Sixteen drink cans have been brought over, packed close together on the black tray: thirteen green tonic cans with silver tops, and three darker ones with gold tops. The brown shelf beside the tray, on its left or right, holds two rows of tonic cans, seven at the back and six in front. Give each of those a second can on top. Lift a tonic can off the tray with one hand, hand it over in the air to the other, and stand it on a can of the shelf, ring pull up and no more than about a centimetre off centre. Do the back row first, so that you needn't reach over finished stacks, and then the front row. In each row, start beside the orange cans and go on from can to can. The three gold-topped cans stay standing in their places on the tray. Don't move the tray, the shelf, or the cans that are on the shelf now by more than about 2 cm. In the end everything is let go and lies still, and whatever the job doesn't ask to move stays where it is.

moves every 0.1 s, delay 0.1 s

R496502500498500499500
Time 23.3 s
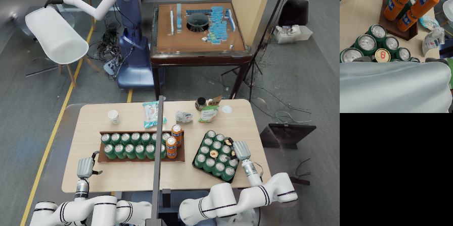C558 R577781358433567532491450586100e610712287 L392783338549572549487450586099e372716265

R492504499497499497500
R482508498493498493493
R474513498490497490493
R468513497488497491493
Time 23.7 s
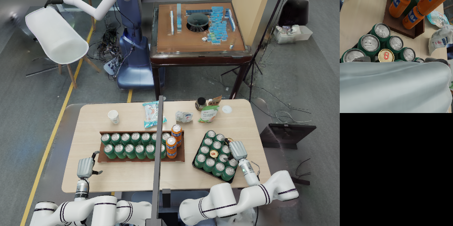C558 R570785358440576524484459590096e610708290 L392783338549572549487450586099e372716265

R469514496488497491500
R468514496488497491494
R467513497488497490500
R467512497488497491495
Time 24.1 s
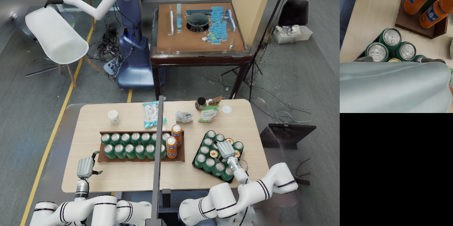C558 R558792356454589509475478594087e607704297 L392783338549572549487450586099e372716265

R469511497488497492500
R476510498489497492494
R479508498489497492500
R483508498493498496500
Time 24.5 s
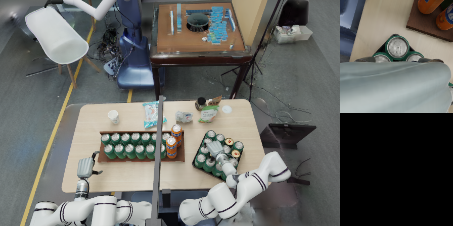C558 R550797355469595492469498595078e602702307 L392783338549572549487450586099e372716265

R484508499497499500500
R490510499
R492509500
R494508500
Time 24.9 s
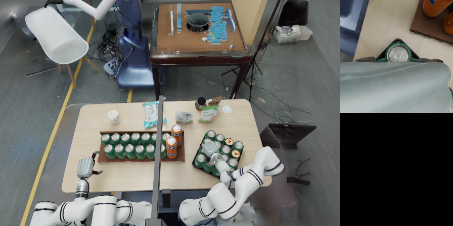C558 R545800354469594490468500595078e599705312 L392783338549572549487450586099e372716265

R495508500
R497507500
R498507499
R498506499
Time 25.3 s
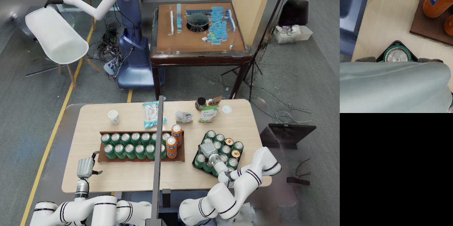C558 R543802354469594490468500595078e598708313 L392783338549572549487450586099e372716265

R498506500
R499506500
R499507500
R499504500
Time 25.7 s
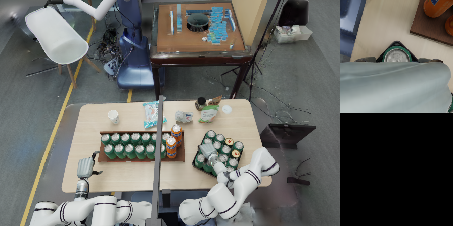C558 R543805354469594490469500595078e598710314 L392783338549572549487450586099e372716265

R500502499
hold
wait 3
R500505500 L504500501499501499500
R500510500 L509499502498502497500
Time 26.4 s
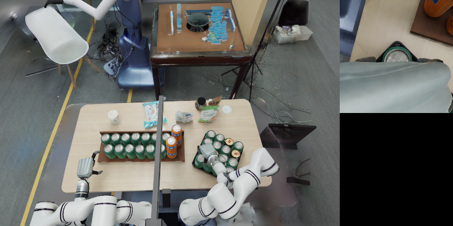C558 R543806354469594490468500595078e598712314 L393783338550571549487450586099e372715266

R500514500 L521498503495505494493
R500515500 L529498504493507493493
R499515499 L533499504493507493493
R499514499 L534499503494506493500
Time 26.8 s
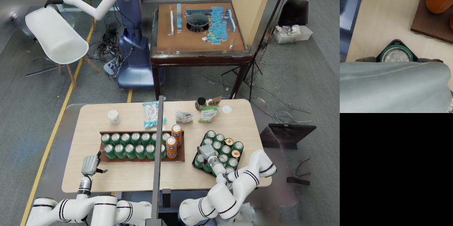C558 R543811354469595490469500595078e597716313 L403782340561569539489459590091e372711269

R499508499500500500460 L533500501494506494500
R499503499500500500460 L532501501494506494500
R498491500500500500460 L533502500493507493500
R496482501500500500460 L534503499492508492500
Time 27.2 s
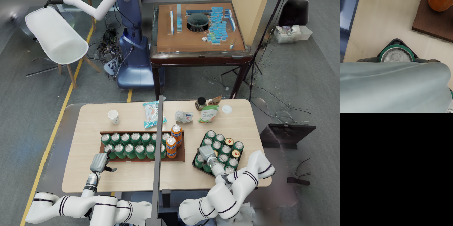C558 R543813353469595489469501595062e597716313 L418782341571565527494468594089e372709274

R495469502501494500460 L530503499494507493500
R495462502501488500490 L527502499496505495500
R496466502501488500490 L522502498496503496500
R490471498501487499490 L526502498496504496500
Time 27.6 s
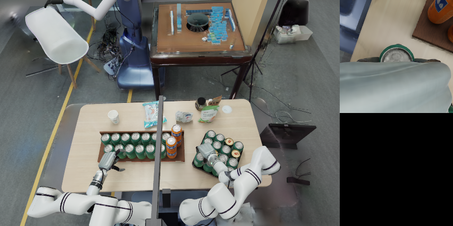C558 R541801353470594485457501590062e598704314 L429783340578560517499475597089e373710279

R483472494501484499490 L532502499495505495500
R475476492501482500490 L536501498495505494500
R473480492501482500490 L535502498495505494500
R470482491501482500490 L535502498495505494500
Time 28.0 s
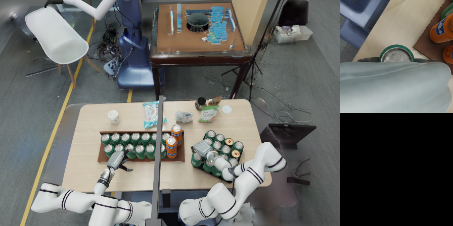C558 R532792349475594479437501578062e596692313 L442784340583555507504482598089e374713284

R469482491501482500490 L535502498495505494500
R468482491501483501490 L536501498495505494500
R468482491501483500490 L536501497495505494500
R469483491501483500490 L536501497495505494500
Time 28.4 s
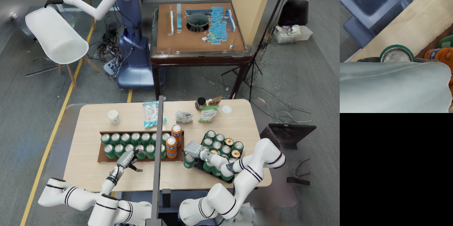C558 R520786345481594473420501560062e593686315 L457785339588548498509488599089e376718290

R469482491501483500490 L535502497495505494500
R474485493501485500490 L535501497495505494500
R477486495502487500490 L535501497495506494500
R482489497502489499490 L535500497495505494500
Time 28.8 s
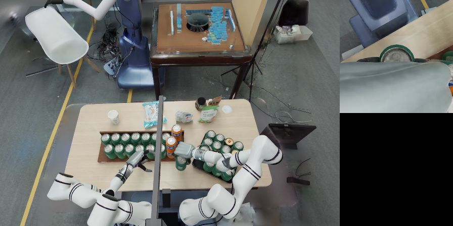C558 R509780340486594469409500542062e589683317 L471786339591539488516494598089e380723296

R483490497501490500490 L533501497495505495500
R487492498501492500490 L529501497496504495500
R489493499502494500490 L525500498497504496500
R490494499501495500490 L521500498497503497500
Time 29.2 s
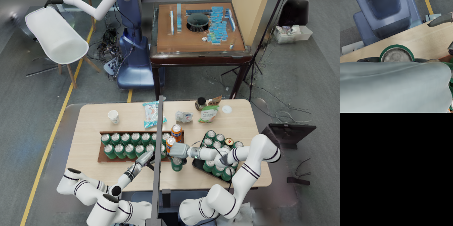C558 R503777338490595469405501532062e588682318 L483786338593532480522498598089e385727302

R490494498500495501490 L518500499497503497500
R492495499501496500490 L514501498498502497500
R493496500502497500490 L512500499499502498500
R492496499500497501490 L510500499499501499495
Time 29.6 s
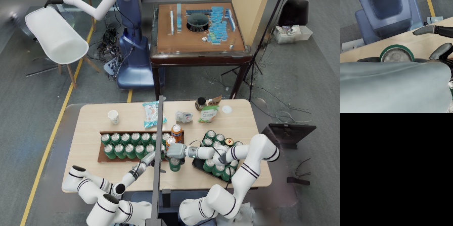C558 R501776338492595469404501527062e587682318 L489786337593528476525500597089e388730305

R492495498500497501490 L509500500500500500495
R494496500502496500490 L508500500500500500495
R493496499501497500490 L507498500
R495497500 L506499500500500499495
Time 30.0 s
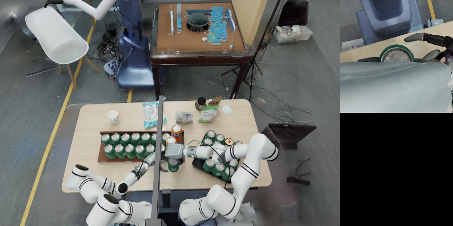C558 R499775337494595469403501522062e587682319 L492786338593528476525500597082e391732307

R497497500 L507499500
R498498500 L507500500500500500495
R498498500 L506499500
R498498500 L504499500
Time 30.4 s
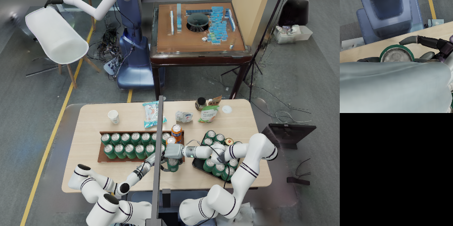C558 R498775337494595469402501522062e586682319 L495786338593528476525500597073e392733308

R498498500 L502499500
R498498500
R499498500
hold
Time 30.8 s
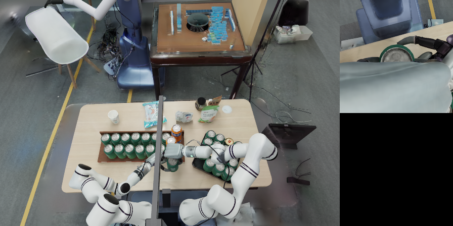C558 R498774337493595468402501522062e586682319 L495786338593527476525500597073e392733308

hold
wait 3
L500500499
L500500499500500500460
L500500499500500500460
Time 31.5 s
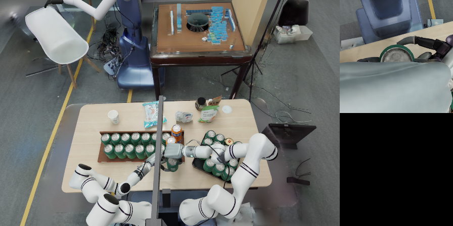C558 R498774337493595469402500522062e586682319 L495786337593527476525500597059e393733308

L500500500500500500460
L500500500500500500460
L500500499500500500460
R500500500499500500519
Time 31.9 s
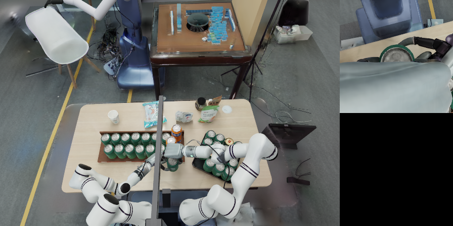C558 R498774337493595469402500522062e586681319 L495786337593527476525500597059e393733308

R500500500499500500519
R499497501501500500513
R501495500500500500505
R501485499
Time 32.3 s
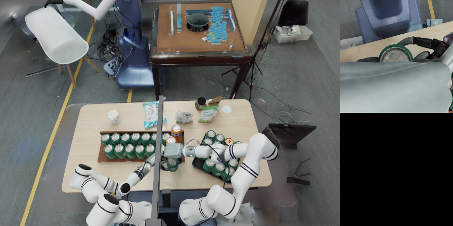C558 R497772336492594467403499523067e585679318 L495786337593528476525500597060e392733308

R503477501
R513477508 L490499506500498500490
R524482514502499498500 L480499511500496500490
R530497520503500497500 L473500518500494500490
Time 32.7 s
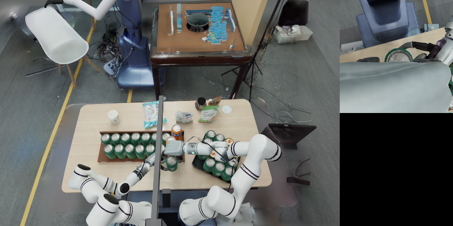C558 R501763338491594466403499522067e584671314 L491786339594527479522500598060e391732307

R529508518502502498500 L473501521500494500490
R526515514500511499500 L474500526501494501490
R523518511500518499500 L477499528501495501490
R523523507497520500500 L481499531501495501490
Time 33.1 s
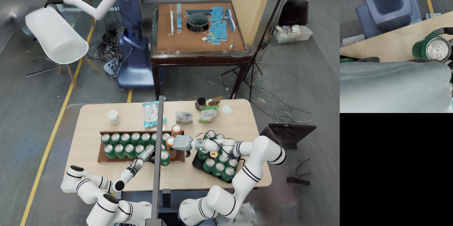C558 R510767346489596474406499534067e587671310 L481786348595527486514501599060e387727305

R524526506495519501500 L484500533501496501490
R524526507495519501500 L489499534
R522525507496519502500 L492499535501498500490
R521525508496518502500 L495498535501498500490
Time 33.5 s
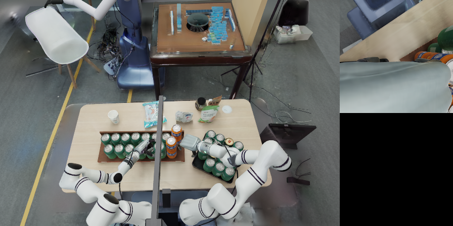C558 R521777351483596476418499557067e594680310 L475787362596527491509500600060e387723307

R521526508497518502500 L496498535500498500490
R521525509498517502500 L497498536500498501490
R521525509498517502500 L498498536501497501490
R522525511499517501500 L503499531501497500490
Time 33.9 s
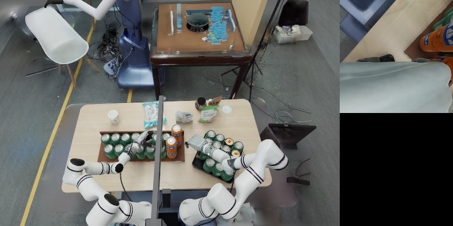C558 R530786357476595480435499576067e595687313 L473787377596528494506500600060e390721312

R522525510498517501500 L508500525500497499490
R520524509499517501500 L512500519
R518522510499517501500 L512500516500497500490
R512517507499516502500 L511501511
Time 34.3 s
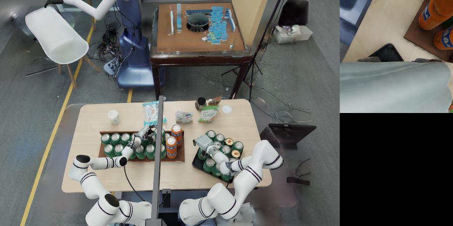C558 R539796362472595486456500590067e595696316 L476788385596528498502501600060e395722316

R509512506500515502500 L511500509500498499490
R507511504500508502500 L508500508501498499490
R506510504 L508499506
R508509506 L506499505501498500490
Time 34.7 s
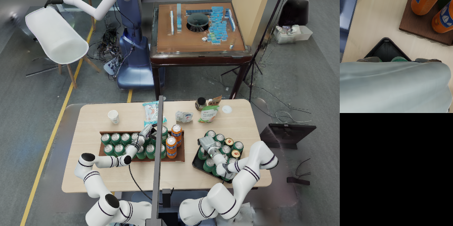C558 R544800365470595490468500595067e595703318 L480789387596527499501501600060e399724318

R507508505 L506499505
R505507503 L506499505
R504506503 L505499505500498500490
R503505502 L505498505
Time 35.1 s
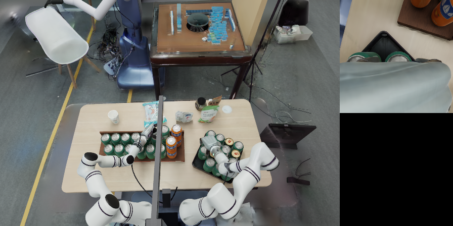C558 R547803367470595490468500595067e595704317 L482790388596528501499501600060e401725320

R502504502 L506498504
R502504501 L504499503
R502504501 L500498503
R502504502 L499497503
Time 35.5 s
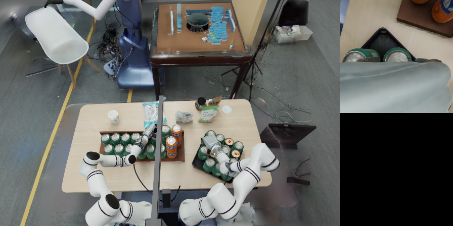C558 R549804368470595490468500595067e596704316 L484790388596528501498501600060e403726320

R502504502 L499497503
R501503500 L499497503
R499501499 L499497503
R497501499 L500498502
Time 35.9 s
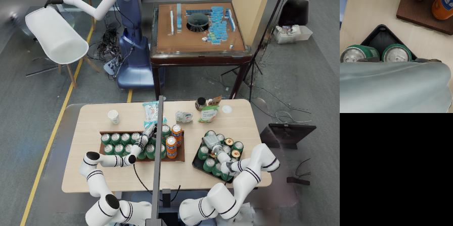C558 R550805368470595490468500595067e596704316 L484789389596528502498501600060e403726320

R497501499
R497501499
R498501499
R499500500
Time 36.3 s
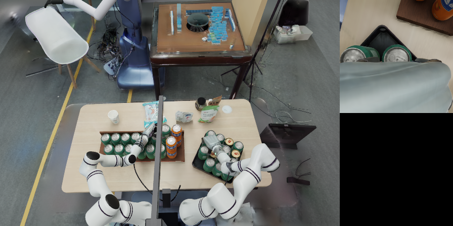C558 R550805368469595490468500595067e596704316 L484789389596528502498501600060e403725320

R499500500
hold
hold
R500505500 L500502501
R500510500 L500504501
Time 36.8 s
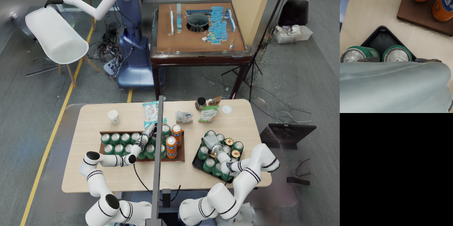C558 R550806368469595490468499595067e596706316 L483789389596528502497500600060e403726320

R500514499 L501506499
R500515499 L501507498
R500515499 L500505499500500500516
R499514499 L500503498500500500516
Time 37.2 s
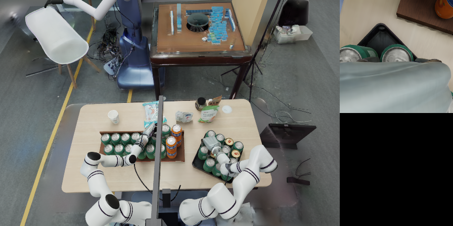C558 R550811368469595490468500595067e596710316 L484791390596528502498500600060e404727320

R499508500500501500460 L500502498499500500511
R500503500500501500460 L500502498
R501501500499500500460 L493501497
R500501500499500500460 L487499497
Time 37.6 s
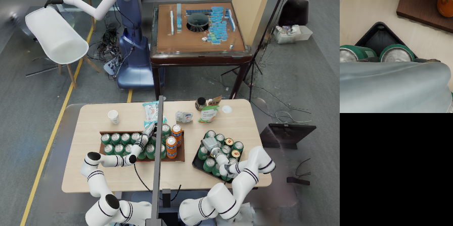C558 R549813368469595490468500595062e596711316 L483790390596527502498500600062e402726320

R498489501500499500460 L480499496500500500505
R496477502 L480499493500500500505
R494466501501494500490 L482500490499501501506
R493462500501490500490 L485499489499501501506
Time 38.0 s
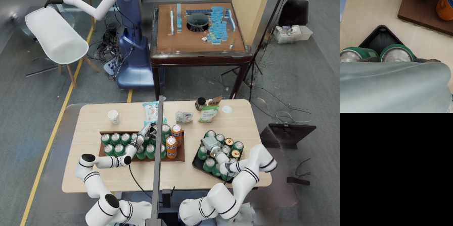C558 R548806367469594488465501593062e596705316 L476788388596527502498499600064e397724317

R494461499501489500490 L487500489
R490468494501486500490 L489501483499504500507
R486475489501483499490 L490501477499506500506
R481481483501483499490 L492502473499506501507
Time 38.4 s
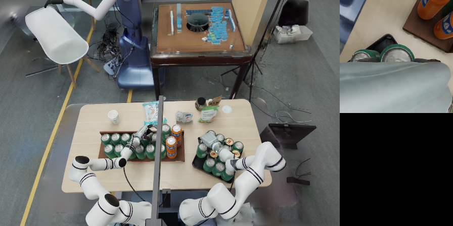C558 R543794364472594481446501584062e597692312 L472787381596527498503499600068e392722313

R478482482502484499490 L494501473499506501506
R475483481501484500490 L495502473499506501507
R475483482500483500490 L496502473499506501506
R475482482501483500490 L499502473499505501507
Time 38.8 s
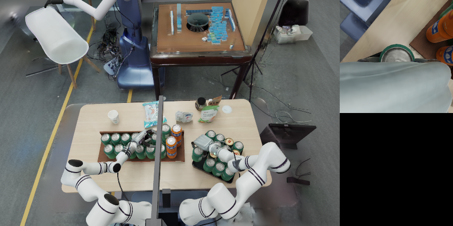C558 R534788355477594475428501570062e597686310 L471786371596527489512499599073e387720308

R476482482502483500490 L500502473499505501506
R475483482501483500490 L503502473499504500506
R475483482502483499490 L505502475499504500505
R474484483502482499490 L508502475499503500500
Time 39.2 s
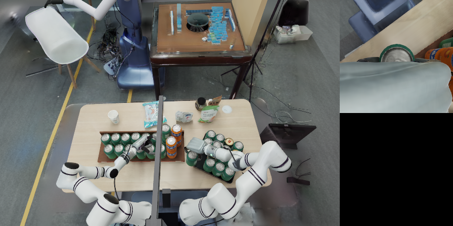C558 R524782347484594471414501551062e594681310 L473785360595527482518499598078e385720305

R474485484501481500490 L509502476
R477488489502482500490 L512502477498501500500
R480489493503485500490 L513503478
R478491494502491500490 L514503478498501499500
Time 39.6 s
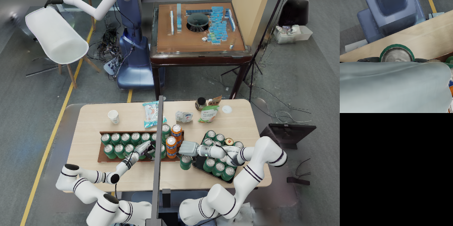C558 R515777340491594468404501529062e589677313 L478785352594529480521499598078e385722304

R476492494501495500490 L515502478498502499500
R476493493 L515502479
R478494494 L515502480
R482496495499499502490 L514502482498501499500
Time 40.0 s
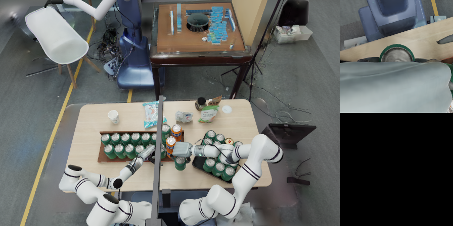C558 R507775339493595469403501525062e587677316 L485785344593528478523499597078e386726304

R484497495499498502490 L511503484
R487498497 L509503487499501500500
R488497498 L509502489
R489497498 L508502492
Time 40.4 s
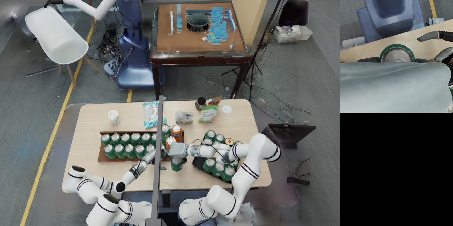C558 R503775338493595469403501524062e586679317 L489786339593528477524499597078e388730305

R490497498 L508502493
R491498497500499501490 L507502495499501500496
R491498497 L507501496
R490497498499499501490 L507502497499500501495
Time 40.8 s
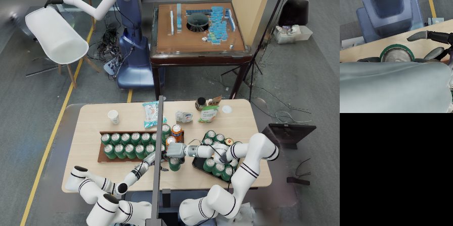C558 R500775337493595468403501523062e586680319 L493786338593528476525499597078e390733306

R490497498 L507501498
R494498500 L507501498499500499495
R497498500 L506501498
R498498500 L504501498
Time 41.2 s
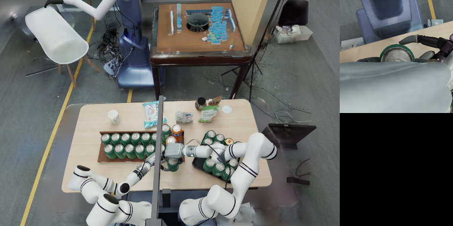C558 R498775337493594468403501522062e585681319 L495786338593527477524499597073e392734306

R498498501 L501501498
R498498501 L500502498
R498498500 L500502498
R498498500 L500502498
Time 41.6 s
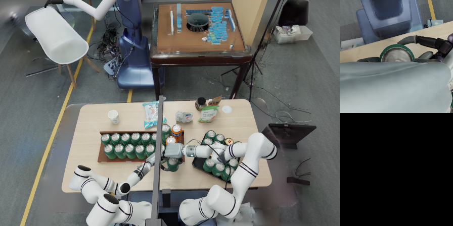C558 R498775337493595468402500522062e585681319 L495785338593527477524499597073e392734307

R498499500 L500502498
L500502498
hold
hold
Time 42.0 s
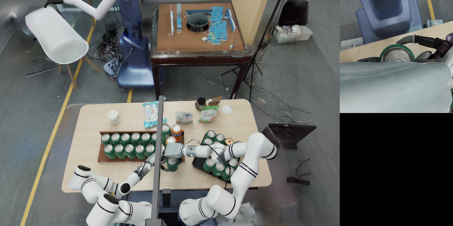C558 R498774337493594468403500522062e585681320 L495786338593527476525499597073e392734307

hold
hold
L500500500500500500460
L500500500500500500460
L500500500500500500460
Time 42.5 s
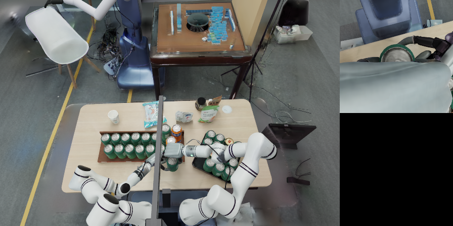C558 R498774337493594468403500522062e585681320 L495786337593527476525500597060e392734307

L500500500500500500460
L500500500500500500460
R500500500500499500518
R500499500500499500518
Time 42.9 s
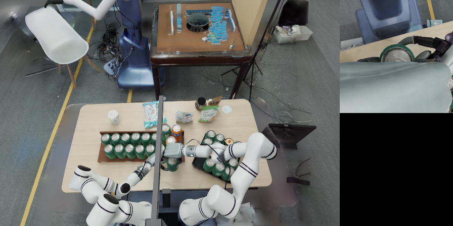C558 R498774337492594468402500522064e585680319 L495786337593527476525500597060e392734307

R500496500501499500513
R502494499500500499505 L501498500
R503484500 L501497500
R503476500 L501498500
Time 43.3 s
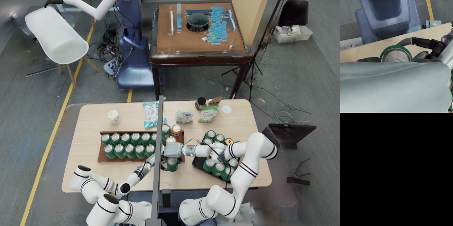C558 R497770337492594467402499522067e584677318 L495787337593528476525500597060e392734306

R514479510 L494498507
R524485517 L486499514500499500490
R532494524503500498500 L478500521501498501490
R532498523 L475500523500498501490
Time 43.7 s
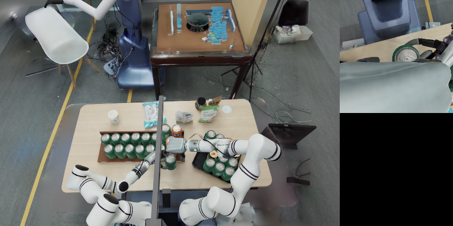C558 R503763342491594468402498521067e581668313 L490786342594526477523500597060e389730306

R533500523 L474500526501498501490
R533499523 L475500526501498501490
R533501522 L476500526501497501490
R533503521 L477500527501497501490
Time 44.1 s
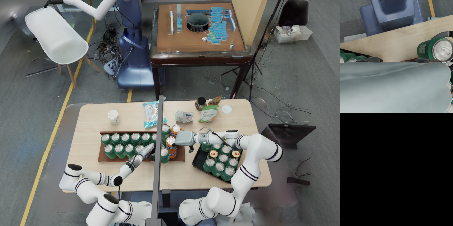C558 R516762353491595469402498521067e581668313 L478786353595527481519500598060e385723305

R531509518499503498500 L478500528500496501490
R529513516499506498500 L478499529500496501490
R526519513498512499500 L480498530501495500490
R524523513498518499500 L481498531501495501490
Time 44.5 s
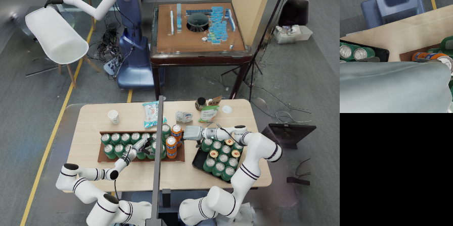C558 R526767361488595472406498533067e584672314 L469786365595527488512501599060e384719305

R523527510497520499500 L483498530500496501490
R522529509497520499500 L483497531501496500490
R521531508497520500500 L487498528501495500490
R520530508497520501500 L492500526501495501490
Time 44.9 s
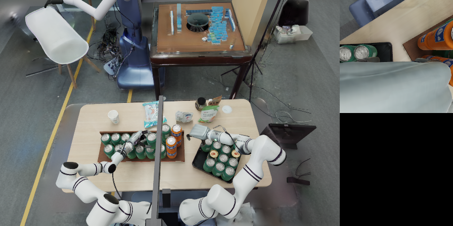C558 R533776367483595476416499555067e590678313 L463786375596528494506500600060e385718306

R520530508496520501500 L499500522500496500490
R519530508496520501500 L501500520500497500490
R518530507497520502500 L504501515
R516530506497520503500 L504501513500498499490
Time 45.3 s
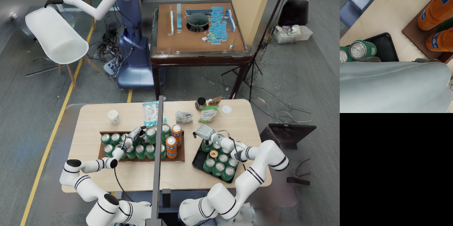C558 R542787373478596482434499575067e595688312 L463787383596528497503501600060e388719309

R515528507497520503500 L504501511500497499490
R513525507497519503500 L504500510
R509518505498517502500 L504499508
R506513504499516501500 L503499507501498500490
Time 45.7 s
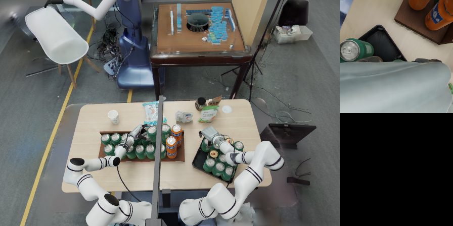C558 R549797377472595487458500591067e595695315 L464788386596528499500501600060e390721311

R504511504499509502500 L503500507
R505511505499503502500 L504500507
R509510506 L504500506500498500490
R507509505 L504500506
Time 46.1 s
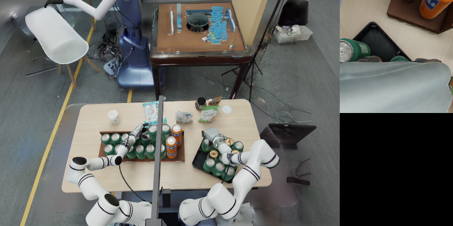C558 R552801379470595489466500594067e594699318 L466788388596528501498501600060e392722313

R506507504 L502499504
R505506503 L500499503
R504505503 L499499502
R504505502 L499499502
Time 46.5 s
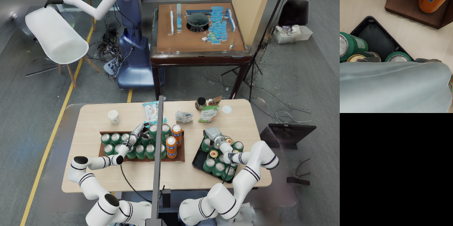C558 R554803381470595489466500594067e595701317 L466788389596528502498501600060e392722313

R504504502 L499499502
R504504502 L499499502
R503504502
R504504502
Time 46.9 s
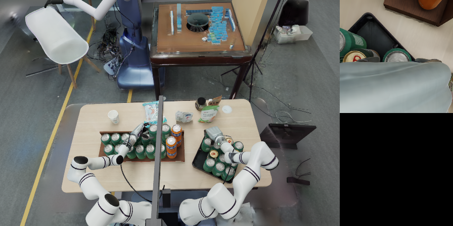C558 R555804382470595489466500594067e595703317 L466788389596528502498501600060e392722313

R502502500
hold
hold
hold
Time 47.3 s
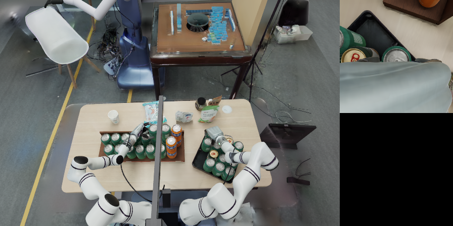C558 R556805383470595489466500594067e595704317 L466788389596528502498501600060e393722313

R500506499 L501502500
R500512499 L502505500
R500515498 L502507499
R500515499 L501507498
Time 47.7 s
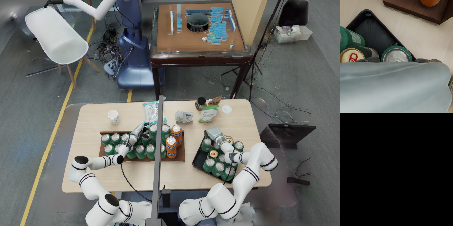C558 R556808383470595489466500594067e595706317 L467789389596528503497500600060e393723313

R500515500 L500504498500500500515
R500515499 L500502498500500500515
R500509499500500500460 L500500499500500500511
R500504499500500500460
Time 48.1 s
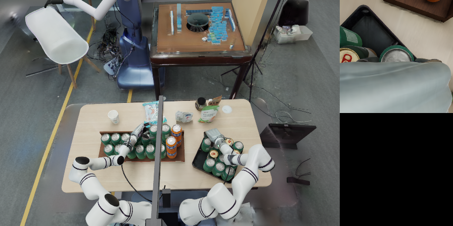C558 R556813382469595489466500594062e595711318 L467790389596527503497499600062e393724313

R500501500500500500460 L495501498
R500501499500500500460 L489500498
R499490500500499500460 L482499498
R497479501 L478499497
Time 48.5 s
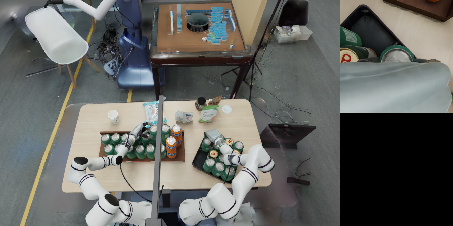C558 R556811382470595488465501594062e595707317 L462788389596526503497500600062e391722311

R496467503501496500490 L480500494499501501506
R498461503501492500490 L483501492499501501506
R500459503501491500490 L484500492
R502475503502495499490 L490502494
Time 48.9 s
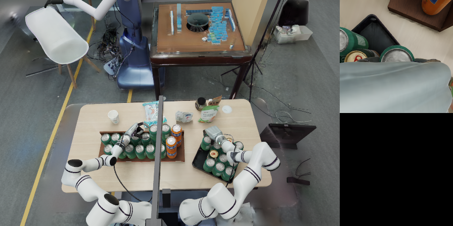C558 R554799382469594485457501590062e596699315 L456786388596526502498500600064e387720308

R499477498501494499490 L492502489499501501506
R492470491500492500490 L491501483499501501506
R495470496502492498490 L489502485499501501505
R489480490501490499490 L494503480499501501506
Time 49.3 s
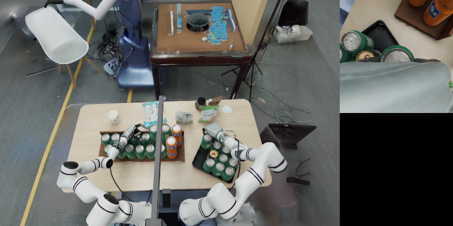C558 R552789380472594483449500586062e598691311 L453785383596526501499500600067e384718305

R482487482501487500490 L499504473500502501506
R478489478501486500490 L501505471499502500508
R477489478501487500490 L501504472499502501507
R476489477501487500490 L503503472499502501507
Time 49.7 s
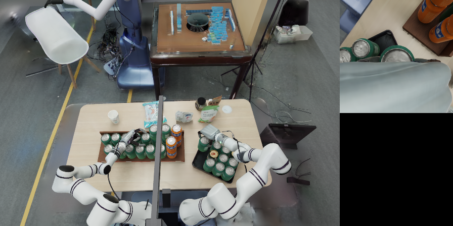C558 R544786370475594478434501575062e598687309 L454785373596527499502499600072e381717300

R475489477501487500490 L505504472499502501506
R476489477501487500490 L508504472499502500506
R475489477501488500490 L510503473498502500505
R475489477501487500490 L513503475498503500505
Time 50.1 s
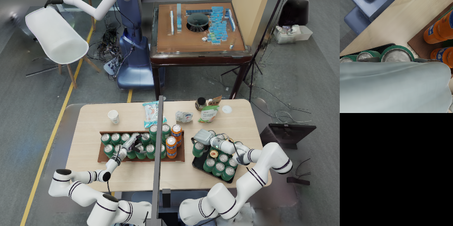C558 R535782360480595474422501562062e596683308 L458785362596527495505499600077e380718297

R474489476500487501490 L514503477499504500500
R475490477501487500490 L517504478499504501500
R475490476501487500490 L520504478499504500500
R474490477501486500490 L521503480498504499500
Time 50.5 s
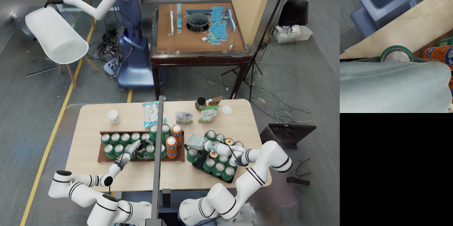C558 R525779349485595471412500547062e594679309 L465785355596528490510499599079e380720297

R474490477500485501490 L521503481499504500500
R474491481500485501490 L522502482499504500500
R476493485501486500490 L523502481498504500500
R475494488501491500490 L523502482499504500500
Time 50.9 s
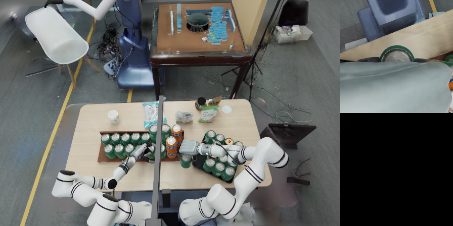C558 R515776341491595469404501528062e590677312 L474785348595528485516499599079e382723298

R475495489500496501490 L523502482499504500500
R477496491 L522502482499504500500
R480497493499499501490 L522502483498504499500
R483498495 L519502485498504500500
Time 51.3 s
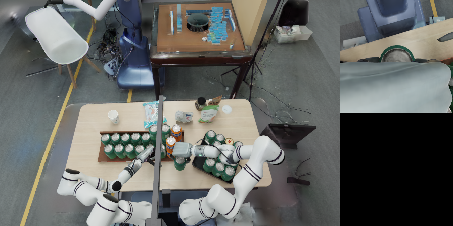C558 R507775338493595469403500524062e589678315 L484785342594528480521499598079e384727301

R485498496499499501490 L516502486499503500500
R488498497 L513502489499503500500
R489498497500498500490 L512502490
R490498497 L511502492
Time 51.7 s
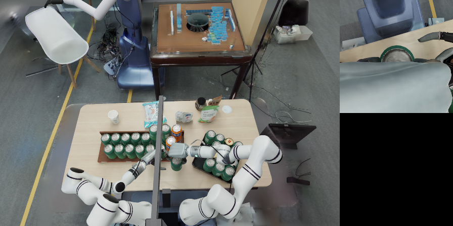C558 R503775337493595469403501523062e589681316 L489786339593528477524500597079e387730303

R491498498 L510501493
R491498498 L508502495499501500495
R492498498 L507502496499501500495
R492498498 L506502497500501500495
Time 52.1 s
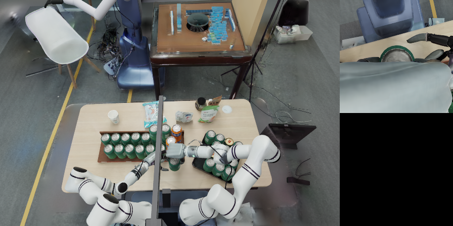C558 R500775337494595469402501522062e589683318 L492786338593528476525500597079e389733304

R492499499499499501490 L507501497
R494498498 L507501497500501500495
R498499501 L507501497
R499498501 L504502498
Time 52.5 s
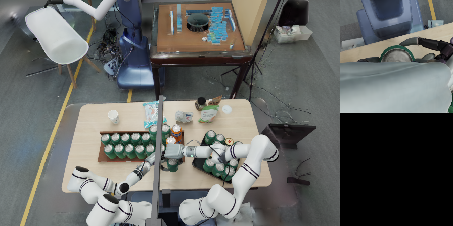C558 R498775336494594468402501521062e588684318 L495785338593527476525499597073e391734305

R499498501 L502502498
R498498501 L501502498
R499498502 L501502497
R499499501 L501502497
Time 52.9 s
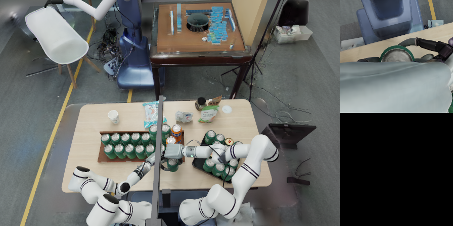C558 R498774336493594467402500522062e588684318 L495785338593527476525499597073e391734306

L500502497
L500502498
hold
hold
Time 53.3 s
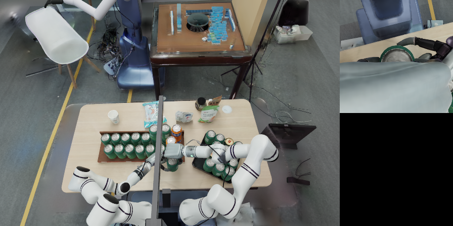C558 R498774336493595468402500521062e588684318 L495786338593527476525500597073e391734305

hold
L500500499500500500460
L500500500500500500460
L500500500500500500460
L500499500500500500460
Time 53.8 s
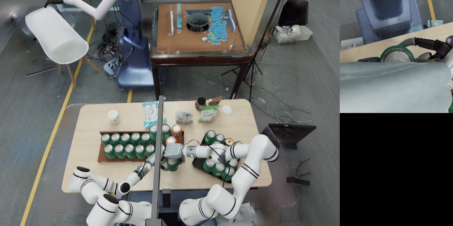C558 R498774337493595468402500521062e588684318 L495786338593527476525500597060e391735305

L500499500500500500460
R500499500500500500518
R500499500500500500518
R500496500500500500513
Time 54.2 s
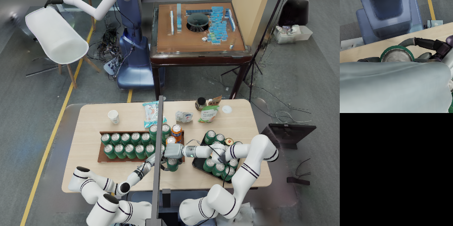C558 R498774337493594468402500521065e588683318 L495786337593528476525500597060e391734305

R501494500500500500506
R502486499
R502478499
R510477508502504499500 L493499507500499500490
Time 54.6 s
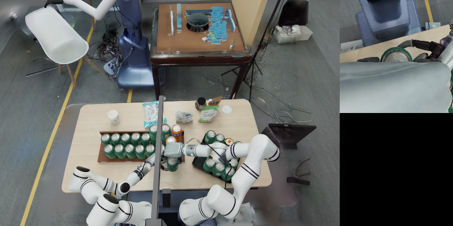C558 R497768336491594466403499523067e587677316 L495786337593528476525500597060e390733305

R519479516503510498500 L485499514500498500490
R526491520501512498500 L477500521500497501490
R528501521500510499500 L474501523500497501490
R527507521500513499500 L473501525501496500490
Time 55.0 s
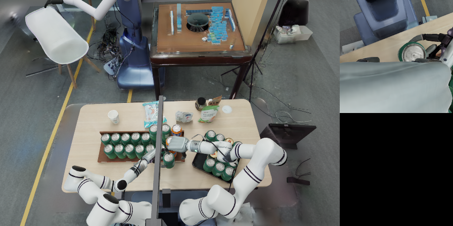C558 R505763344488594469407499536067e588671309 L487786345594527479522501598060e387728304

R523508518500517499500 L473501524501496500490
R521511514497518501500 L473500523500497501490
R522513514496517502500 L473500523500497501490
R525513518498515501500 L473501524501497501490
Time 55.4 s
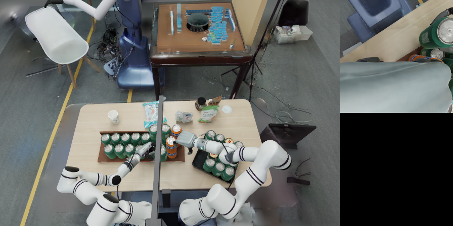C558 R515767353482595474417499556067e590672308 L476786354595527484517501599060e383723302

R525513519499514501500 L472501523501497501490
R527513521499514500500 L472500524501497501490
R527514520499515500500 L473501524500497501490
R526513521500515499500 L473500524500496501490
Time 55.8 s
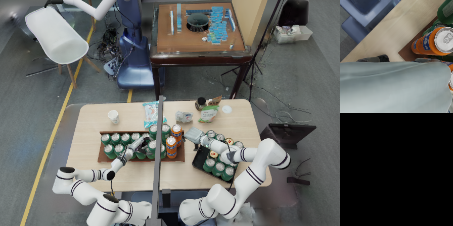C558 R525772362476595478430499572067e590674310 L464786364596527488513501599060e381719300

R525513520499514500500 L473500523501496501490
R525513520499514500500 L473500524501497500490
R526514520499514500500 L473501524500497501490
R525513520499514500500 L479501522501496502490
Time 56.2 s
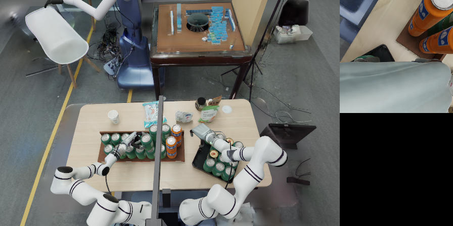C558 R535777371472594483447500585067e589676313 L453786373596527493507501600060e381717300

R525513521500514500500 L485500522501496500490
R524513521500514500500 L490501520500496499490
R525514520500514500500 L494502518
R525513520500514500500 L499502515500498500490
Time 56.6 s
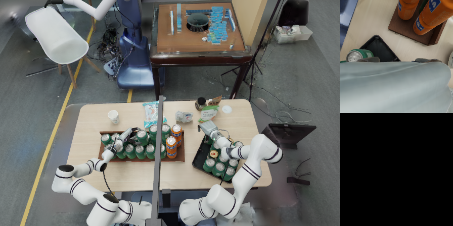C558 R546781381469594490466499594067e587680317 L448787380596528497503501600060e382717302

R525514520499514500500 L500502514501498500490
R524513520499514500500 L501501512500497499490
R524513520500514499500 L501500511
R520513516500514499500 L501500509
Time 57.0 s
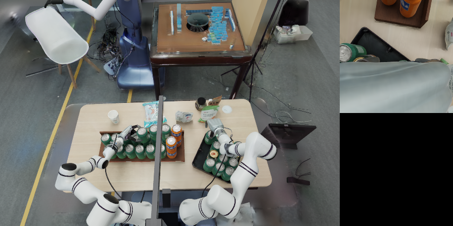C558 R556786390467594496487499599067e584684322 L448788385596528499501501600060e384719304

R515513512499514500500 L501500508500498499490
R511517510499508500500 L501501507
R510520510 L502500507
R509521505 L501500507500498500490
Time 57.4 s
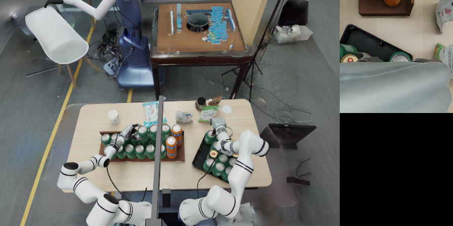C558 R561792395467594500499499600067e582690326 L449789387596528500500501600060e385720305

R506519502 L502500508
R503516501 L501499505
R502514500 L500499503
R501512500 L499499502
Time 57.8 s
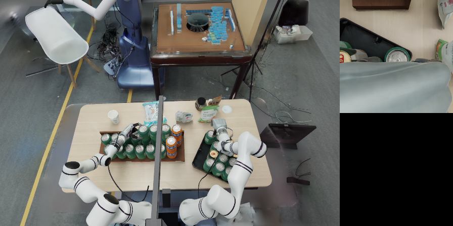C558 R563799396467595500499500600067e582696327 L450789388596528501499501600060e386720306

R500511499 L499499502
R500509499 L499499502
R500508499 L499499502
R501507500 L499499502
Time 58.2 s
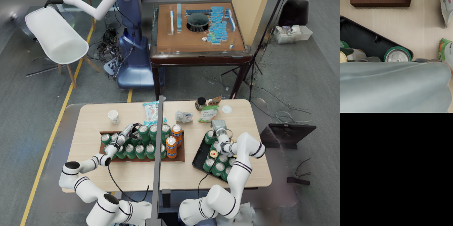C558 R563802396467595500499500600067e582699328 L449789388596528502498501600060e386720306

R501507500
R501507500
R500507499
R500505499
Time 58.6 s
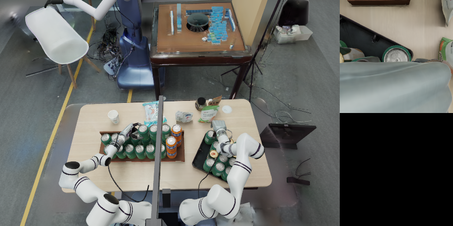C558 R563804397467595500499500600067e582701328 L449789389596528502498501600060e386720306

R500502499
hold
hold
R500506499 L501502499
R500511499 L501505498
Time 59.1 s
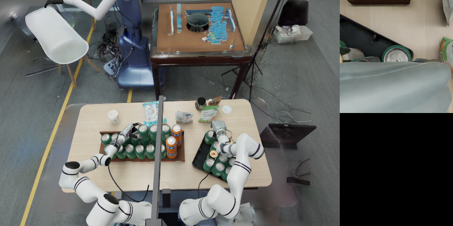C558 R563805397467595500499500600067e582703328 L449789389596528502498501600060e386721306

R500515498 L500506498
R500515499 L499507498
R500515499 L499505499500499500515
R500515499 L499503498500499500515
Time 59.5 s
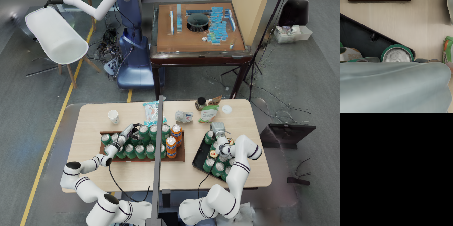C558 R563811397467595500499500600067e582707328 L450791389596528502498500600060e386722306

R500510499500500500460 L499501499500500500511
R500504499500500500460 L499501498
R500501499500500500460 L493502498
R500501499500500500460 L489501498
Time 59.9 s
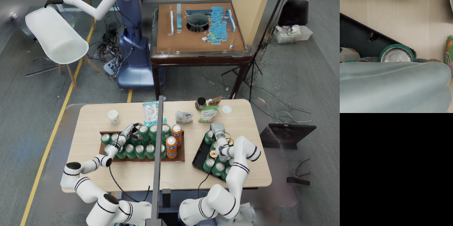C558 R563813397467594500499500600062e582709328 L450789389596526503497500600062e386722306

R498491500500499500460 L481500498
R496480502 L476499497
R496467503500494499490 L477499495500500502506
R497461502501490499490 L481500491500501502506
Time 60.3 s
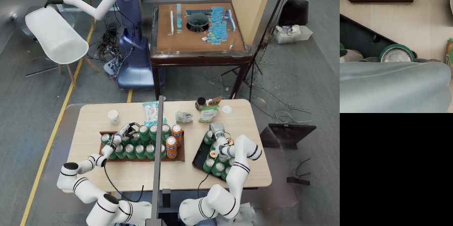C558 R561807396467594497495501600062e583704327 L442787388596527503497499600063e384719304

R497462500501490500490 L484500490499501501505
R494470494501489500490 L484501485499501502507
R490477488501488499490 L485500480499501501506
R485484481501486499490 L491501474499502501507
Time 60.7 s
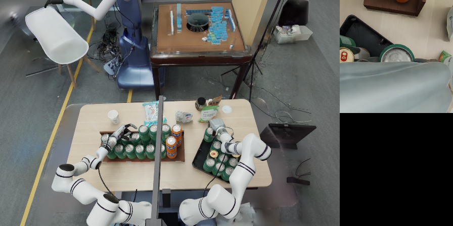C558 R558796392468595492479501598062e587694323 L437786383596526502498500600067e381715301

R481486478501485500490 L496502471500502501506
R481488476500486500490 L500503470499502501508
R480488476501486500490 L501503470499502501507
R479487477501486500490 L505502472499502500507
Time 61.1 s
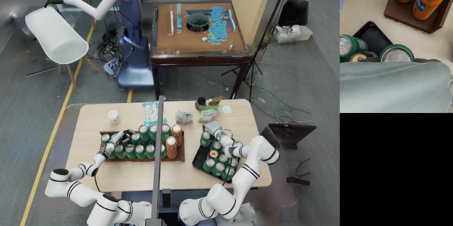C558 R549791382470594486458500591062e591689318 L437785371596527498502499600073e378713295

R479488476501486500490 L507503472499502500506
R480488476501486500490 L511502474499502500506
R480488476500486500490 L513502475499502501505
R479488476501486499490 L516502478499502500500
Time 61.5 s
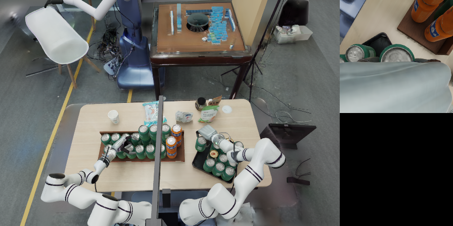C558 R541787371473594479440501580062e594686314 L443785361596528495506499600077e376713291

R479488476501486499490 L518503480498503500500
R478488476500486500490 L521503481498503500500
R479488477501486500490 L523503482499503500500
R478488476501486500490 L524503484499503500500
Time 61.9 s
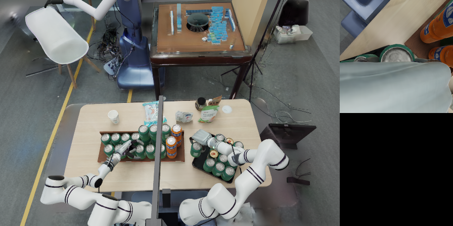C558 R532783360478594475425501567062e594682311 L452785355595528491510499599078e376715290

R478488475501485500490 L524502486498503499500
R477488476501485500490 L525502487498503499500
R478488476501485500490 L526502486499503500500
R478490477501484500490 L526501486499503499500
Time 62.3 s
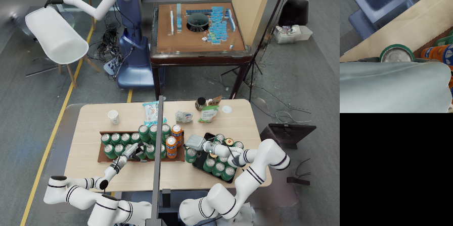C558 R523779349483594470413500550062e592679311 L462786350595528487514499599078e377719291

R478490480502482500490 L526501486499503499500
R478491484501484500490 L526501486499503500500
R480493489502486500490 L526501486498503499500
R479494491502492500490 L525501486498503499500
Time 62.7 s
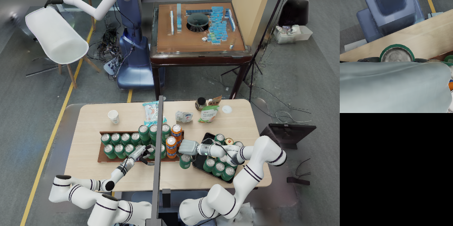C558 R515776342491594468404500529062e589676313 L473786345595528483518499598078e379724294

R477495490501496500490 L525502485499503500500
R477495490 L525501486499503500500
R480496492499498501490 L524501487499503499500
R483497495 L520501489499503499500
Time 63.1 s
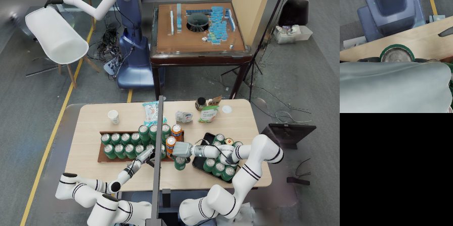C558 R507775339492595469403500526062e587677315 L483786341594528479522499598078e383729297

R485498496499498501490 L518501489
R487498496 L515501491499502500500
R489498498500498500490 L513501492
R491498498 L510501495
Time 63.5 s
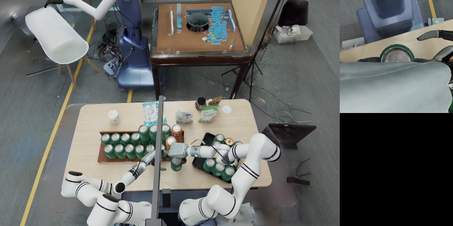C558 R503775337493595468403501524062e586678317 L489786339593528477524500597078e386732300

R491498498 L509501495
R492499498 L508501496500501500496
R492499498 L508501496
R492499498500499501490 L507501497
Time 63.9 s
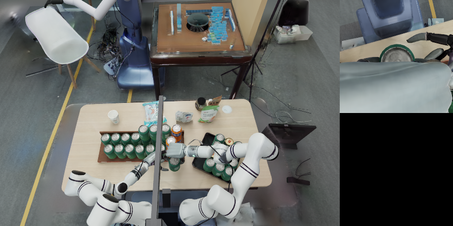C558 R500775337493595468403501523062e585679319 L492786338593528477524499597078e388735301

R491498499 L506501497
R494498499 L507501498499501500492
R497498499 L507500498499501500492
L504500498
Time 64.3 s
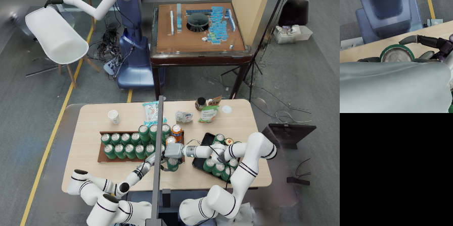C558 R498775337493595469403500522062e585680320 L495786338593528477524500597073e390736303

R499499499 L502500498
R499499499 L501501498
L501501497
L501501497
L501501498
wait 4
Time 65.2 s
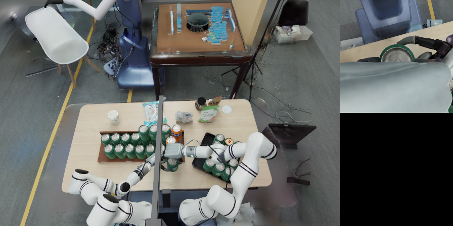C558 R498774337493595468402500522062e585680320 L495786338593527476525500597073e390736303

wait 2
L500500500500500500460
L500500500500500500460
L500499500501500500460
L500500500501500500460
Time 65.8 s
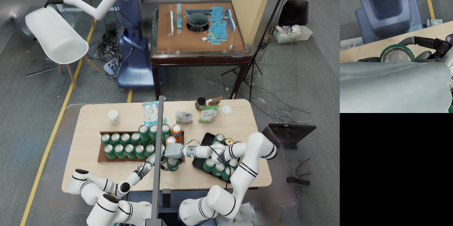C558 R498774337493595469402500522062e585680319 L495786337593528476525500597060e390736303

L500500500500500500460
R500500500500499500518
R500499500500499500518
R499496501500499500513
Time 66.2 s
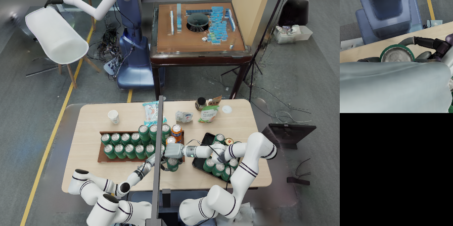C558 R498774337492595469402499521065e584679319 L495786337593528476525501597060e390736303

R501495500500500499505
R503488502
R502481500
R513480503501500499500 L492498505
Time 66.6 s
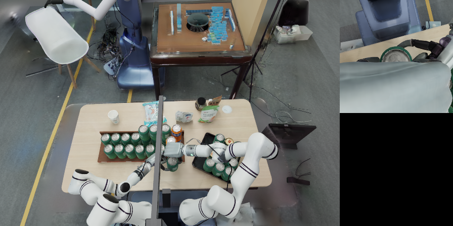C558 R497768337492594467403499522067e584674316 L495786337593528476525501597060e389735302

R524481505501501499500 L483499509500499500490
R534490508502502498500 L473501515
R538496509502504498500 L469501516500498500490
R540500507501505498500 L467500517
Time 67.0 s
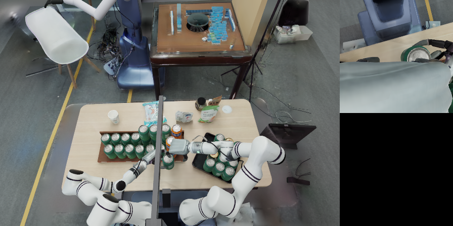C558 R508763338491594468403499525067e584666309 L486786342594527477523501597060e385729300

R539500507500504499500 L468501516501498501490
R539501506500504499500 L469501518
R540503506500504498500 L469501518
R536508504499507498500 L469500519501498501490
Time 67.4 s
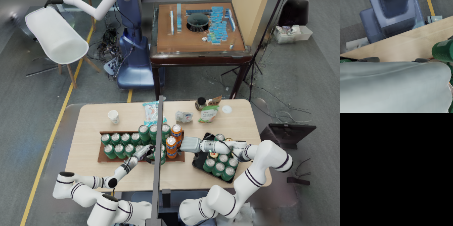C558 R524763341489595470405499531067e587665303 L471786350594526480521501598060e380721296

R533513504500508499500 L469501519
R527519502499514500500 L469500520501497501490
R523524501498519499500 L469500520502497502490
R518529496496521500500 L471500521501496501490
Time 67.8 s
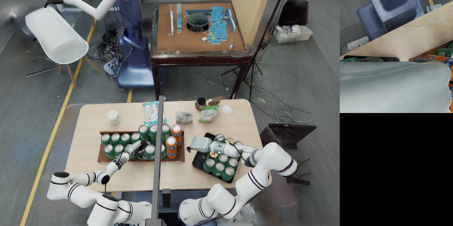C558 R533768344485596475412499547067e591668301 L460786356595527483518501598060e378717295

R517533496496521501500 L471500522501496501490
R516535495495521502500 L472498523501497500490
R514534495496521503500 L472499523501497501490
R512533496497521503500 L473499522501497501490
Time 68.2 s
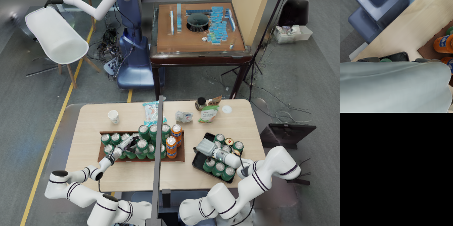C558 R541781346479596480429500570067e598678301 L448786365595527488512501599060e378714296

R511532496497521503500 L473498523501497500490
R510531496497520504500 L473498523502497501490
R509529497498519504500 L474498523502497501490
R507522498499518502500 L479499522501496500490
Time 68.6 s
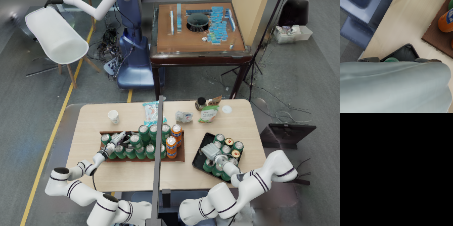C558 R548794346473595486452500588067e603694303 L436786374596528492508501600060e379713298

R504517498499518502500 L484500521501496500490
R502513498499511503500 L492501518500497499490
R502511499499504503500 L495501518501497500490
R506510501 L498501515
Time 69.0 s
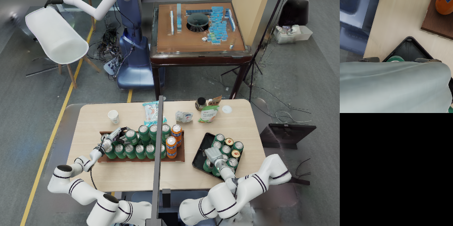C558 R551800346470595490468500595067e605704303 L431787381596528497503501600060e381714301

R506509500 L499500514500497499490
R505508500 L500500512
R504507500 L501500511501498499490
R503506500 L501500510
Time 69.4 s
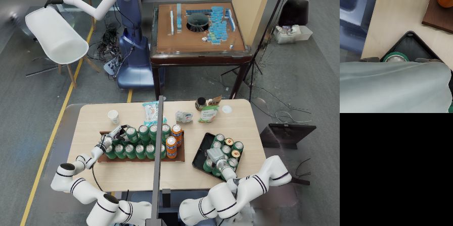C558 R554803347470595490468500595067e605705302 L431788385596528499501500600060e383716303

R502505500 L501500508500498499490
R502504500 L501499508
R502504499 L501499508501498499490
R503504499 L502499508501498499490
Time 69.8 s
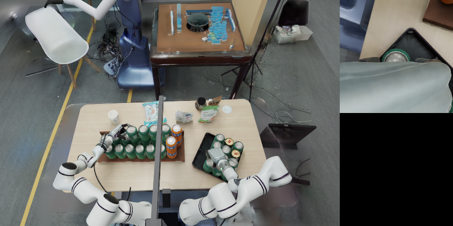C558 R556804347470595490468500595067e605706302 L432789387596528500500500600060e384717304

R503503500 L501499508
R501502500 L500498506
L500498504
L499498503
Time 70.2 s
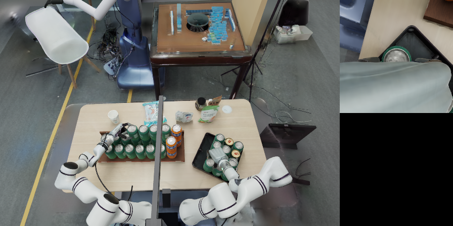C558 R557805347470595490468500595067e606706301 L432789389596528501499500600060e384718305

L499497503
L499497503
L499498502
L499498502
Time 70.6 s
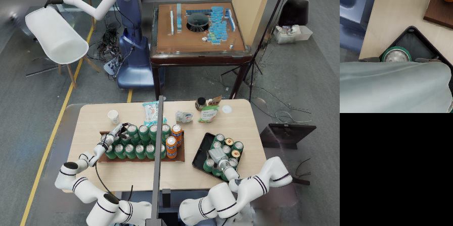C558 R556805347470595489468500595067e606706301 L432789389596528501498500600060e384718305

L499498501
hold
hold
hold
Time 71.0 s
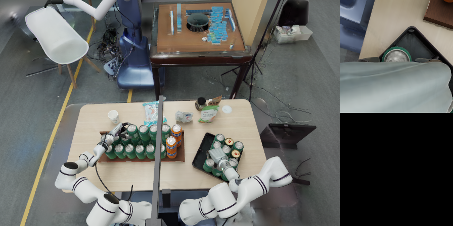C558 R556805347470595489468500595067e606706301 L432789389596527502498500600060e384718305

hold
R501505500 L501503499500499500490
R501510500 L501505498
R499514499 L501507498
R497515499 L500507499
R497515499 L499505499499500501516
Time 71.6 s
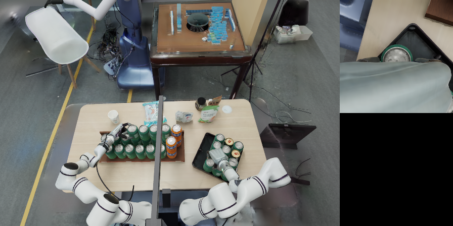C558 R557810347470595489468500595067e605710301 L432790389596527503497500600060e384719305

R498514499 L500502499499500501516
R498508499500501501460 L500501499500500500511
R498503500500501501460 L500501499
R498501500500500501460 L491501498
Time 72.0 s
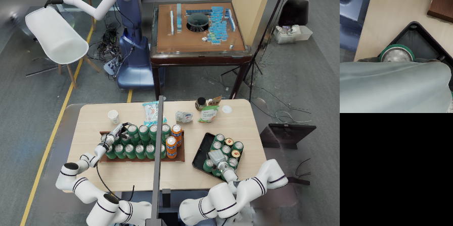C558 R557813347469595490468500595062e605713301 L433790390596527503497499600062e384719305

R498501500500500501460 L482499498
R497493501500500500460 L471497498499500502505
R495484502 L468496495499500502505
R494471502501495501490 L475498487500501502508
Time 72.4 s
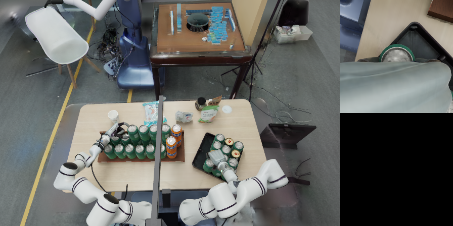C558 R556811346470595489468501595062e605710301 L423787389596526503497500600063e383717304

R494463503501490501490 L484500480500502502507
R496466502501489499490 L488501479499502501505
R489470499501488499490 L493501474499502501507
R480471497501485500490 L499502466499502501507
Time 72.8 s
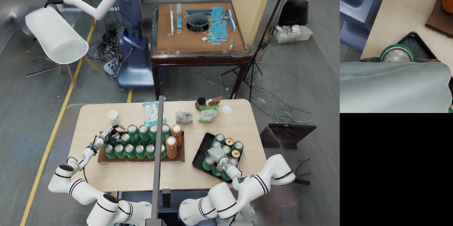C558 R554798346471594485455501589062e604696302 L419786380596527501500499600069e380714299

R473474496501482500490 L503502463499502500508
R472479496502481499490 L503501465499502500507
R469481496501482500490 L509501467499502500508
R467482496501482500490 L514502468499501501507
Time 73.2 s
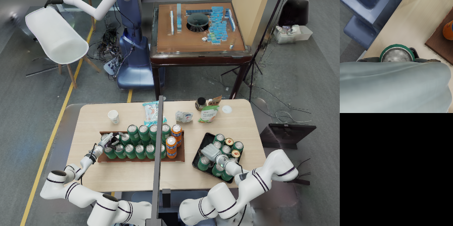C558 R543790343475594477434501575062e601686303 L422786366596528497504499600076e377711293

R467481496502482500490 L520502473499502500505
R466481495501482500490 L523502478499503500500
R467481496501482500490 L527502481499503500500
R466481496502482501490 L529502484499503500500
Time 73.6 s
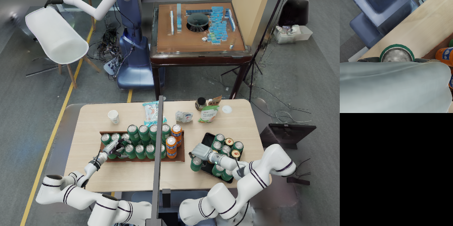C558 R528782340482594471416501554062e596680307 L435785356596528492509499600078e375710289

R469484497502480500490 L530502486
R470486498502479500490 L532502486498502499500
R473488500503482499490 L532502486498503499500
R474490499502485500490 L532503487499503500500
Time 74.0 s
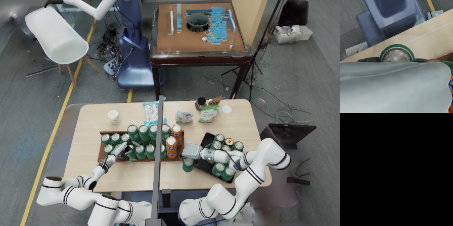C558 R518778338489594469406501534062e590676311 L447785352595528488512499599078e375712289

R473492498501490501490 L533502487499502499500
R472492499501495501490 L533502487498502499500
R474493497500498501490 L533502487498503499500
R477495496 L534501487498503499500
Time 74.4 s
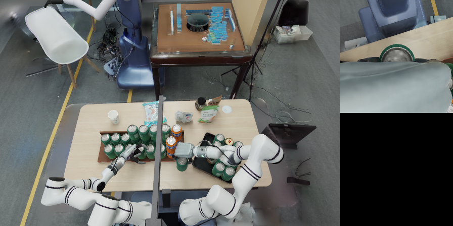C558 R509775338493595469403501525062e586676315 L460786348595528485516499599078e376717290

R481496496499498501490 L535500486499503499500
R482496496 L534500486498503499500
R484497497 L533501487498503499500
R486497497499498502490 L533501486499503499500
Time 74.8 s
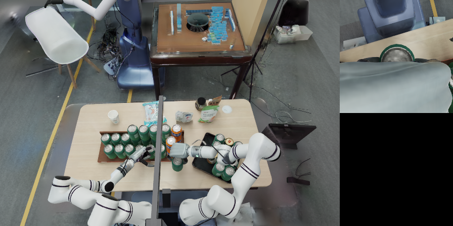C558 R504775337493595469403501524062e585677317 L474786343594528481520499598078e379724293

R488497497 L530501487
R490498500 L527501489498502499500
R490498499 L522501490
R490498499 L519500491499502500500
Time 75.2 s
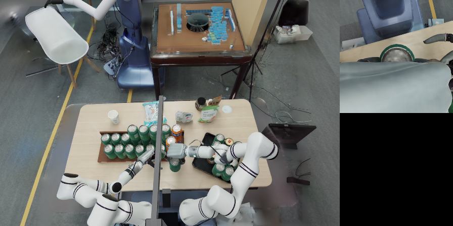C558 R501775337493595469403501523062e584678319 L485786340594528479522500597078e383730297

R490497498 L515501493
R490497498500498501490 L513501494499502499500
R492497497 L512501494
R495498499 L510501495
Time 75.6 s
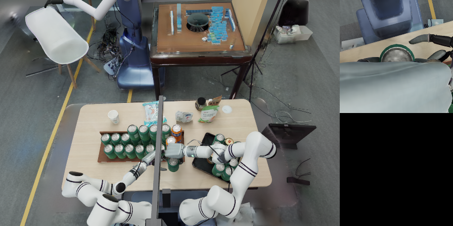C558 R499774337493595468402501522062e583678320 L490786338593527477524500597078e386733300

R496498499 L508501496500501500496
R496498499 L508501497
R496498499 L508501497500501501495
R496498499 L507501498
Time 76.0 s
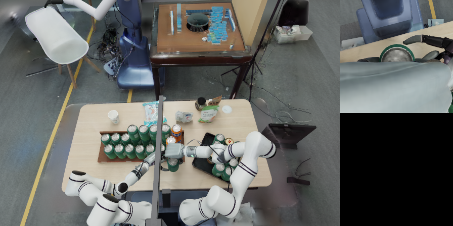C558 R499774337493595468402500522062e583678320 L493786338593528477524500597078e388735301

R497498499 L507500497
R498499500 L507500497
L505500498
L503500498
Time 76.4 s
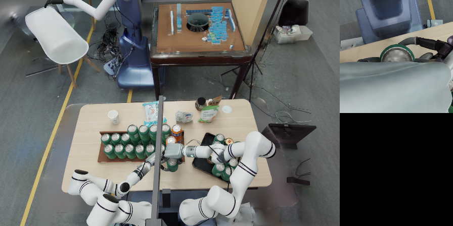C558 R498774337493595468402500521062e583678320 L495786338593528477524500597077e390736302

L502500498
L502501498
L501501497
L501501497
L501501498
hold
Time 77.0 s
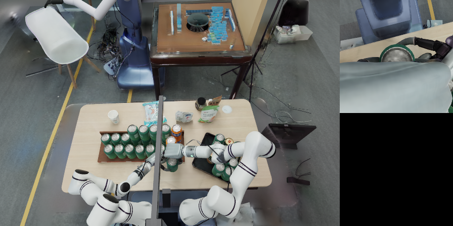C558 R498774337493595468402500521062e583678320 L495786338593528476525500597077e390736303

hold
hold
L500500499500500500460
L500500500500500500460
L500499501500500499460
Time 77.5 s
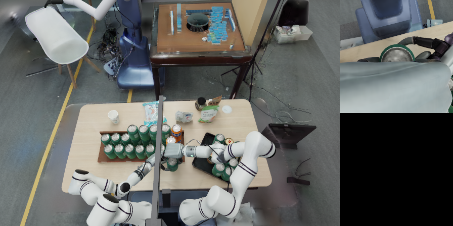C558 R498774337493595469402500522062e583678320 L496786337593528476525500597060e390736303

L500499501500500499460
L499499501500500500460
R500499498499500500518
R500499498499500500518
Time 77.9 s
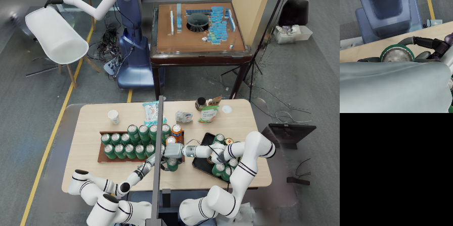C558 R498774337493594468402500522062e583678320 L495786337593528475525500597060e390736302

R500497499500500500513
R502495501501500499505
R502486502
R502480501
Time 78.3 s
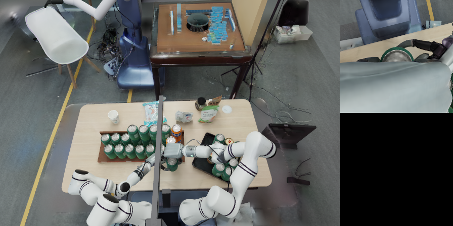C558 R497771336492594467402499522067e582675318 L495786338593528476525500597060e389736302

R513479507 L491499501500499500490
R523481512 L480499502
R532490520503500498500 L469502503500498500490
R534496521 L465503504
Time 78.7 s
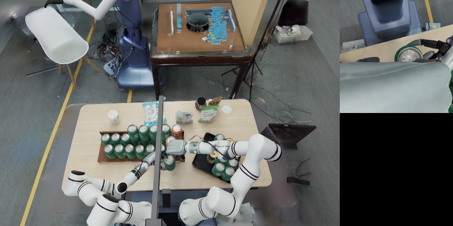C558 R503763339492594467402499521067e581667312 L488785338594526478523500597060e385732299

R536499520 L464503506500498502490
R536499519 L465502507
R536500519 L465501509501498501490
R536501519 L465502511
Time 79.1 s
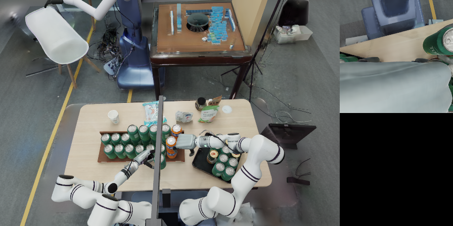C558 R518762347492594468402499521067e582667311 L472786342594526480520501598060e379723292

R534505518 L467502513501498501490
R533509516500503499500 L467501515501497501490
R530514513500511499500 L468501516501497501490
R528517512499518499500 L469501518501497502490
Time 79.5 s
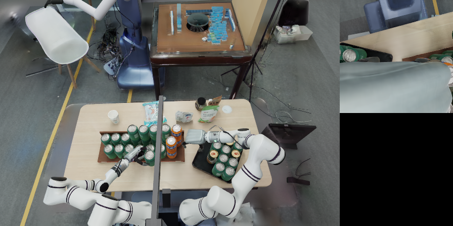C558 R528765354490595470404499527067e585669311 L460786347595526483517501599060e376717290

R527520511498520499500 L470500520
R528523512499519499500 L470499521501498501490
R527525510498519500500 L471500520
R526525509498520500500 L471500520501498501490
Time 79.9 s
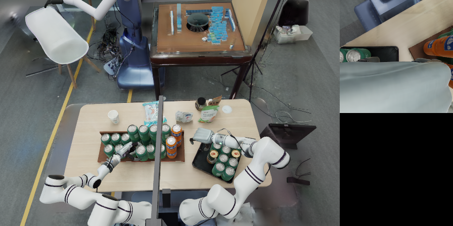C558 R538773359483595474414499551067e590673309 L447786354595527487514501599060e376712291

R526525509498520500500 L471500521501498501490
R525525508497519501500 L471500520501498500490
R525525508498519501500 L472499520501498501490
R525525509498519501500 L472499520
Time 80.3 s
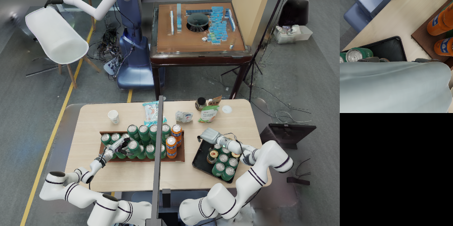C558 R549783365477595480431499572067e595680308 L435786362596527490510502599060e377711294

R524526508497520501500 L471499521501498501490
R525526509498519501500 L472500520502498501490
R521523506498519502500 L474499519501498500490
R520520507499520501500 L474499520501498500490
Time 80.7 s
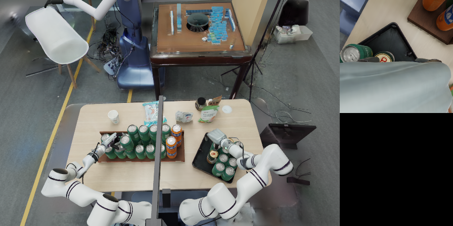C558 R559792370473595486452499588067e599688308 L423786371596527493507501600061e379712297

R513516505498516502500 L478500520501498500490
R509514502498511502500 L484501518501497500490
R510512504500505501500 L490501517
R512512505 L493501517500498500490
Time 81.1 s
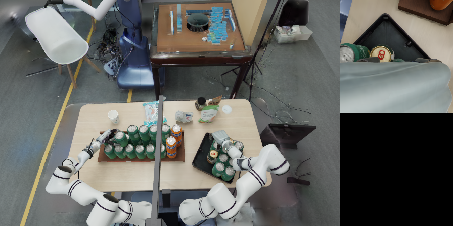C558 R563798372468594490468499595067e599694310 L415787378596528497503501600061e381715300

R512512504 L498501515501498500490
R510510503 L500502513501498500490
R508509502 L500501511500497499490
R508508502 L500500511
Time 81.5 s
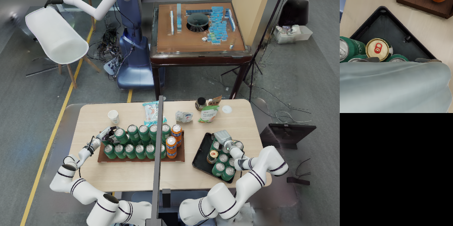C558 R567801374469594490468499595067e600698310 L414788383596528499501501600061e382717302

R506507501 L500500509
R506506501 L500500508501498500490
R506505501 L500500507
R506506501 L501499507
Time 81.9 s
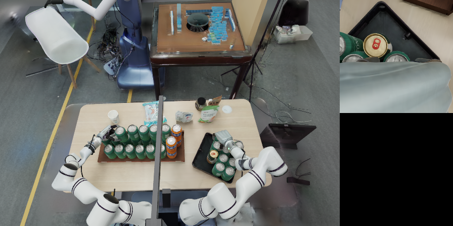C558 R568803375468594490468499595067e600700310 L415789385596528500499501600061e383718304

R506506500 L502499508501498500490
R505506500 L501500508
R504504500 L500498505
R503502499 L499498503
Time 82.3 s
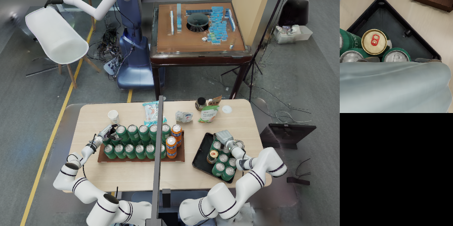C558 R570805376469594490468499595067e601701310 L416789387596528501498501600061e384719304

R502501499 L499498503
R502501499 L499498503
R502501499 L499498502
R502501499 L498498502
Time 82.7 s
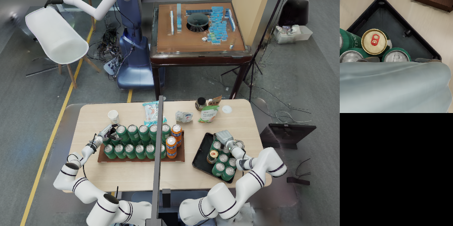C558 R570805376469594490468499595067e601701310 L416789388596528502498501600061e384719304

R502501499 L499498501
hold
hold
hold
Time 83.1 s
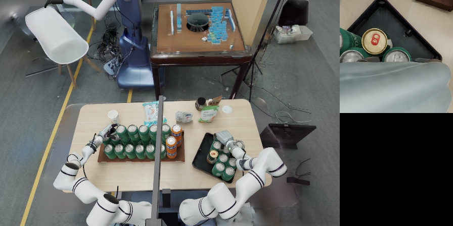C558 R570805376469594490468500595067e601702310 L415789388596528502498500600061e384719304

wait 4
R500505500 L500503499
R501510501 L501505498
R499514500 L501507498
R498515499 L500506500
R498515499 L500504500500500499515
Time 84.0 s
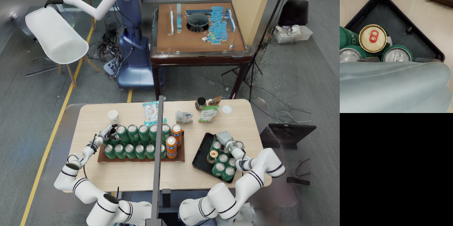C558 R571810376469594490468500595067e600705310 L416790388596528503497500600061e384720304

R498515500 L500502499499500500515
R498509500500500500460 L501501498499500500510
R498503499500500500460
R499501500499500500460 L492501498
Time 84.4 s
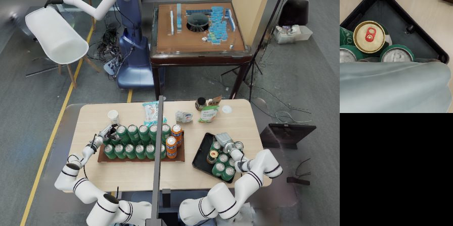C558 R571813376469595490468500595062e600709311 L416790388596527503497500600062e384721304

R499501500499500500460 L484499498
R496498502500500500460 L474496498500500501506
R494494505 L469496496500500501506
R490489506 L474497484499501501508
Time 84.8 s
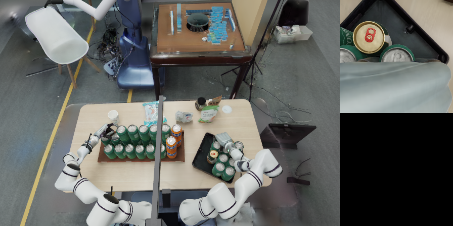C558 R570813376470595489468501595062e600708311 L406787388596527504496500600064e384721303

R488484508 L482498473499503501507
R489476507501498501490 L491499467499503500508
R493469505501495501490 L497499465500502500507
R495463505501494500490 L502499470499502500509
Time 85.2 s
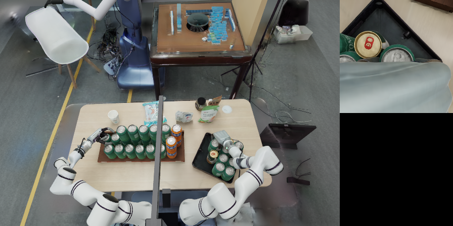C558 R566805377469594488466501594062e599701312 L403787375596527499501500600070e381719299

R497461505501493499490 L502498477499501500507
R496460506502493500490 L504499479500501500505
R498473505502495499490 L502500486
R496473504501495499490 L505500488500500500506
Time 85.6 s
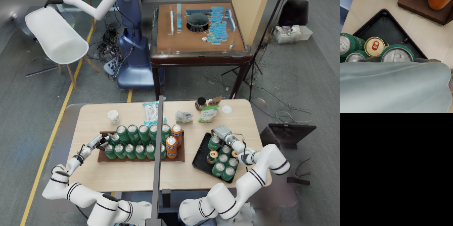C558 R566792378470594486458501591062e598689309 L404786367596527497503500600074e377715294

R492467501500494500490 L510500485500501500506
R493460504503492499490 L512500482
R496472504502494499490 L506500489
R490476498502493499490 L511500489499501500500
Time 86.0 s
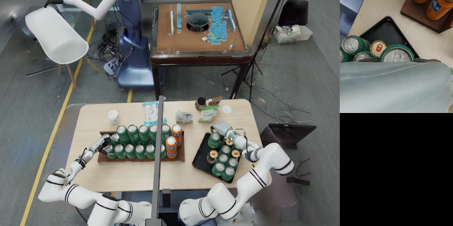C558 R563780378471594483451501587062e596680306 L409786361596527496504500600077e376712291

R483473492501491499490 L520500486
R483476494502493500490 L518500488499502500500
R480484491502489500490 L518500490
R474488484501485501490 L527501489500502500500
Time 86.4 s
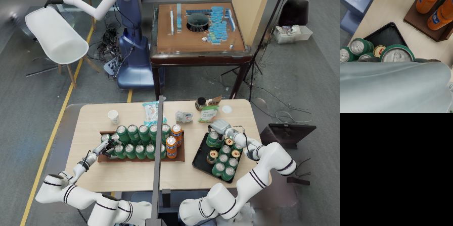C558 R556773373474594479439501579062e594674304 L419786356596528492508499600078e375709290

R470492481501485500490 L533500489499503499500
R470496480501487500490 L532501490
R469499479501488501490 L532500490499502500500
R469499479501489501490 L532500490
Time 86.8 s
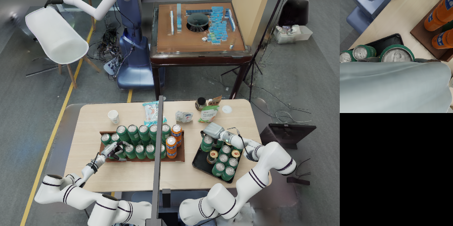C558 R547772365479595476427501568062e593672304 L432786353596528489511499599078e375709290

R468499479500489501490 L532501490499502500500
R468499478500488501490 L533500489
R469499479500488501490 L533501489499502499500
R468500478500488502490 L534500489498502499500
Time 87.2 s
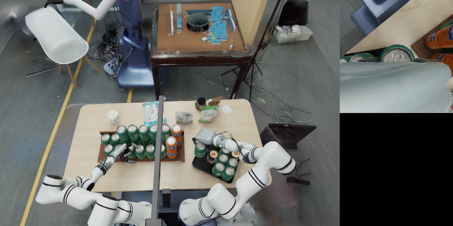C558 R536773356483595473417501556062e592672305 L446786349595528486515499599078e375711290

R467500478500488502490 L534501489499502500500
R467500477500489501490 L534499490499502499500
R467500477500487501490 L534499489498502498500
R466500477499486502490 L535499489498503499500
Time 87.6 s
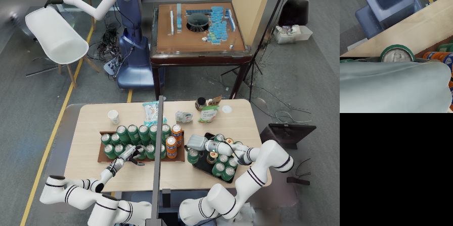C558 R525774346488595470409501541062e591673308 L459786345594528483517499598078e377716291

R468500482500486501490 L535500489499503499500
R469500484500487501490 L535499489
R470499488500492501490 L535499489498502499500
R471499489500496501490 L535498489498502498500
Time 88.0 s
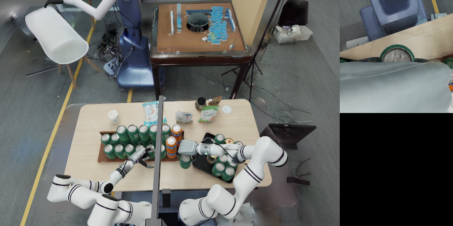C558 R514774340493595469404501526062e588675312 L474786342594529480521500598078e379723294

R474499491 L530498490499502498500
R477499492498498502490 L527499490
R481498494 L522500492499502500500
R483498496 L520499492
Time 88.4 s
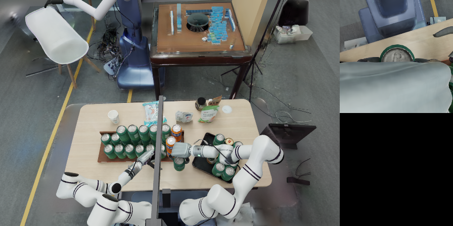C558 R506775338493595469403501524062e588678315 L485786339593528478523500597078e384729298

R485498496 L516499494
R487498496499499502490 L514499494499502499500
R489497497 L511499496
R490498498 L510500497
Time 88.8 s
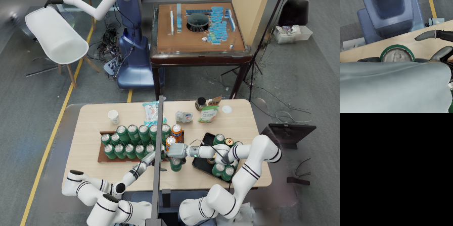C558 R502775337493595468403501524062e588681317 L490786338593528476525500597078e387732301

R490498498500499501490 L509499497500500500496
R490498497 L508499497
R490497497 L508499498
R490497497499498501490 L507499498
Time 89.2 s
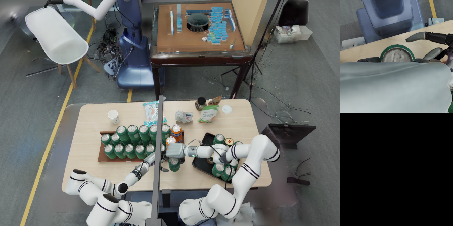C558 R500775337494595469403501523062e588682318 L493786338593528477524500597078e389734303

R492497497 L507499498500501500492
R496498501 L507499498500501500492
R497499500 L505499498
R497498500 L502499498
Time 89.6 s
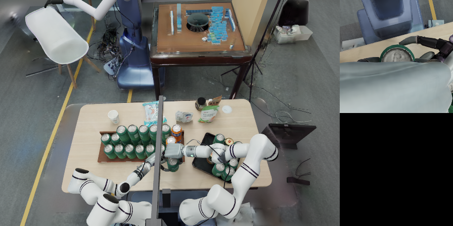C558 R499775337494595468402501521062e587682319 L495786338593528477524500597073e390735304

R497498499
R497498500
R497498500
R498499500
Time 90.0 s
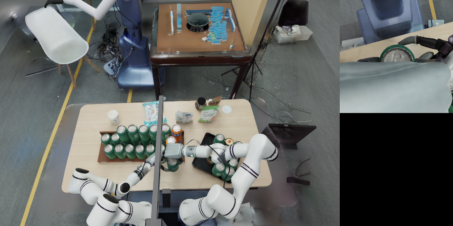C558 R498774337494594468402501521062e587682319 L495786338593528477524500597073e390735304

hold
hold
hold
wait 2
L500500500500500500460
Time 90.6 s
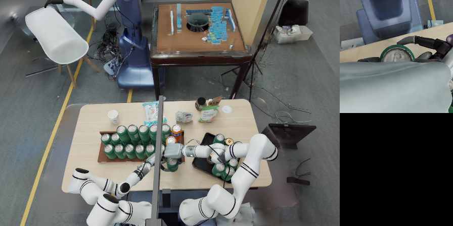C558 R498774337493594468402500521062e587683319 L495786337593528476525500597073e390735304

L500500500500500500460
L500500501500500499460
L500500500500500500460
L500500500500500500460
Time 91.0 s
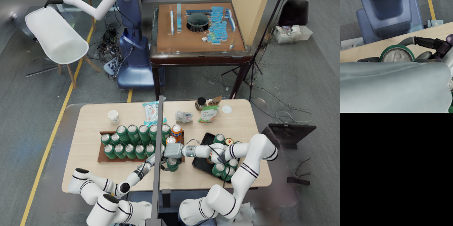C558 R498774337493594468402500521062e587683319 L495786337593528476525500597060e390735304

R500499499500500500518
R500499499500500500518
R500496499500500500512
R502494500500501500505
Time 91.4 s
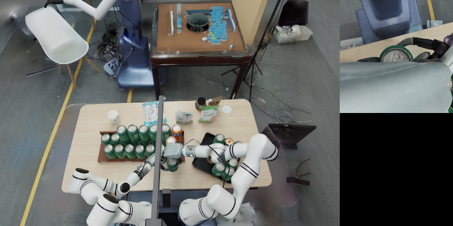C558 R497773337493594468402500522066e586681318 L495786337593528476525500597060e390735304

R503484501
R502474500
R513477509503498498500 L493499502
R525483516502499498500 L486499504
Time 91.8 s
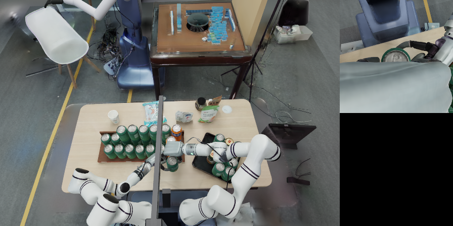C558 R498765336491593465403499522066e584673315 L494786337593527476525500597060e389734303

R532496522503500498500 L475501507
R530504521503501498500 L468501507500499501490
R527510517501509499500 L465502508
R525512516501516499500 L465502508501499501490
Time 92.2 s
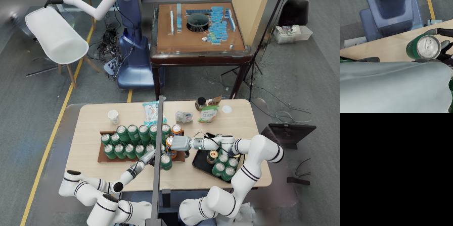C558 R509765345491595470403499526067e584669311 L482786340594526477524501597060e383727298

R527515514499518500500 L465501509
R529516514498516500500 L466500509501499501490
R529518515498515500500 L466500509
R529517516499514500500 L465501509
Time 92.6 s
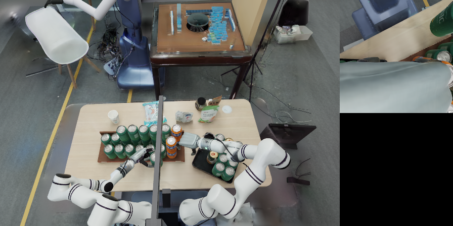C558 R519770352485595473411499546067e590673308 L468786343594526479522501598060e378719293

R529518516498515500500 L465501508502499502490
R529518516498515500500 L466501508
R528518515498515500500 L466500509
R529518515499515500500 L465500509501499501490
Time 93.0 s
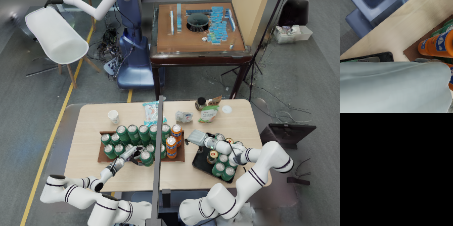C558 R531777359480595476422500563067e595679307 L453786346594526480520501598060e376713291

R528518515499515500500 L466499509
R528518515499515500500 L467498509
R528518514498515501500 L468498511502499501490
R528518514498514501500 L468498512
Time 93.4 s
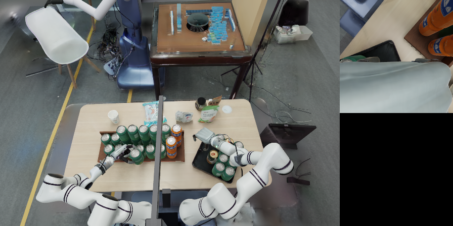C558 R541783367474595480437499578067e597684308 L439787349595527482519502598060e376709291

R529518515499514500500 L468498514501499500490
R529518515499514500500 L469498515502498501490
R528519514499514500500 L471497517502497500490
R528519514499514499500 L472498519501496499490
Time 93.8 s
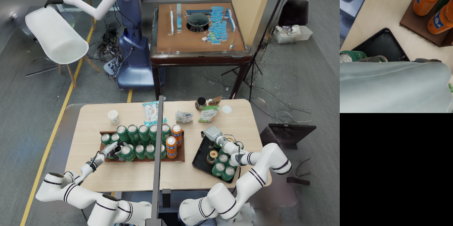C558 R553790374471595486454499589067e598689310 L425787355595527485515501599060e376709292

R527518514499514500500 L474498521501495500490
R527517515500514500500 L475498522501495500490
R526517514500514500500 L475497524501495500490
R524517513499514500500 L475497525501495500490
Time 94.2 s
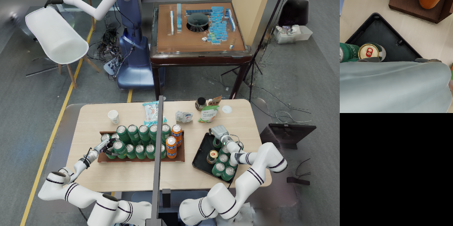C558 R564796381468595492473499596067e597694313 L413787363596528492507502600060e377712294

R518513509499513500500 L476497526501495500490
R513510506499512500500 L476497526502494500490
R511509506499507500500 L477497525502494500490
R512509507 L477497525501495500490
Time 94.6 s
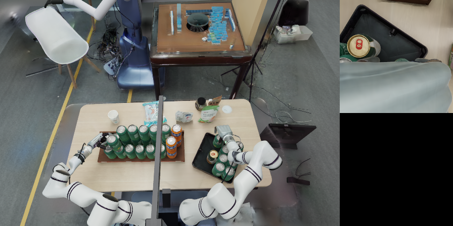C558 R570800385467594497489499599067e595698316 L402787372596528501499501600060e379716296

R512509505 L481497523501495500490
R511509503 L485498520501495500490
R509507502 L490500518501495499490
R508506502 L493499518502496500490
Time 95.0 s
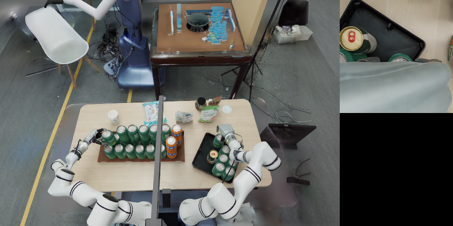C558 R574802388467594497489499599067e596700316 L394787380596528508491502600060e381721299

R506506502 L500499516
R506505501 L503499515501498500490
R506505501 L505500511
R506505501 L505499510
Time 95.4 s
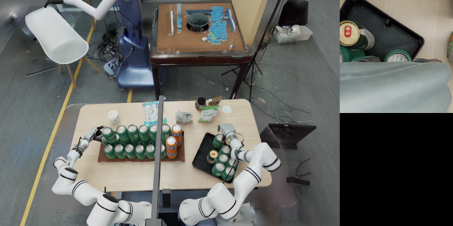C558 R576803390467595497489499599067e596702316 L395789384595528510489502599060e383723301

R505505500 L504498509
R505505500 L505497507
R504504500 L505497507501498499490
R502503499 L505497507
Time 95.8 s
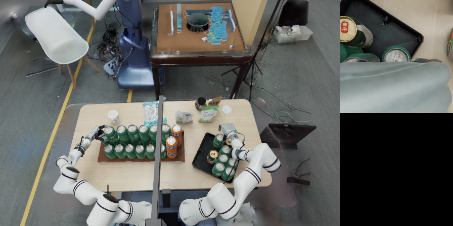C558 R578804391468595497489499599067e597703315 L398790386595528511488502599060e383723302

R501502498 L503496507
R501502498 L503496506
R501502498 L503496505
R501502498 L501496504
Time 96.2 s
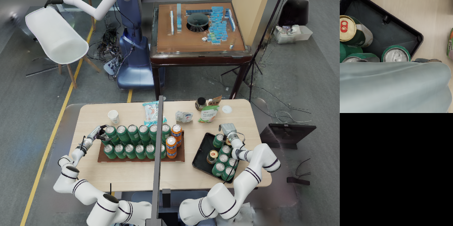C558 R578805390468595497489500599067e597703315 L399790387595528511488502599060e383723302

R501502498 L499495504
L499495504
L499495504
L499495504
L500497503
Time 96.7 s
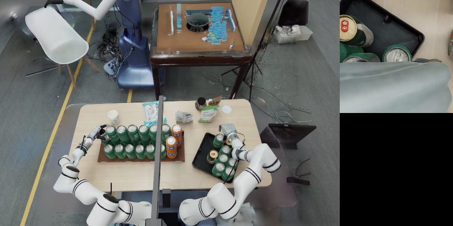C558 R578805390468595496489500599067e597703315 L399789388595528512487502599060e384723302

L500498501
hold
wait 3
R500505500 L500502499
R500510501 L501504498501499500490
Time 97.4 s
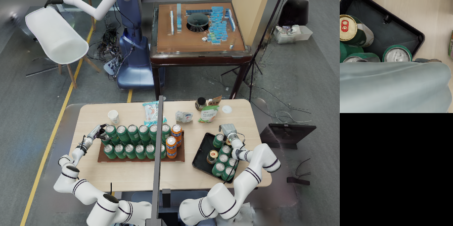C558 R578806390468595496489500599067e597704315 L399789388595527512488501599060e384723302

R499513500 L501506498
R499514500 L500508498
R500514500 L499505499499500500515
R500514500 L500502499499500500515
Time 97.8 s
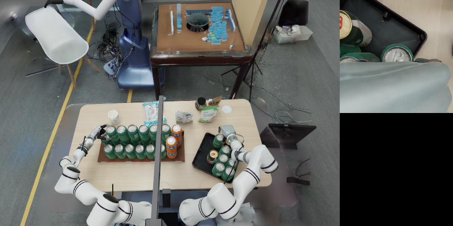C558 R578811390468595496489500599067e596709316 L399790388595527513487500599060e384724302

R499508500500500500460 L500502498499500501511
R499502500500500500460 L500502499
R500500500500500500460 L490501498
R500500500500500500460 L481499496
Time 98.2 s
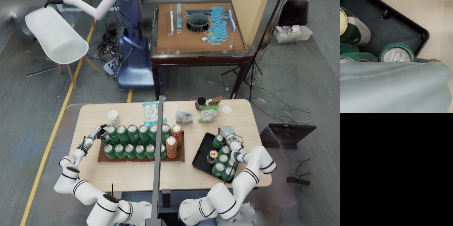C558 R578813390468595496489500599062e596711316 L398789388596526513486500599062e384725301

R498494502500500500460 L476499487499501501507
R497488504 L475501479499502501507
R497474504501497501490 L485503473499503502509
R499463505502495500490 L497505469498504502508
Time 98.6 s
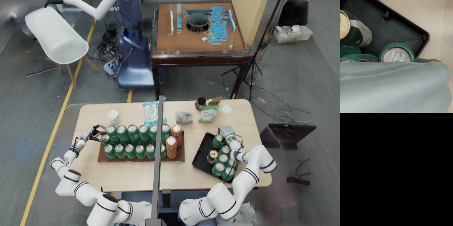C558 R576810390467594494487501599062e596707316 L389787382595528511489498599067e383727299

R501466504502495499490 L499502475498502500505
R500466503501495500490 L498502479499501500507
R499463502501493500490 L501502477499502500507
R501459503502492499490 L501502476499502501505
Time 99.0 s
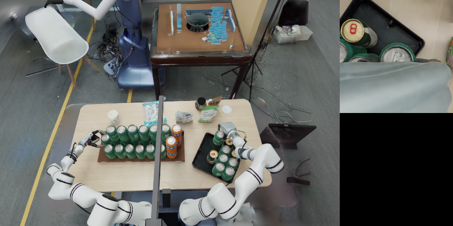C558 R576796390467594492479501598062e598697312 L390786372596527508492499600072e379722295

R502472503501495499490 L500503484
R497474499501495499490 L504503484498501500507
R491469494501493500490 L509503480499502500507
R490464495502492499490 L509503478499502500505
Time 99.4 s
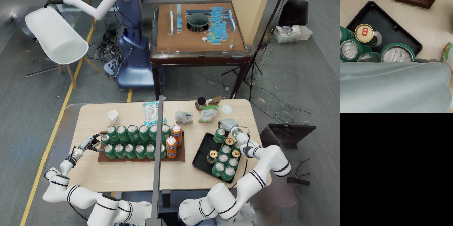C558 R574785388467594489470501596062e600689307 L393786366596527505495499600076e377717291

R487472492502490498490 L517503478498502500500
R482478488501487499490 L524502478498503501500
R476485484501485499490 L528502481498503500500
R475489483502484498490 L528503485499503500500
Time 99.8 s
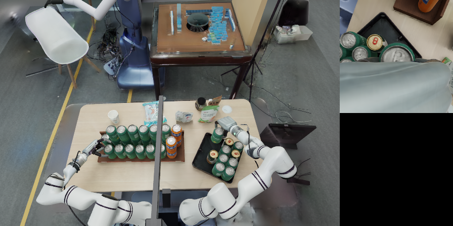C558 R567777382471595484455501589062e599682304 L403785358596528501499499600077e375712289

R471493480501486500490 L531504487499503500500
R471494480501487500490 L532503488498503500500
R470495480501489501490 L532503489498503500500
R471495480501489501490 L532503490
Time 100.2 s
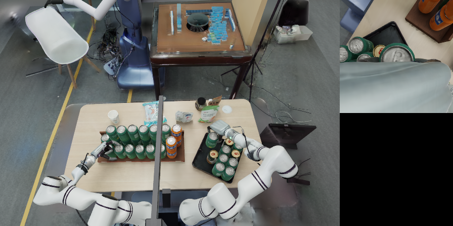C558 R556776373476595480439501579062e598679303 L417785354596528496504499600077e375708288

R470495480500489502490 L533503490499502500500
R471496480501488501490 L533503489498503500500
R470496480501488501490 L533504489498503500500
R470496479500489501490 L534503489499503500500
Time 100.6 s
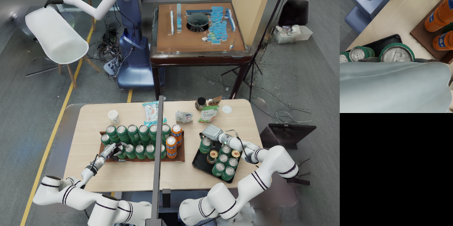C558 R545776364478595476427501568062e597677303 L431785351596528493508499600077e375708289

R470495480500489501490 L534503489499503500500
R470495479501489500490 L534503489498503499500
R471496479501488500490 L535502489498503499500
R470496479500489501490 L536502488499503500500
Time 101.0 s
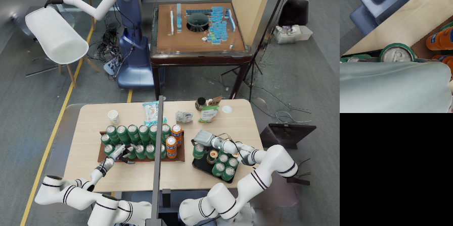C558 R534775355483595473417501556062e596677304 L445786348595528489512499599077e375710289

R470497480500488501490 L535502489499503499500
R469497478499488502490 L535502489498503499500
R469497479500486501490 L536502488498504500505
R469497480500484501490 L536502488498504499505
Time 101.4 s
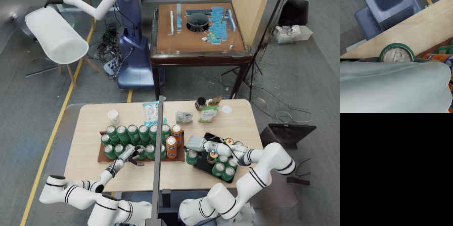C558 R524775346488595470408501540062e594677307 L459786345595529485516499599078e377715291

R470497483500487501490 L536502488498503499500
R471497487501490501490 L536501488498503499500
R472498489500494501490 L536500488498503499500
R473497491500497501490 L535501489499503499500
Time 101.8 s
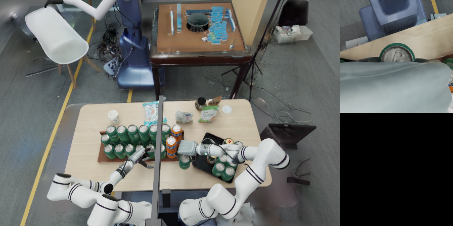C558 R513775340492595469404501527062e592678311 L473786342594529481520500598079e380722295

R476497493 L532500490499503498500
R479498493499498501490 L528500490499503499500
R483498495 L523500491
R485497496 L520500492499502499500
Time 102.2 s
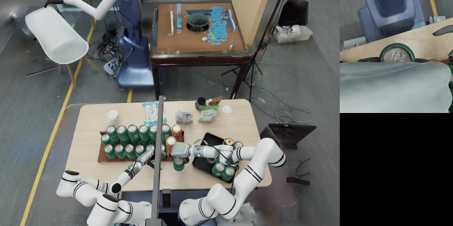C558 R506775338493595469403501524062e592682314 L484786339593528479522500597079e384728300

R486497497 L517500494
R488498497499499501490 L516500494500503499500
R490498498e497503505 L513500495500502499496
R491497499 L510501495
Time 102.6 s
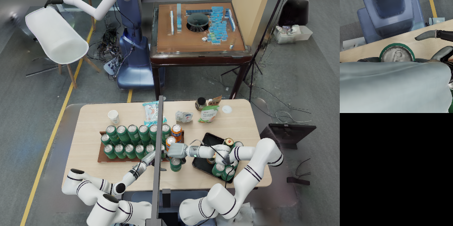C558 R502775337494595469403501523062e592685315 L490786338593528477524499597080e387732302

R491498499499499501490 L509500496
R491498499 L509500496
R492497500 L509500496499502500495
R492497500 L509500496499502500495
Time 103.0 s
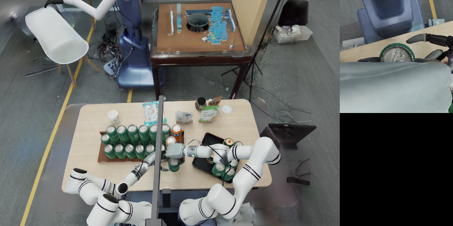C558 R499775337494595469403501522062e591687317 L492786338593528477524500597079e389734303

R494498499 L509499496500501500495
R496498498 L508500496
R497498499 L506500497
R497497499e497496501 L503500497
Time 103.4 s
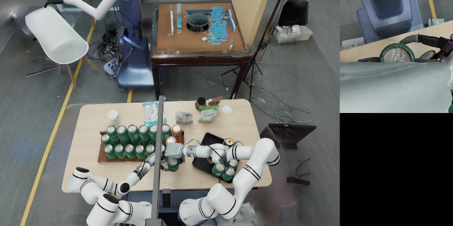C558 R499775337494595468403501523062e592689317 L495786338593528477524500597074e391735305

R497497499e497496501 L502500497
R497497499 L502501497
R499498500 L502500497
L502500496
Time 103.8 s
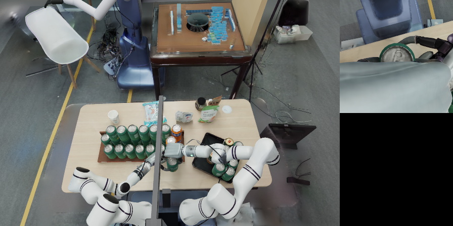C558 R498774337493594468403501523062e592689317 L495786338593528477524500597074e391735305

L502500497
L501501498
hold
hold
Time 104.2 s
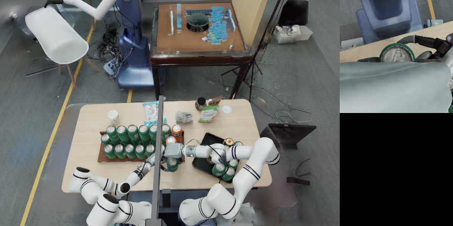C558 R498774337493595468403500522062e591688317 L495786337593528476525500597074e391735305

hold
hold
Re496495502 L500500500500500500460
Re496495502 L500500500500500500460
L500499501500500500460
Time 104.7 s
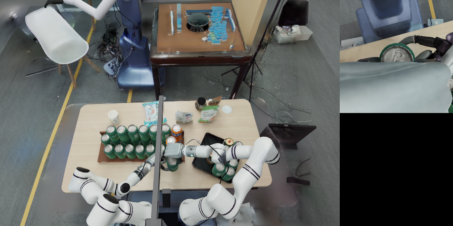C558 R498774337493595468402501522063e591687317 L495786337593528476525500597059e391735305

L500499501500500500460
L500500501500500500460
R499500500500499501518
R499499499500499501518
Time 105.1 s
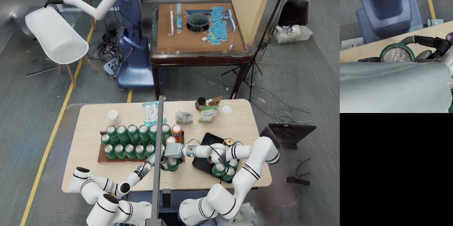C558 R498774337493594467403500522063e590686317 L495786337593528476525500597060e391735305

R499495500501499500512e500497498
R502495500500500499505e499493497 L501498500
R504489501 L501498499
R503482501 L501498499
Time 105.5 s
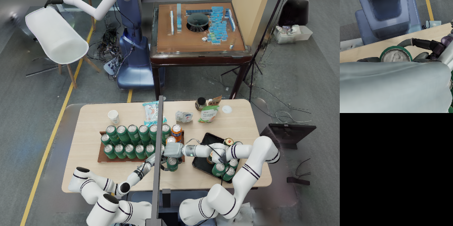C558 R497771337492594467403499523067e589681316 L495786338593528476525500597060e391734305

R513480502502500499500 L494499501
R525482502502501499500 L488500502
R535490503502503498500 L476502505500499501490
R538496502501503498500 L468502506500498501490
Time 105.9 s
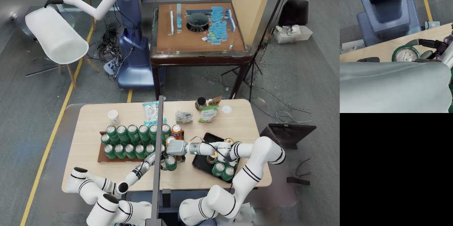C558 R504763337491595469403499525067e586670309 L490785338593526476525500597060e387731303

R540499500499504499500 L463502508
R540499502501504499500 L464502506500499501490
R541501501500504499500 L464503506
R540502500499504499500 L465503506501499501490
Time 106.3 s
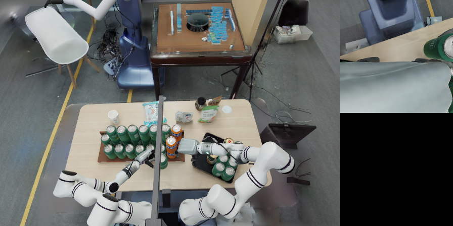C558 R519762338489595470405498530067e588665302 L476786341594526478522501597060e381723297

R539507500499505498500 L464503507
R536511498499506499500 L464502506501498502490
R533516497499512499500 L464502506
R530521496498518499500 L465501507
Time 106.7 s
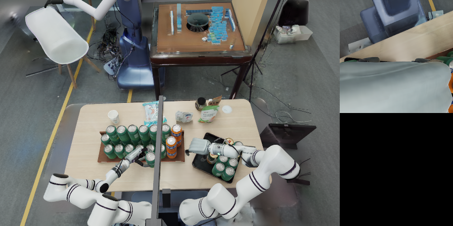C558 R532766340487595473408498540067e591666297 L461786343594526480520501598060e377715292

R526525493496520500500 L464501508501499501490
R524527493496519501500 L465501507501498501490
R523528493497518502500 L464501507
R522528494497518502500 L464501507
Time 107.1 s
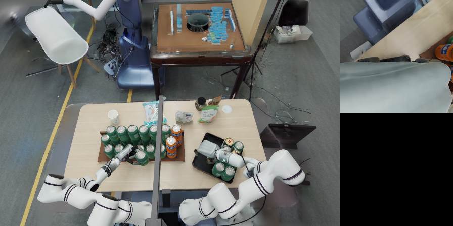C558 R543776341481596478422500563067e598672294 L447786346595526482518501598060e376710291

R520528494497519503500 L465501507501498501490
R520527495498519503500 L466499507
R520527495498519503500 L465499508
R520527495498518503500 L465500508501498501490
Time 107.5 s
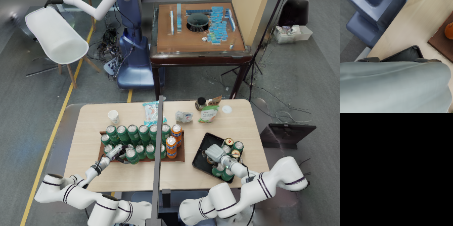C558 R553787341475595483442499582067e605684292 L432786349595527484516501599060e376708291

R518526495498518502500 L468499509
R519525497499518501500 L467499511
R513519497499517503500 L467500513501496501490
R510514498500516502500 L470499513501494500490
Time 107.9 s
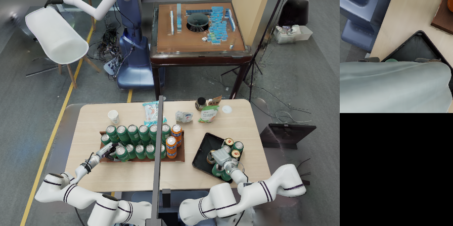C558 R561797340470595489465500594067e609695289 L418786353595528487513501599060e376710291

R509511498500509501500 L468499515501493499490
R507510498500503502500 L467500517501493500490
R511510499 L470499518501492500490
R510509498 L470499519500492500490
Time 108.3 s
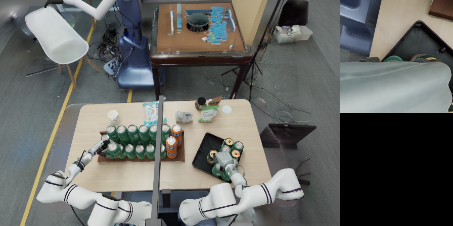C558 R565801340469595492474500597067e610701288 L405786359596528497503500600060e376712291

R508507498 L470499520500491500490
R507506499 L470499521501491501490
R505505498 L471499521501492500490
R505504498 L470498522501492500490
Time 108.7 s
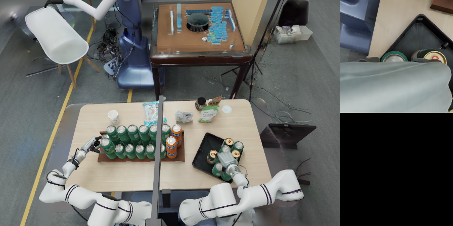C558 R568803341469595492474500597067e610702287 L392786367596527508491501600060e377716292

R504504498 L472499520501492500490
R505503498 L473499520501492501490
R504503498 L478500519501491501490
R505503498 L482499518501490500490
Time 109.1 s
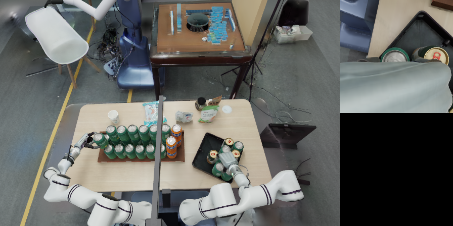C558 R570805341469595492474500597067e610702287 L382787374594528519480501598060e378720293

R503502498 L488500517501493499490
R500502497 L492500518501496500490
R499501497 L498501516
R499501498 L501501513501498500490
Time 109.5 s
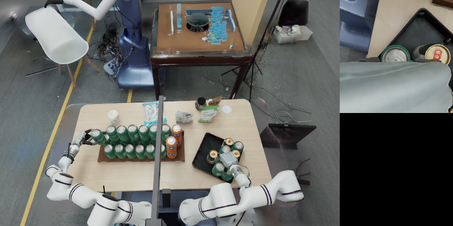C558 R571805341469595492474500597067e610702287 L378787381593528526473501596060e379723295

L502501510
L502499509
L502499509501498500490
L501499508
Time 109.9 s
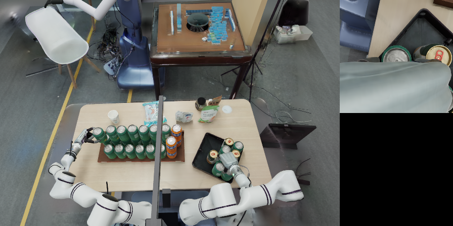C558 R571805340469595491473500596067e610702287 L380789384592528527472501596060e381724297

L501498507
L501498507
L502498506
L502499506501498500490
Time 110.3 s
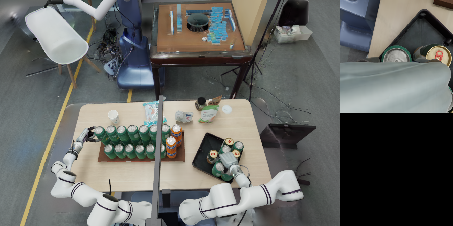C558 R571805340469595491473500596067e610702287 L381789386592528527471501596060e381724298

L500498505
L498496503
L497496503
L497496502
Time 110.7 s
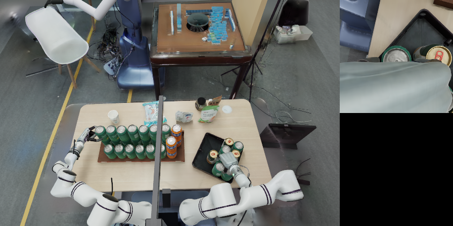C558 R571805340469595491473500596067e610702287 L382790386592528528470501595060e381723298

L497497502
L497497502
L499498501
hold
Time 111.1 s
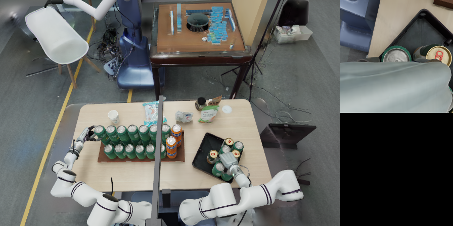C558 R571805340469595491473500596067e610702287 L381789387592528529470500595060e381723298

hold
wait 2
R500505500 L500502499
R500509500 L501504498
R499513499 L501506498
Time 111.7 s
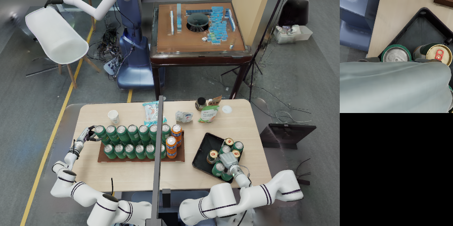C558 R571807341469595492473500596067e610704287 L382789387592528529470500595060e381724298

R498515499 L500506498
R498515499 L500504498499500500516
R498515499 L501503498499500500516
R498509499500501501460 L500501499499500500511
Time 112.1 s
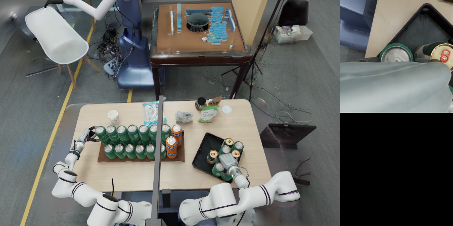C558 R571813341469595492473500596067e610709287 L382790387592528529470500595061e382725298

R498504498499501501460
R499501499499500500460 L492501494499500500505
R499501499500500500460 L484499490499500500505
R497491500500500500460 L481499479499502501507
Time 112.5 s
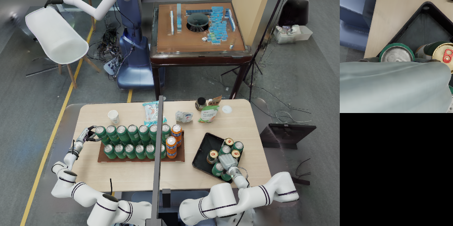C558 R571813341469595492473500596062e610708287 L378788386592527530469499595063e381725296

R495480501 L485500470499503501507
R496468503500495501490 L492502469499503500508
R497462503501490501490 L498501472499503500507
R501464502501488498490 L501501474499503501505
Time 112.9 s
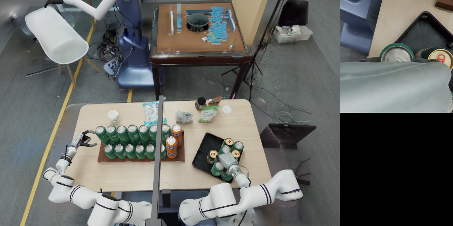C558 R570801340468594488465500594062e609697288 L376787373593527525475499597069e378724291

R501465502501488498490 L500501476499503500506
R500463502501488499490 L500501476499502500506
R500462501501488498490 L501502475499502500505
R501475501502491498490 L499501484
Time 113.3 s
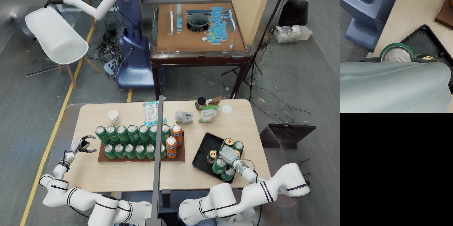C558 R569788340470594483453501588062e605683288 L376786365594527522477499597072e376721288

R494477501502491499490 L503501482499502501506
R487471500501489499490 L508501475499503501506
R486471502501489499490 L506501477499502500505
R479481502501488499490 L512501477499503500506
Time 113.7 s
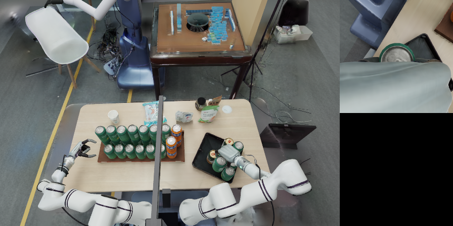C558 R565779340473594480441500581062e601673288 L379786358594527519481499598075e375717284

R471488502501486499490 L520501474499503500506
R463492501501487501490 L526501477498504499500
R463495501501489501490 L529501483498506499500
R462497500500490501490 L532501488499506500500
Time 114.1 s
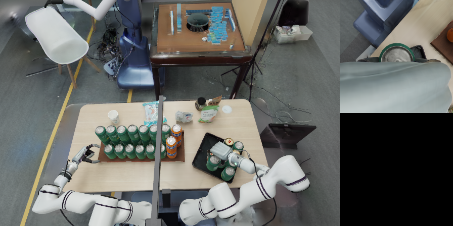C558 R554776339478595476428501570062e598670291 L390786350595527512487500599079e373712282

R461497501500489501490 L534501491499504500500
R460498500500489501490 L534501494499503500500
R460498500501490501490 L533501495499504500500
R460497499500490502490 L534501495499504500500
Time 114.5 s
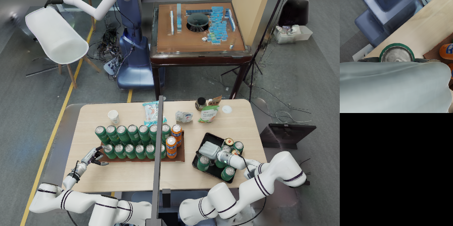C558 R539776339483595474419501558062e597672296 L404786347596527506494500600079e373708282

R460497499499490502490 L534501494500503500500
R460497499500489501490 L534501494499503499500
R460497498500489501490 L534501494499504499500
R460497498500489502490 L534501494499504500500
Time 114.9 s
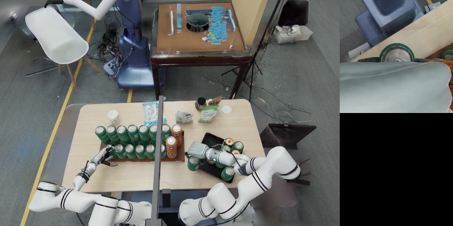C558 R524775339486595471411501546062e596675302 L419786346596528501499499600079e373707283

R461497498500490502490 L535501494499503500500
R466498500500491501490 L535501494499504500500
R470498499500492501490e488505521 L535501494499504499500
R475498500501493501490 L536501494499504499500
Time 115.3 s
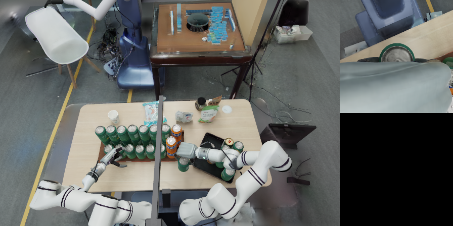C558 R511775338489595470406500534062e593678310 L433786344596528496504499600079e374708285

R478498499500494501490 L536501494499504499500
R483498500500495500490 L536501494499504499500
R484498500500496501490 L536501493499503499500
R487498500500497501490 L536501493499503499500
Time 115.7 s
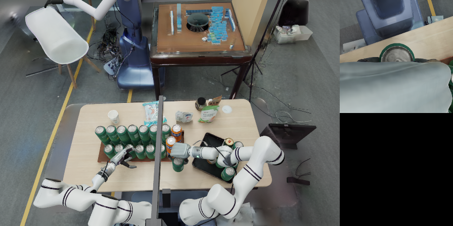C558 R504775337492595469404500527062e589680315 L449786342595528491510499600079e375712288

R488498500 L536500493499504499500
R490498500500498501490 L537500493499504499500
R490498499500498501490 L537500493499504499500
R492499500501497500490 L537500493498504499500
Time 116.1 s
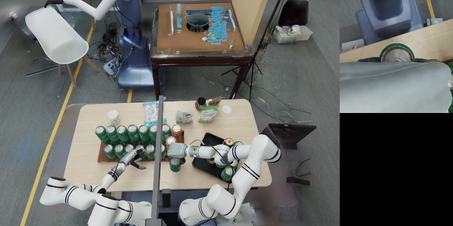C558 R501775338493595469403501525062e588681317 L462786341595529486515499599079e377718291

R491498499 L536500493498504499500
R492498501501497501490 L536500493499504499500
R491498500 L536499493499504499500
R494498501 L532498494499504498500
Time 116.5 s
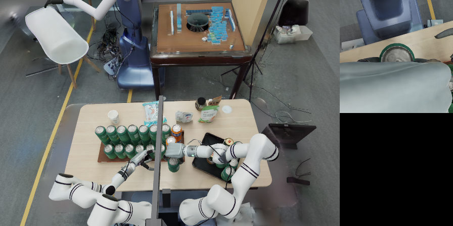C558 R499775338493595469402500522062e587681319 L478786339594528480521500598079e381725297

R496498499 L528499494499503499500
R497498499 L523500495
R497498499 L521498495499502499500
R497498499 L517499496499503499500
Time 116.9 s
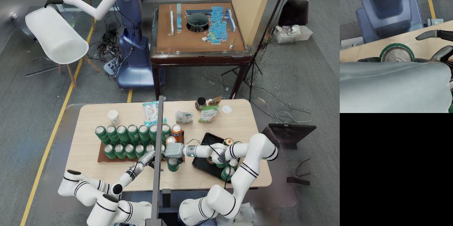C558 R499774338493595469403500522062e586682319 L486786338593528478523500597079e385729301

R497499499 L515499496
R498499499 L512500497
L510500497
L509499497500501499495
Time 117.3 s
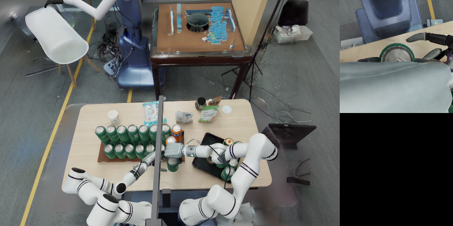C558 R498774337493595468402500522062e586682319 L491786338593528477524500597079e388732303

L509499497500501499495
L508500499500501500495
L507500499
L507499498500500500495
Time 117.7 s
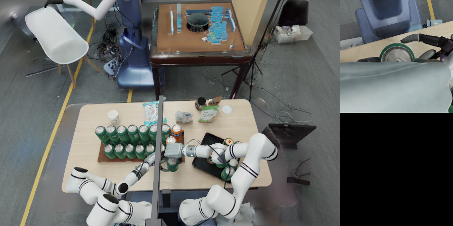C558 R498774337493595468402500522062e586682319 L493786338593528476525500597077e390733305

L508499498
L506499498
L503499498
L501500498
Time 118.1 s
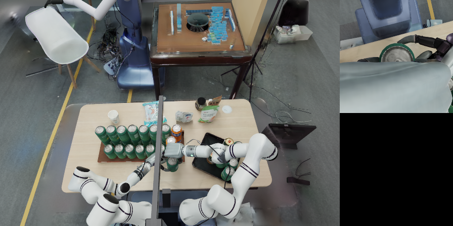C558 R498774337493595468402500522062e586682319 L495786338593528477524500597073e391734305

L501500498
L501500498
L501500498
L501500498
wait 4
L500500500500500500460
L500500500500500500460
L500500500500500500460
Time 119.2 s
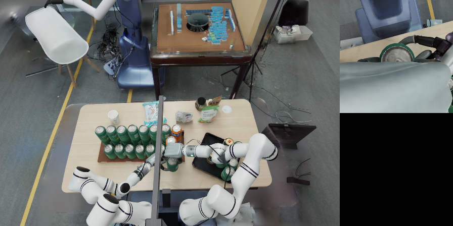C558 R498774337493595469402500522062e586682319 L495786337593528476525500597059e391735305

L500500500500500500460
L500500500500500500460
R500500500500500500518
R500499500500500500518
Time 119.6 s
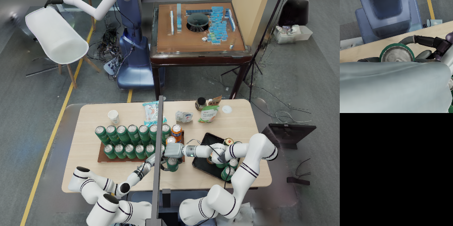C558 R498774337493595469402500522062e586681319 L495786337593528476525500597059e391735305

R500496500500500500513
R501495500500499499506
R501487500
R502481501
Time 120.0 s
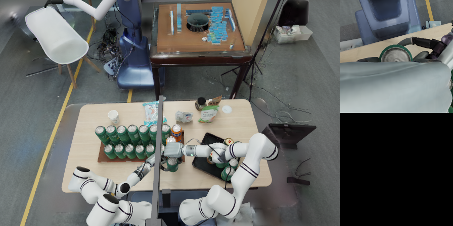C558 R497771337492594467402499522067e585677317 L495786337593528476525501597059e391735305

R513480504 L497498504501498500490
R524482506 L494498508501496500490
R534490510503500498500 L486499516500491499490
R537496511 L479499522500487499490
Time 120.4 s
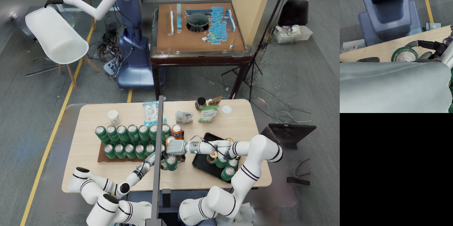C558 R504763338492594467402499521067e583668311 L492786340594528482519500598059e390735304

R539499510 L475499526500485500490
R538499510 L476499525500485500490
R538500509 L477499525500485499490
R538501509 L477499525499485499490
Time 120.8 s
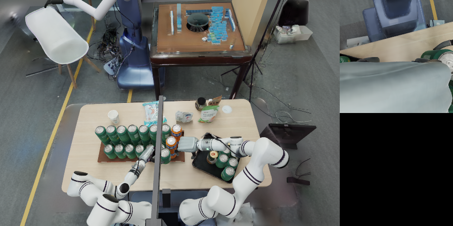C558 R519762341492594468402499521067e585665307 L481786351596528503497500600059e389738300

R537505508 L477499524500485500490
R535508508500503499500 L478499523500486500490
R533513506500510499500 L482499520500486500490
R531517505500517499500 L485500518500486500490
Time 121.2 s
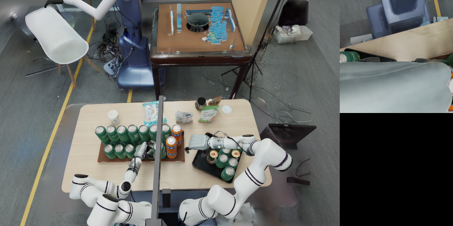C558 R532765345491595470403499526067e588667305 L472786360593528523476499597059e391742298

R530520504498519500500 L492501514500487499490
R531522504498518500500 L495502513500487499490
R530523503498518500500 L502502510500489499490
R529524502498518500500 L507502509500491500490
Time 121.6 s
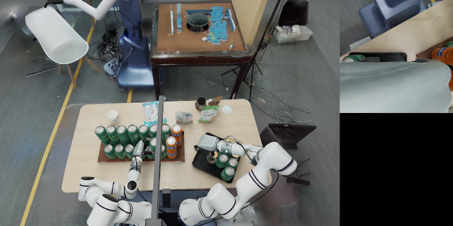C558 R544772348484595473413499550067e593670302 L469787365587528540459500591059e398750298

R528524502499518500500 L509501506500493500490
R528524502498518501500 L508501503500494499490
R528523502498518501500 L507501502500495499490
R529523503499517500500 L507500502501496500490e516504509
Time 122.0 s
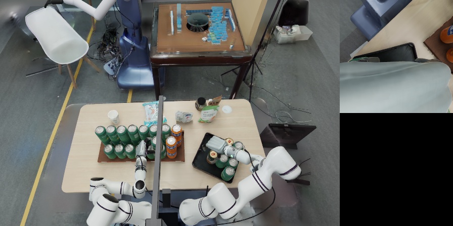C558 R556781350478595478428499570067e598677300 L472788367583528548450501587059e407755299

R529524502498518501500 L507500502501497500490e515501511
R529524502498517500500 L508501500500498500490
R527523502498517500500 L507501500500497500490
R525522502499517501500 L507500501500497500490
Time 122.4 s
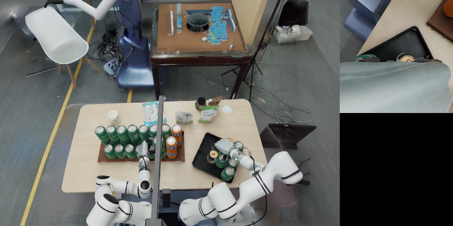C558 R567790353473595484447499585067e603684298 L475789367581528552446500584059e412756302

R519518501499517501500 L505499501e510497510
R513514500499517501500 L502499500e505493513
R507513499499510502500
R507515498498503501500
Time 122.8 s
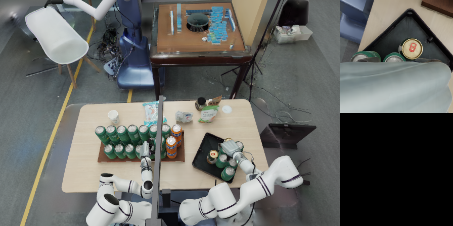C558 R574795354469594490466499594067e605690296 L476789367580528553445501583059e415756304

R509514500
R508514499 Le502494509
R506512498 Le503493510
R504511498
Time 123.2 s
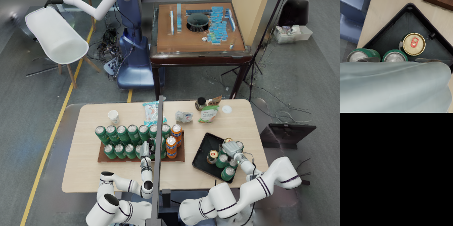C558 R577800354469595489466500594067e606694297 L476789367580528553445500584059e416755306

R503510498
R503509498
R503509498
R503508498 Le503494509
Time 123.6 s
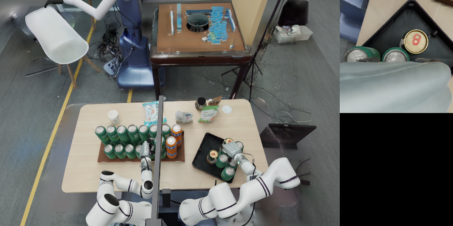C558 R578802355470595489466500594067e607696297 L476789367580528553445500583059e416754307

R502508498 Le503494509
R502509498
R501507498
R501504497
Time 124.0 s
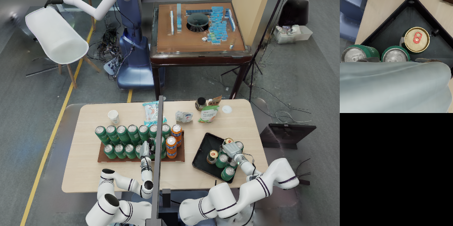C558 R578804355470595489466500594067e607698297 L476789367580528553445500584059e416753308

R501502498
R501502498
R501502498
R501502498
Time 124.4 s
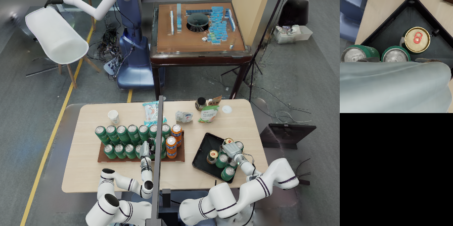C558 R578804355469595489466500594067e607698297 L476789367580528553445500583059e417753309

R501502498
hold
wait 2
R500506500 L501502499
R500511500 L502505497
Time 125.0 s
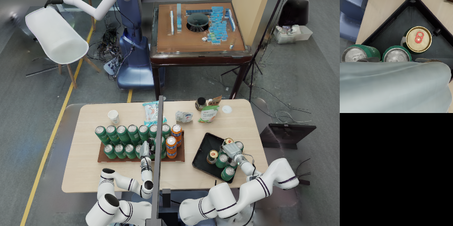C558 R578806354470595489466500594067e607700297 L476789368580528553445500583059e417753309

R499514499 L502506497
R499514500 L501505499
R499514500 L500503500500500500516
R500513500 L501501499500500500516
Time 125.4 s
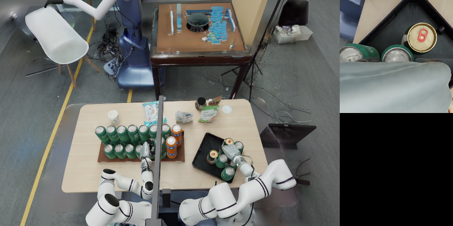C558 R578811354470595488466501594067e607704298 L476791367580528553445500583059e417754308

R500508500501500501460 L501499499500500499511e503497505
R499502500501500501460 Le503496506
R500500500500500500460 L498502498499502501500
R500500500500500500460 L497502497
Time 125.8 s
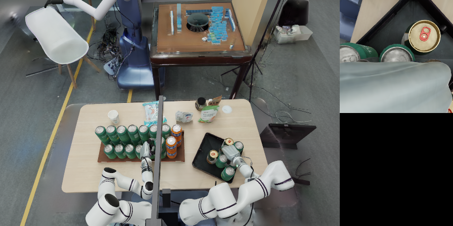C558 R578813354469594489466500594062e607707297 L476790367581527552446500584062e417752310

R498497498500500500460 L496501498500502501500
R496493496 L497500498500503500500
R495487494 L494500497500505500500
R495483493 L492500495499507500500
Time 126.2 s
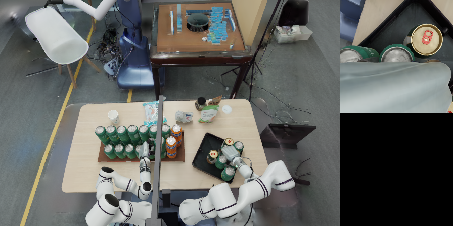C558 R577812352469594488465501594062e607704297 L475789366583527548450499587062e412750310

R496474495501496500490 L490500495499508501505
R498467497501492500490 L490499495499509501505
R500462499502490499490 L491500494499508500500
R499461498501490499490 L493500494500506500500
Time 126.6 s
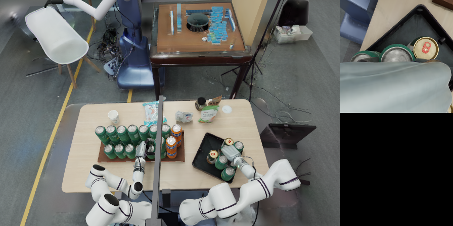C558 R575801349469594485458501591062e606694295 L471788364589527538461500592063e404744310

R499461499502490499490 L494501494500505500500
R500473502502493499490 L496501496499503500500
R494474500502493499490 L495501496499504501500
R487469498501491499490 L495500494499506500500
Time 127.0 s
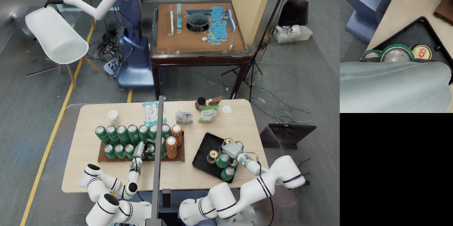C558 R574789347472594482448501585062e603682295 L470788362591527532467499594063e399739310

R484464499501489500490 L493500494499506500500
R480470499502487500490 L494500491499507501506
R474477498502486499490 L495500488500507501506
R467484497501486500490 L496500485500507500507
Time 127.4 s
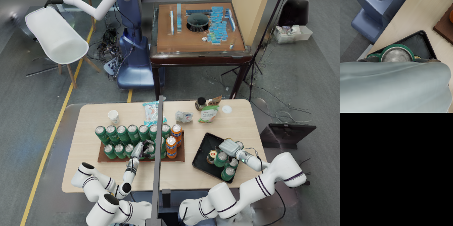C558 R566778345475594477434501575062e599673294 L468787359594527523477499597065e394733309

R465489497501487500490 L497500484499507500506
R464493497501488500490 L497500484499507501506
R463495497501489501490 L498500484499506500505
R462496497501489501490 L499500483499505500506
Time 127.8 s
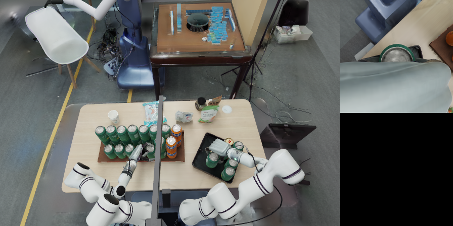C558 R553776343480595474422501563062e596671297 L468787352595527513487499599069e390729308

R461497497501489501490 L500501483499505500506
R460497496500489501490 L501501484499506500507
R461496496500489501490 L501501485499506500506
R461496496500489501490 L503500486499506500506
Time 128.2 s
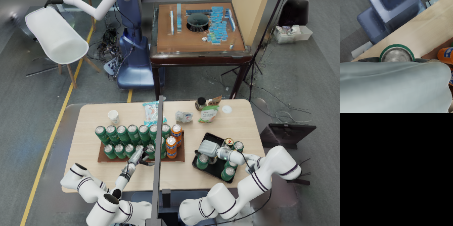C558 R538775341485595471413501550062e594671301 L469786345596527504496499600074e388727307

R461497496500489501490 L505500486499506501505
R461497496501488501490 L507500487500506500506
R461496496501487502490 L508500488500507500505
R462496496500488502490 L510501491499506500500
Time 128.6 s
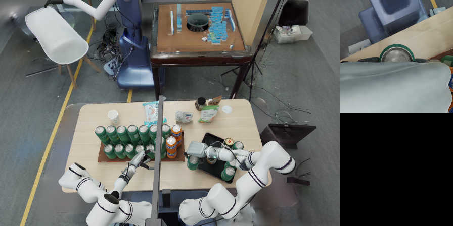C558 R523775339489595469406500535062e591673307 L472786340596527495506499600078e388726307

R464497498500489501490 L512501494499505500500
R468498499500493500490 L514500494499505500500
R471498499501496500490 L514500495499505501500
R475497497 L519501497499506500500
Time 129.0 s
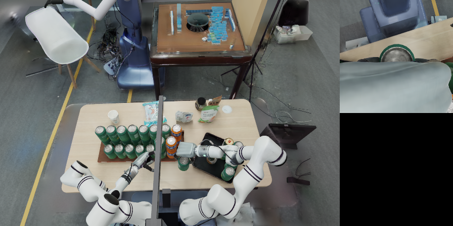C558 R512775338493595469403501525062e588675313 L478786337595528487514499599078e391725310

R477497497499498502490 L523501499499506500500
R481497498 L521501500500506500500
R484497499 L518501500500505500500
R487498499 L514502500499504500500
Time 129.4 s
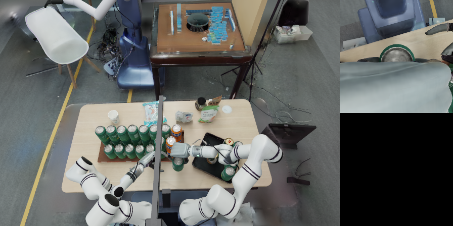C558 R505775338493595469403501524062e587678316 L487786337594528479522499597078e395725314

R487498497500499501490 L512501500499503500500
R490498498 L509501501
R490497498e495500505 L509501501
R491497499499499501490e494499505 L507501501499500500496
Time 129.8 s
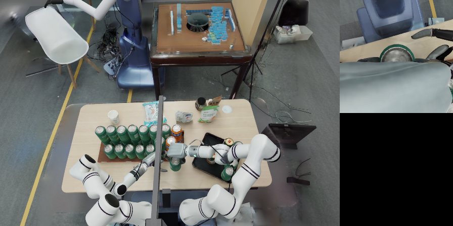C558 R502775338493595469403501523062e587680318 L491786337593528476525499597078e398725317

R490497498 L506501501
R492498501 L505502501499500500495
R492498501 L506501500
R494497500 L506501500
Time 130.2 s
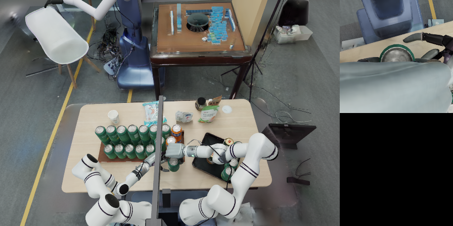C558 R499775337493595468403501522062e586681319 L494786337593527475526499597077e400726318

R496497500 L505501500
R497497500 L503501501
R497498500
R497498500
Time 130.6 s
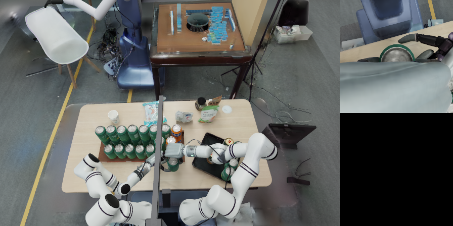C558 R499775337493594468403501523062e586681319 L495786337593527475526499597077e401727318

R497497500
R498498500
hold
hold
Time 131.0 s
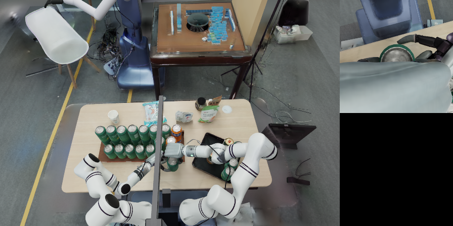C558 R498774337493594468403500522062e585681319 L495786337593527475526500597077e401727318

hold
hold
L500500500500500500460
L500500500500500500460
L500500499500500500460
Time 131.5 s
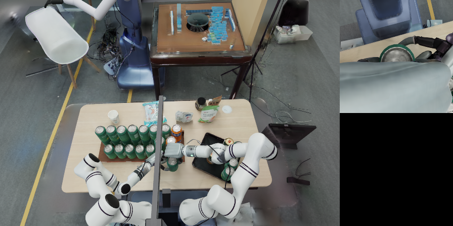C558 R498774337493594468403500522063e585681319 L495786337593527475525500597060e401727318

L500500500500500500460
L500500500500500500460
R500499500500499500518
R500499500500499500518
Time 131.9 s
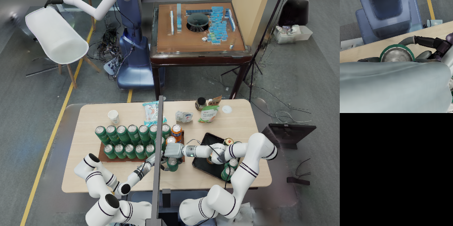C558 R498774337493594467403500522063e585681319 L495786337593527475526500597060e401727318

R500496501501499500512
R501495500500500499505
R502484500 L501498500
R503473500 L500498500
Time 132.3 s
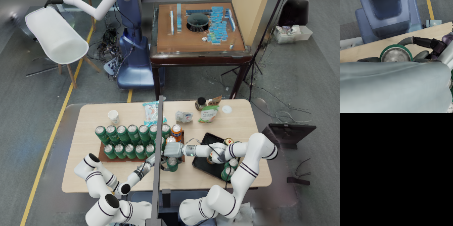C558 R497768337492594466403499523067e585675316 L495786337593528475526500597060e401728318

R517476506502504499500 L496498501500497500490
R529485510502509499500 L492499501500494500490
R534498511500511499500 L481500503500488500490
R533507510500509499500 L472501505500483500490
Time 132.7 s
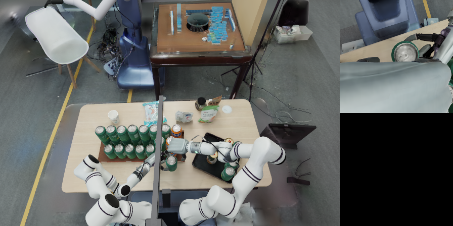C558 R505763340489595470405498531067e586669309 L491786338595528484517500599060e399731315

R532513508499511499500 L468500509499481499490
R532516509499513499500 L467499510499481499490
R531517507497514500500 L468499512500483500490
R530518507497512501500 L469500513500485500490
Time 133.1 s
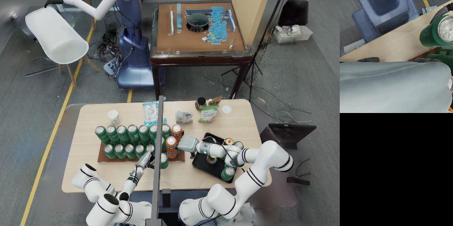C558 R518768345485595473411499546067e591671305 L477786342596528509490500600060e395737308

R530519507498511501500 L471500516500488499490
R532519508498511500500 L471499519500489499490
R531519507498511500500 L471499522500490501490
R532519508499511500500 L473500522500491501490
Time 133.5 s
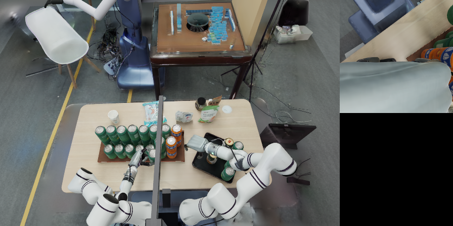C558 R530775350481595476419499559067e595675303 L465786349593528525474500597060e392737304

R531519507498511501500 L478501521500491500490
R531519507498511500500 L483502520500491500490
R530519507498510500500 L489502519500491500490
R530519507498510501500 L494502517500491500490
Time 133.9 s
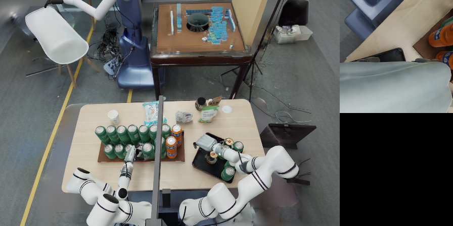C558 R542782354477595478429499571067e599680302 L457786357589528537462500592060e391736304

R531519507499510500500 L499502514500493500490
R530519507499511500500 L501502512500494499490
R530519507498511501500 L501502510500494500490e508512499
R529519507498510501500 L502502509500495500490
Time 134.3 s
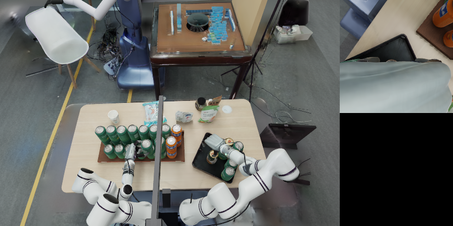C558 R555788359473595482441499581067e602685301 L457787362585528545453500588060e395740305

R530519507499510500500 L502501507500496499490
R529519506499510501500 L501502506500497500490
R529519506499510501500 L503501506501497500490
R528518506499510500500 L503501506500496500490
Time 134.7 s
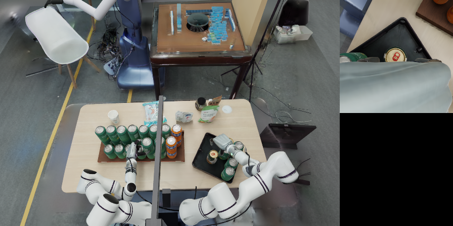C558 R567795363471595486454499589067e604691301 L457788365582528550448500586060e398743305

R522515504499510500500 L503501505500497500490
R517513503499511501500 L503501505500497500490
R513510503499506502500 L502501503
R512510503 L501499501
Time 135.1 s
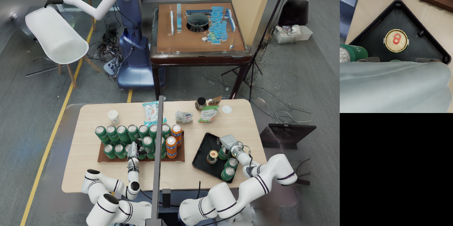C558 R575800366469595490466499594067e605696301 L458789367580528553445500583060e400746305

R512509502 L500500501
R511509500
R509508500
R507507499
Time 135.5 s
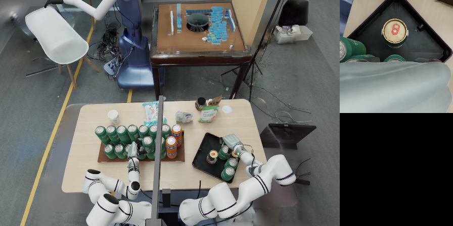C558 R580802368469595490466499594067e605698301 L458789367580528553445500583060e401746306

R505506499
R505505499
R504505499
R504505499
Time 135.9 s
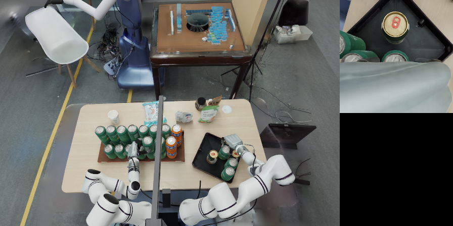C558 R582804369469595490466499594067e605700301 L458789367580528553445500583060e401746306

R504505499
R504505499
R501504498
R499503498
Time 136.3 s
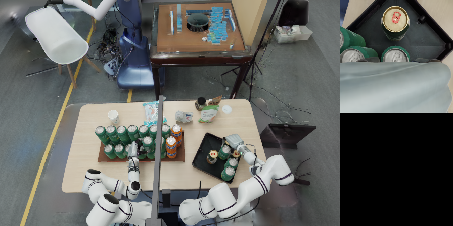C558 R584804369469595490466499594067e605701301 L458789367580528553445500583060e401746306

R499502498
R499502498
R499503497
R499503497
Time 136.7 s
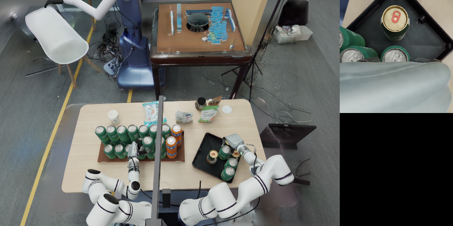C558 R584805369469595490466499594067e605701302 L458789367580528553445500583060e401746306

R499502498
hold
hold
R500505499 L501502498
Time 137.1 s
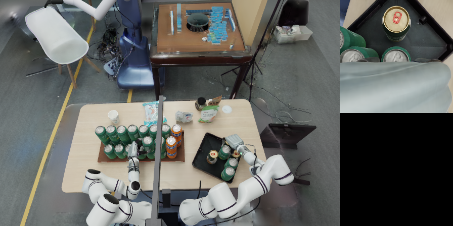C558 R584805369469595489465499594067e605702302 L458789367580528553445500583060e401746306

R500510499 L502505497
R499514499 L501506497
R500515499 L499506499
R500515499 L499503499500500500515
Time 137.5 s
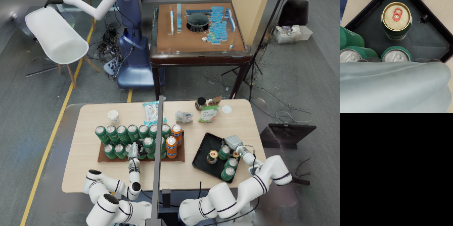C558 R584810369469595489465499594067e605705302 L459791366580528553445500583060e402747305

R500514499 L500501499500500500515
R499508499499501500460 L500499499500500500511
R500503499499501500460
R500500500500500500460 L496501497500502500506
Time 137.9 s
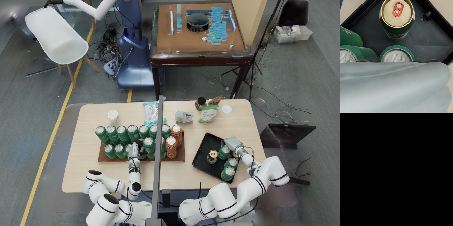C558 R584813368469595489466500594062e605709303 L459790366580527553445500583062e401747305

R500500500500500500460 L494501496500503501505
R498488501500499500460 L492502495499503501506
R496476501 L494502495499504500506
R498465504501496500490 L492502493499505501510
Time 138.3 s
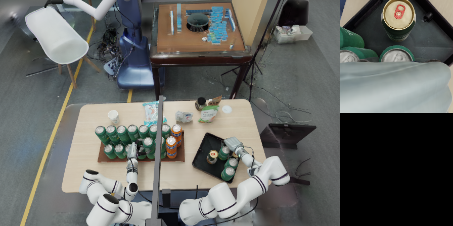C558 R583808368469594487464501593062e605703303 L457789365584526549450499586067e397743304

R500461504501493500490 L492501490499505501509
R501460503502491499490 L492501490499505501506
R501474503502494499490 L495502493498503501500
R501474502502494499490 L494502493499503502509
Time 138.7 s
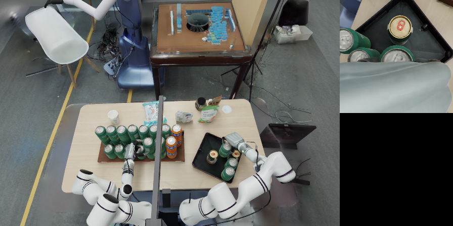C558 R583797368470594485456501590062e603693303 L455788362586526544455499589071e392739303

R499467500501492500490 L493502491499504501509
R500459503502491499490 L492502490499504501505
R501471504502494499490 L495502493499503501500
R500472502502494499490 L497502491
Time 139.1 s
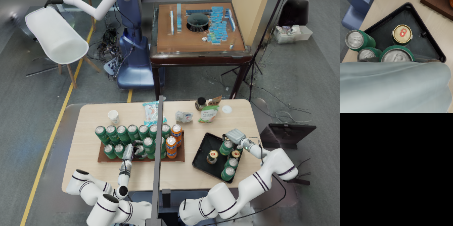C558 R582785368472594482448500585062e601684302 L454788360588526539459499591077e389736302

R496467499501492500490 L498502488
R494460501502490499490 L497502487499501501500
R485469497502489499490 L498502484
R476477493502488499490 L497501482
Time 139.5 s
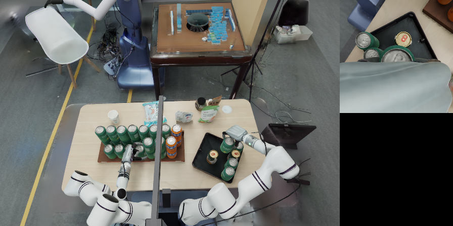C558 R579773366475595479438501578062e598677301 L454787355589526538461499592077e388736300

R468488488500489501490 L500501481498501501500
R466495488501490501490 L502501481
R465499488501491501490 L503502481
R465498488500492501490 L503502481499501500500
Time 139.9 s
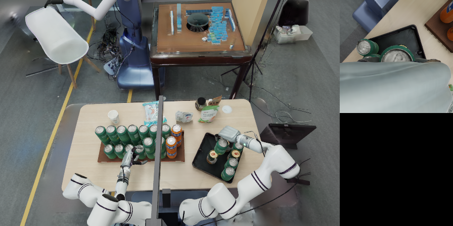C558 R566772360478594476427500568062e595673301 L455786348589527537462499592077e388738298

R466498488500492500490 L506501484499502500500
R466499488501492501490 L508502487499503501500
R465499488501492501490 L510502488499503500500
R465499488500492501490 L509502488499503500500
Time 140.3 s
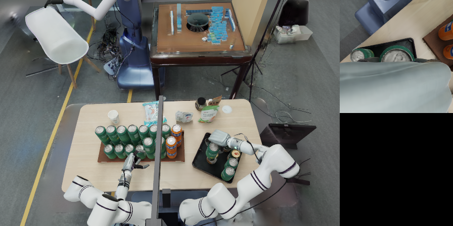C558 R553772354482595474419501559062e594671301 L459786343590527533466499594077e389740296

R465498488500491501490 L511502490499506501500
R465499488500491501490 L512502492499508501500
R464500487500492501490 L513502493499510501500
R463500486500492501490 L512502493499510501500
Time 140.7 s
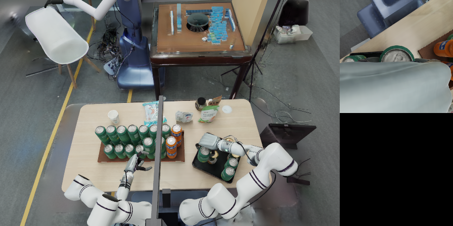C558 R540773349485595472413501549062e593671303 L464785340594527524476500597077e389739298

R464500486500492501490 L513502495500510501500
R464500486500491502490 L515503496500510501500
R464500487499490502490 L516503496499510501500
R463499487500489501490 L516503496499510501500
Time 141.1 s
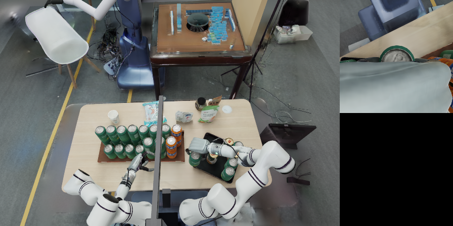C558 R527774343488594469407501537062e591672307 L471785339596526510490500599077e390735303

R463499489500490501490 L515503497500509501500
R464499489499491501490 L514503498500508502500
R468499492500494501490 L514503498499508502505
R470499493500497501490 L514503498499508501505
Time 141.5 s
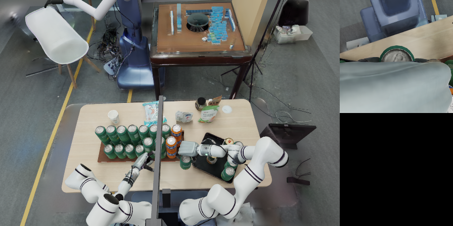C558 R514774339493595469403501526062e589675312 L478785338596527498503499600078e392731309

R475499495 L517504498499510501500e505491510
R478498495499498502490 L520503498500511501500
R482498497 L518502498500510501500
R484498497 L515503497499509501500
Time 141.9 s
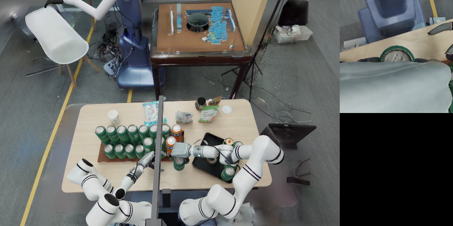C558 R506775338493595469403501524062e588678315 L486785338595526483517499598080e395727313

R486498497 L511504499500507501500
R488497497499499501490 L508503499500505501500
R490498498e495500505 L507502499500503501496
R491498500 L506503499
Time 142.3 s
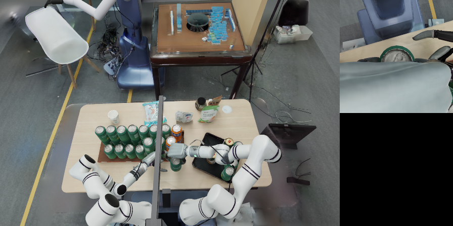C558 R502775337493595468403501523062e588681317 L491785337593527476525499597080e397725317

R492498499 L505503499
R492497500500499501490 L505503500
R491497499 L505502500499499501495
R491498500 L505503499499499501495
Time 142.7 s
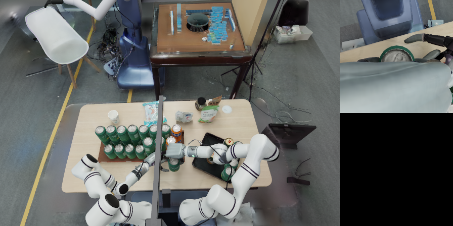C558 R499775337494595468402501522062e587681318 L493785338593527476525499597079e399726318

R494498500 L505502499499500501495
R496498499 L504502499
R498498500 L502502499
R498498500 L500503499
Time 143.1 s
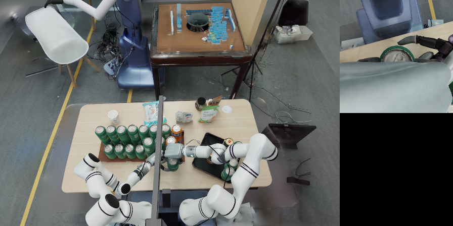C558 R498775337493594468403501522062e587682319 L495785338593527476525500597074e401727318

R498498501 L499503499
R498498501 L499503499
R498498500 L498503500
L498503500
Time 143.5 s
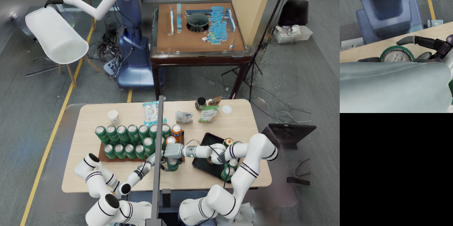C558 R498774337493595468402500522062e587682319 L496785337593527476525500597074e401727319

L499502500
L499502500
hold
hold
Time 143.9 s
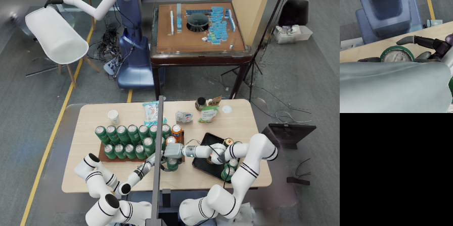C558 R498774337493594468402500522062e587682319 L495786337593528476525500597074e401727319

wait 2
L500500500500500500460
L500500500500500500460
L500500500500500500460
L500500500500500500460
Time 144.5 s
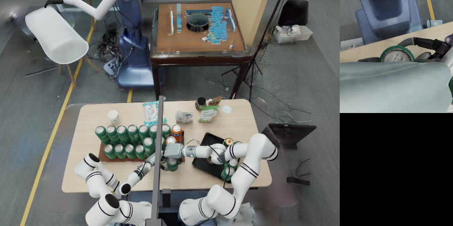C558 R498774337493594468402500522062e587682319 L495786337593528476525500597060e401727319

L500500500500500500460
R500499500500499500518
R500499500500499500518
R500496501501499500513
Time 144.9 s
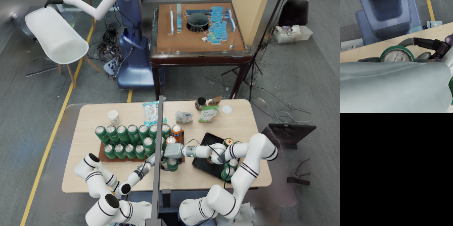C558 R497773337492594468402499521066e586681319 L495787337593528476525501597060e401727319

R502495501500500499505 L501498500
R503487501 L501498500
R503479500 L501498500
R514479501 L491498501500497499490
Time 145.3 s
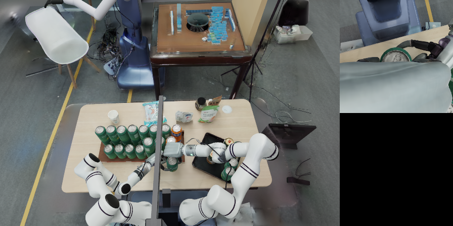C558 R497768336492594467402499522067e585675316 L495787337593528476525500597060e400727318

R526482501 L481498501500495499490
R536491501 L471501502500493500490
R538497501 L466500503500491500490
R540500500 L464500503500491500490
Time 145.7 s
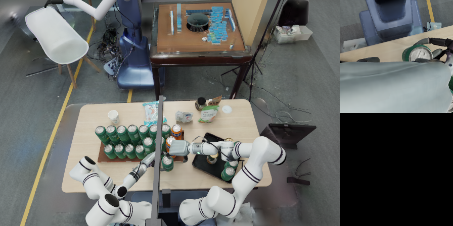C558 R508763336492594468402499521067e584666308 L485786338595527485516500599060e395727313

R540500500 L464500503500491500490
R541501499 L464500503500491501490
R541502498 L464500503500491500490
R540505498499502499500 L465500506501490500490
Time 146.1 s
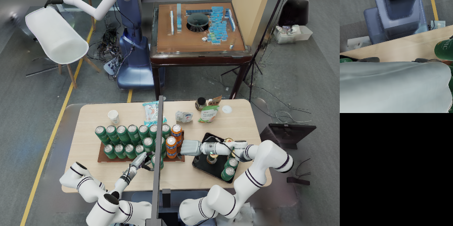C558 R523762336492595469402498521067e587664303 L470786338596527497503501600060e387725306

R540509497499503499500 L465501508501490501490
R538515496498505498500 L466500511500489500490
R536518495498506498500 L466500513500488501490
R535521494498506499500 L468500517500488501490
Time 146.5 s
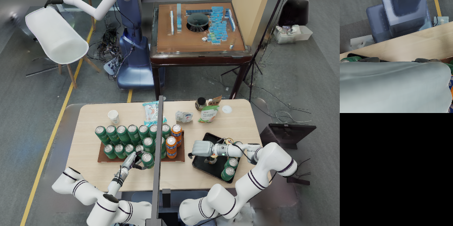C558 R536766337491595471403498526067e590666301 L456786342595528512487500599060e383724301

R534523494497507499500 L469499520500487500490
R533523493496507499500 L471499522500487500490
R532522493497506500500 L473500524500487500490
R533523493497506500500 L480501523501487500490
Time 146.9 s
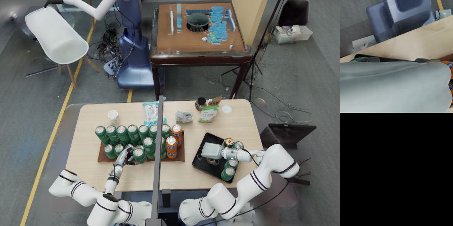C558 R549774336488595472406498534067e595672301 L445786351592527529470501595060e382723299

R532523492497507499500 L485502520500487500490
R532523492497506499500 L492502517500491500490
R532523492497506500500 L495502517500496500490
R532523492497506500500 L498502516500498500490
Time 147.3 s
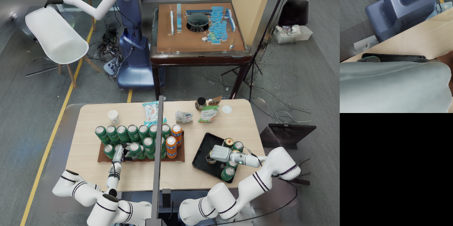C558 R562782336486595473410498543067e600680300 L440787358587527541458500591060e383725299

R531523491497506500500 L499502513
R530523491497506500500 L501502510500499500490
R530522491497506500500 L502502509500499500490
R526520491497506500500 L502502508
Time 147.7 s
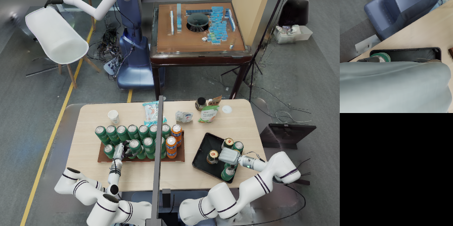C558 R574790336483595475414498551067e604688299 L440788362586527542456501590060e384725301

R522519491497507500500 L502502507500499500490e502505500
R516518491496504500500 L502501506e502505499
R513517492496501500500 L501501506500498500490
R510514493 L501502506
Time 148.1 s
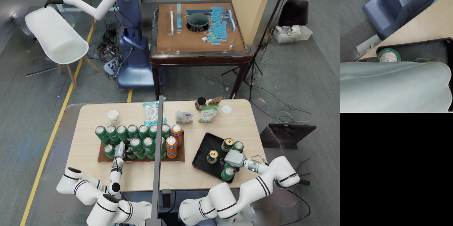C558 R581797336481595476417498556067e606696298 L441788365586528544454501589060e385726302

R508514492 L502502506
R505512492 L501501504
R504511491497499500500
R504509492497499500500
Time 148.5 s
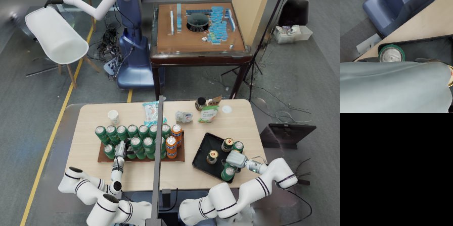C558 R584801336481595476417498556067e607701298 L441789366585528544454500589061e385727303

R503509492497500500500
R502509492497500500500
R502509493497500500500
R503508494497499500500
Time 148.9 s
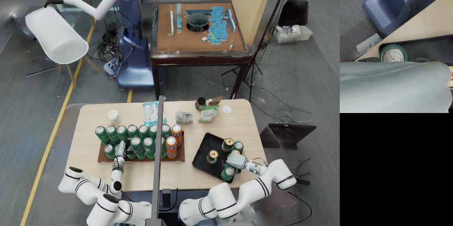C558 R584803335481595476417498556067e607703298 L441789366585528544454500589061e386727303

R502508494497499500500
R501506493497499500500
R501504492496500500500
R501503493497500500500
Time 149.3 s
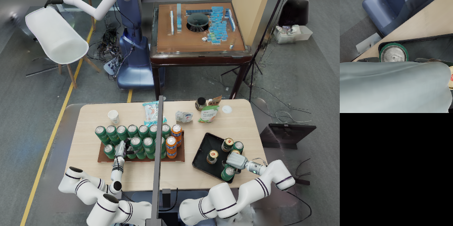C558 R585804336481595476417498556067e607705298 L441789366585528544454500589061e386727303

R501503493497499500500
R500502493497499500500
R500502493497500500500
R501502495
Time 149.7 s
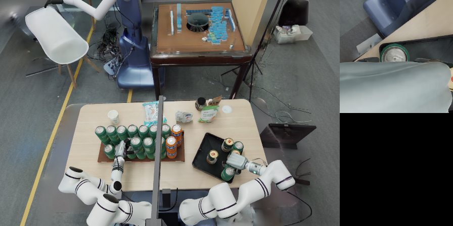C558 R585805335481595474417499556067e607705298 L441789366585528544454500589061e386727303

R501501497
R501500498
hold
hold
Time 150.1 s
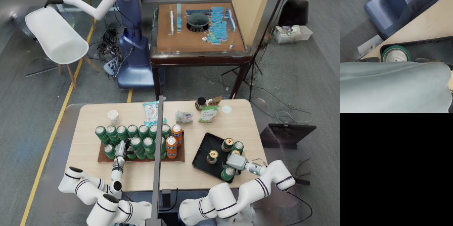C558 R585805334481595474417499556067e607706298 L441789366585528544454500589061e386728303

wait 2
R500505499 L501502498
R500510499 L502505497
R499514500 L501506498
R499515501 L499506499
R499515501 L499503499500499500515
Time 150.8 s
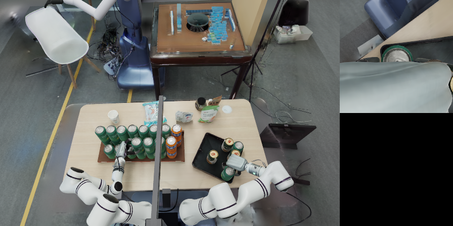C558 R585810334482595473417500556067e607709298 L442791366585527544454500589061e386729303

R499515501 L500501498500500500515
R499509501500500500460 L499500499500500500510
R499502501500500500460 L498500499
R499500501500500500460 L492500495499499501505
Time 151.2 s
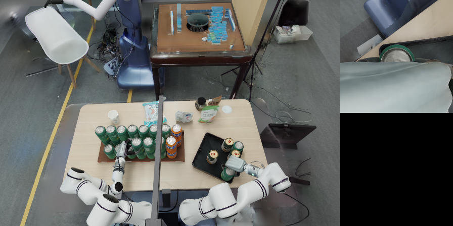C558 R585813333482595473417500556062e607713298 L442790366586527544454500589062e386729302

R499500501500500500460 L487499492499499501505
R498494502500500500460 L486498487500501501506
R497488502 L487498483500502500505
R497474501501498501490 L490499482499502500507
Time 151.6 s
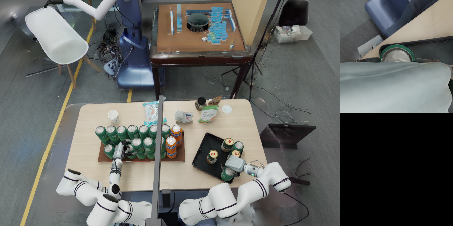C558 R584812333482594472417501556062e607709298 L438788362586526544455499589064e383727299

R497465500 L492499482499503501506
R497466501501498500490 L494499484499503501505
R488470501501496500490 L496500481499503501507
R478472502501496500490 L499500477499504500506
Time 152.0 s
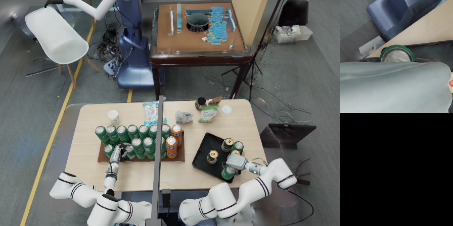C558 R582799333483595472415501553062e606699298 L436787355588527540459499591069e380724295

R482480502 L499501483
R479487503500497500490 L501501483499503501506
R471490504500496500490 L504499477500505501506
R463487505501495501490 L506500475500505501507
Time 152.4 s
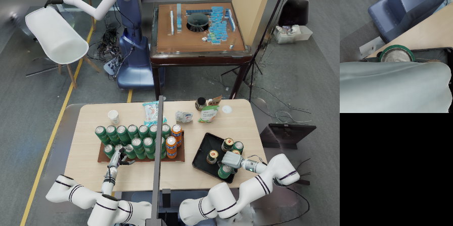C558 R572794333485594471413501549062e604690300 L437787347590527535464499593072e379724292

R465488505501496501490 L508500477499505500507
R465488506501496501490 L513500479499506500507
R464489505500496501490 L515500481499506500506
R464489505500496501490 L519500486499508500500
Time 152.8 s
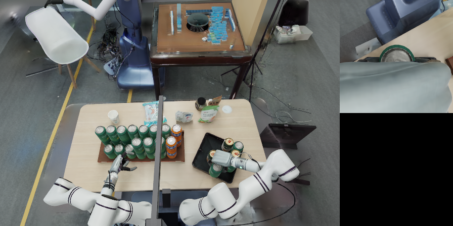C558 R558790333486594470410501543062e601684302 L442786339592527528472499596078e378724290

R464489505501496500490 L522501490499510500500
R464489506501496500490 L525501494500510500500
R463488505501496501490 L524501495500510501500
R464488505501496501490 L525501496499509501500
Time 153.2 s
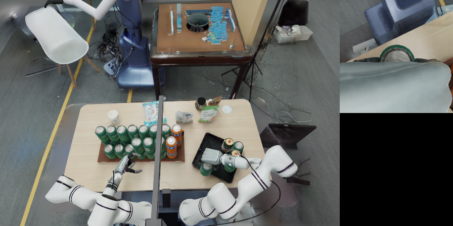C558 R544786334488595470408501538062e598680305 L452786337595527515485499599079e380725294

R464489504500496501490 L526501498499508500500
R464489504500496501490 L526502499499508500500
R463489504501496501490 L525502499500508500500
R463489504501496501490 L525501498499508500500
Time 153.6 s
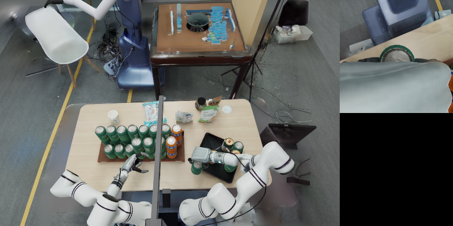C558 R530783336490595469406501533062e595679308 L463786337596527504496499600079e383725300

R462489503500496501490 L525502498499508501500
R462489502500496501490 L525501499500507500500
R463489502500496501490 L525501499499507500500
R467491501500496501490 L524502499499508501500
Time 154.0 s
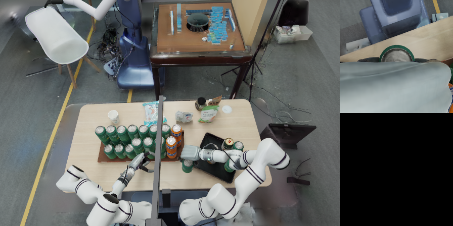C558 R515779337492595469404501528062e591678312 L474785337596527492508500600079e388726306

R470492501500496501490 L524502499500508501500
R475493500499497501490 L524502499500507500500e510502510
R478493501500497502490 L524502498499507500500e510501510
R482494501 L521502498499507501500
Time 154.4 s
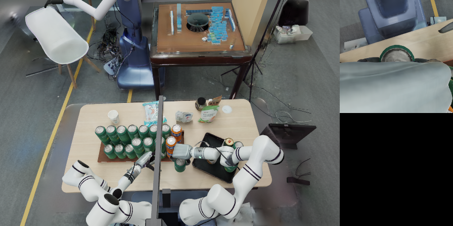C558 R507777337493594468403501525062e589679315 L483785338595527484517499599079e392726311

R485495501 L518502499500506501500
R487496500500499501490 L513502499500505501500
R487496499e493498506 L511502499499504500500
R489496500e493498505 L509502499
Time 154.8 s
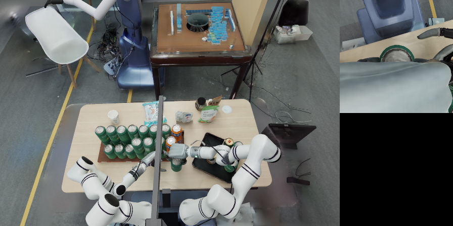C558 R502776337493595469403501524062e587680318 L490785338593527477524500597079e396726315

R490496500499499501490 L508502499
R491496499 L507502499500500501495
R492496502501498500490 L506502499500500501495
R492496502 L506501498499500500495
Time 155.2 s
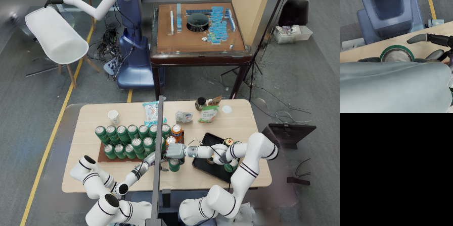C558 R500775337494594467403501523062e585679319 L492786338593527477524500597079e397727316

R491496502 L506501498
R494498501 L506501499500501500495
R496498500 L506501499
R497498500 L503502499
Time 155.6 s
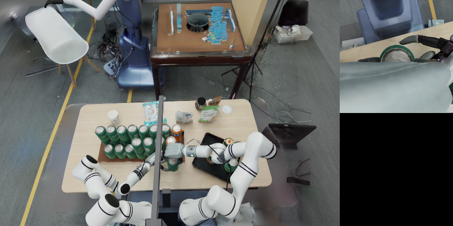C558 R499775337494594468402501522062e584679320 L495785338593527476525499597073e399728317

R497498500 L501502499
R497498500 L499502499
R497498500 L499502499
R498498500 L499502499
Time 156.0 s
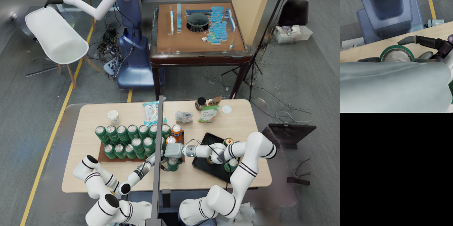C558 R498774337494594468402501522062e584679320 L495785338593527476525499597073e399728317

R498499500 L499502499
L499502499
hold
hold
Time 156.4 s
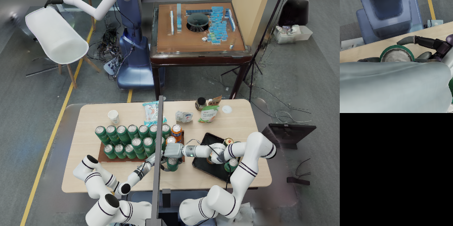C558 R498774337493594468402500522062e584679320 L495786338593527476525500597073e399728317

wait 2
L500500500500499501460
L500500500500499501460
L501499500499500499460
L501499500500500499460
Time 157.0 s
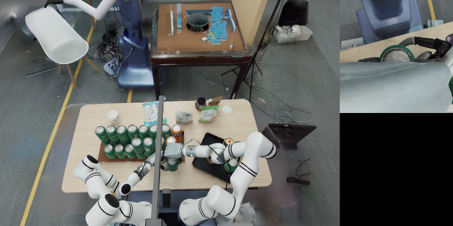C558 R498774337493594468402501522062e584680320 L495786337593527476525500597060e399728317

L501499501501500500460
R500499500500499501518
R500499500500500501518
R500496500501500500513
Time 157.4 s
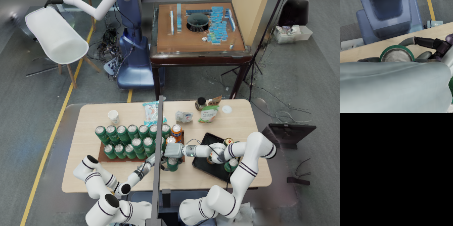C558 R497774337493595469402499521065e584679319 L495786338593528477524500597060e399729317

R501494499499500500506
R502488500
R504484503
R514481503 L494499500500499500490
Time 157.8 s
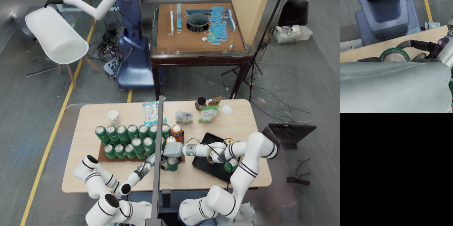C558 R497768337491594466402498522067e583674317 L495786338593528476525500597060e399728316

R525481504502499498500 L487499500500498500490
R535489506503499497500 L474500501500495500490
R539497507503500498500 L466501502500493500490
R541500506 L463501503499492500490
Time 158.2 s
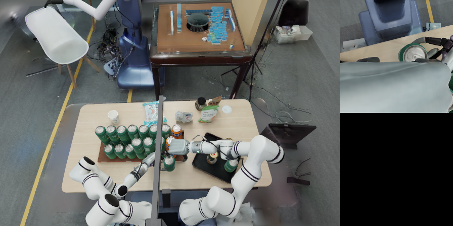C558 R507762338491594468402498521067e583666310 L486786338594528481519500598060e394727313

R541501505 L464500502500492500490
R541501505 L464500501500493500490
R541502504 L463500501500493500490
R541506504 L463500502500493501490
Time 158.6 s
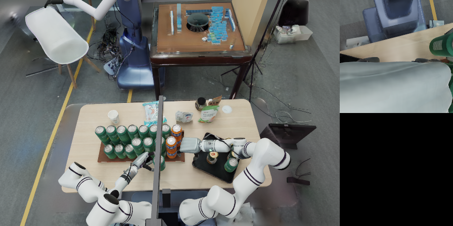C558 R522762340491594468402498521067e585665305 L472786338596527491510500600060e386724306

R541509503 L463501502500493501490
R540513502499504498500 L463501502500493501490
R538517501498507498500 L462501501500492501490
R537520499498508498500 L463500501500492500490
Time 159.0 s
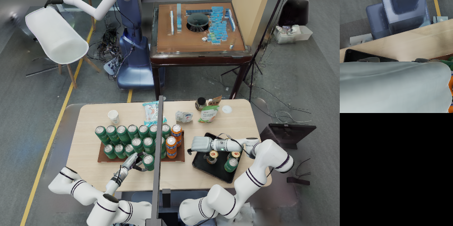C558 R536765342490595469403498525067e588667304 L457786338596527501499500600060e381719299

R536521499499508499500 L463500501500493500490
R535522499498507499500 L463500503501492501490
R535522499498507499500 L463500504500491501490
R535522499498507499500 L463500506500490500490
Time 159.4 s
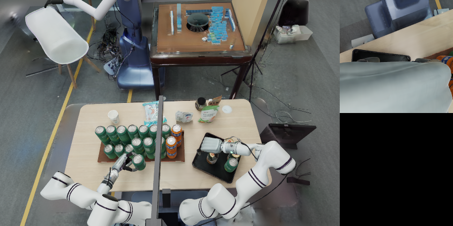C558 R549772344487595471406498535067e593673304 L443786339596527511488500599060e377716293

R535522498498507499500 L463500509500490501490
R534522498498506499500 L467500515500489501490
R534522497498507499500 L469500520500488501490
R534522497498507499500 L474499525500487500490
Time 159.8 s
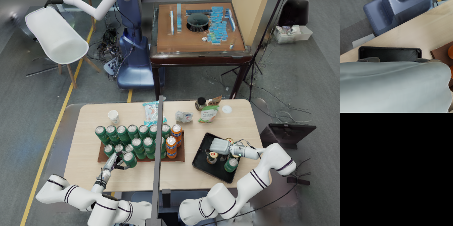C558 R561780346484595473410498544067e597680305 L430786344593527525474501597060e376714291

R534522497498506499500 L478499529500486500490
R534522497498506499500 L487499528501486500490
R534522496497507499500 L493501525501486500490
R533522496497507499500 L496502521500487499490
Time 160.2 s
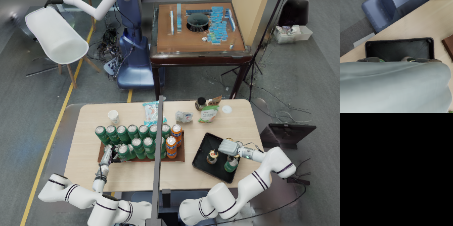C558 R574787347482595474415498553067e601689304 L423787355586528543456500590060e377716293

R533522496498506499500 L498501518500489499490
R528521495498507499500 L500501515500491500490
R524519495498508499500 L500502513500492500490
R519517495498504500500 L500502510500493499490e504512501
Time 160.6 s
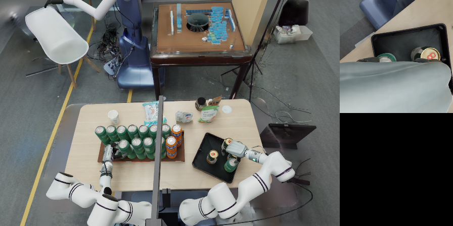C558 R585794348479595476421498561067e604697303 L423787361580528554444500583060e380722295

R516516495 L501501508500494499490
R511515495 L500501506500495500490
R509515494 L500501505500495500490
R508513493 L501501506500496500490
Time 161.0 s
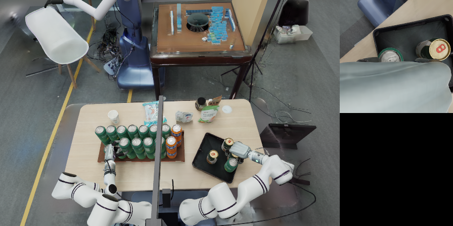C558 R589799349478595477422497562067e605704302 L424788364576528559438500579060e382726297

R507512493497500499500 L501501506500496500490
R505511493497500499500 L501501506500496500490
R504511493 L500501505500496500490
R505510493 L499501503
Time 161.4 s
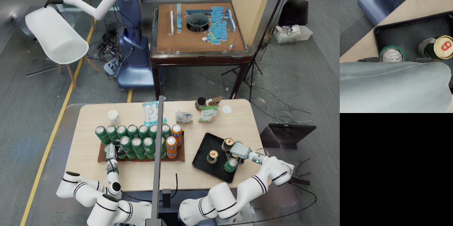C558 R591802349479595476422498562067e605709302 L425789366573528563435500576060e383729298

R505510493
R504510493
R503510493
R503507493
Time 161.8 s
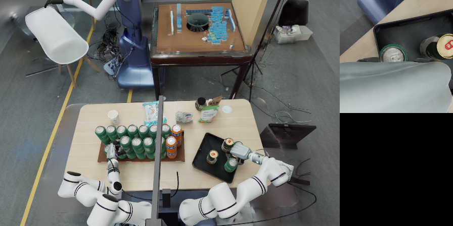C558 R591804350478595476422498562067e605711302 L425789366572528563434500575060e384730299

R503505493
R503504493
R503504493
R503504493
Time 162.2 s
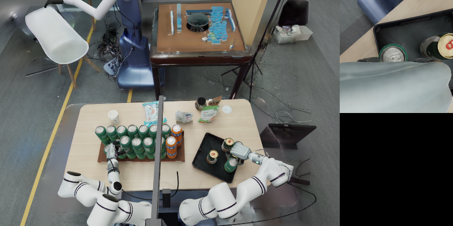C558 R591804350478595476422498562067e605712302 L425789367572528563434500575060e384730299

R503504493
R502503495
R501502497
R501501498
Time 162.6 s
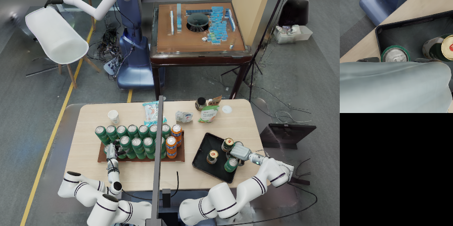C558 R592805348479594475421499562067e605712302 L425789367572528563434500575060e384730299

hold
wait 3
R500505500 L501502499
R500510500 L503505497
R499514500 L503506497
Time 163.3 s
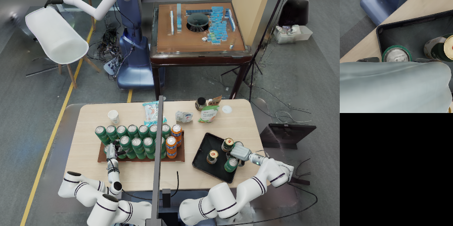C558 R592808348480594474422500562068e605715302 L425790366572528564434500575060e384731299

R499515500 L501506498
R499514500 L500504498500500499515
R499514500 L501502498500500499515
R499508501501500500460 L501501499500500500511
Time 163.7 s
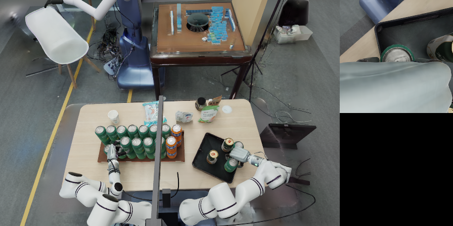C558 R592813348480594474422500562068e604720302 L425790366572527564434500575061e385732298

R499503501500500500460
R500500501500500500460 L495501491499500500505
R500500501501500500460 L488498485499500500505
R499494501501500500460 L486497480499501501506
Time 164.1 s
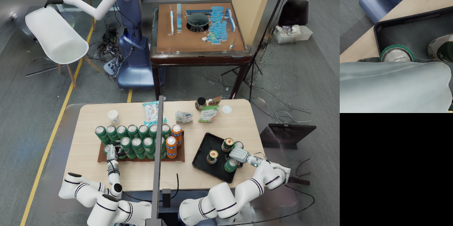C558 R592814347479594474421500562062e604720302 L423789364572527564434500575063e383731296

R498488502 L489497478500503501506
R498474502500499500490 L493498479500504500507
R499464502 L496498480499504500506
R500466502501498500490 L498499483499504500505
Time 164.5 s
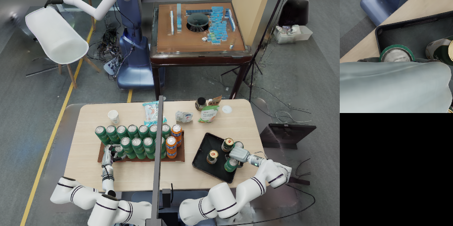C558 R591806347480594473421500561062e605712302 L420788355575527560438499578067e379727291

R500467501501497500490 L499500484499504500507
R499463500501497500490 L500500483499504500506
R499460501501497500490 L501500482499505500505
R499472502 L500500487500503500500
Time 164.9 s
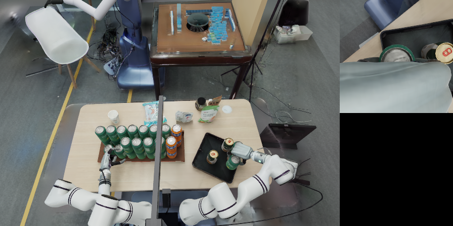C558 R591792346481594473419501558062e605700302 L421787349579527555443500582071e377725288

R492474501501498500490 L502500487500503500506
R485470499500497500490 L505500484499504500506
R485466501501497500490 L505500483499505501505
R479473501501496500490 L509499482500506501506
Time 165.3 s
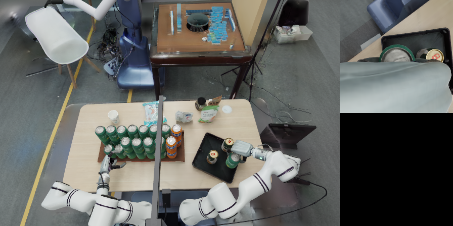C558 R587781346482594472417500555062e602689302 L423787343582527551448500585074e376724286

R472479499501495500490 L513499481500507500506
R466486499501495501490 L517500484499508500506
R465491500501495500490 L520500487499509500500
R463494499501495500490 L523500490500510500500
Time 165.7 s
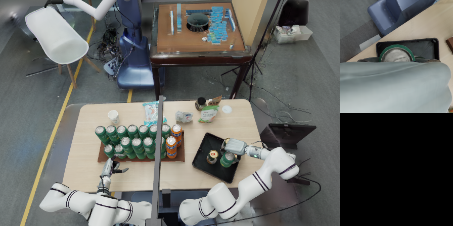C558 R573776344485595471413501549062e598679302 L431786337588527539459500591079e376723286

R463495500501496501490 L525500493500512500500
R463496500500496501490 L527501496499511500500
R463496500500496501490 L527501498499509500500
R463496500501496501490 L528501499500509499500
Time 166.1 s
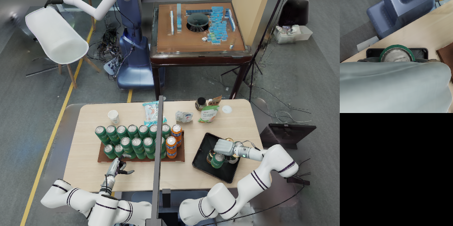C558 R560776343486594470410501544062e596675303 L440786336592528527471500596079e377723289

R463496500501496500490 L527500499500509500500
R463496500501496501490 L527500499500508500500
R463496500501496501490 L527500500499508500500
R463497499500496501490 L527501500499508500500
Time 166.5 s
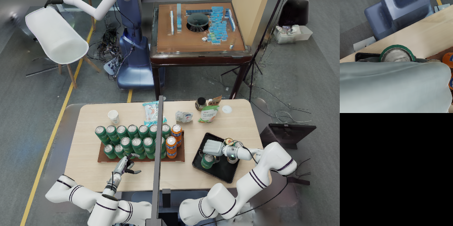C558 R546776342488595470408501539062e593672304 L451786336595528516483499599079e380725294

R462496498500496501490 L528501500500508500500e507504510
R462497498500496501490 L528501499499508500500
R461497498500496501490 L527500499499508499500
R461497498500496501490 L527501499500508499500
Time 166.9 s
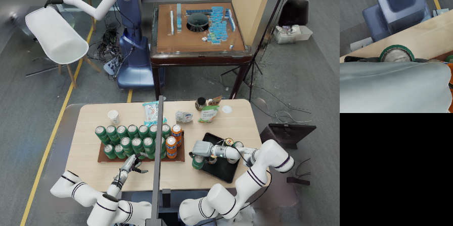C558 R531775340490595469406501534062e591672307 L462786337596527505495500600079e383726299

R461497497500496501490 L527502499500508500500
R461497496500495501490 L527501499499508500500
R462497496500495501490 L527500500499508500500
R466497497500496501490 L527501499500508500500
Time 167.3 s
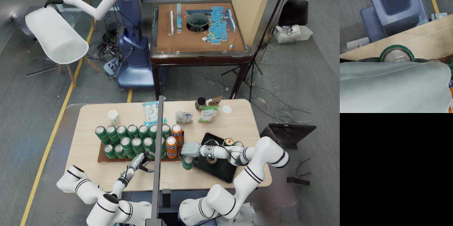C558 R517775339492595469404501528062e588674311 L473786337596527494506500600079e387726306

R470498497499497501490 L526501499500508500500
R475498497 L525501499499508501500
R478498497500498501490 L524501499499508501500
R481497497500498501490 L521501499500507500500
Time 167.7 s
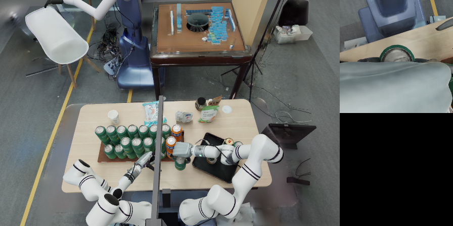C558 R507775338493595469403501525062e586676315 L483786338595528483517500598079e393726312

R483497498499498502490 L518501499500506500500
R486498498 L514501499499504500500
R489498500501498501490 L512501499499504500500
R490498500 L510501499
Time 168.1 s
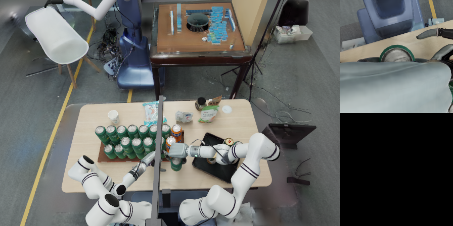C558 R503775337493595468403500523062e585678318 L489786338593528477524500597079e396725316

R491497500 L509501499
R491497499 L508501499500500500495
R491498499 L507501499500500500495
R491498498499499501490 L506501499500500500495
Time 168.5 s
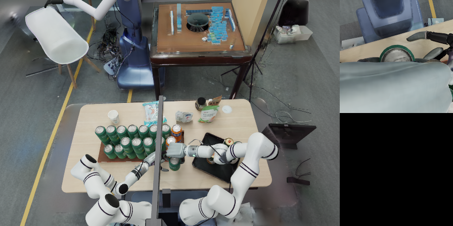C558 R500775338493595469403500523062e584679319 L493786338593527476525500597079e398726317

R491497498 L506501500
R493497501 L506501500500500500495
R496498501 L506501499
R498498501 L504501499
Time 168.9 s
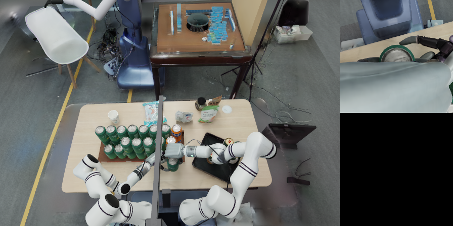C558 R498775337493594468402500522062e584679320 L495786338593527476525499597073e400727318

R498498501
R498498501
R498498501
R498498501
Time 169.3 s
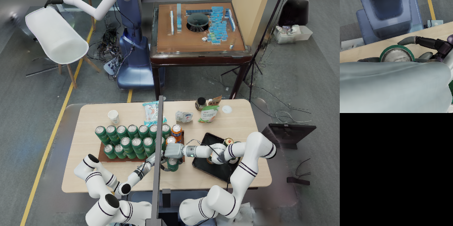C558 R498774337493594468402500522062e584679320 L495786338593527476525499597073e400728318

R498499501
R499499501
hold
hold
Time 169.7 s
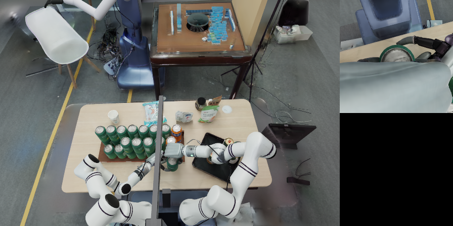C558 R498774337492594468402500522062e584679320 L495786338593527476525500597073e401728318

hold
hold
L500500500500500500460
L500500500500500500460
L500500500500500500460
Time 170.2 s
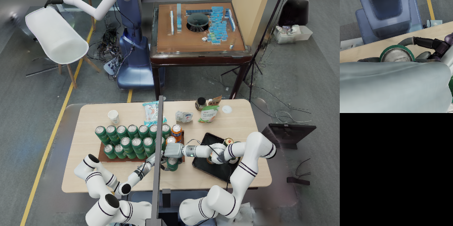C558 R498774337493594468402500522062e584679320 L495786338593527476525500597060e401728318

L500500500500500500460
L500500500500500500460
R500500499500499500518
R500499499500499500518
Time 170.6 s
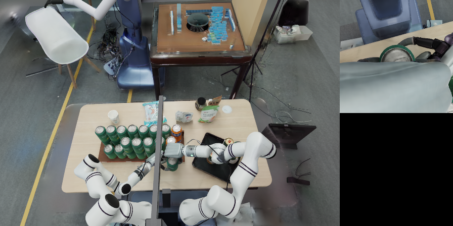C558 R498774337493594468402500522062e584679320 L495786338593527476525500597060e401728318

R500496500501499500513
R501495499500500499505
R501486499 L501498500
R502478499 L501498500
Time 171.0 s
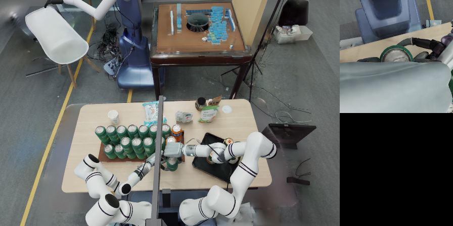C558 R497770337492594467403499522067e583675317 L495787338593528476525500597060e400728317

R514478505501504499500 L489498500500498500490
R526481508502508499500 L478498501500497500490
R534493510501509499500 L468501503500495500490
R536503511500508499500 L465501502500494500490
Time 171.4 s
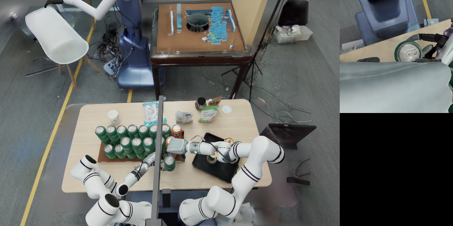C558 R504762340489595469405498530067e584668310 L488786338594527479521500598060e396726315

R535510511499510498500 L463500501500494500490
R533511511500512499500 L463500502500495500490
R533513508499512500500 L463500502500495501490
R534514507498510500500 L463501502501495501490
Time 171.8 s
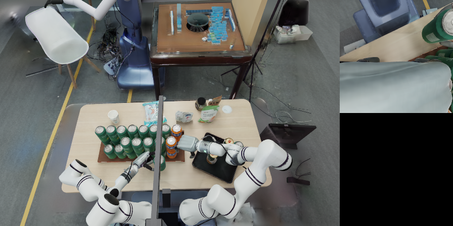C558 R517766345485595472410499543067e588668305 L473786338595527486514500599060e388721308

R534514509498509499500 L464501502501495501490
R534514510499509499500 L463501502500495501490
R534515509499509500500 L463500502500494500490
R534516508499509500500 L463501502501494501490
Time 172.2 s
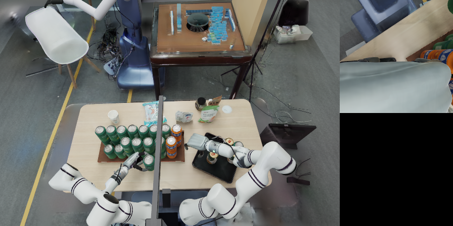C558 R530771350482595474416499555067e592670303 L459786338596527493507500600060e382716302

R534516508499509499500 L463500501501495501490
R533515507498509500500 L463500501500495501490
R533515508498509500500 L463500502500494501490
R533516508499508499500 L463500502501494501490
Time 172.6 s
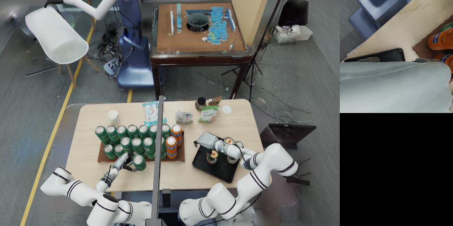C558 R544776355479595476424499565067e595674302 L444786338596527500499501600060e378712297

R533515507499509500500 L462500502501495501490
R533515507499509500500 L463500501500495501490
R533516507499509500500 L463500502500494501490
R533516507499509500500 L463500503500493501490
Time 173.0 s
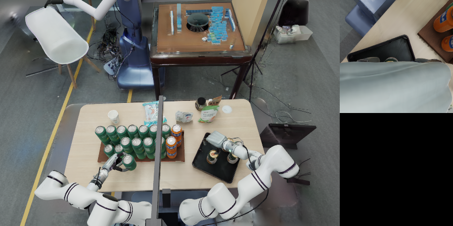C558 R558781360476595480434499575067e598678302 L428786338596527509491501600060e376709292

R533516507498509500500 L463500507501492501490
R532516507498508500500 L464500510501491501490
R532516507499508500500 L466499516501490501490
R533516506499508500500 L469498521501490500490
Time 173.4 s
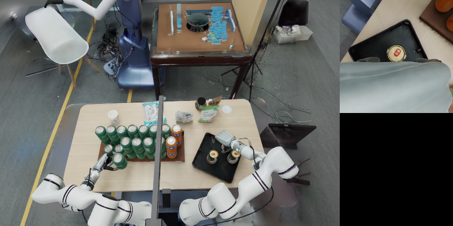C558 R570786364473595483442499581067e600683303 L415786341594527519480500598060e375708290

R533516506499509500500 L475499526500489500490
R532516506499509500500 L479500530500487501490
R531516506498509500500 L487499529501487501490e501500502
R532516507498508500500 L491500526500487500490e501503502
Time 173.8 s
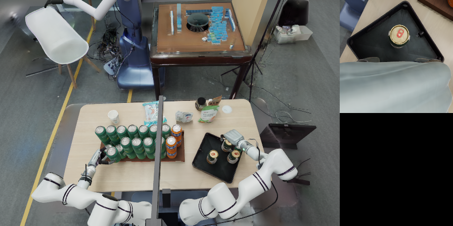C558 R583791369471595486453499588067e602689303 L407786352589529534464500593060e376707291

R532516507499509500500 L495501521500488499490
R531516505499509499500 L497502519500490500490
R524515504498509500500 L500501516500492499490
R520513503498507500500 L500501514501492499490
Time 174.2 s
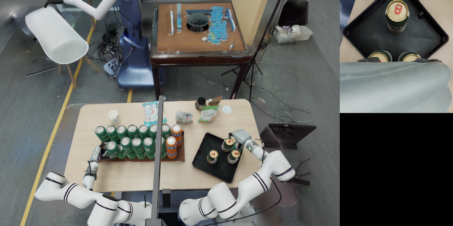C558 R595796373470595490465499594067e603695304 L406787360584528546452501588060e377710293

R516513502499504501500 L500501511501493500490
R516513501 L500500509501494500490
R512513499 L500500508501495500490
R510511499 L500501507500496500490
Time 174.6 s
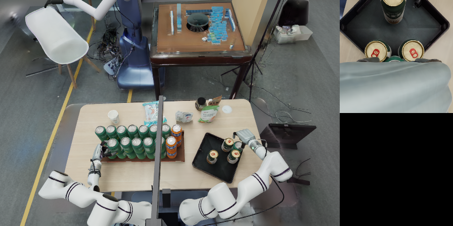C558 R601799375469595491469498595067e604700305 L407788363580528553445500583060e378712295

R508510499 L500500507500496500490
R507510499 L500500507501496500490
R505509498 L501500506501496500490
R504508497 L501500506500496500490
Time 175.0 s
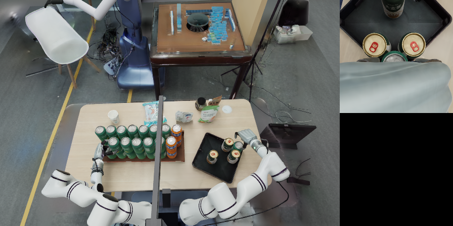C558 R604802376469595492469498595067e603704306 L408789366577528557441500581060e378714296

R504508497 L499499504
R505508497 L498499502
R504508497 L498500501
R504508497 L498499501
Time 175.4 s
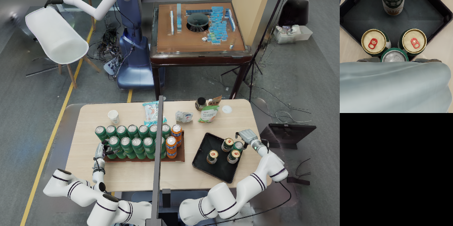C558 R605803377469595492468498595067e603707306 L408789366577528558439501580060e379715297

R502507497 L498499501
R501505496 L498499501
R500504496
R500504496
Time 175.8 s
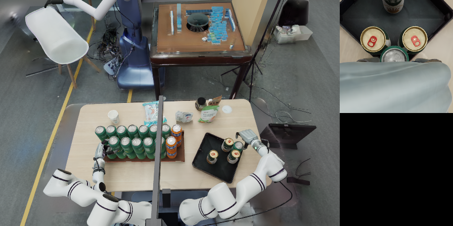C558 R606804377469595492468498595067e603708306 L408789367576528558439501579060e379715297

R500504496
R500504496
R501503497
R501502498
hold
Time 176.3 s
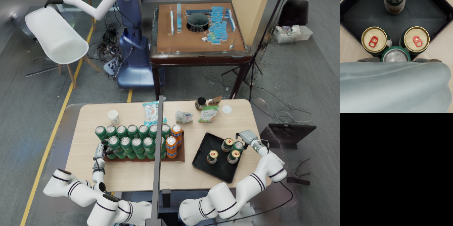C558 R606805376469595490468499595067e603709306 L408789367576528558439500579060e379715297

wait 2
R500505500 L501502499
R500510500 L502505498
R500514499 L503507497
R499515499 L502507498
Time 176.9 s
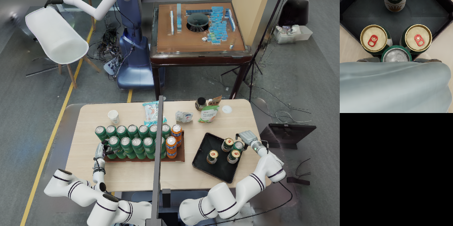C558 R606808376469595490468499595067e603712306 L408790367576528559439500579060e379717297

R499514500 L500505498500500500515
R499514500 L500503498500500500515
R500508500500499500460 L500501498499500500511
R499503500500499500460 L500501498
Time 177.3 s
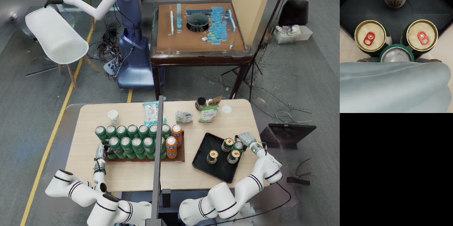C558 R606813376469594490468500595062e602717306 L408790367576527559439499579062e379717297

R500500501500500499460 L497501495
R500500501500500500460 L494501492
R502490502500500500460 L488499487499500500505
R503480504 L486498483499500500505
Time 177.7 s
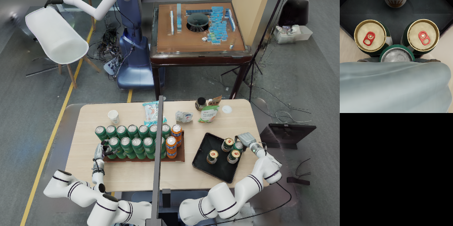C558 R606813376469594489468501595062e602715307 L406789365576527559439499579063e378716295

R504467506501498500490 L489499481499501500506
R503460505501495500490 L493499482499502500505
R502459504501494500490 L495500482
R501460503501494499490 L498500482499502500507
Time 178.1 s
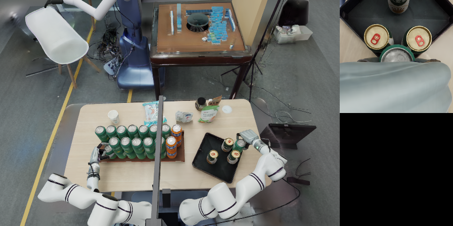C558 R607800376469594487463501593062e602706307 L402787358577527557441499580065e376713291

R500460502502494499490 L502500482499504499507
R499459502502495500490 L503500482499505500505
R500471503501497500490 L501501487498503501500
R492474500501496500490 L503501486498502500506
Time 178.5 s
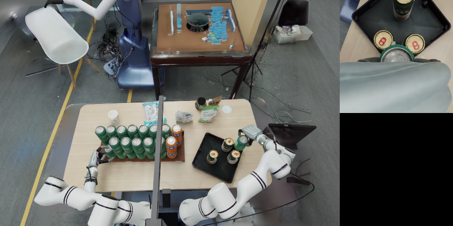C558 R607787376471595485457501590062e602696307 L403787352580527553445499584068e375712288

R483471495501495500490 L507501481499504500506
R483470497501495501490 L507502481499504500505
R479477496501492500490 L510502481499504500506
R473484493501488500490 L514501478499505500506
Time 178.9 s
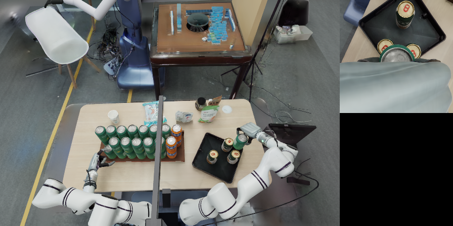C558 R600778373473595483449501586062e600688306 L407786346583528548450499587072e374712286

R466488490501489501490 L518501478499506499507
R467492490501491501490 L520501480499505499506
R466494490501492501490 L523501483499506500506
R466494491501492501490 L524501486498507500505
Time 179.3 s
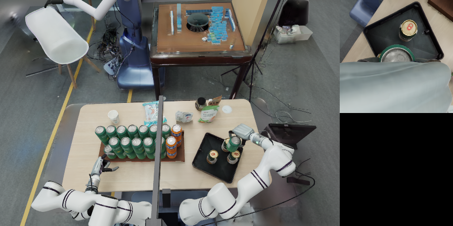C558 R587777367476595479437501577062e598682305 L415786339587528541458499591077e374714284

R465494490500493501490 L525501489499508499500
R466495490501492501490 L526502492499509499500
R465495490501492501490 L527502494499509500500
R465495490501493501490 L528502496499508500500
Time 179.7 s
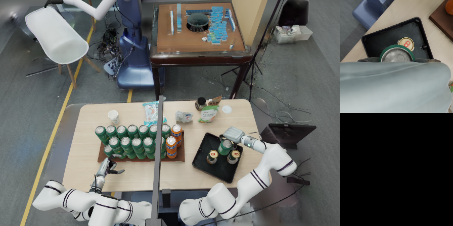C558 R574776362478595476428501570062e596678304 L426785336591528530469499595078e375715286

R465495490501493501490 L529502497499508499500
R465495490500492501490 L529502498498507499500
R465495490500492501490 L529501499499507500500
R465496490501492501490 L528501499499507500500
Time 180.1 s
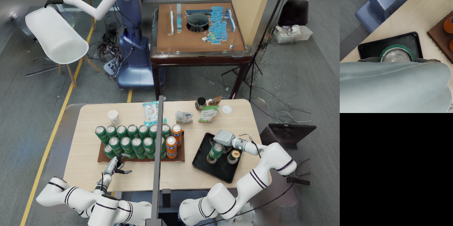C558 R560776356481595474421501561062e594675304 L437786336594528520479499598079e376717290

R465496489501493501490 L528501498499507499500
R464495489500493501490 L528502498499507499500
R464495489500492501490 L528502498499507500500
R465496490501492501490 L528501498498506500500
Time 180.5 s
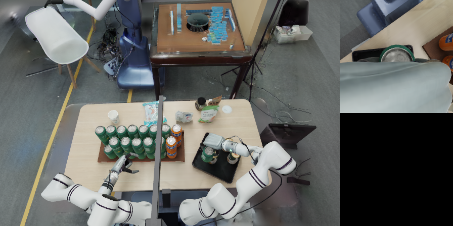C558 R546776351484595472414501551062e593673305 L448786337595528511489499599079e379719294

R465496489500493501490 L528501498498506500500
R464496489500493501490 L528502498499507500500
R464496489500492501490 L528502499499507499500
R464496488500492501490 L529501498499507499500e507506509
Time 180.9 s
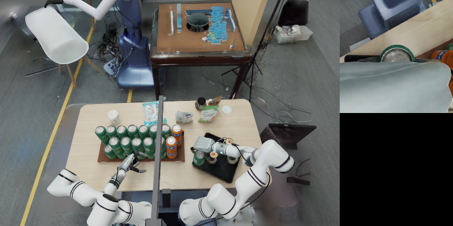C558 R533775345487595470409501542062e591672307 L460786337596528502498499600079e382722300

R463497488500490501490 L529501498499507500500e508505509
R462497488500489501490 L528501498498507500500
R464497490500490501490 L528501498499507500500
R465497490500492502490 L528502497499507500500
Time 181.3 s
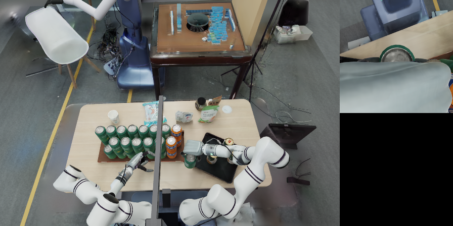C558 R520775340492595469404501529062e588673311 L471785338596528492508499600079e386724305

R468498493500496501490 L527502497499507500500
R470497494499498501490 L525502498499507500500
R474497495 L524502498499506500500
R478498496499498501490 L523502498499506500500
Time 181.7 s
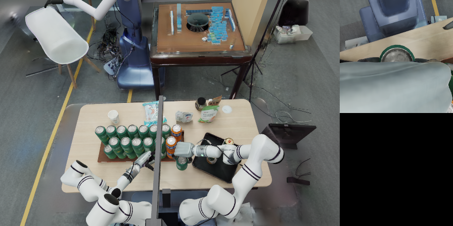C558 R509775338493595469403501525062e586675315 L482786338595528484517499599079e391725310

R482498496 L520501497499505500500
R484497498 L517501497499505500500
R486497498500499502490 L514502497499504500500
R487497498 L511502498499503501500
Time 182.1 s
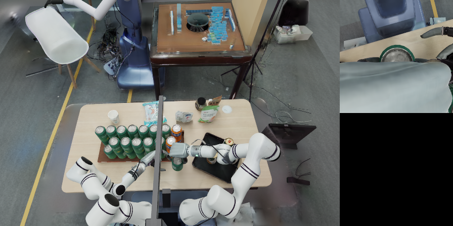C558 R504775338493595469403501523062e585677317 L489785338594527478523499597079e395725314

R490498498 L509502497
R491498498 L508502497
R491497498499499501490e495499504 L508501497499500500495
R491497498e494499504 L507501498499500500495
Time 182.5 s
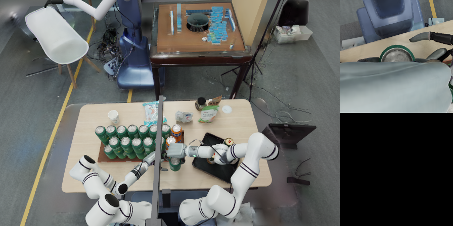C558 R501775337493594467403501523062e584678319 L492786338593528477524499597079e397726316

R491498501 L507501497499501499495
R491498501 L506501497
R494497501 L506501497499501500495
R496497500 L506502497
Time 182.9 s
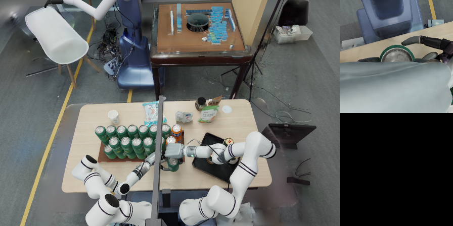C558 R499775337493594468402501522062e583679320 L494786338593527477525499597075e399728317

R498498501 L504502497
R497497500 L502501498
R497497500 L501501499
R497497500 L500501498
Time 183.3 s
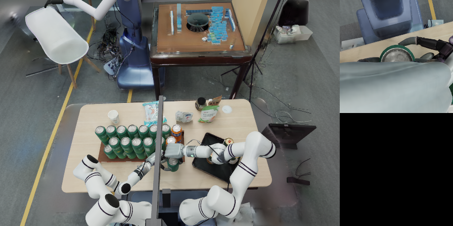C558 R498775337493594468402500522062e583679320 L495785338593527476525499597073e399728317

R498498500 L500502497
L500502498
L500501498
hold
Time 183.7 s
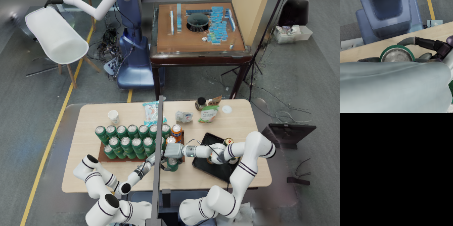C558 R498774337493594468402500522062e583679320 L495786338593527476525500597073e400728317

hold
hold
hold
L500501500500500500460
L500500500500500500460
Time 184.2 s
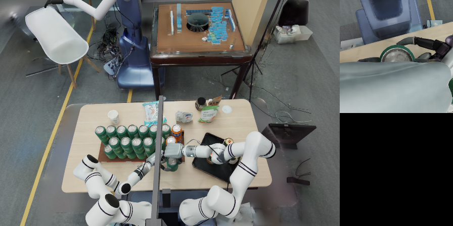C558 R498774337493594468402500522062e583679320 L495786338593527475525500597060e400728317

L500500501500499500460
L500500501500499500460
L500500501500499500460
R500500500500499500518
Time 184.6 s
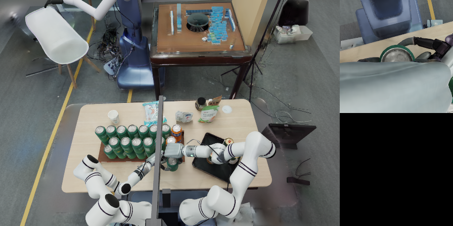C558 R498774337493595468402500522062e583679320 L495786338593528476525500597060e400728317

R500499500500499500518
R500496500501500500513
R502495500500500499505 L501498500
R503485500 L501498499
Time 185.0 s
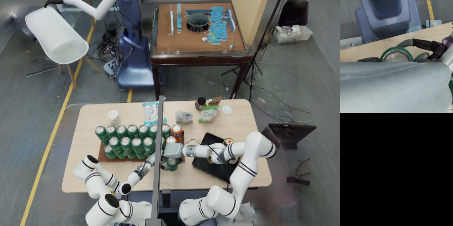C558 R497772336492594467402499522067e582676318 L495787338593528477524501597060e399728317

R504476502 L501498499
R516478503502499498500 L492499499
R529485503502499498500 L483499500500499500490
R538494504503499498500 L472501501500497501490
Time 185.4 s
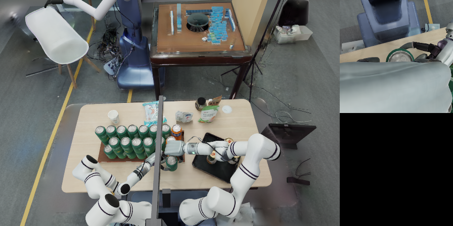C558 R502763336492594466402499521067e582668312 L492786338593528477524500597060e397727315

R539497504 L467500501500496500490
R540499503 L464500501500495500490
R539499503 L464500501500495501490
R536500502 L464501501500496501490
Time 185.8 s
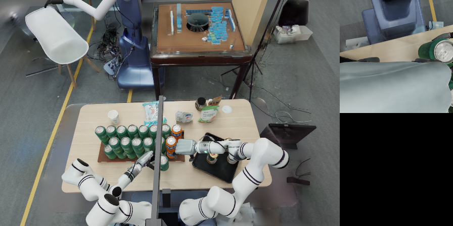C558 R516761337492595468402498520067e584663305 L478786338595527483517501599060e389722309

R532501501 L464500501501496500490
R527501501 L464501501501496501490
R524501501 L464501501500496501490
R520501500 L464500501500496501490
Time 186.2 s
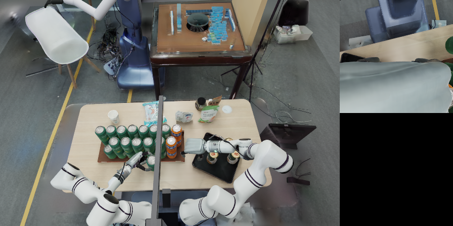C558 R525760338492595469402498520067e585662302 L463786338596527489511501599060e383717303

R518502500 L463501501501496501490
R516502500 L463500501501495501490
R515503500 L463501501500495501490
R513503499 L464500501500496501490
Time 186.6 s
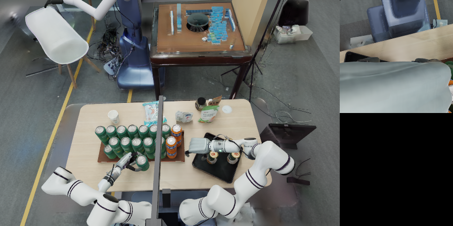C558 R530760338492595469402498520067e586662301 L449786338596527496504501600060e379712297

R512503499 L464500501501496501490
R511502499 L464500501501496501490
R511502499 L463501501500496501490
R512503499 L463500501500495501490
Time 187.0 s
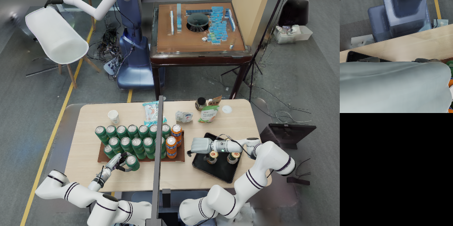C558 R532759338492595469402498520067e586662301 L434786338596527501499501600060e377709293

R512503499 L463500501501495501490
R509503499 L464500501501496500490
R506503499 L464500501500496501490
R506503499 L464499501500496501490
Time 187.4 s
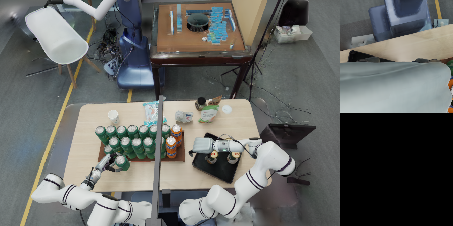C558 R534759338492595469402498520067e586663301 L419786338596527507492501600060e375708289

R506503499 L463499502501495501490
R506504499 L463500503501494501490
R505504499 L463500503500494501490
R503502499 L464499507500493501490
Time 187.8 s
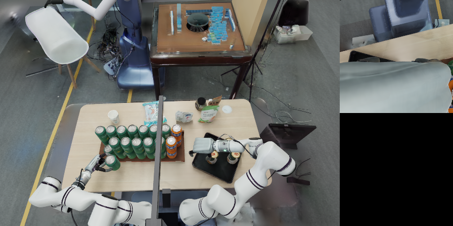C558 R535760338493595469402499521067e586663301 L403786338595527515484501599060e374707286

R502501499 L465499511500492501490
L468499518501491501490
L470499522501490501490
L477499527500488500490
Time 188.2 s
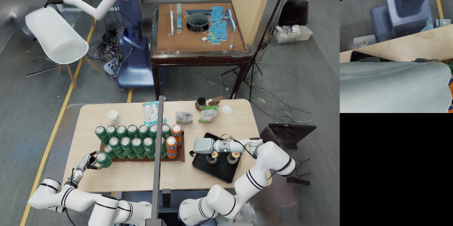C558 R535760338493595468402500521067e586663301 L392786344593528526473501596060e374708286

L482499531500487500490
L489498531501487500490
L491499528501487501490
L497499523501488500490
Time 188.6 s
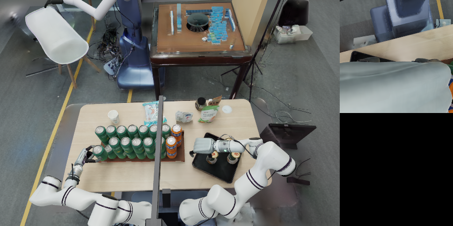C558 R535760338493595468402500521067e586663301 L387787355586528542456501590060e375707288

L499499520501489500490e501500502
L502501516500490499490
L502501512500491499490
L502501509500493499490
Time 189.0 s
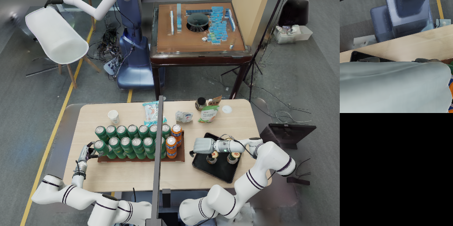C558 R535760338493595468402500521067e586663301 L388788361580529553444501583060e375708290

L502499509501494499490
L502499508501495500490
L503500507501495500490
L502500507501496500490
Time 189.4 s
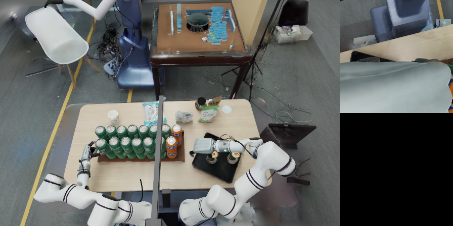C558 R535760338493595468402500521067e586663301 L389788364576528559438501579060e376709291

L502499506501496500490
L502499506501496500490
L503499506500496500490
L501499504
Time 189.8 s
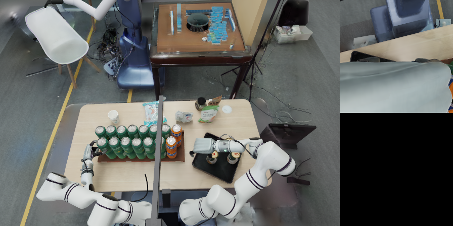C558 R535760338493595468402500521067e586663301 L391789365572528563434501575060e376711292

L500498503
L498499502
L499498502
L499498502
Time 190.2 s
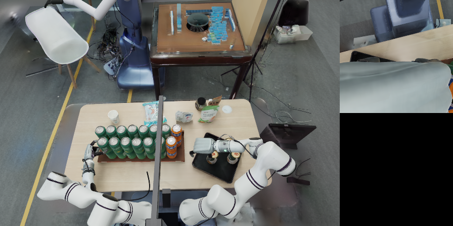C558 R535760338493595468402500521067e586663301 L391789366572528563434501575060e377711293

L498498502
L498499501
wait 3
L501502499
L502504498
L502506498
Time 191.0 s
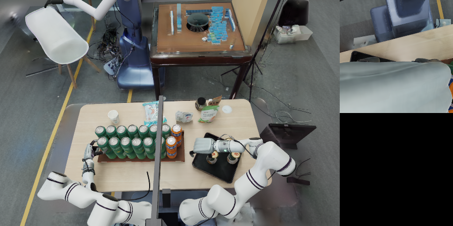C558 R535760338493595468402500521067e586663301 L391789366572528564434500575060e377712293

L500507498
L500505498500500500515
L500503498500500499515
L500501498500500500511
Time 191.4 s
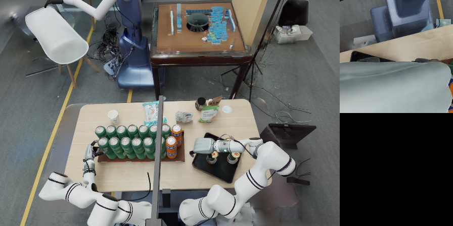C558 R535760338493595468402500521067e586663301 L391790366572527564434500575062e377713293

L500501498
L496502493
L491501490
L483500483
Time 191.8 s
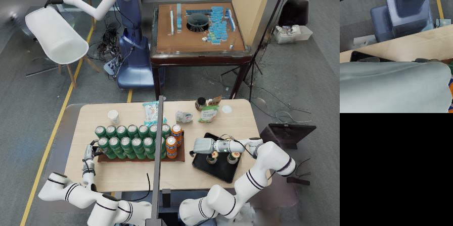C558 R535760338493595468402500521067e586663301 L390789365572527564434499575062e376712292

L477498479
L478499478498500500507
L482499481498500500507
L486499484498500501509
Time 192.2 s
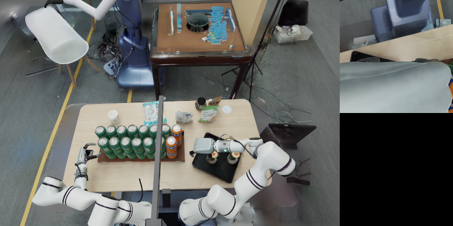C558 R535760338493595468402500521067e586663301 L382786358572526564434499575065e374708287

L487499486498500501508
L490499488498500500508
L491501489498500500506
L492502491498500500507
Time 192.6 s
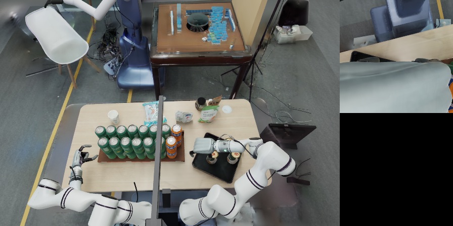C558 R535760338493595468402500521067e586663301 L377784354572526564434499575073e374705284

L493502491498499500506
L494502492499499500506
L495502493499500500505
L495502493498500500505
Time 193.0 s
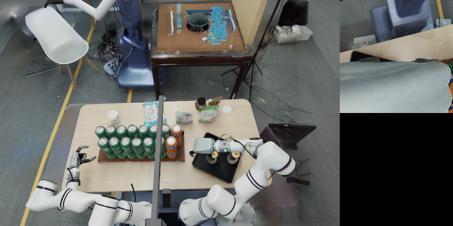C558 R535760338493595468402500521067e586663301 L375783353572526564434499575076e373704283

L495502493
L496503492498500500505
L496503492
L496504494
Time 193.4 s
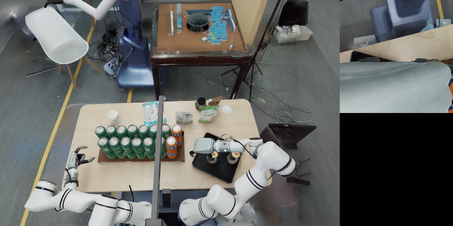C558 R535760338493595468402500521067e586663301 L374782351572526564434499575080e373703282

L498504496
L499504496
L500505496
L500505496
L499505496
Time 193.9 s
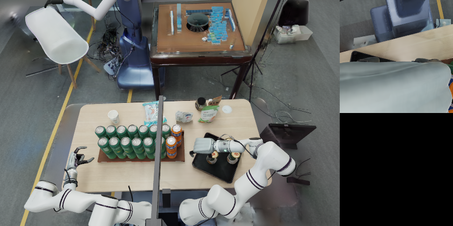C558 R535760338493595468402500521067e586663301 L373782351572527564434499575080e373703282

L500504498
L500502499
hold
hold
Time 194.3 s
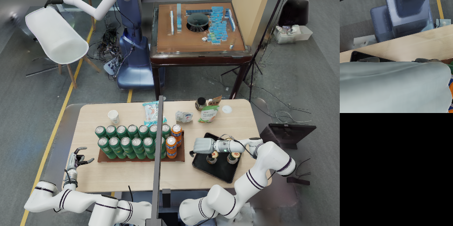C558 R535760338493595468402500521067e586663301 L373783350572527564434500575080e373703282

hold
hold
hold
hold
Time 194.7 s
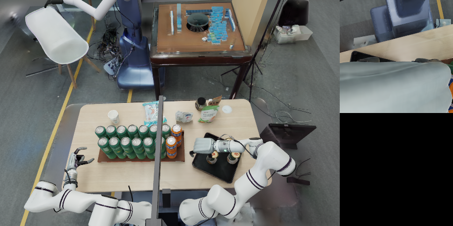C558 R535760338493595468402500521067e586663301 L373783350572527564434500575080e373703282

hold
hold
hold
hold
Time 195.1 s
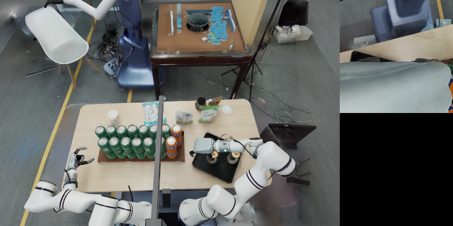C558 R535760338493595468402500521067e586663301 L373783350572527564434500575080e373703282

hold
hold
hold
hold
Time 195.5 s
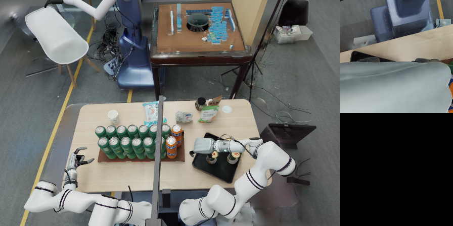C558 R535760338493595468402500521067e586663301 L373783350572527564434500575080e373703282

done
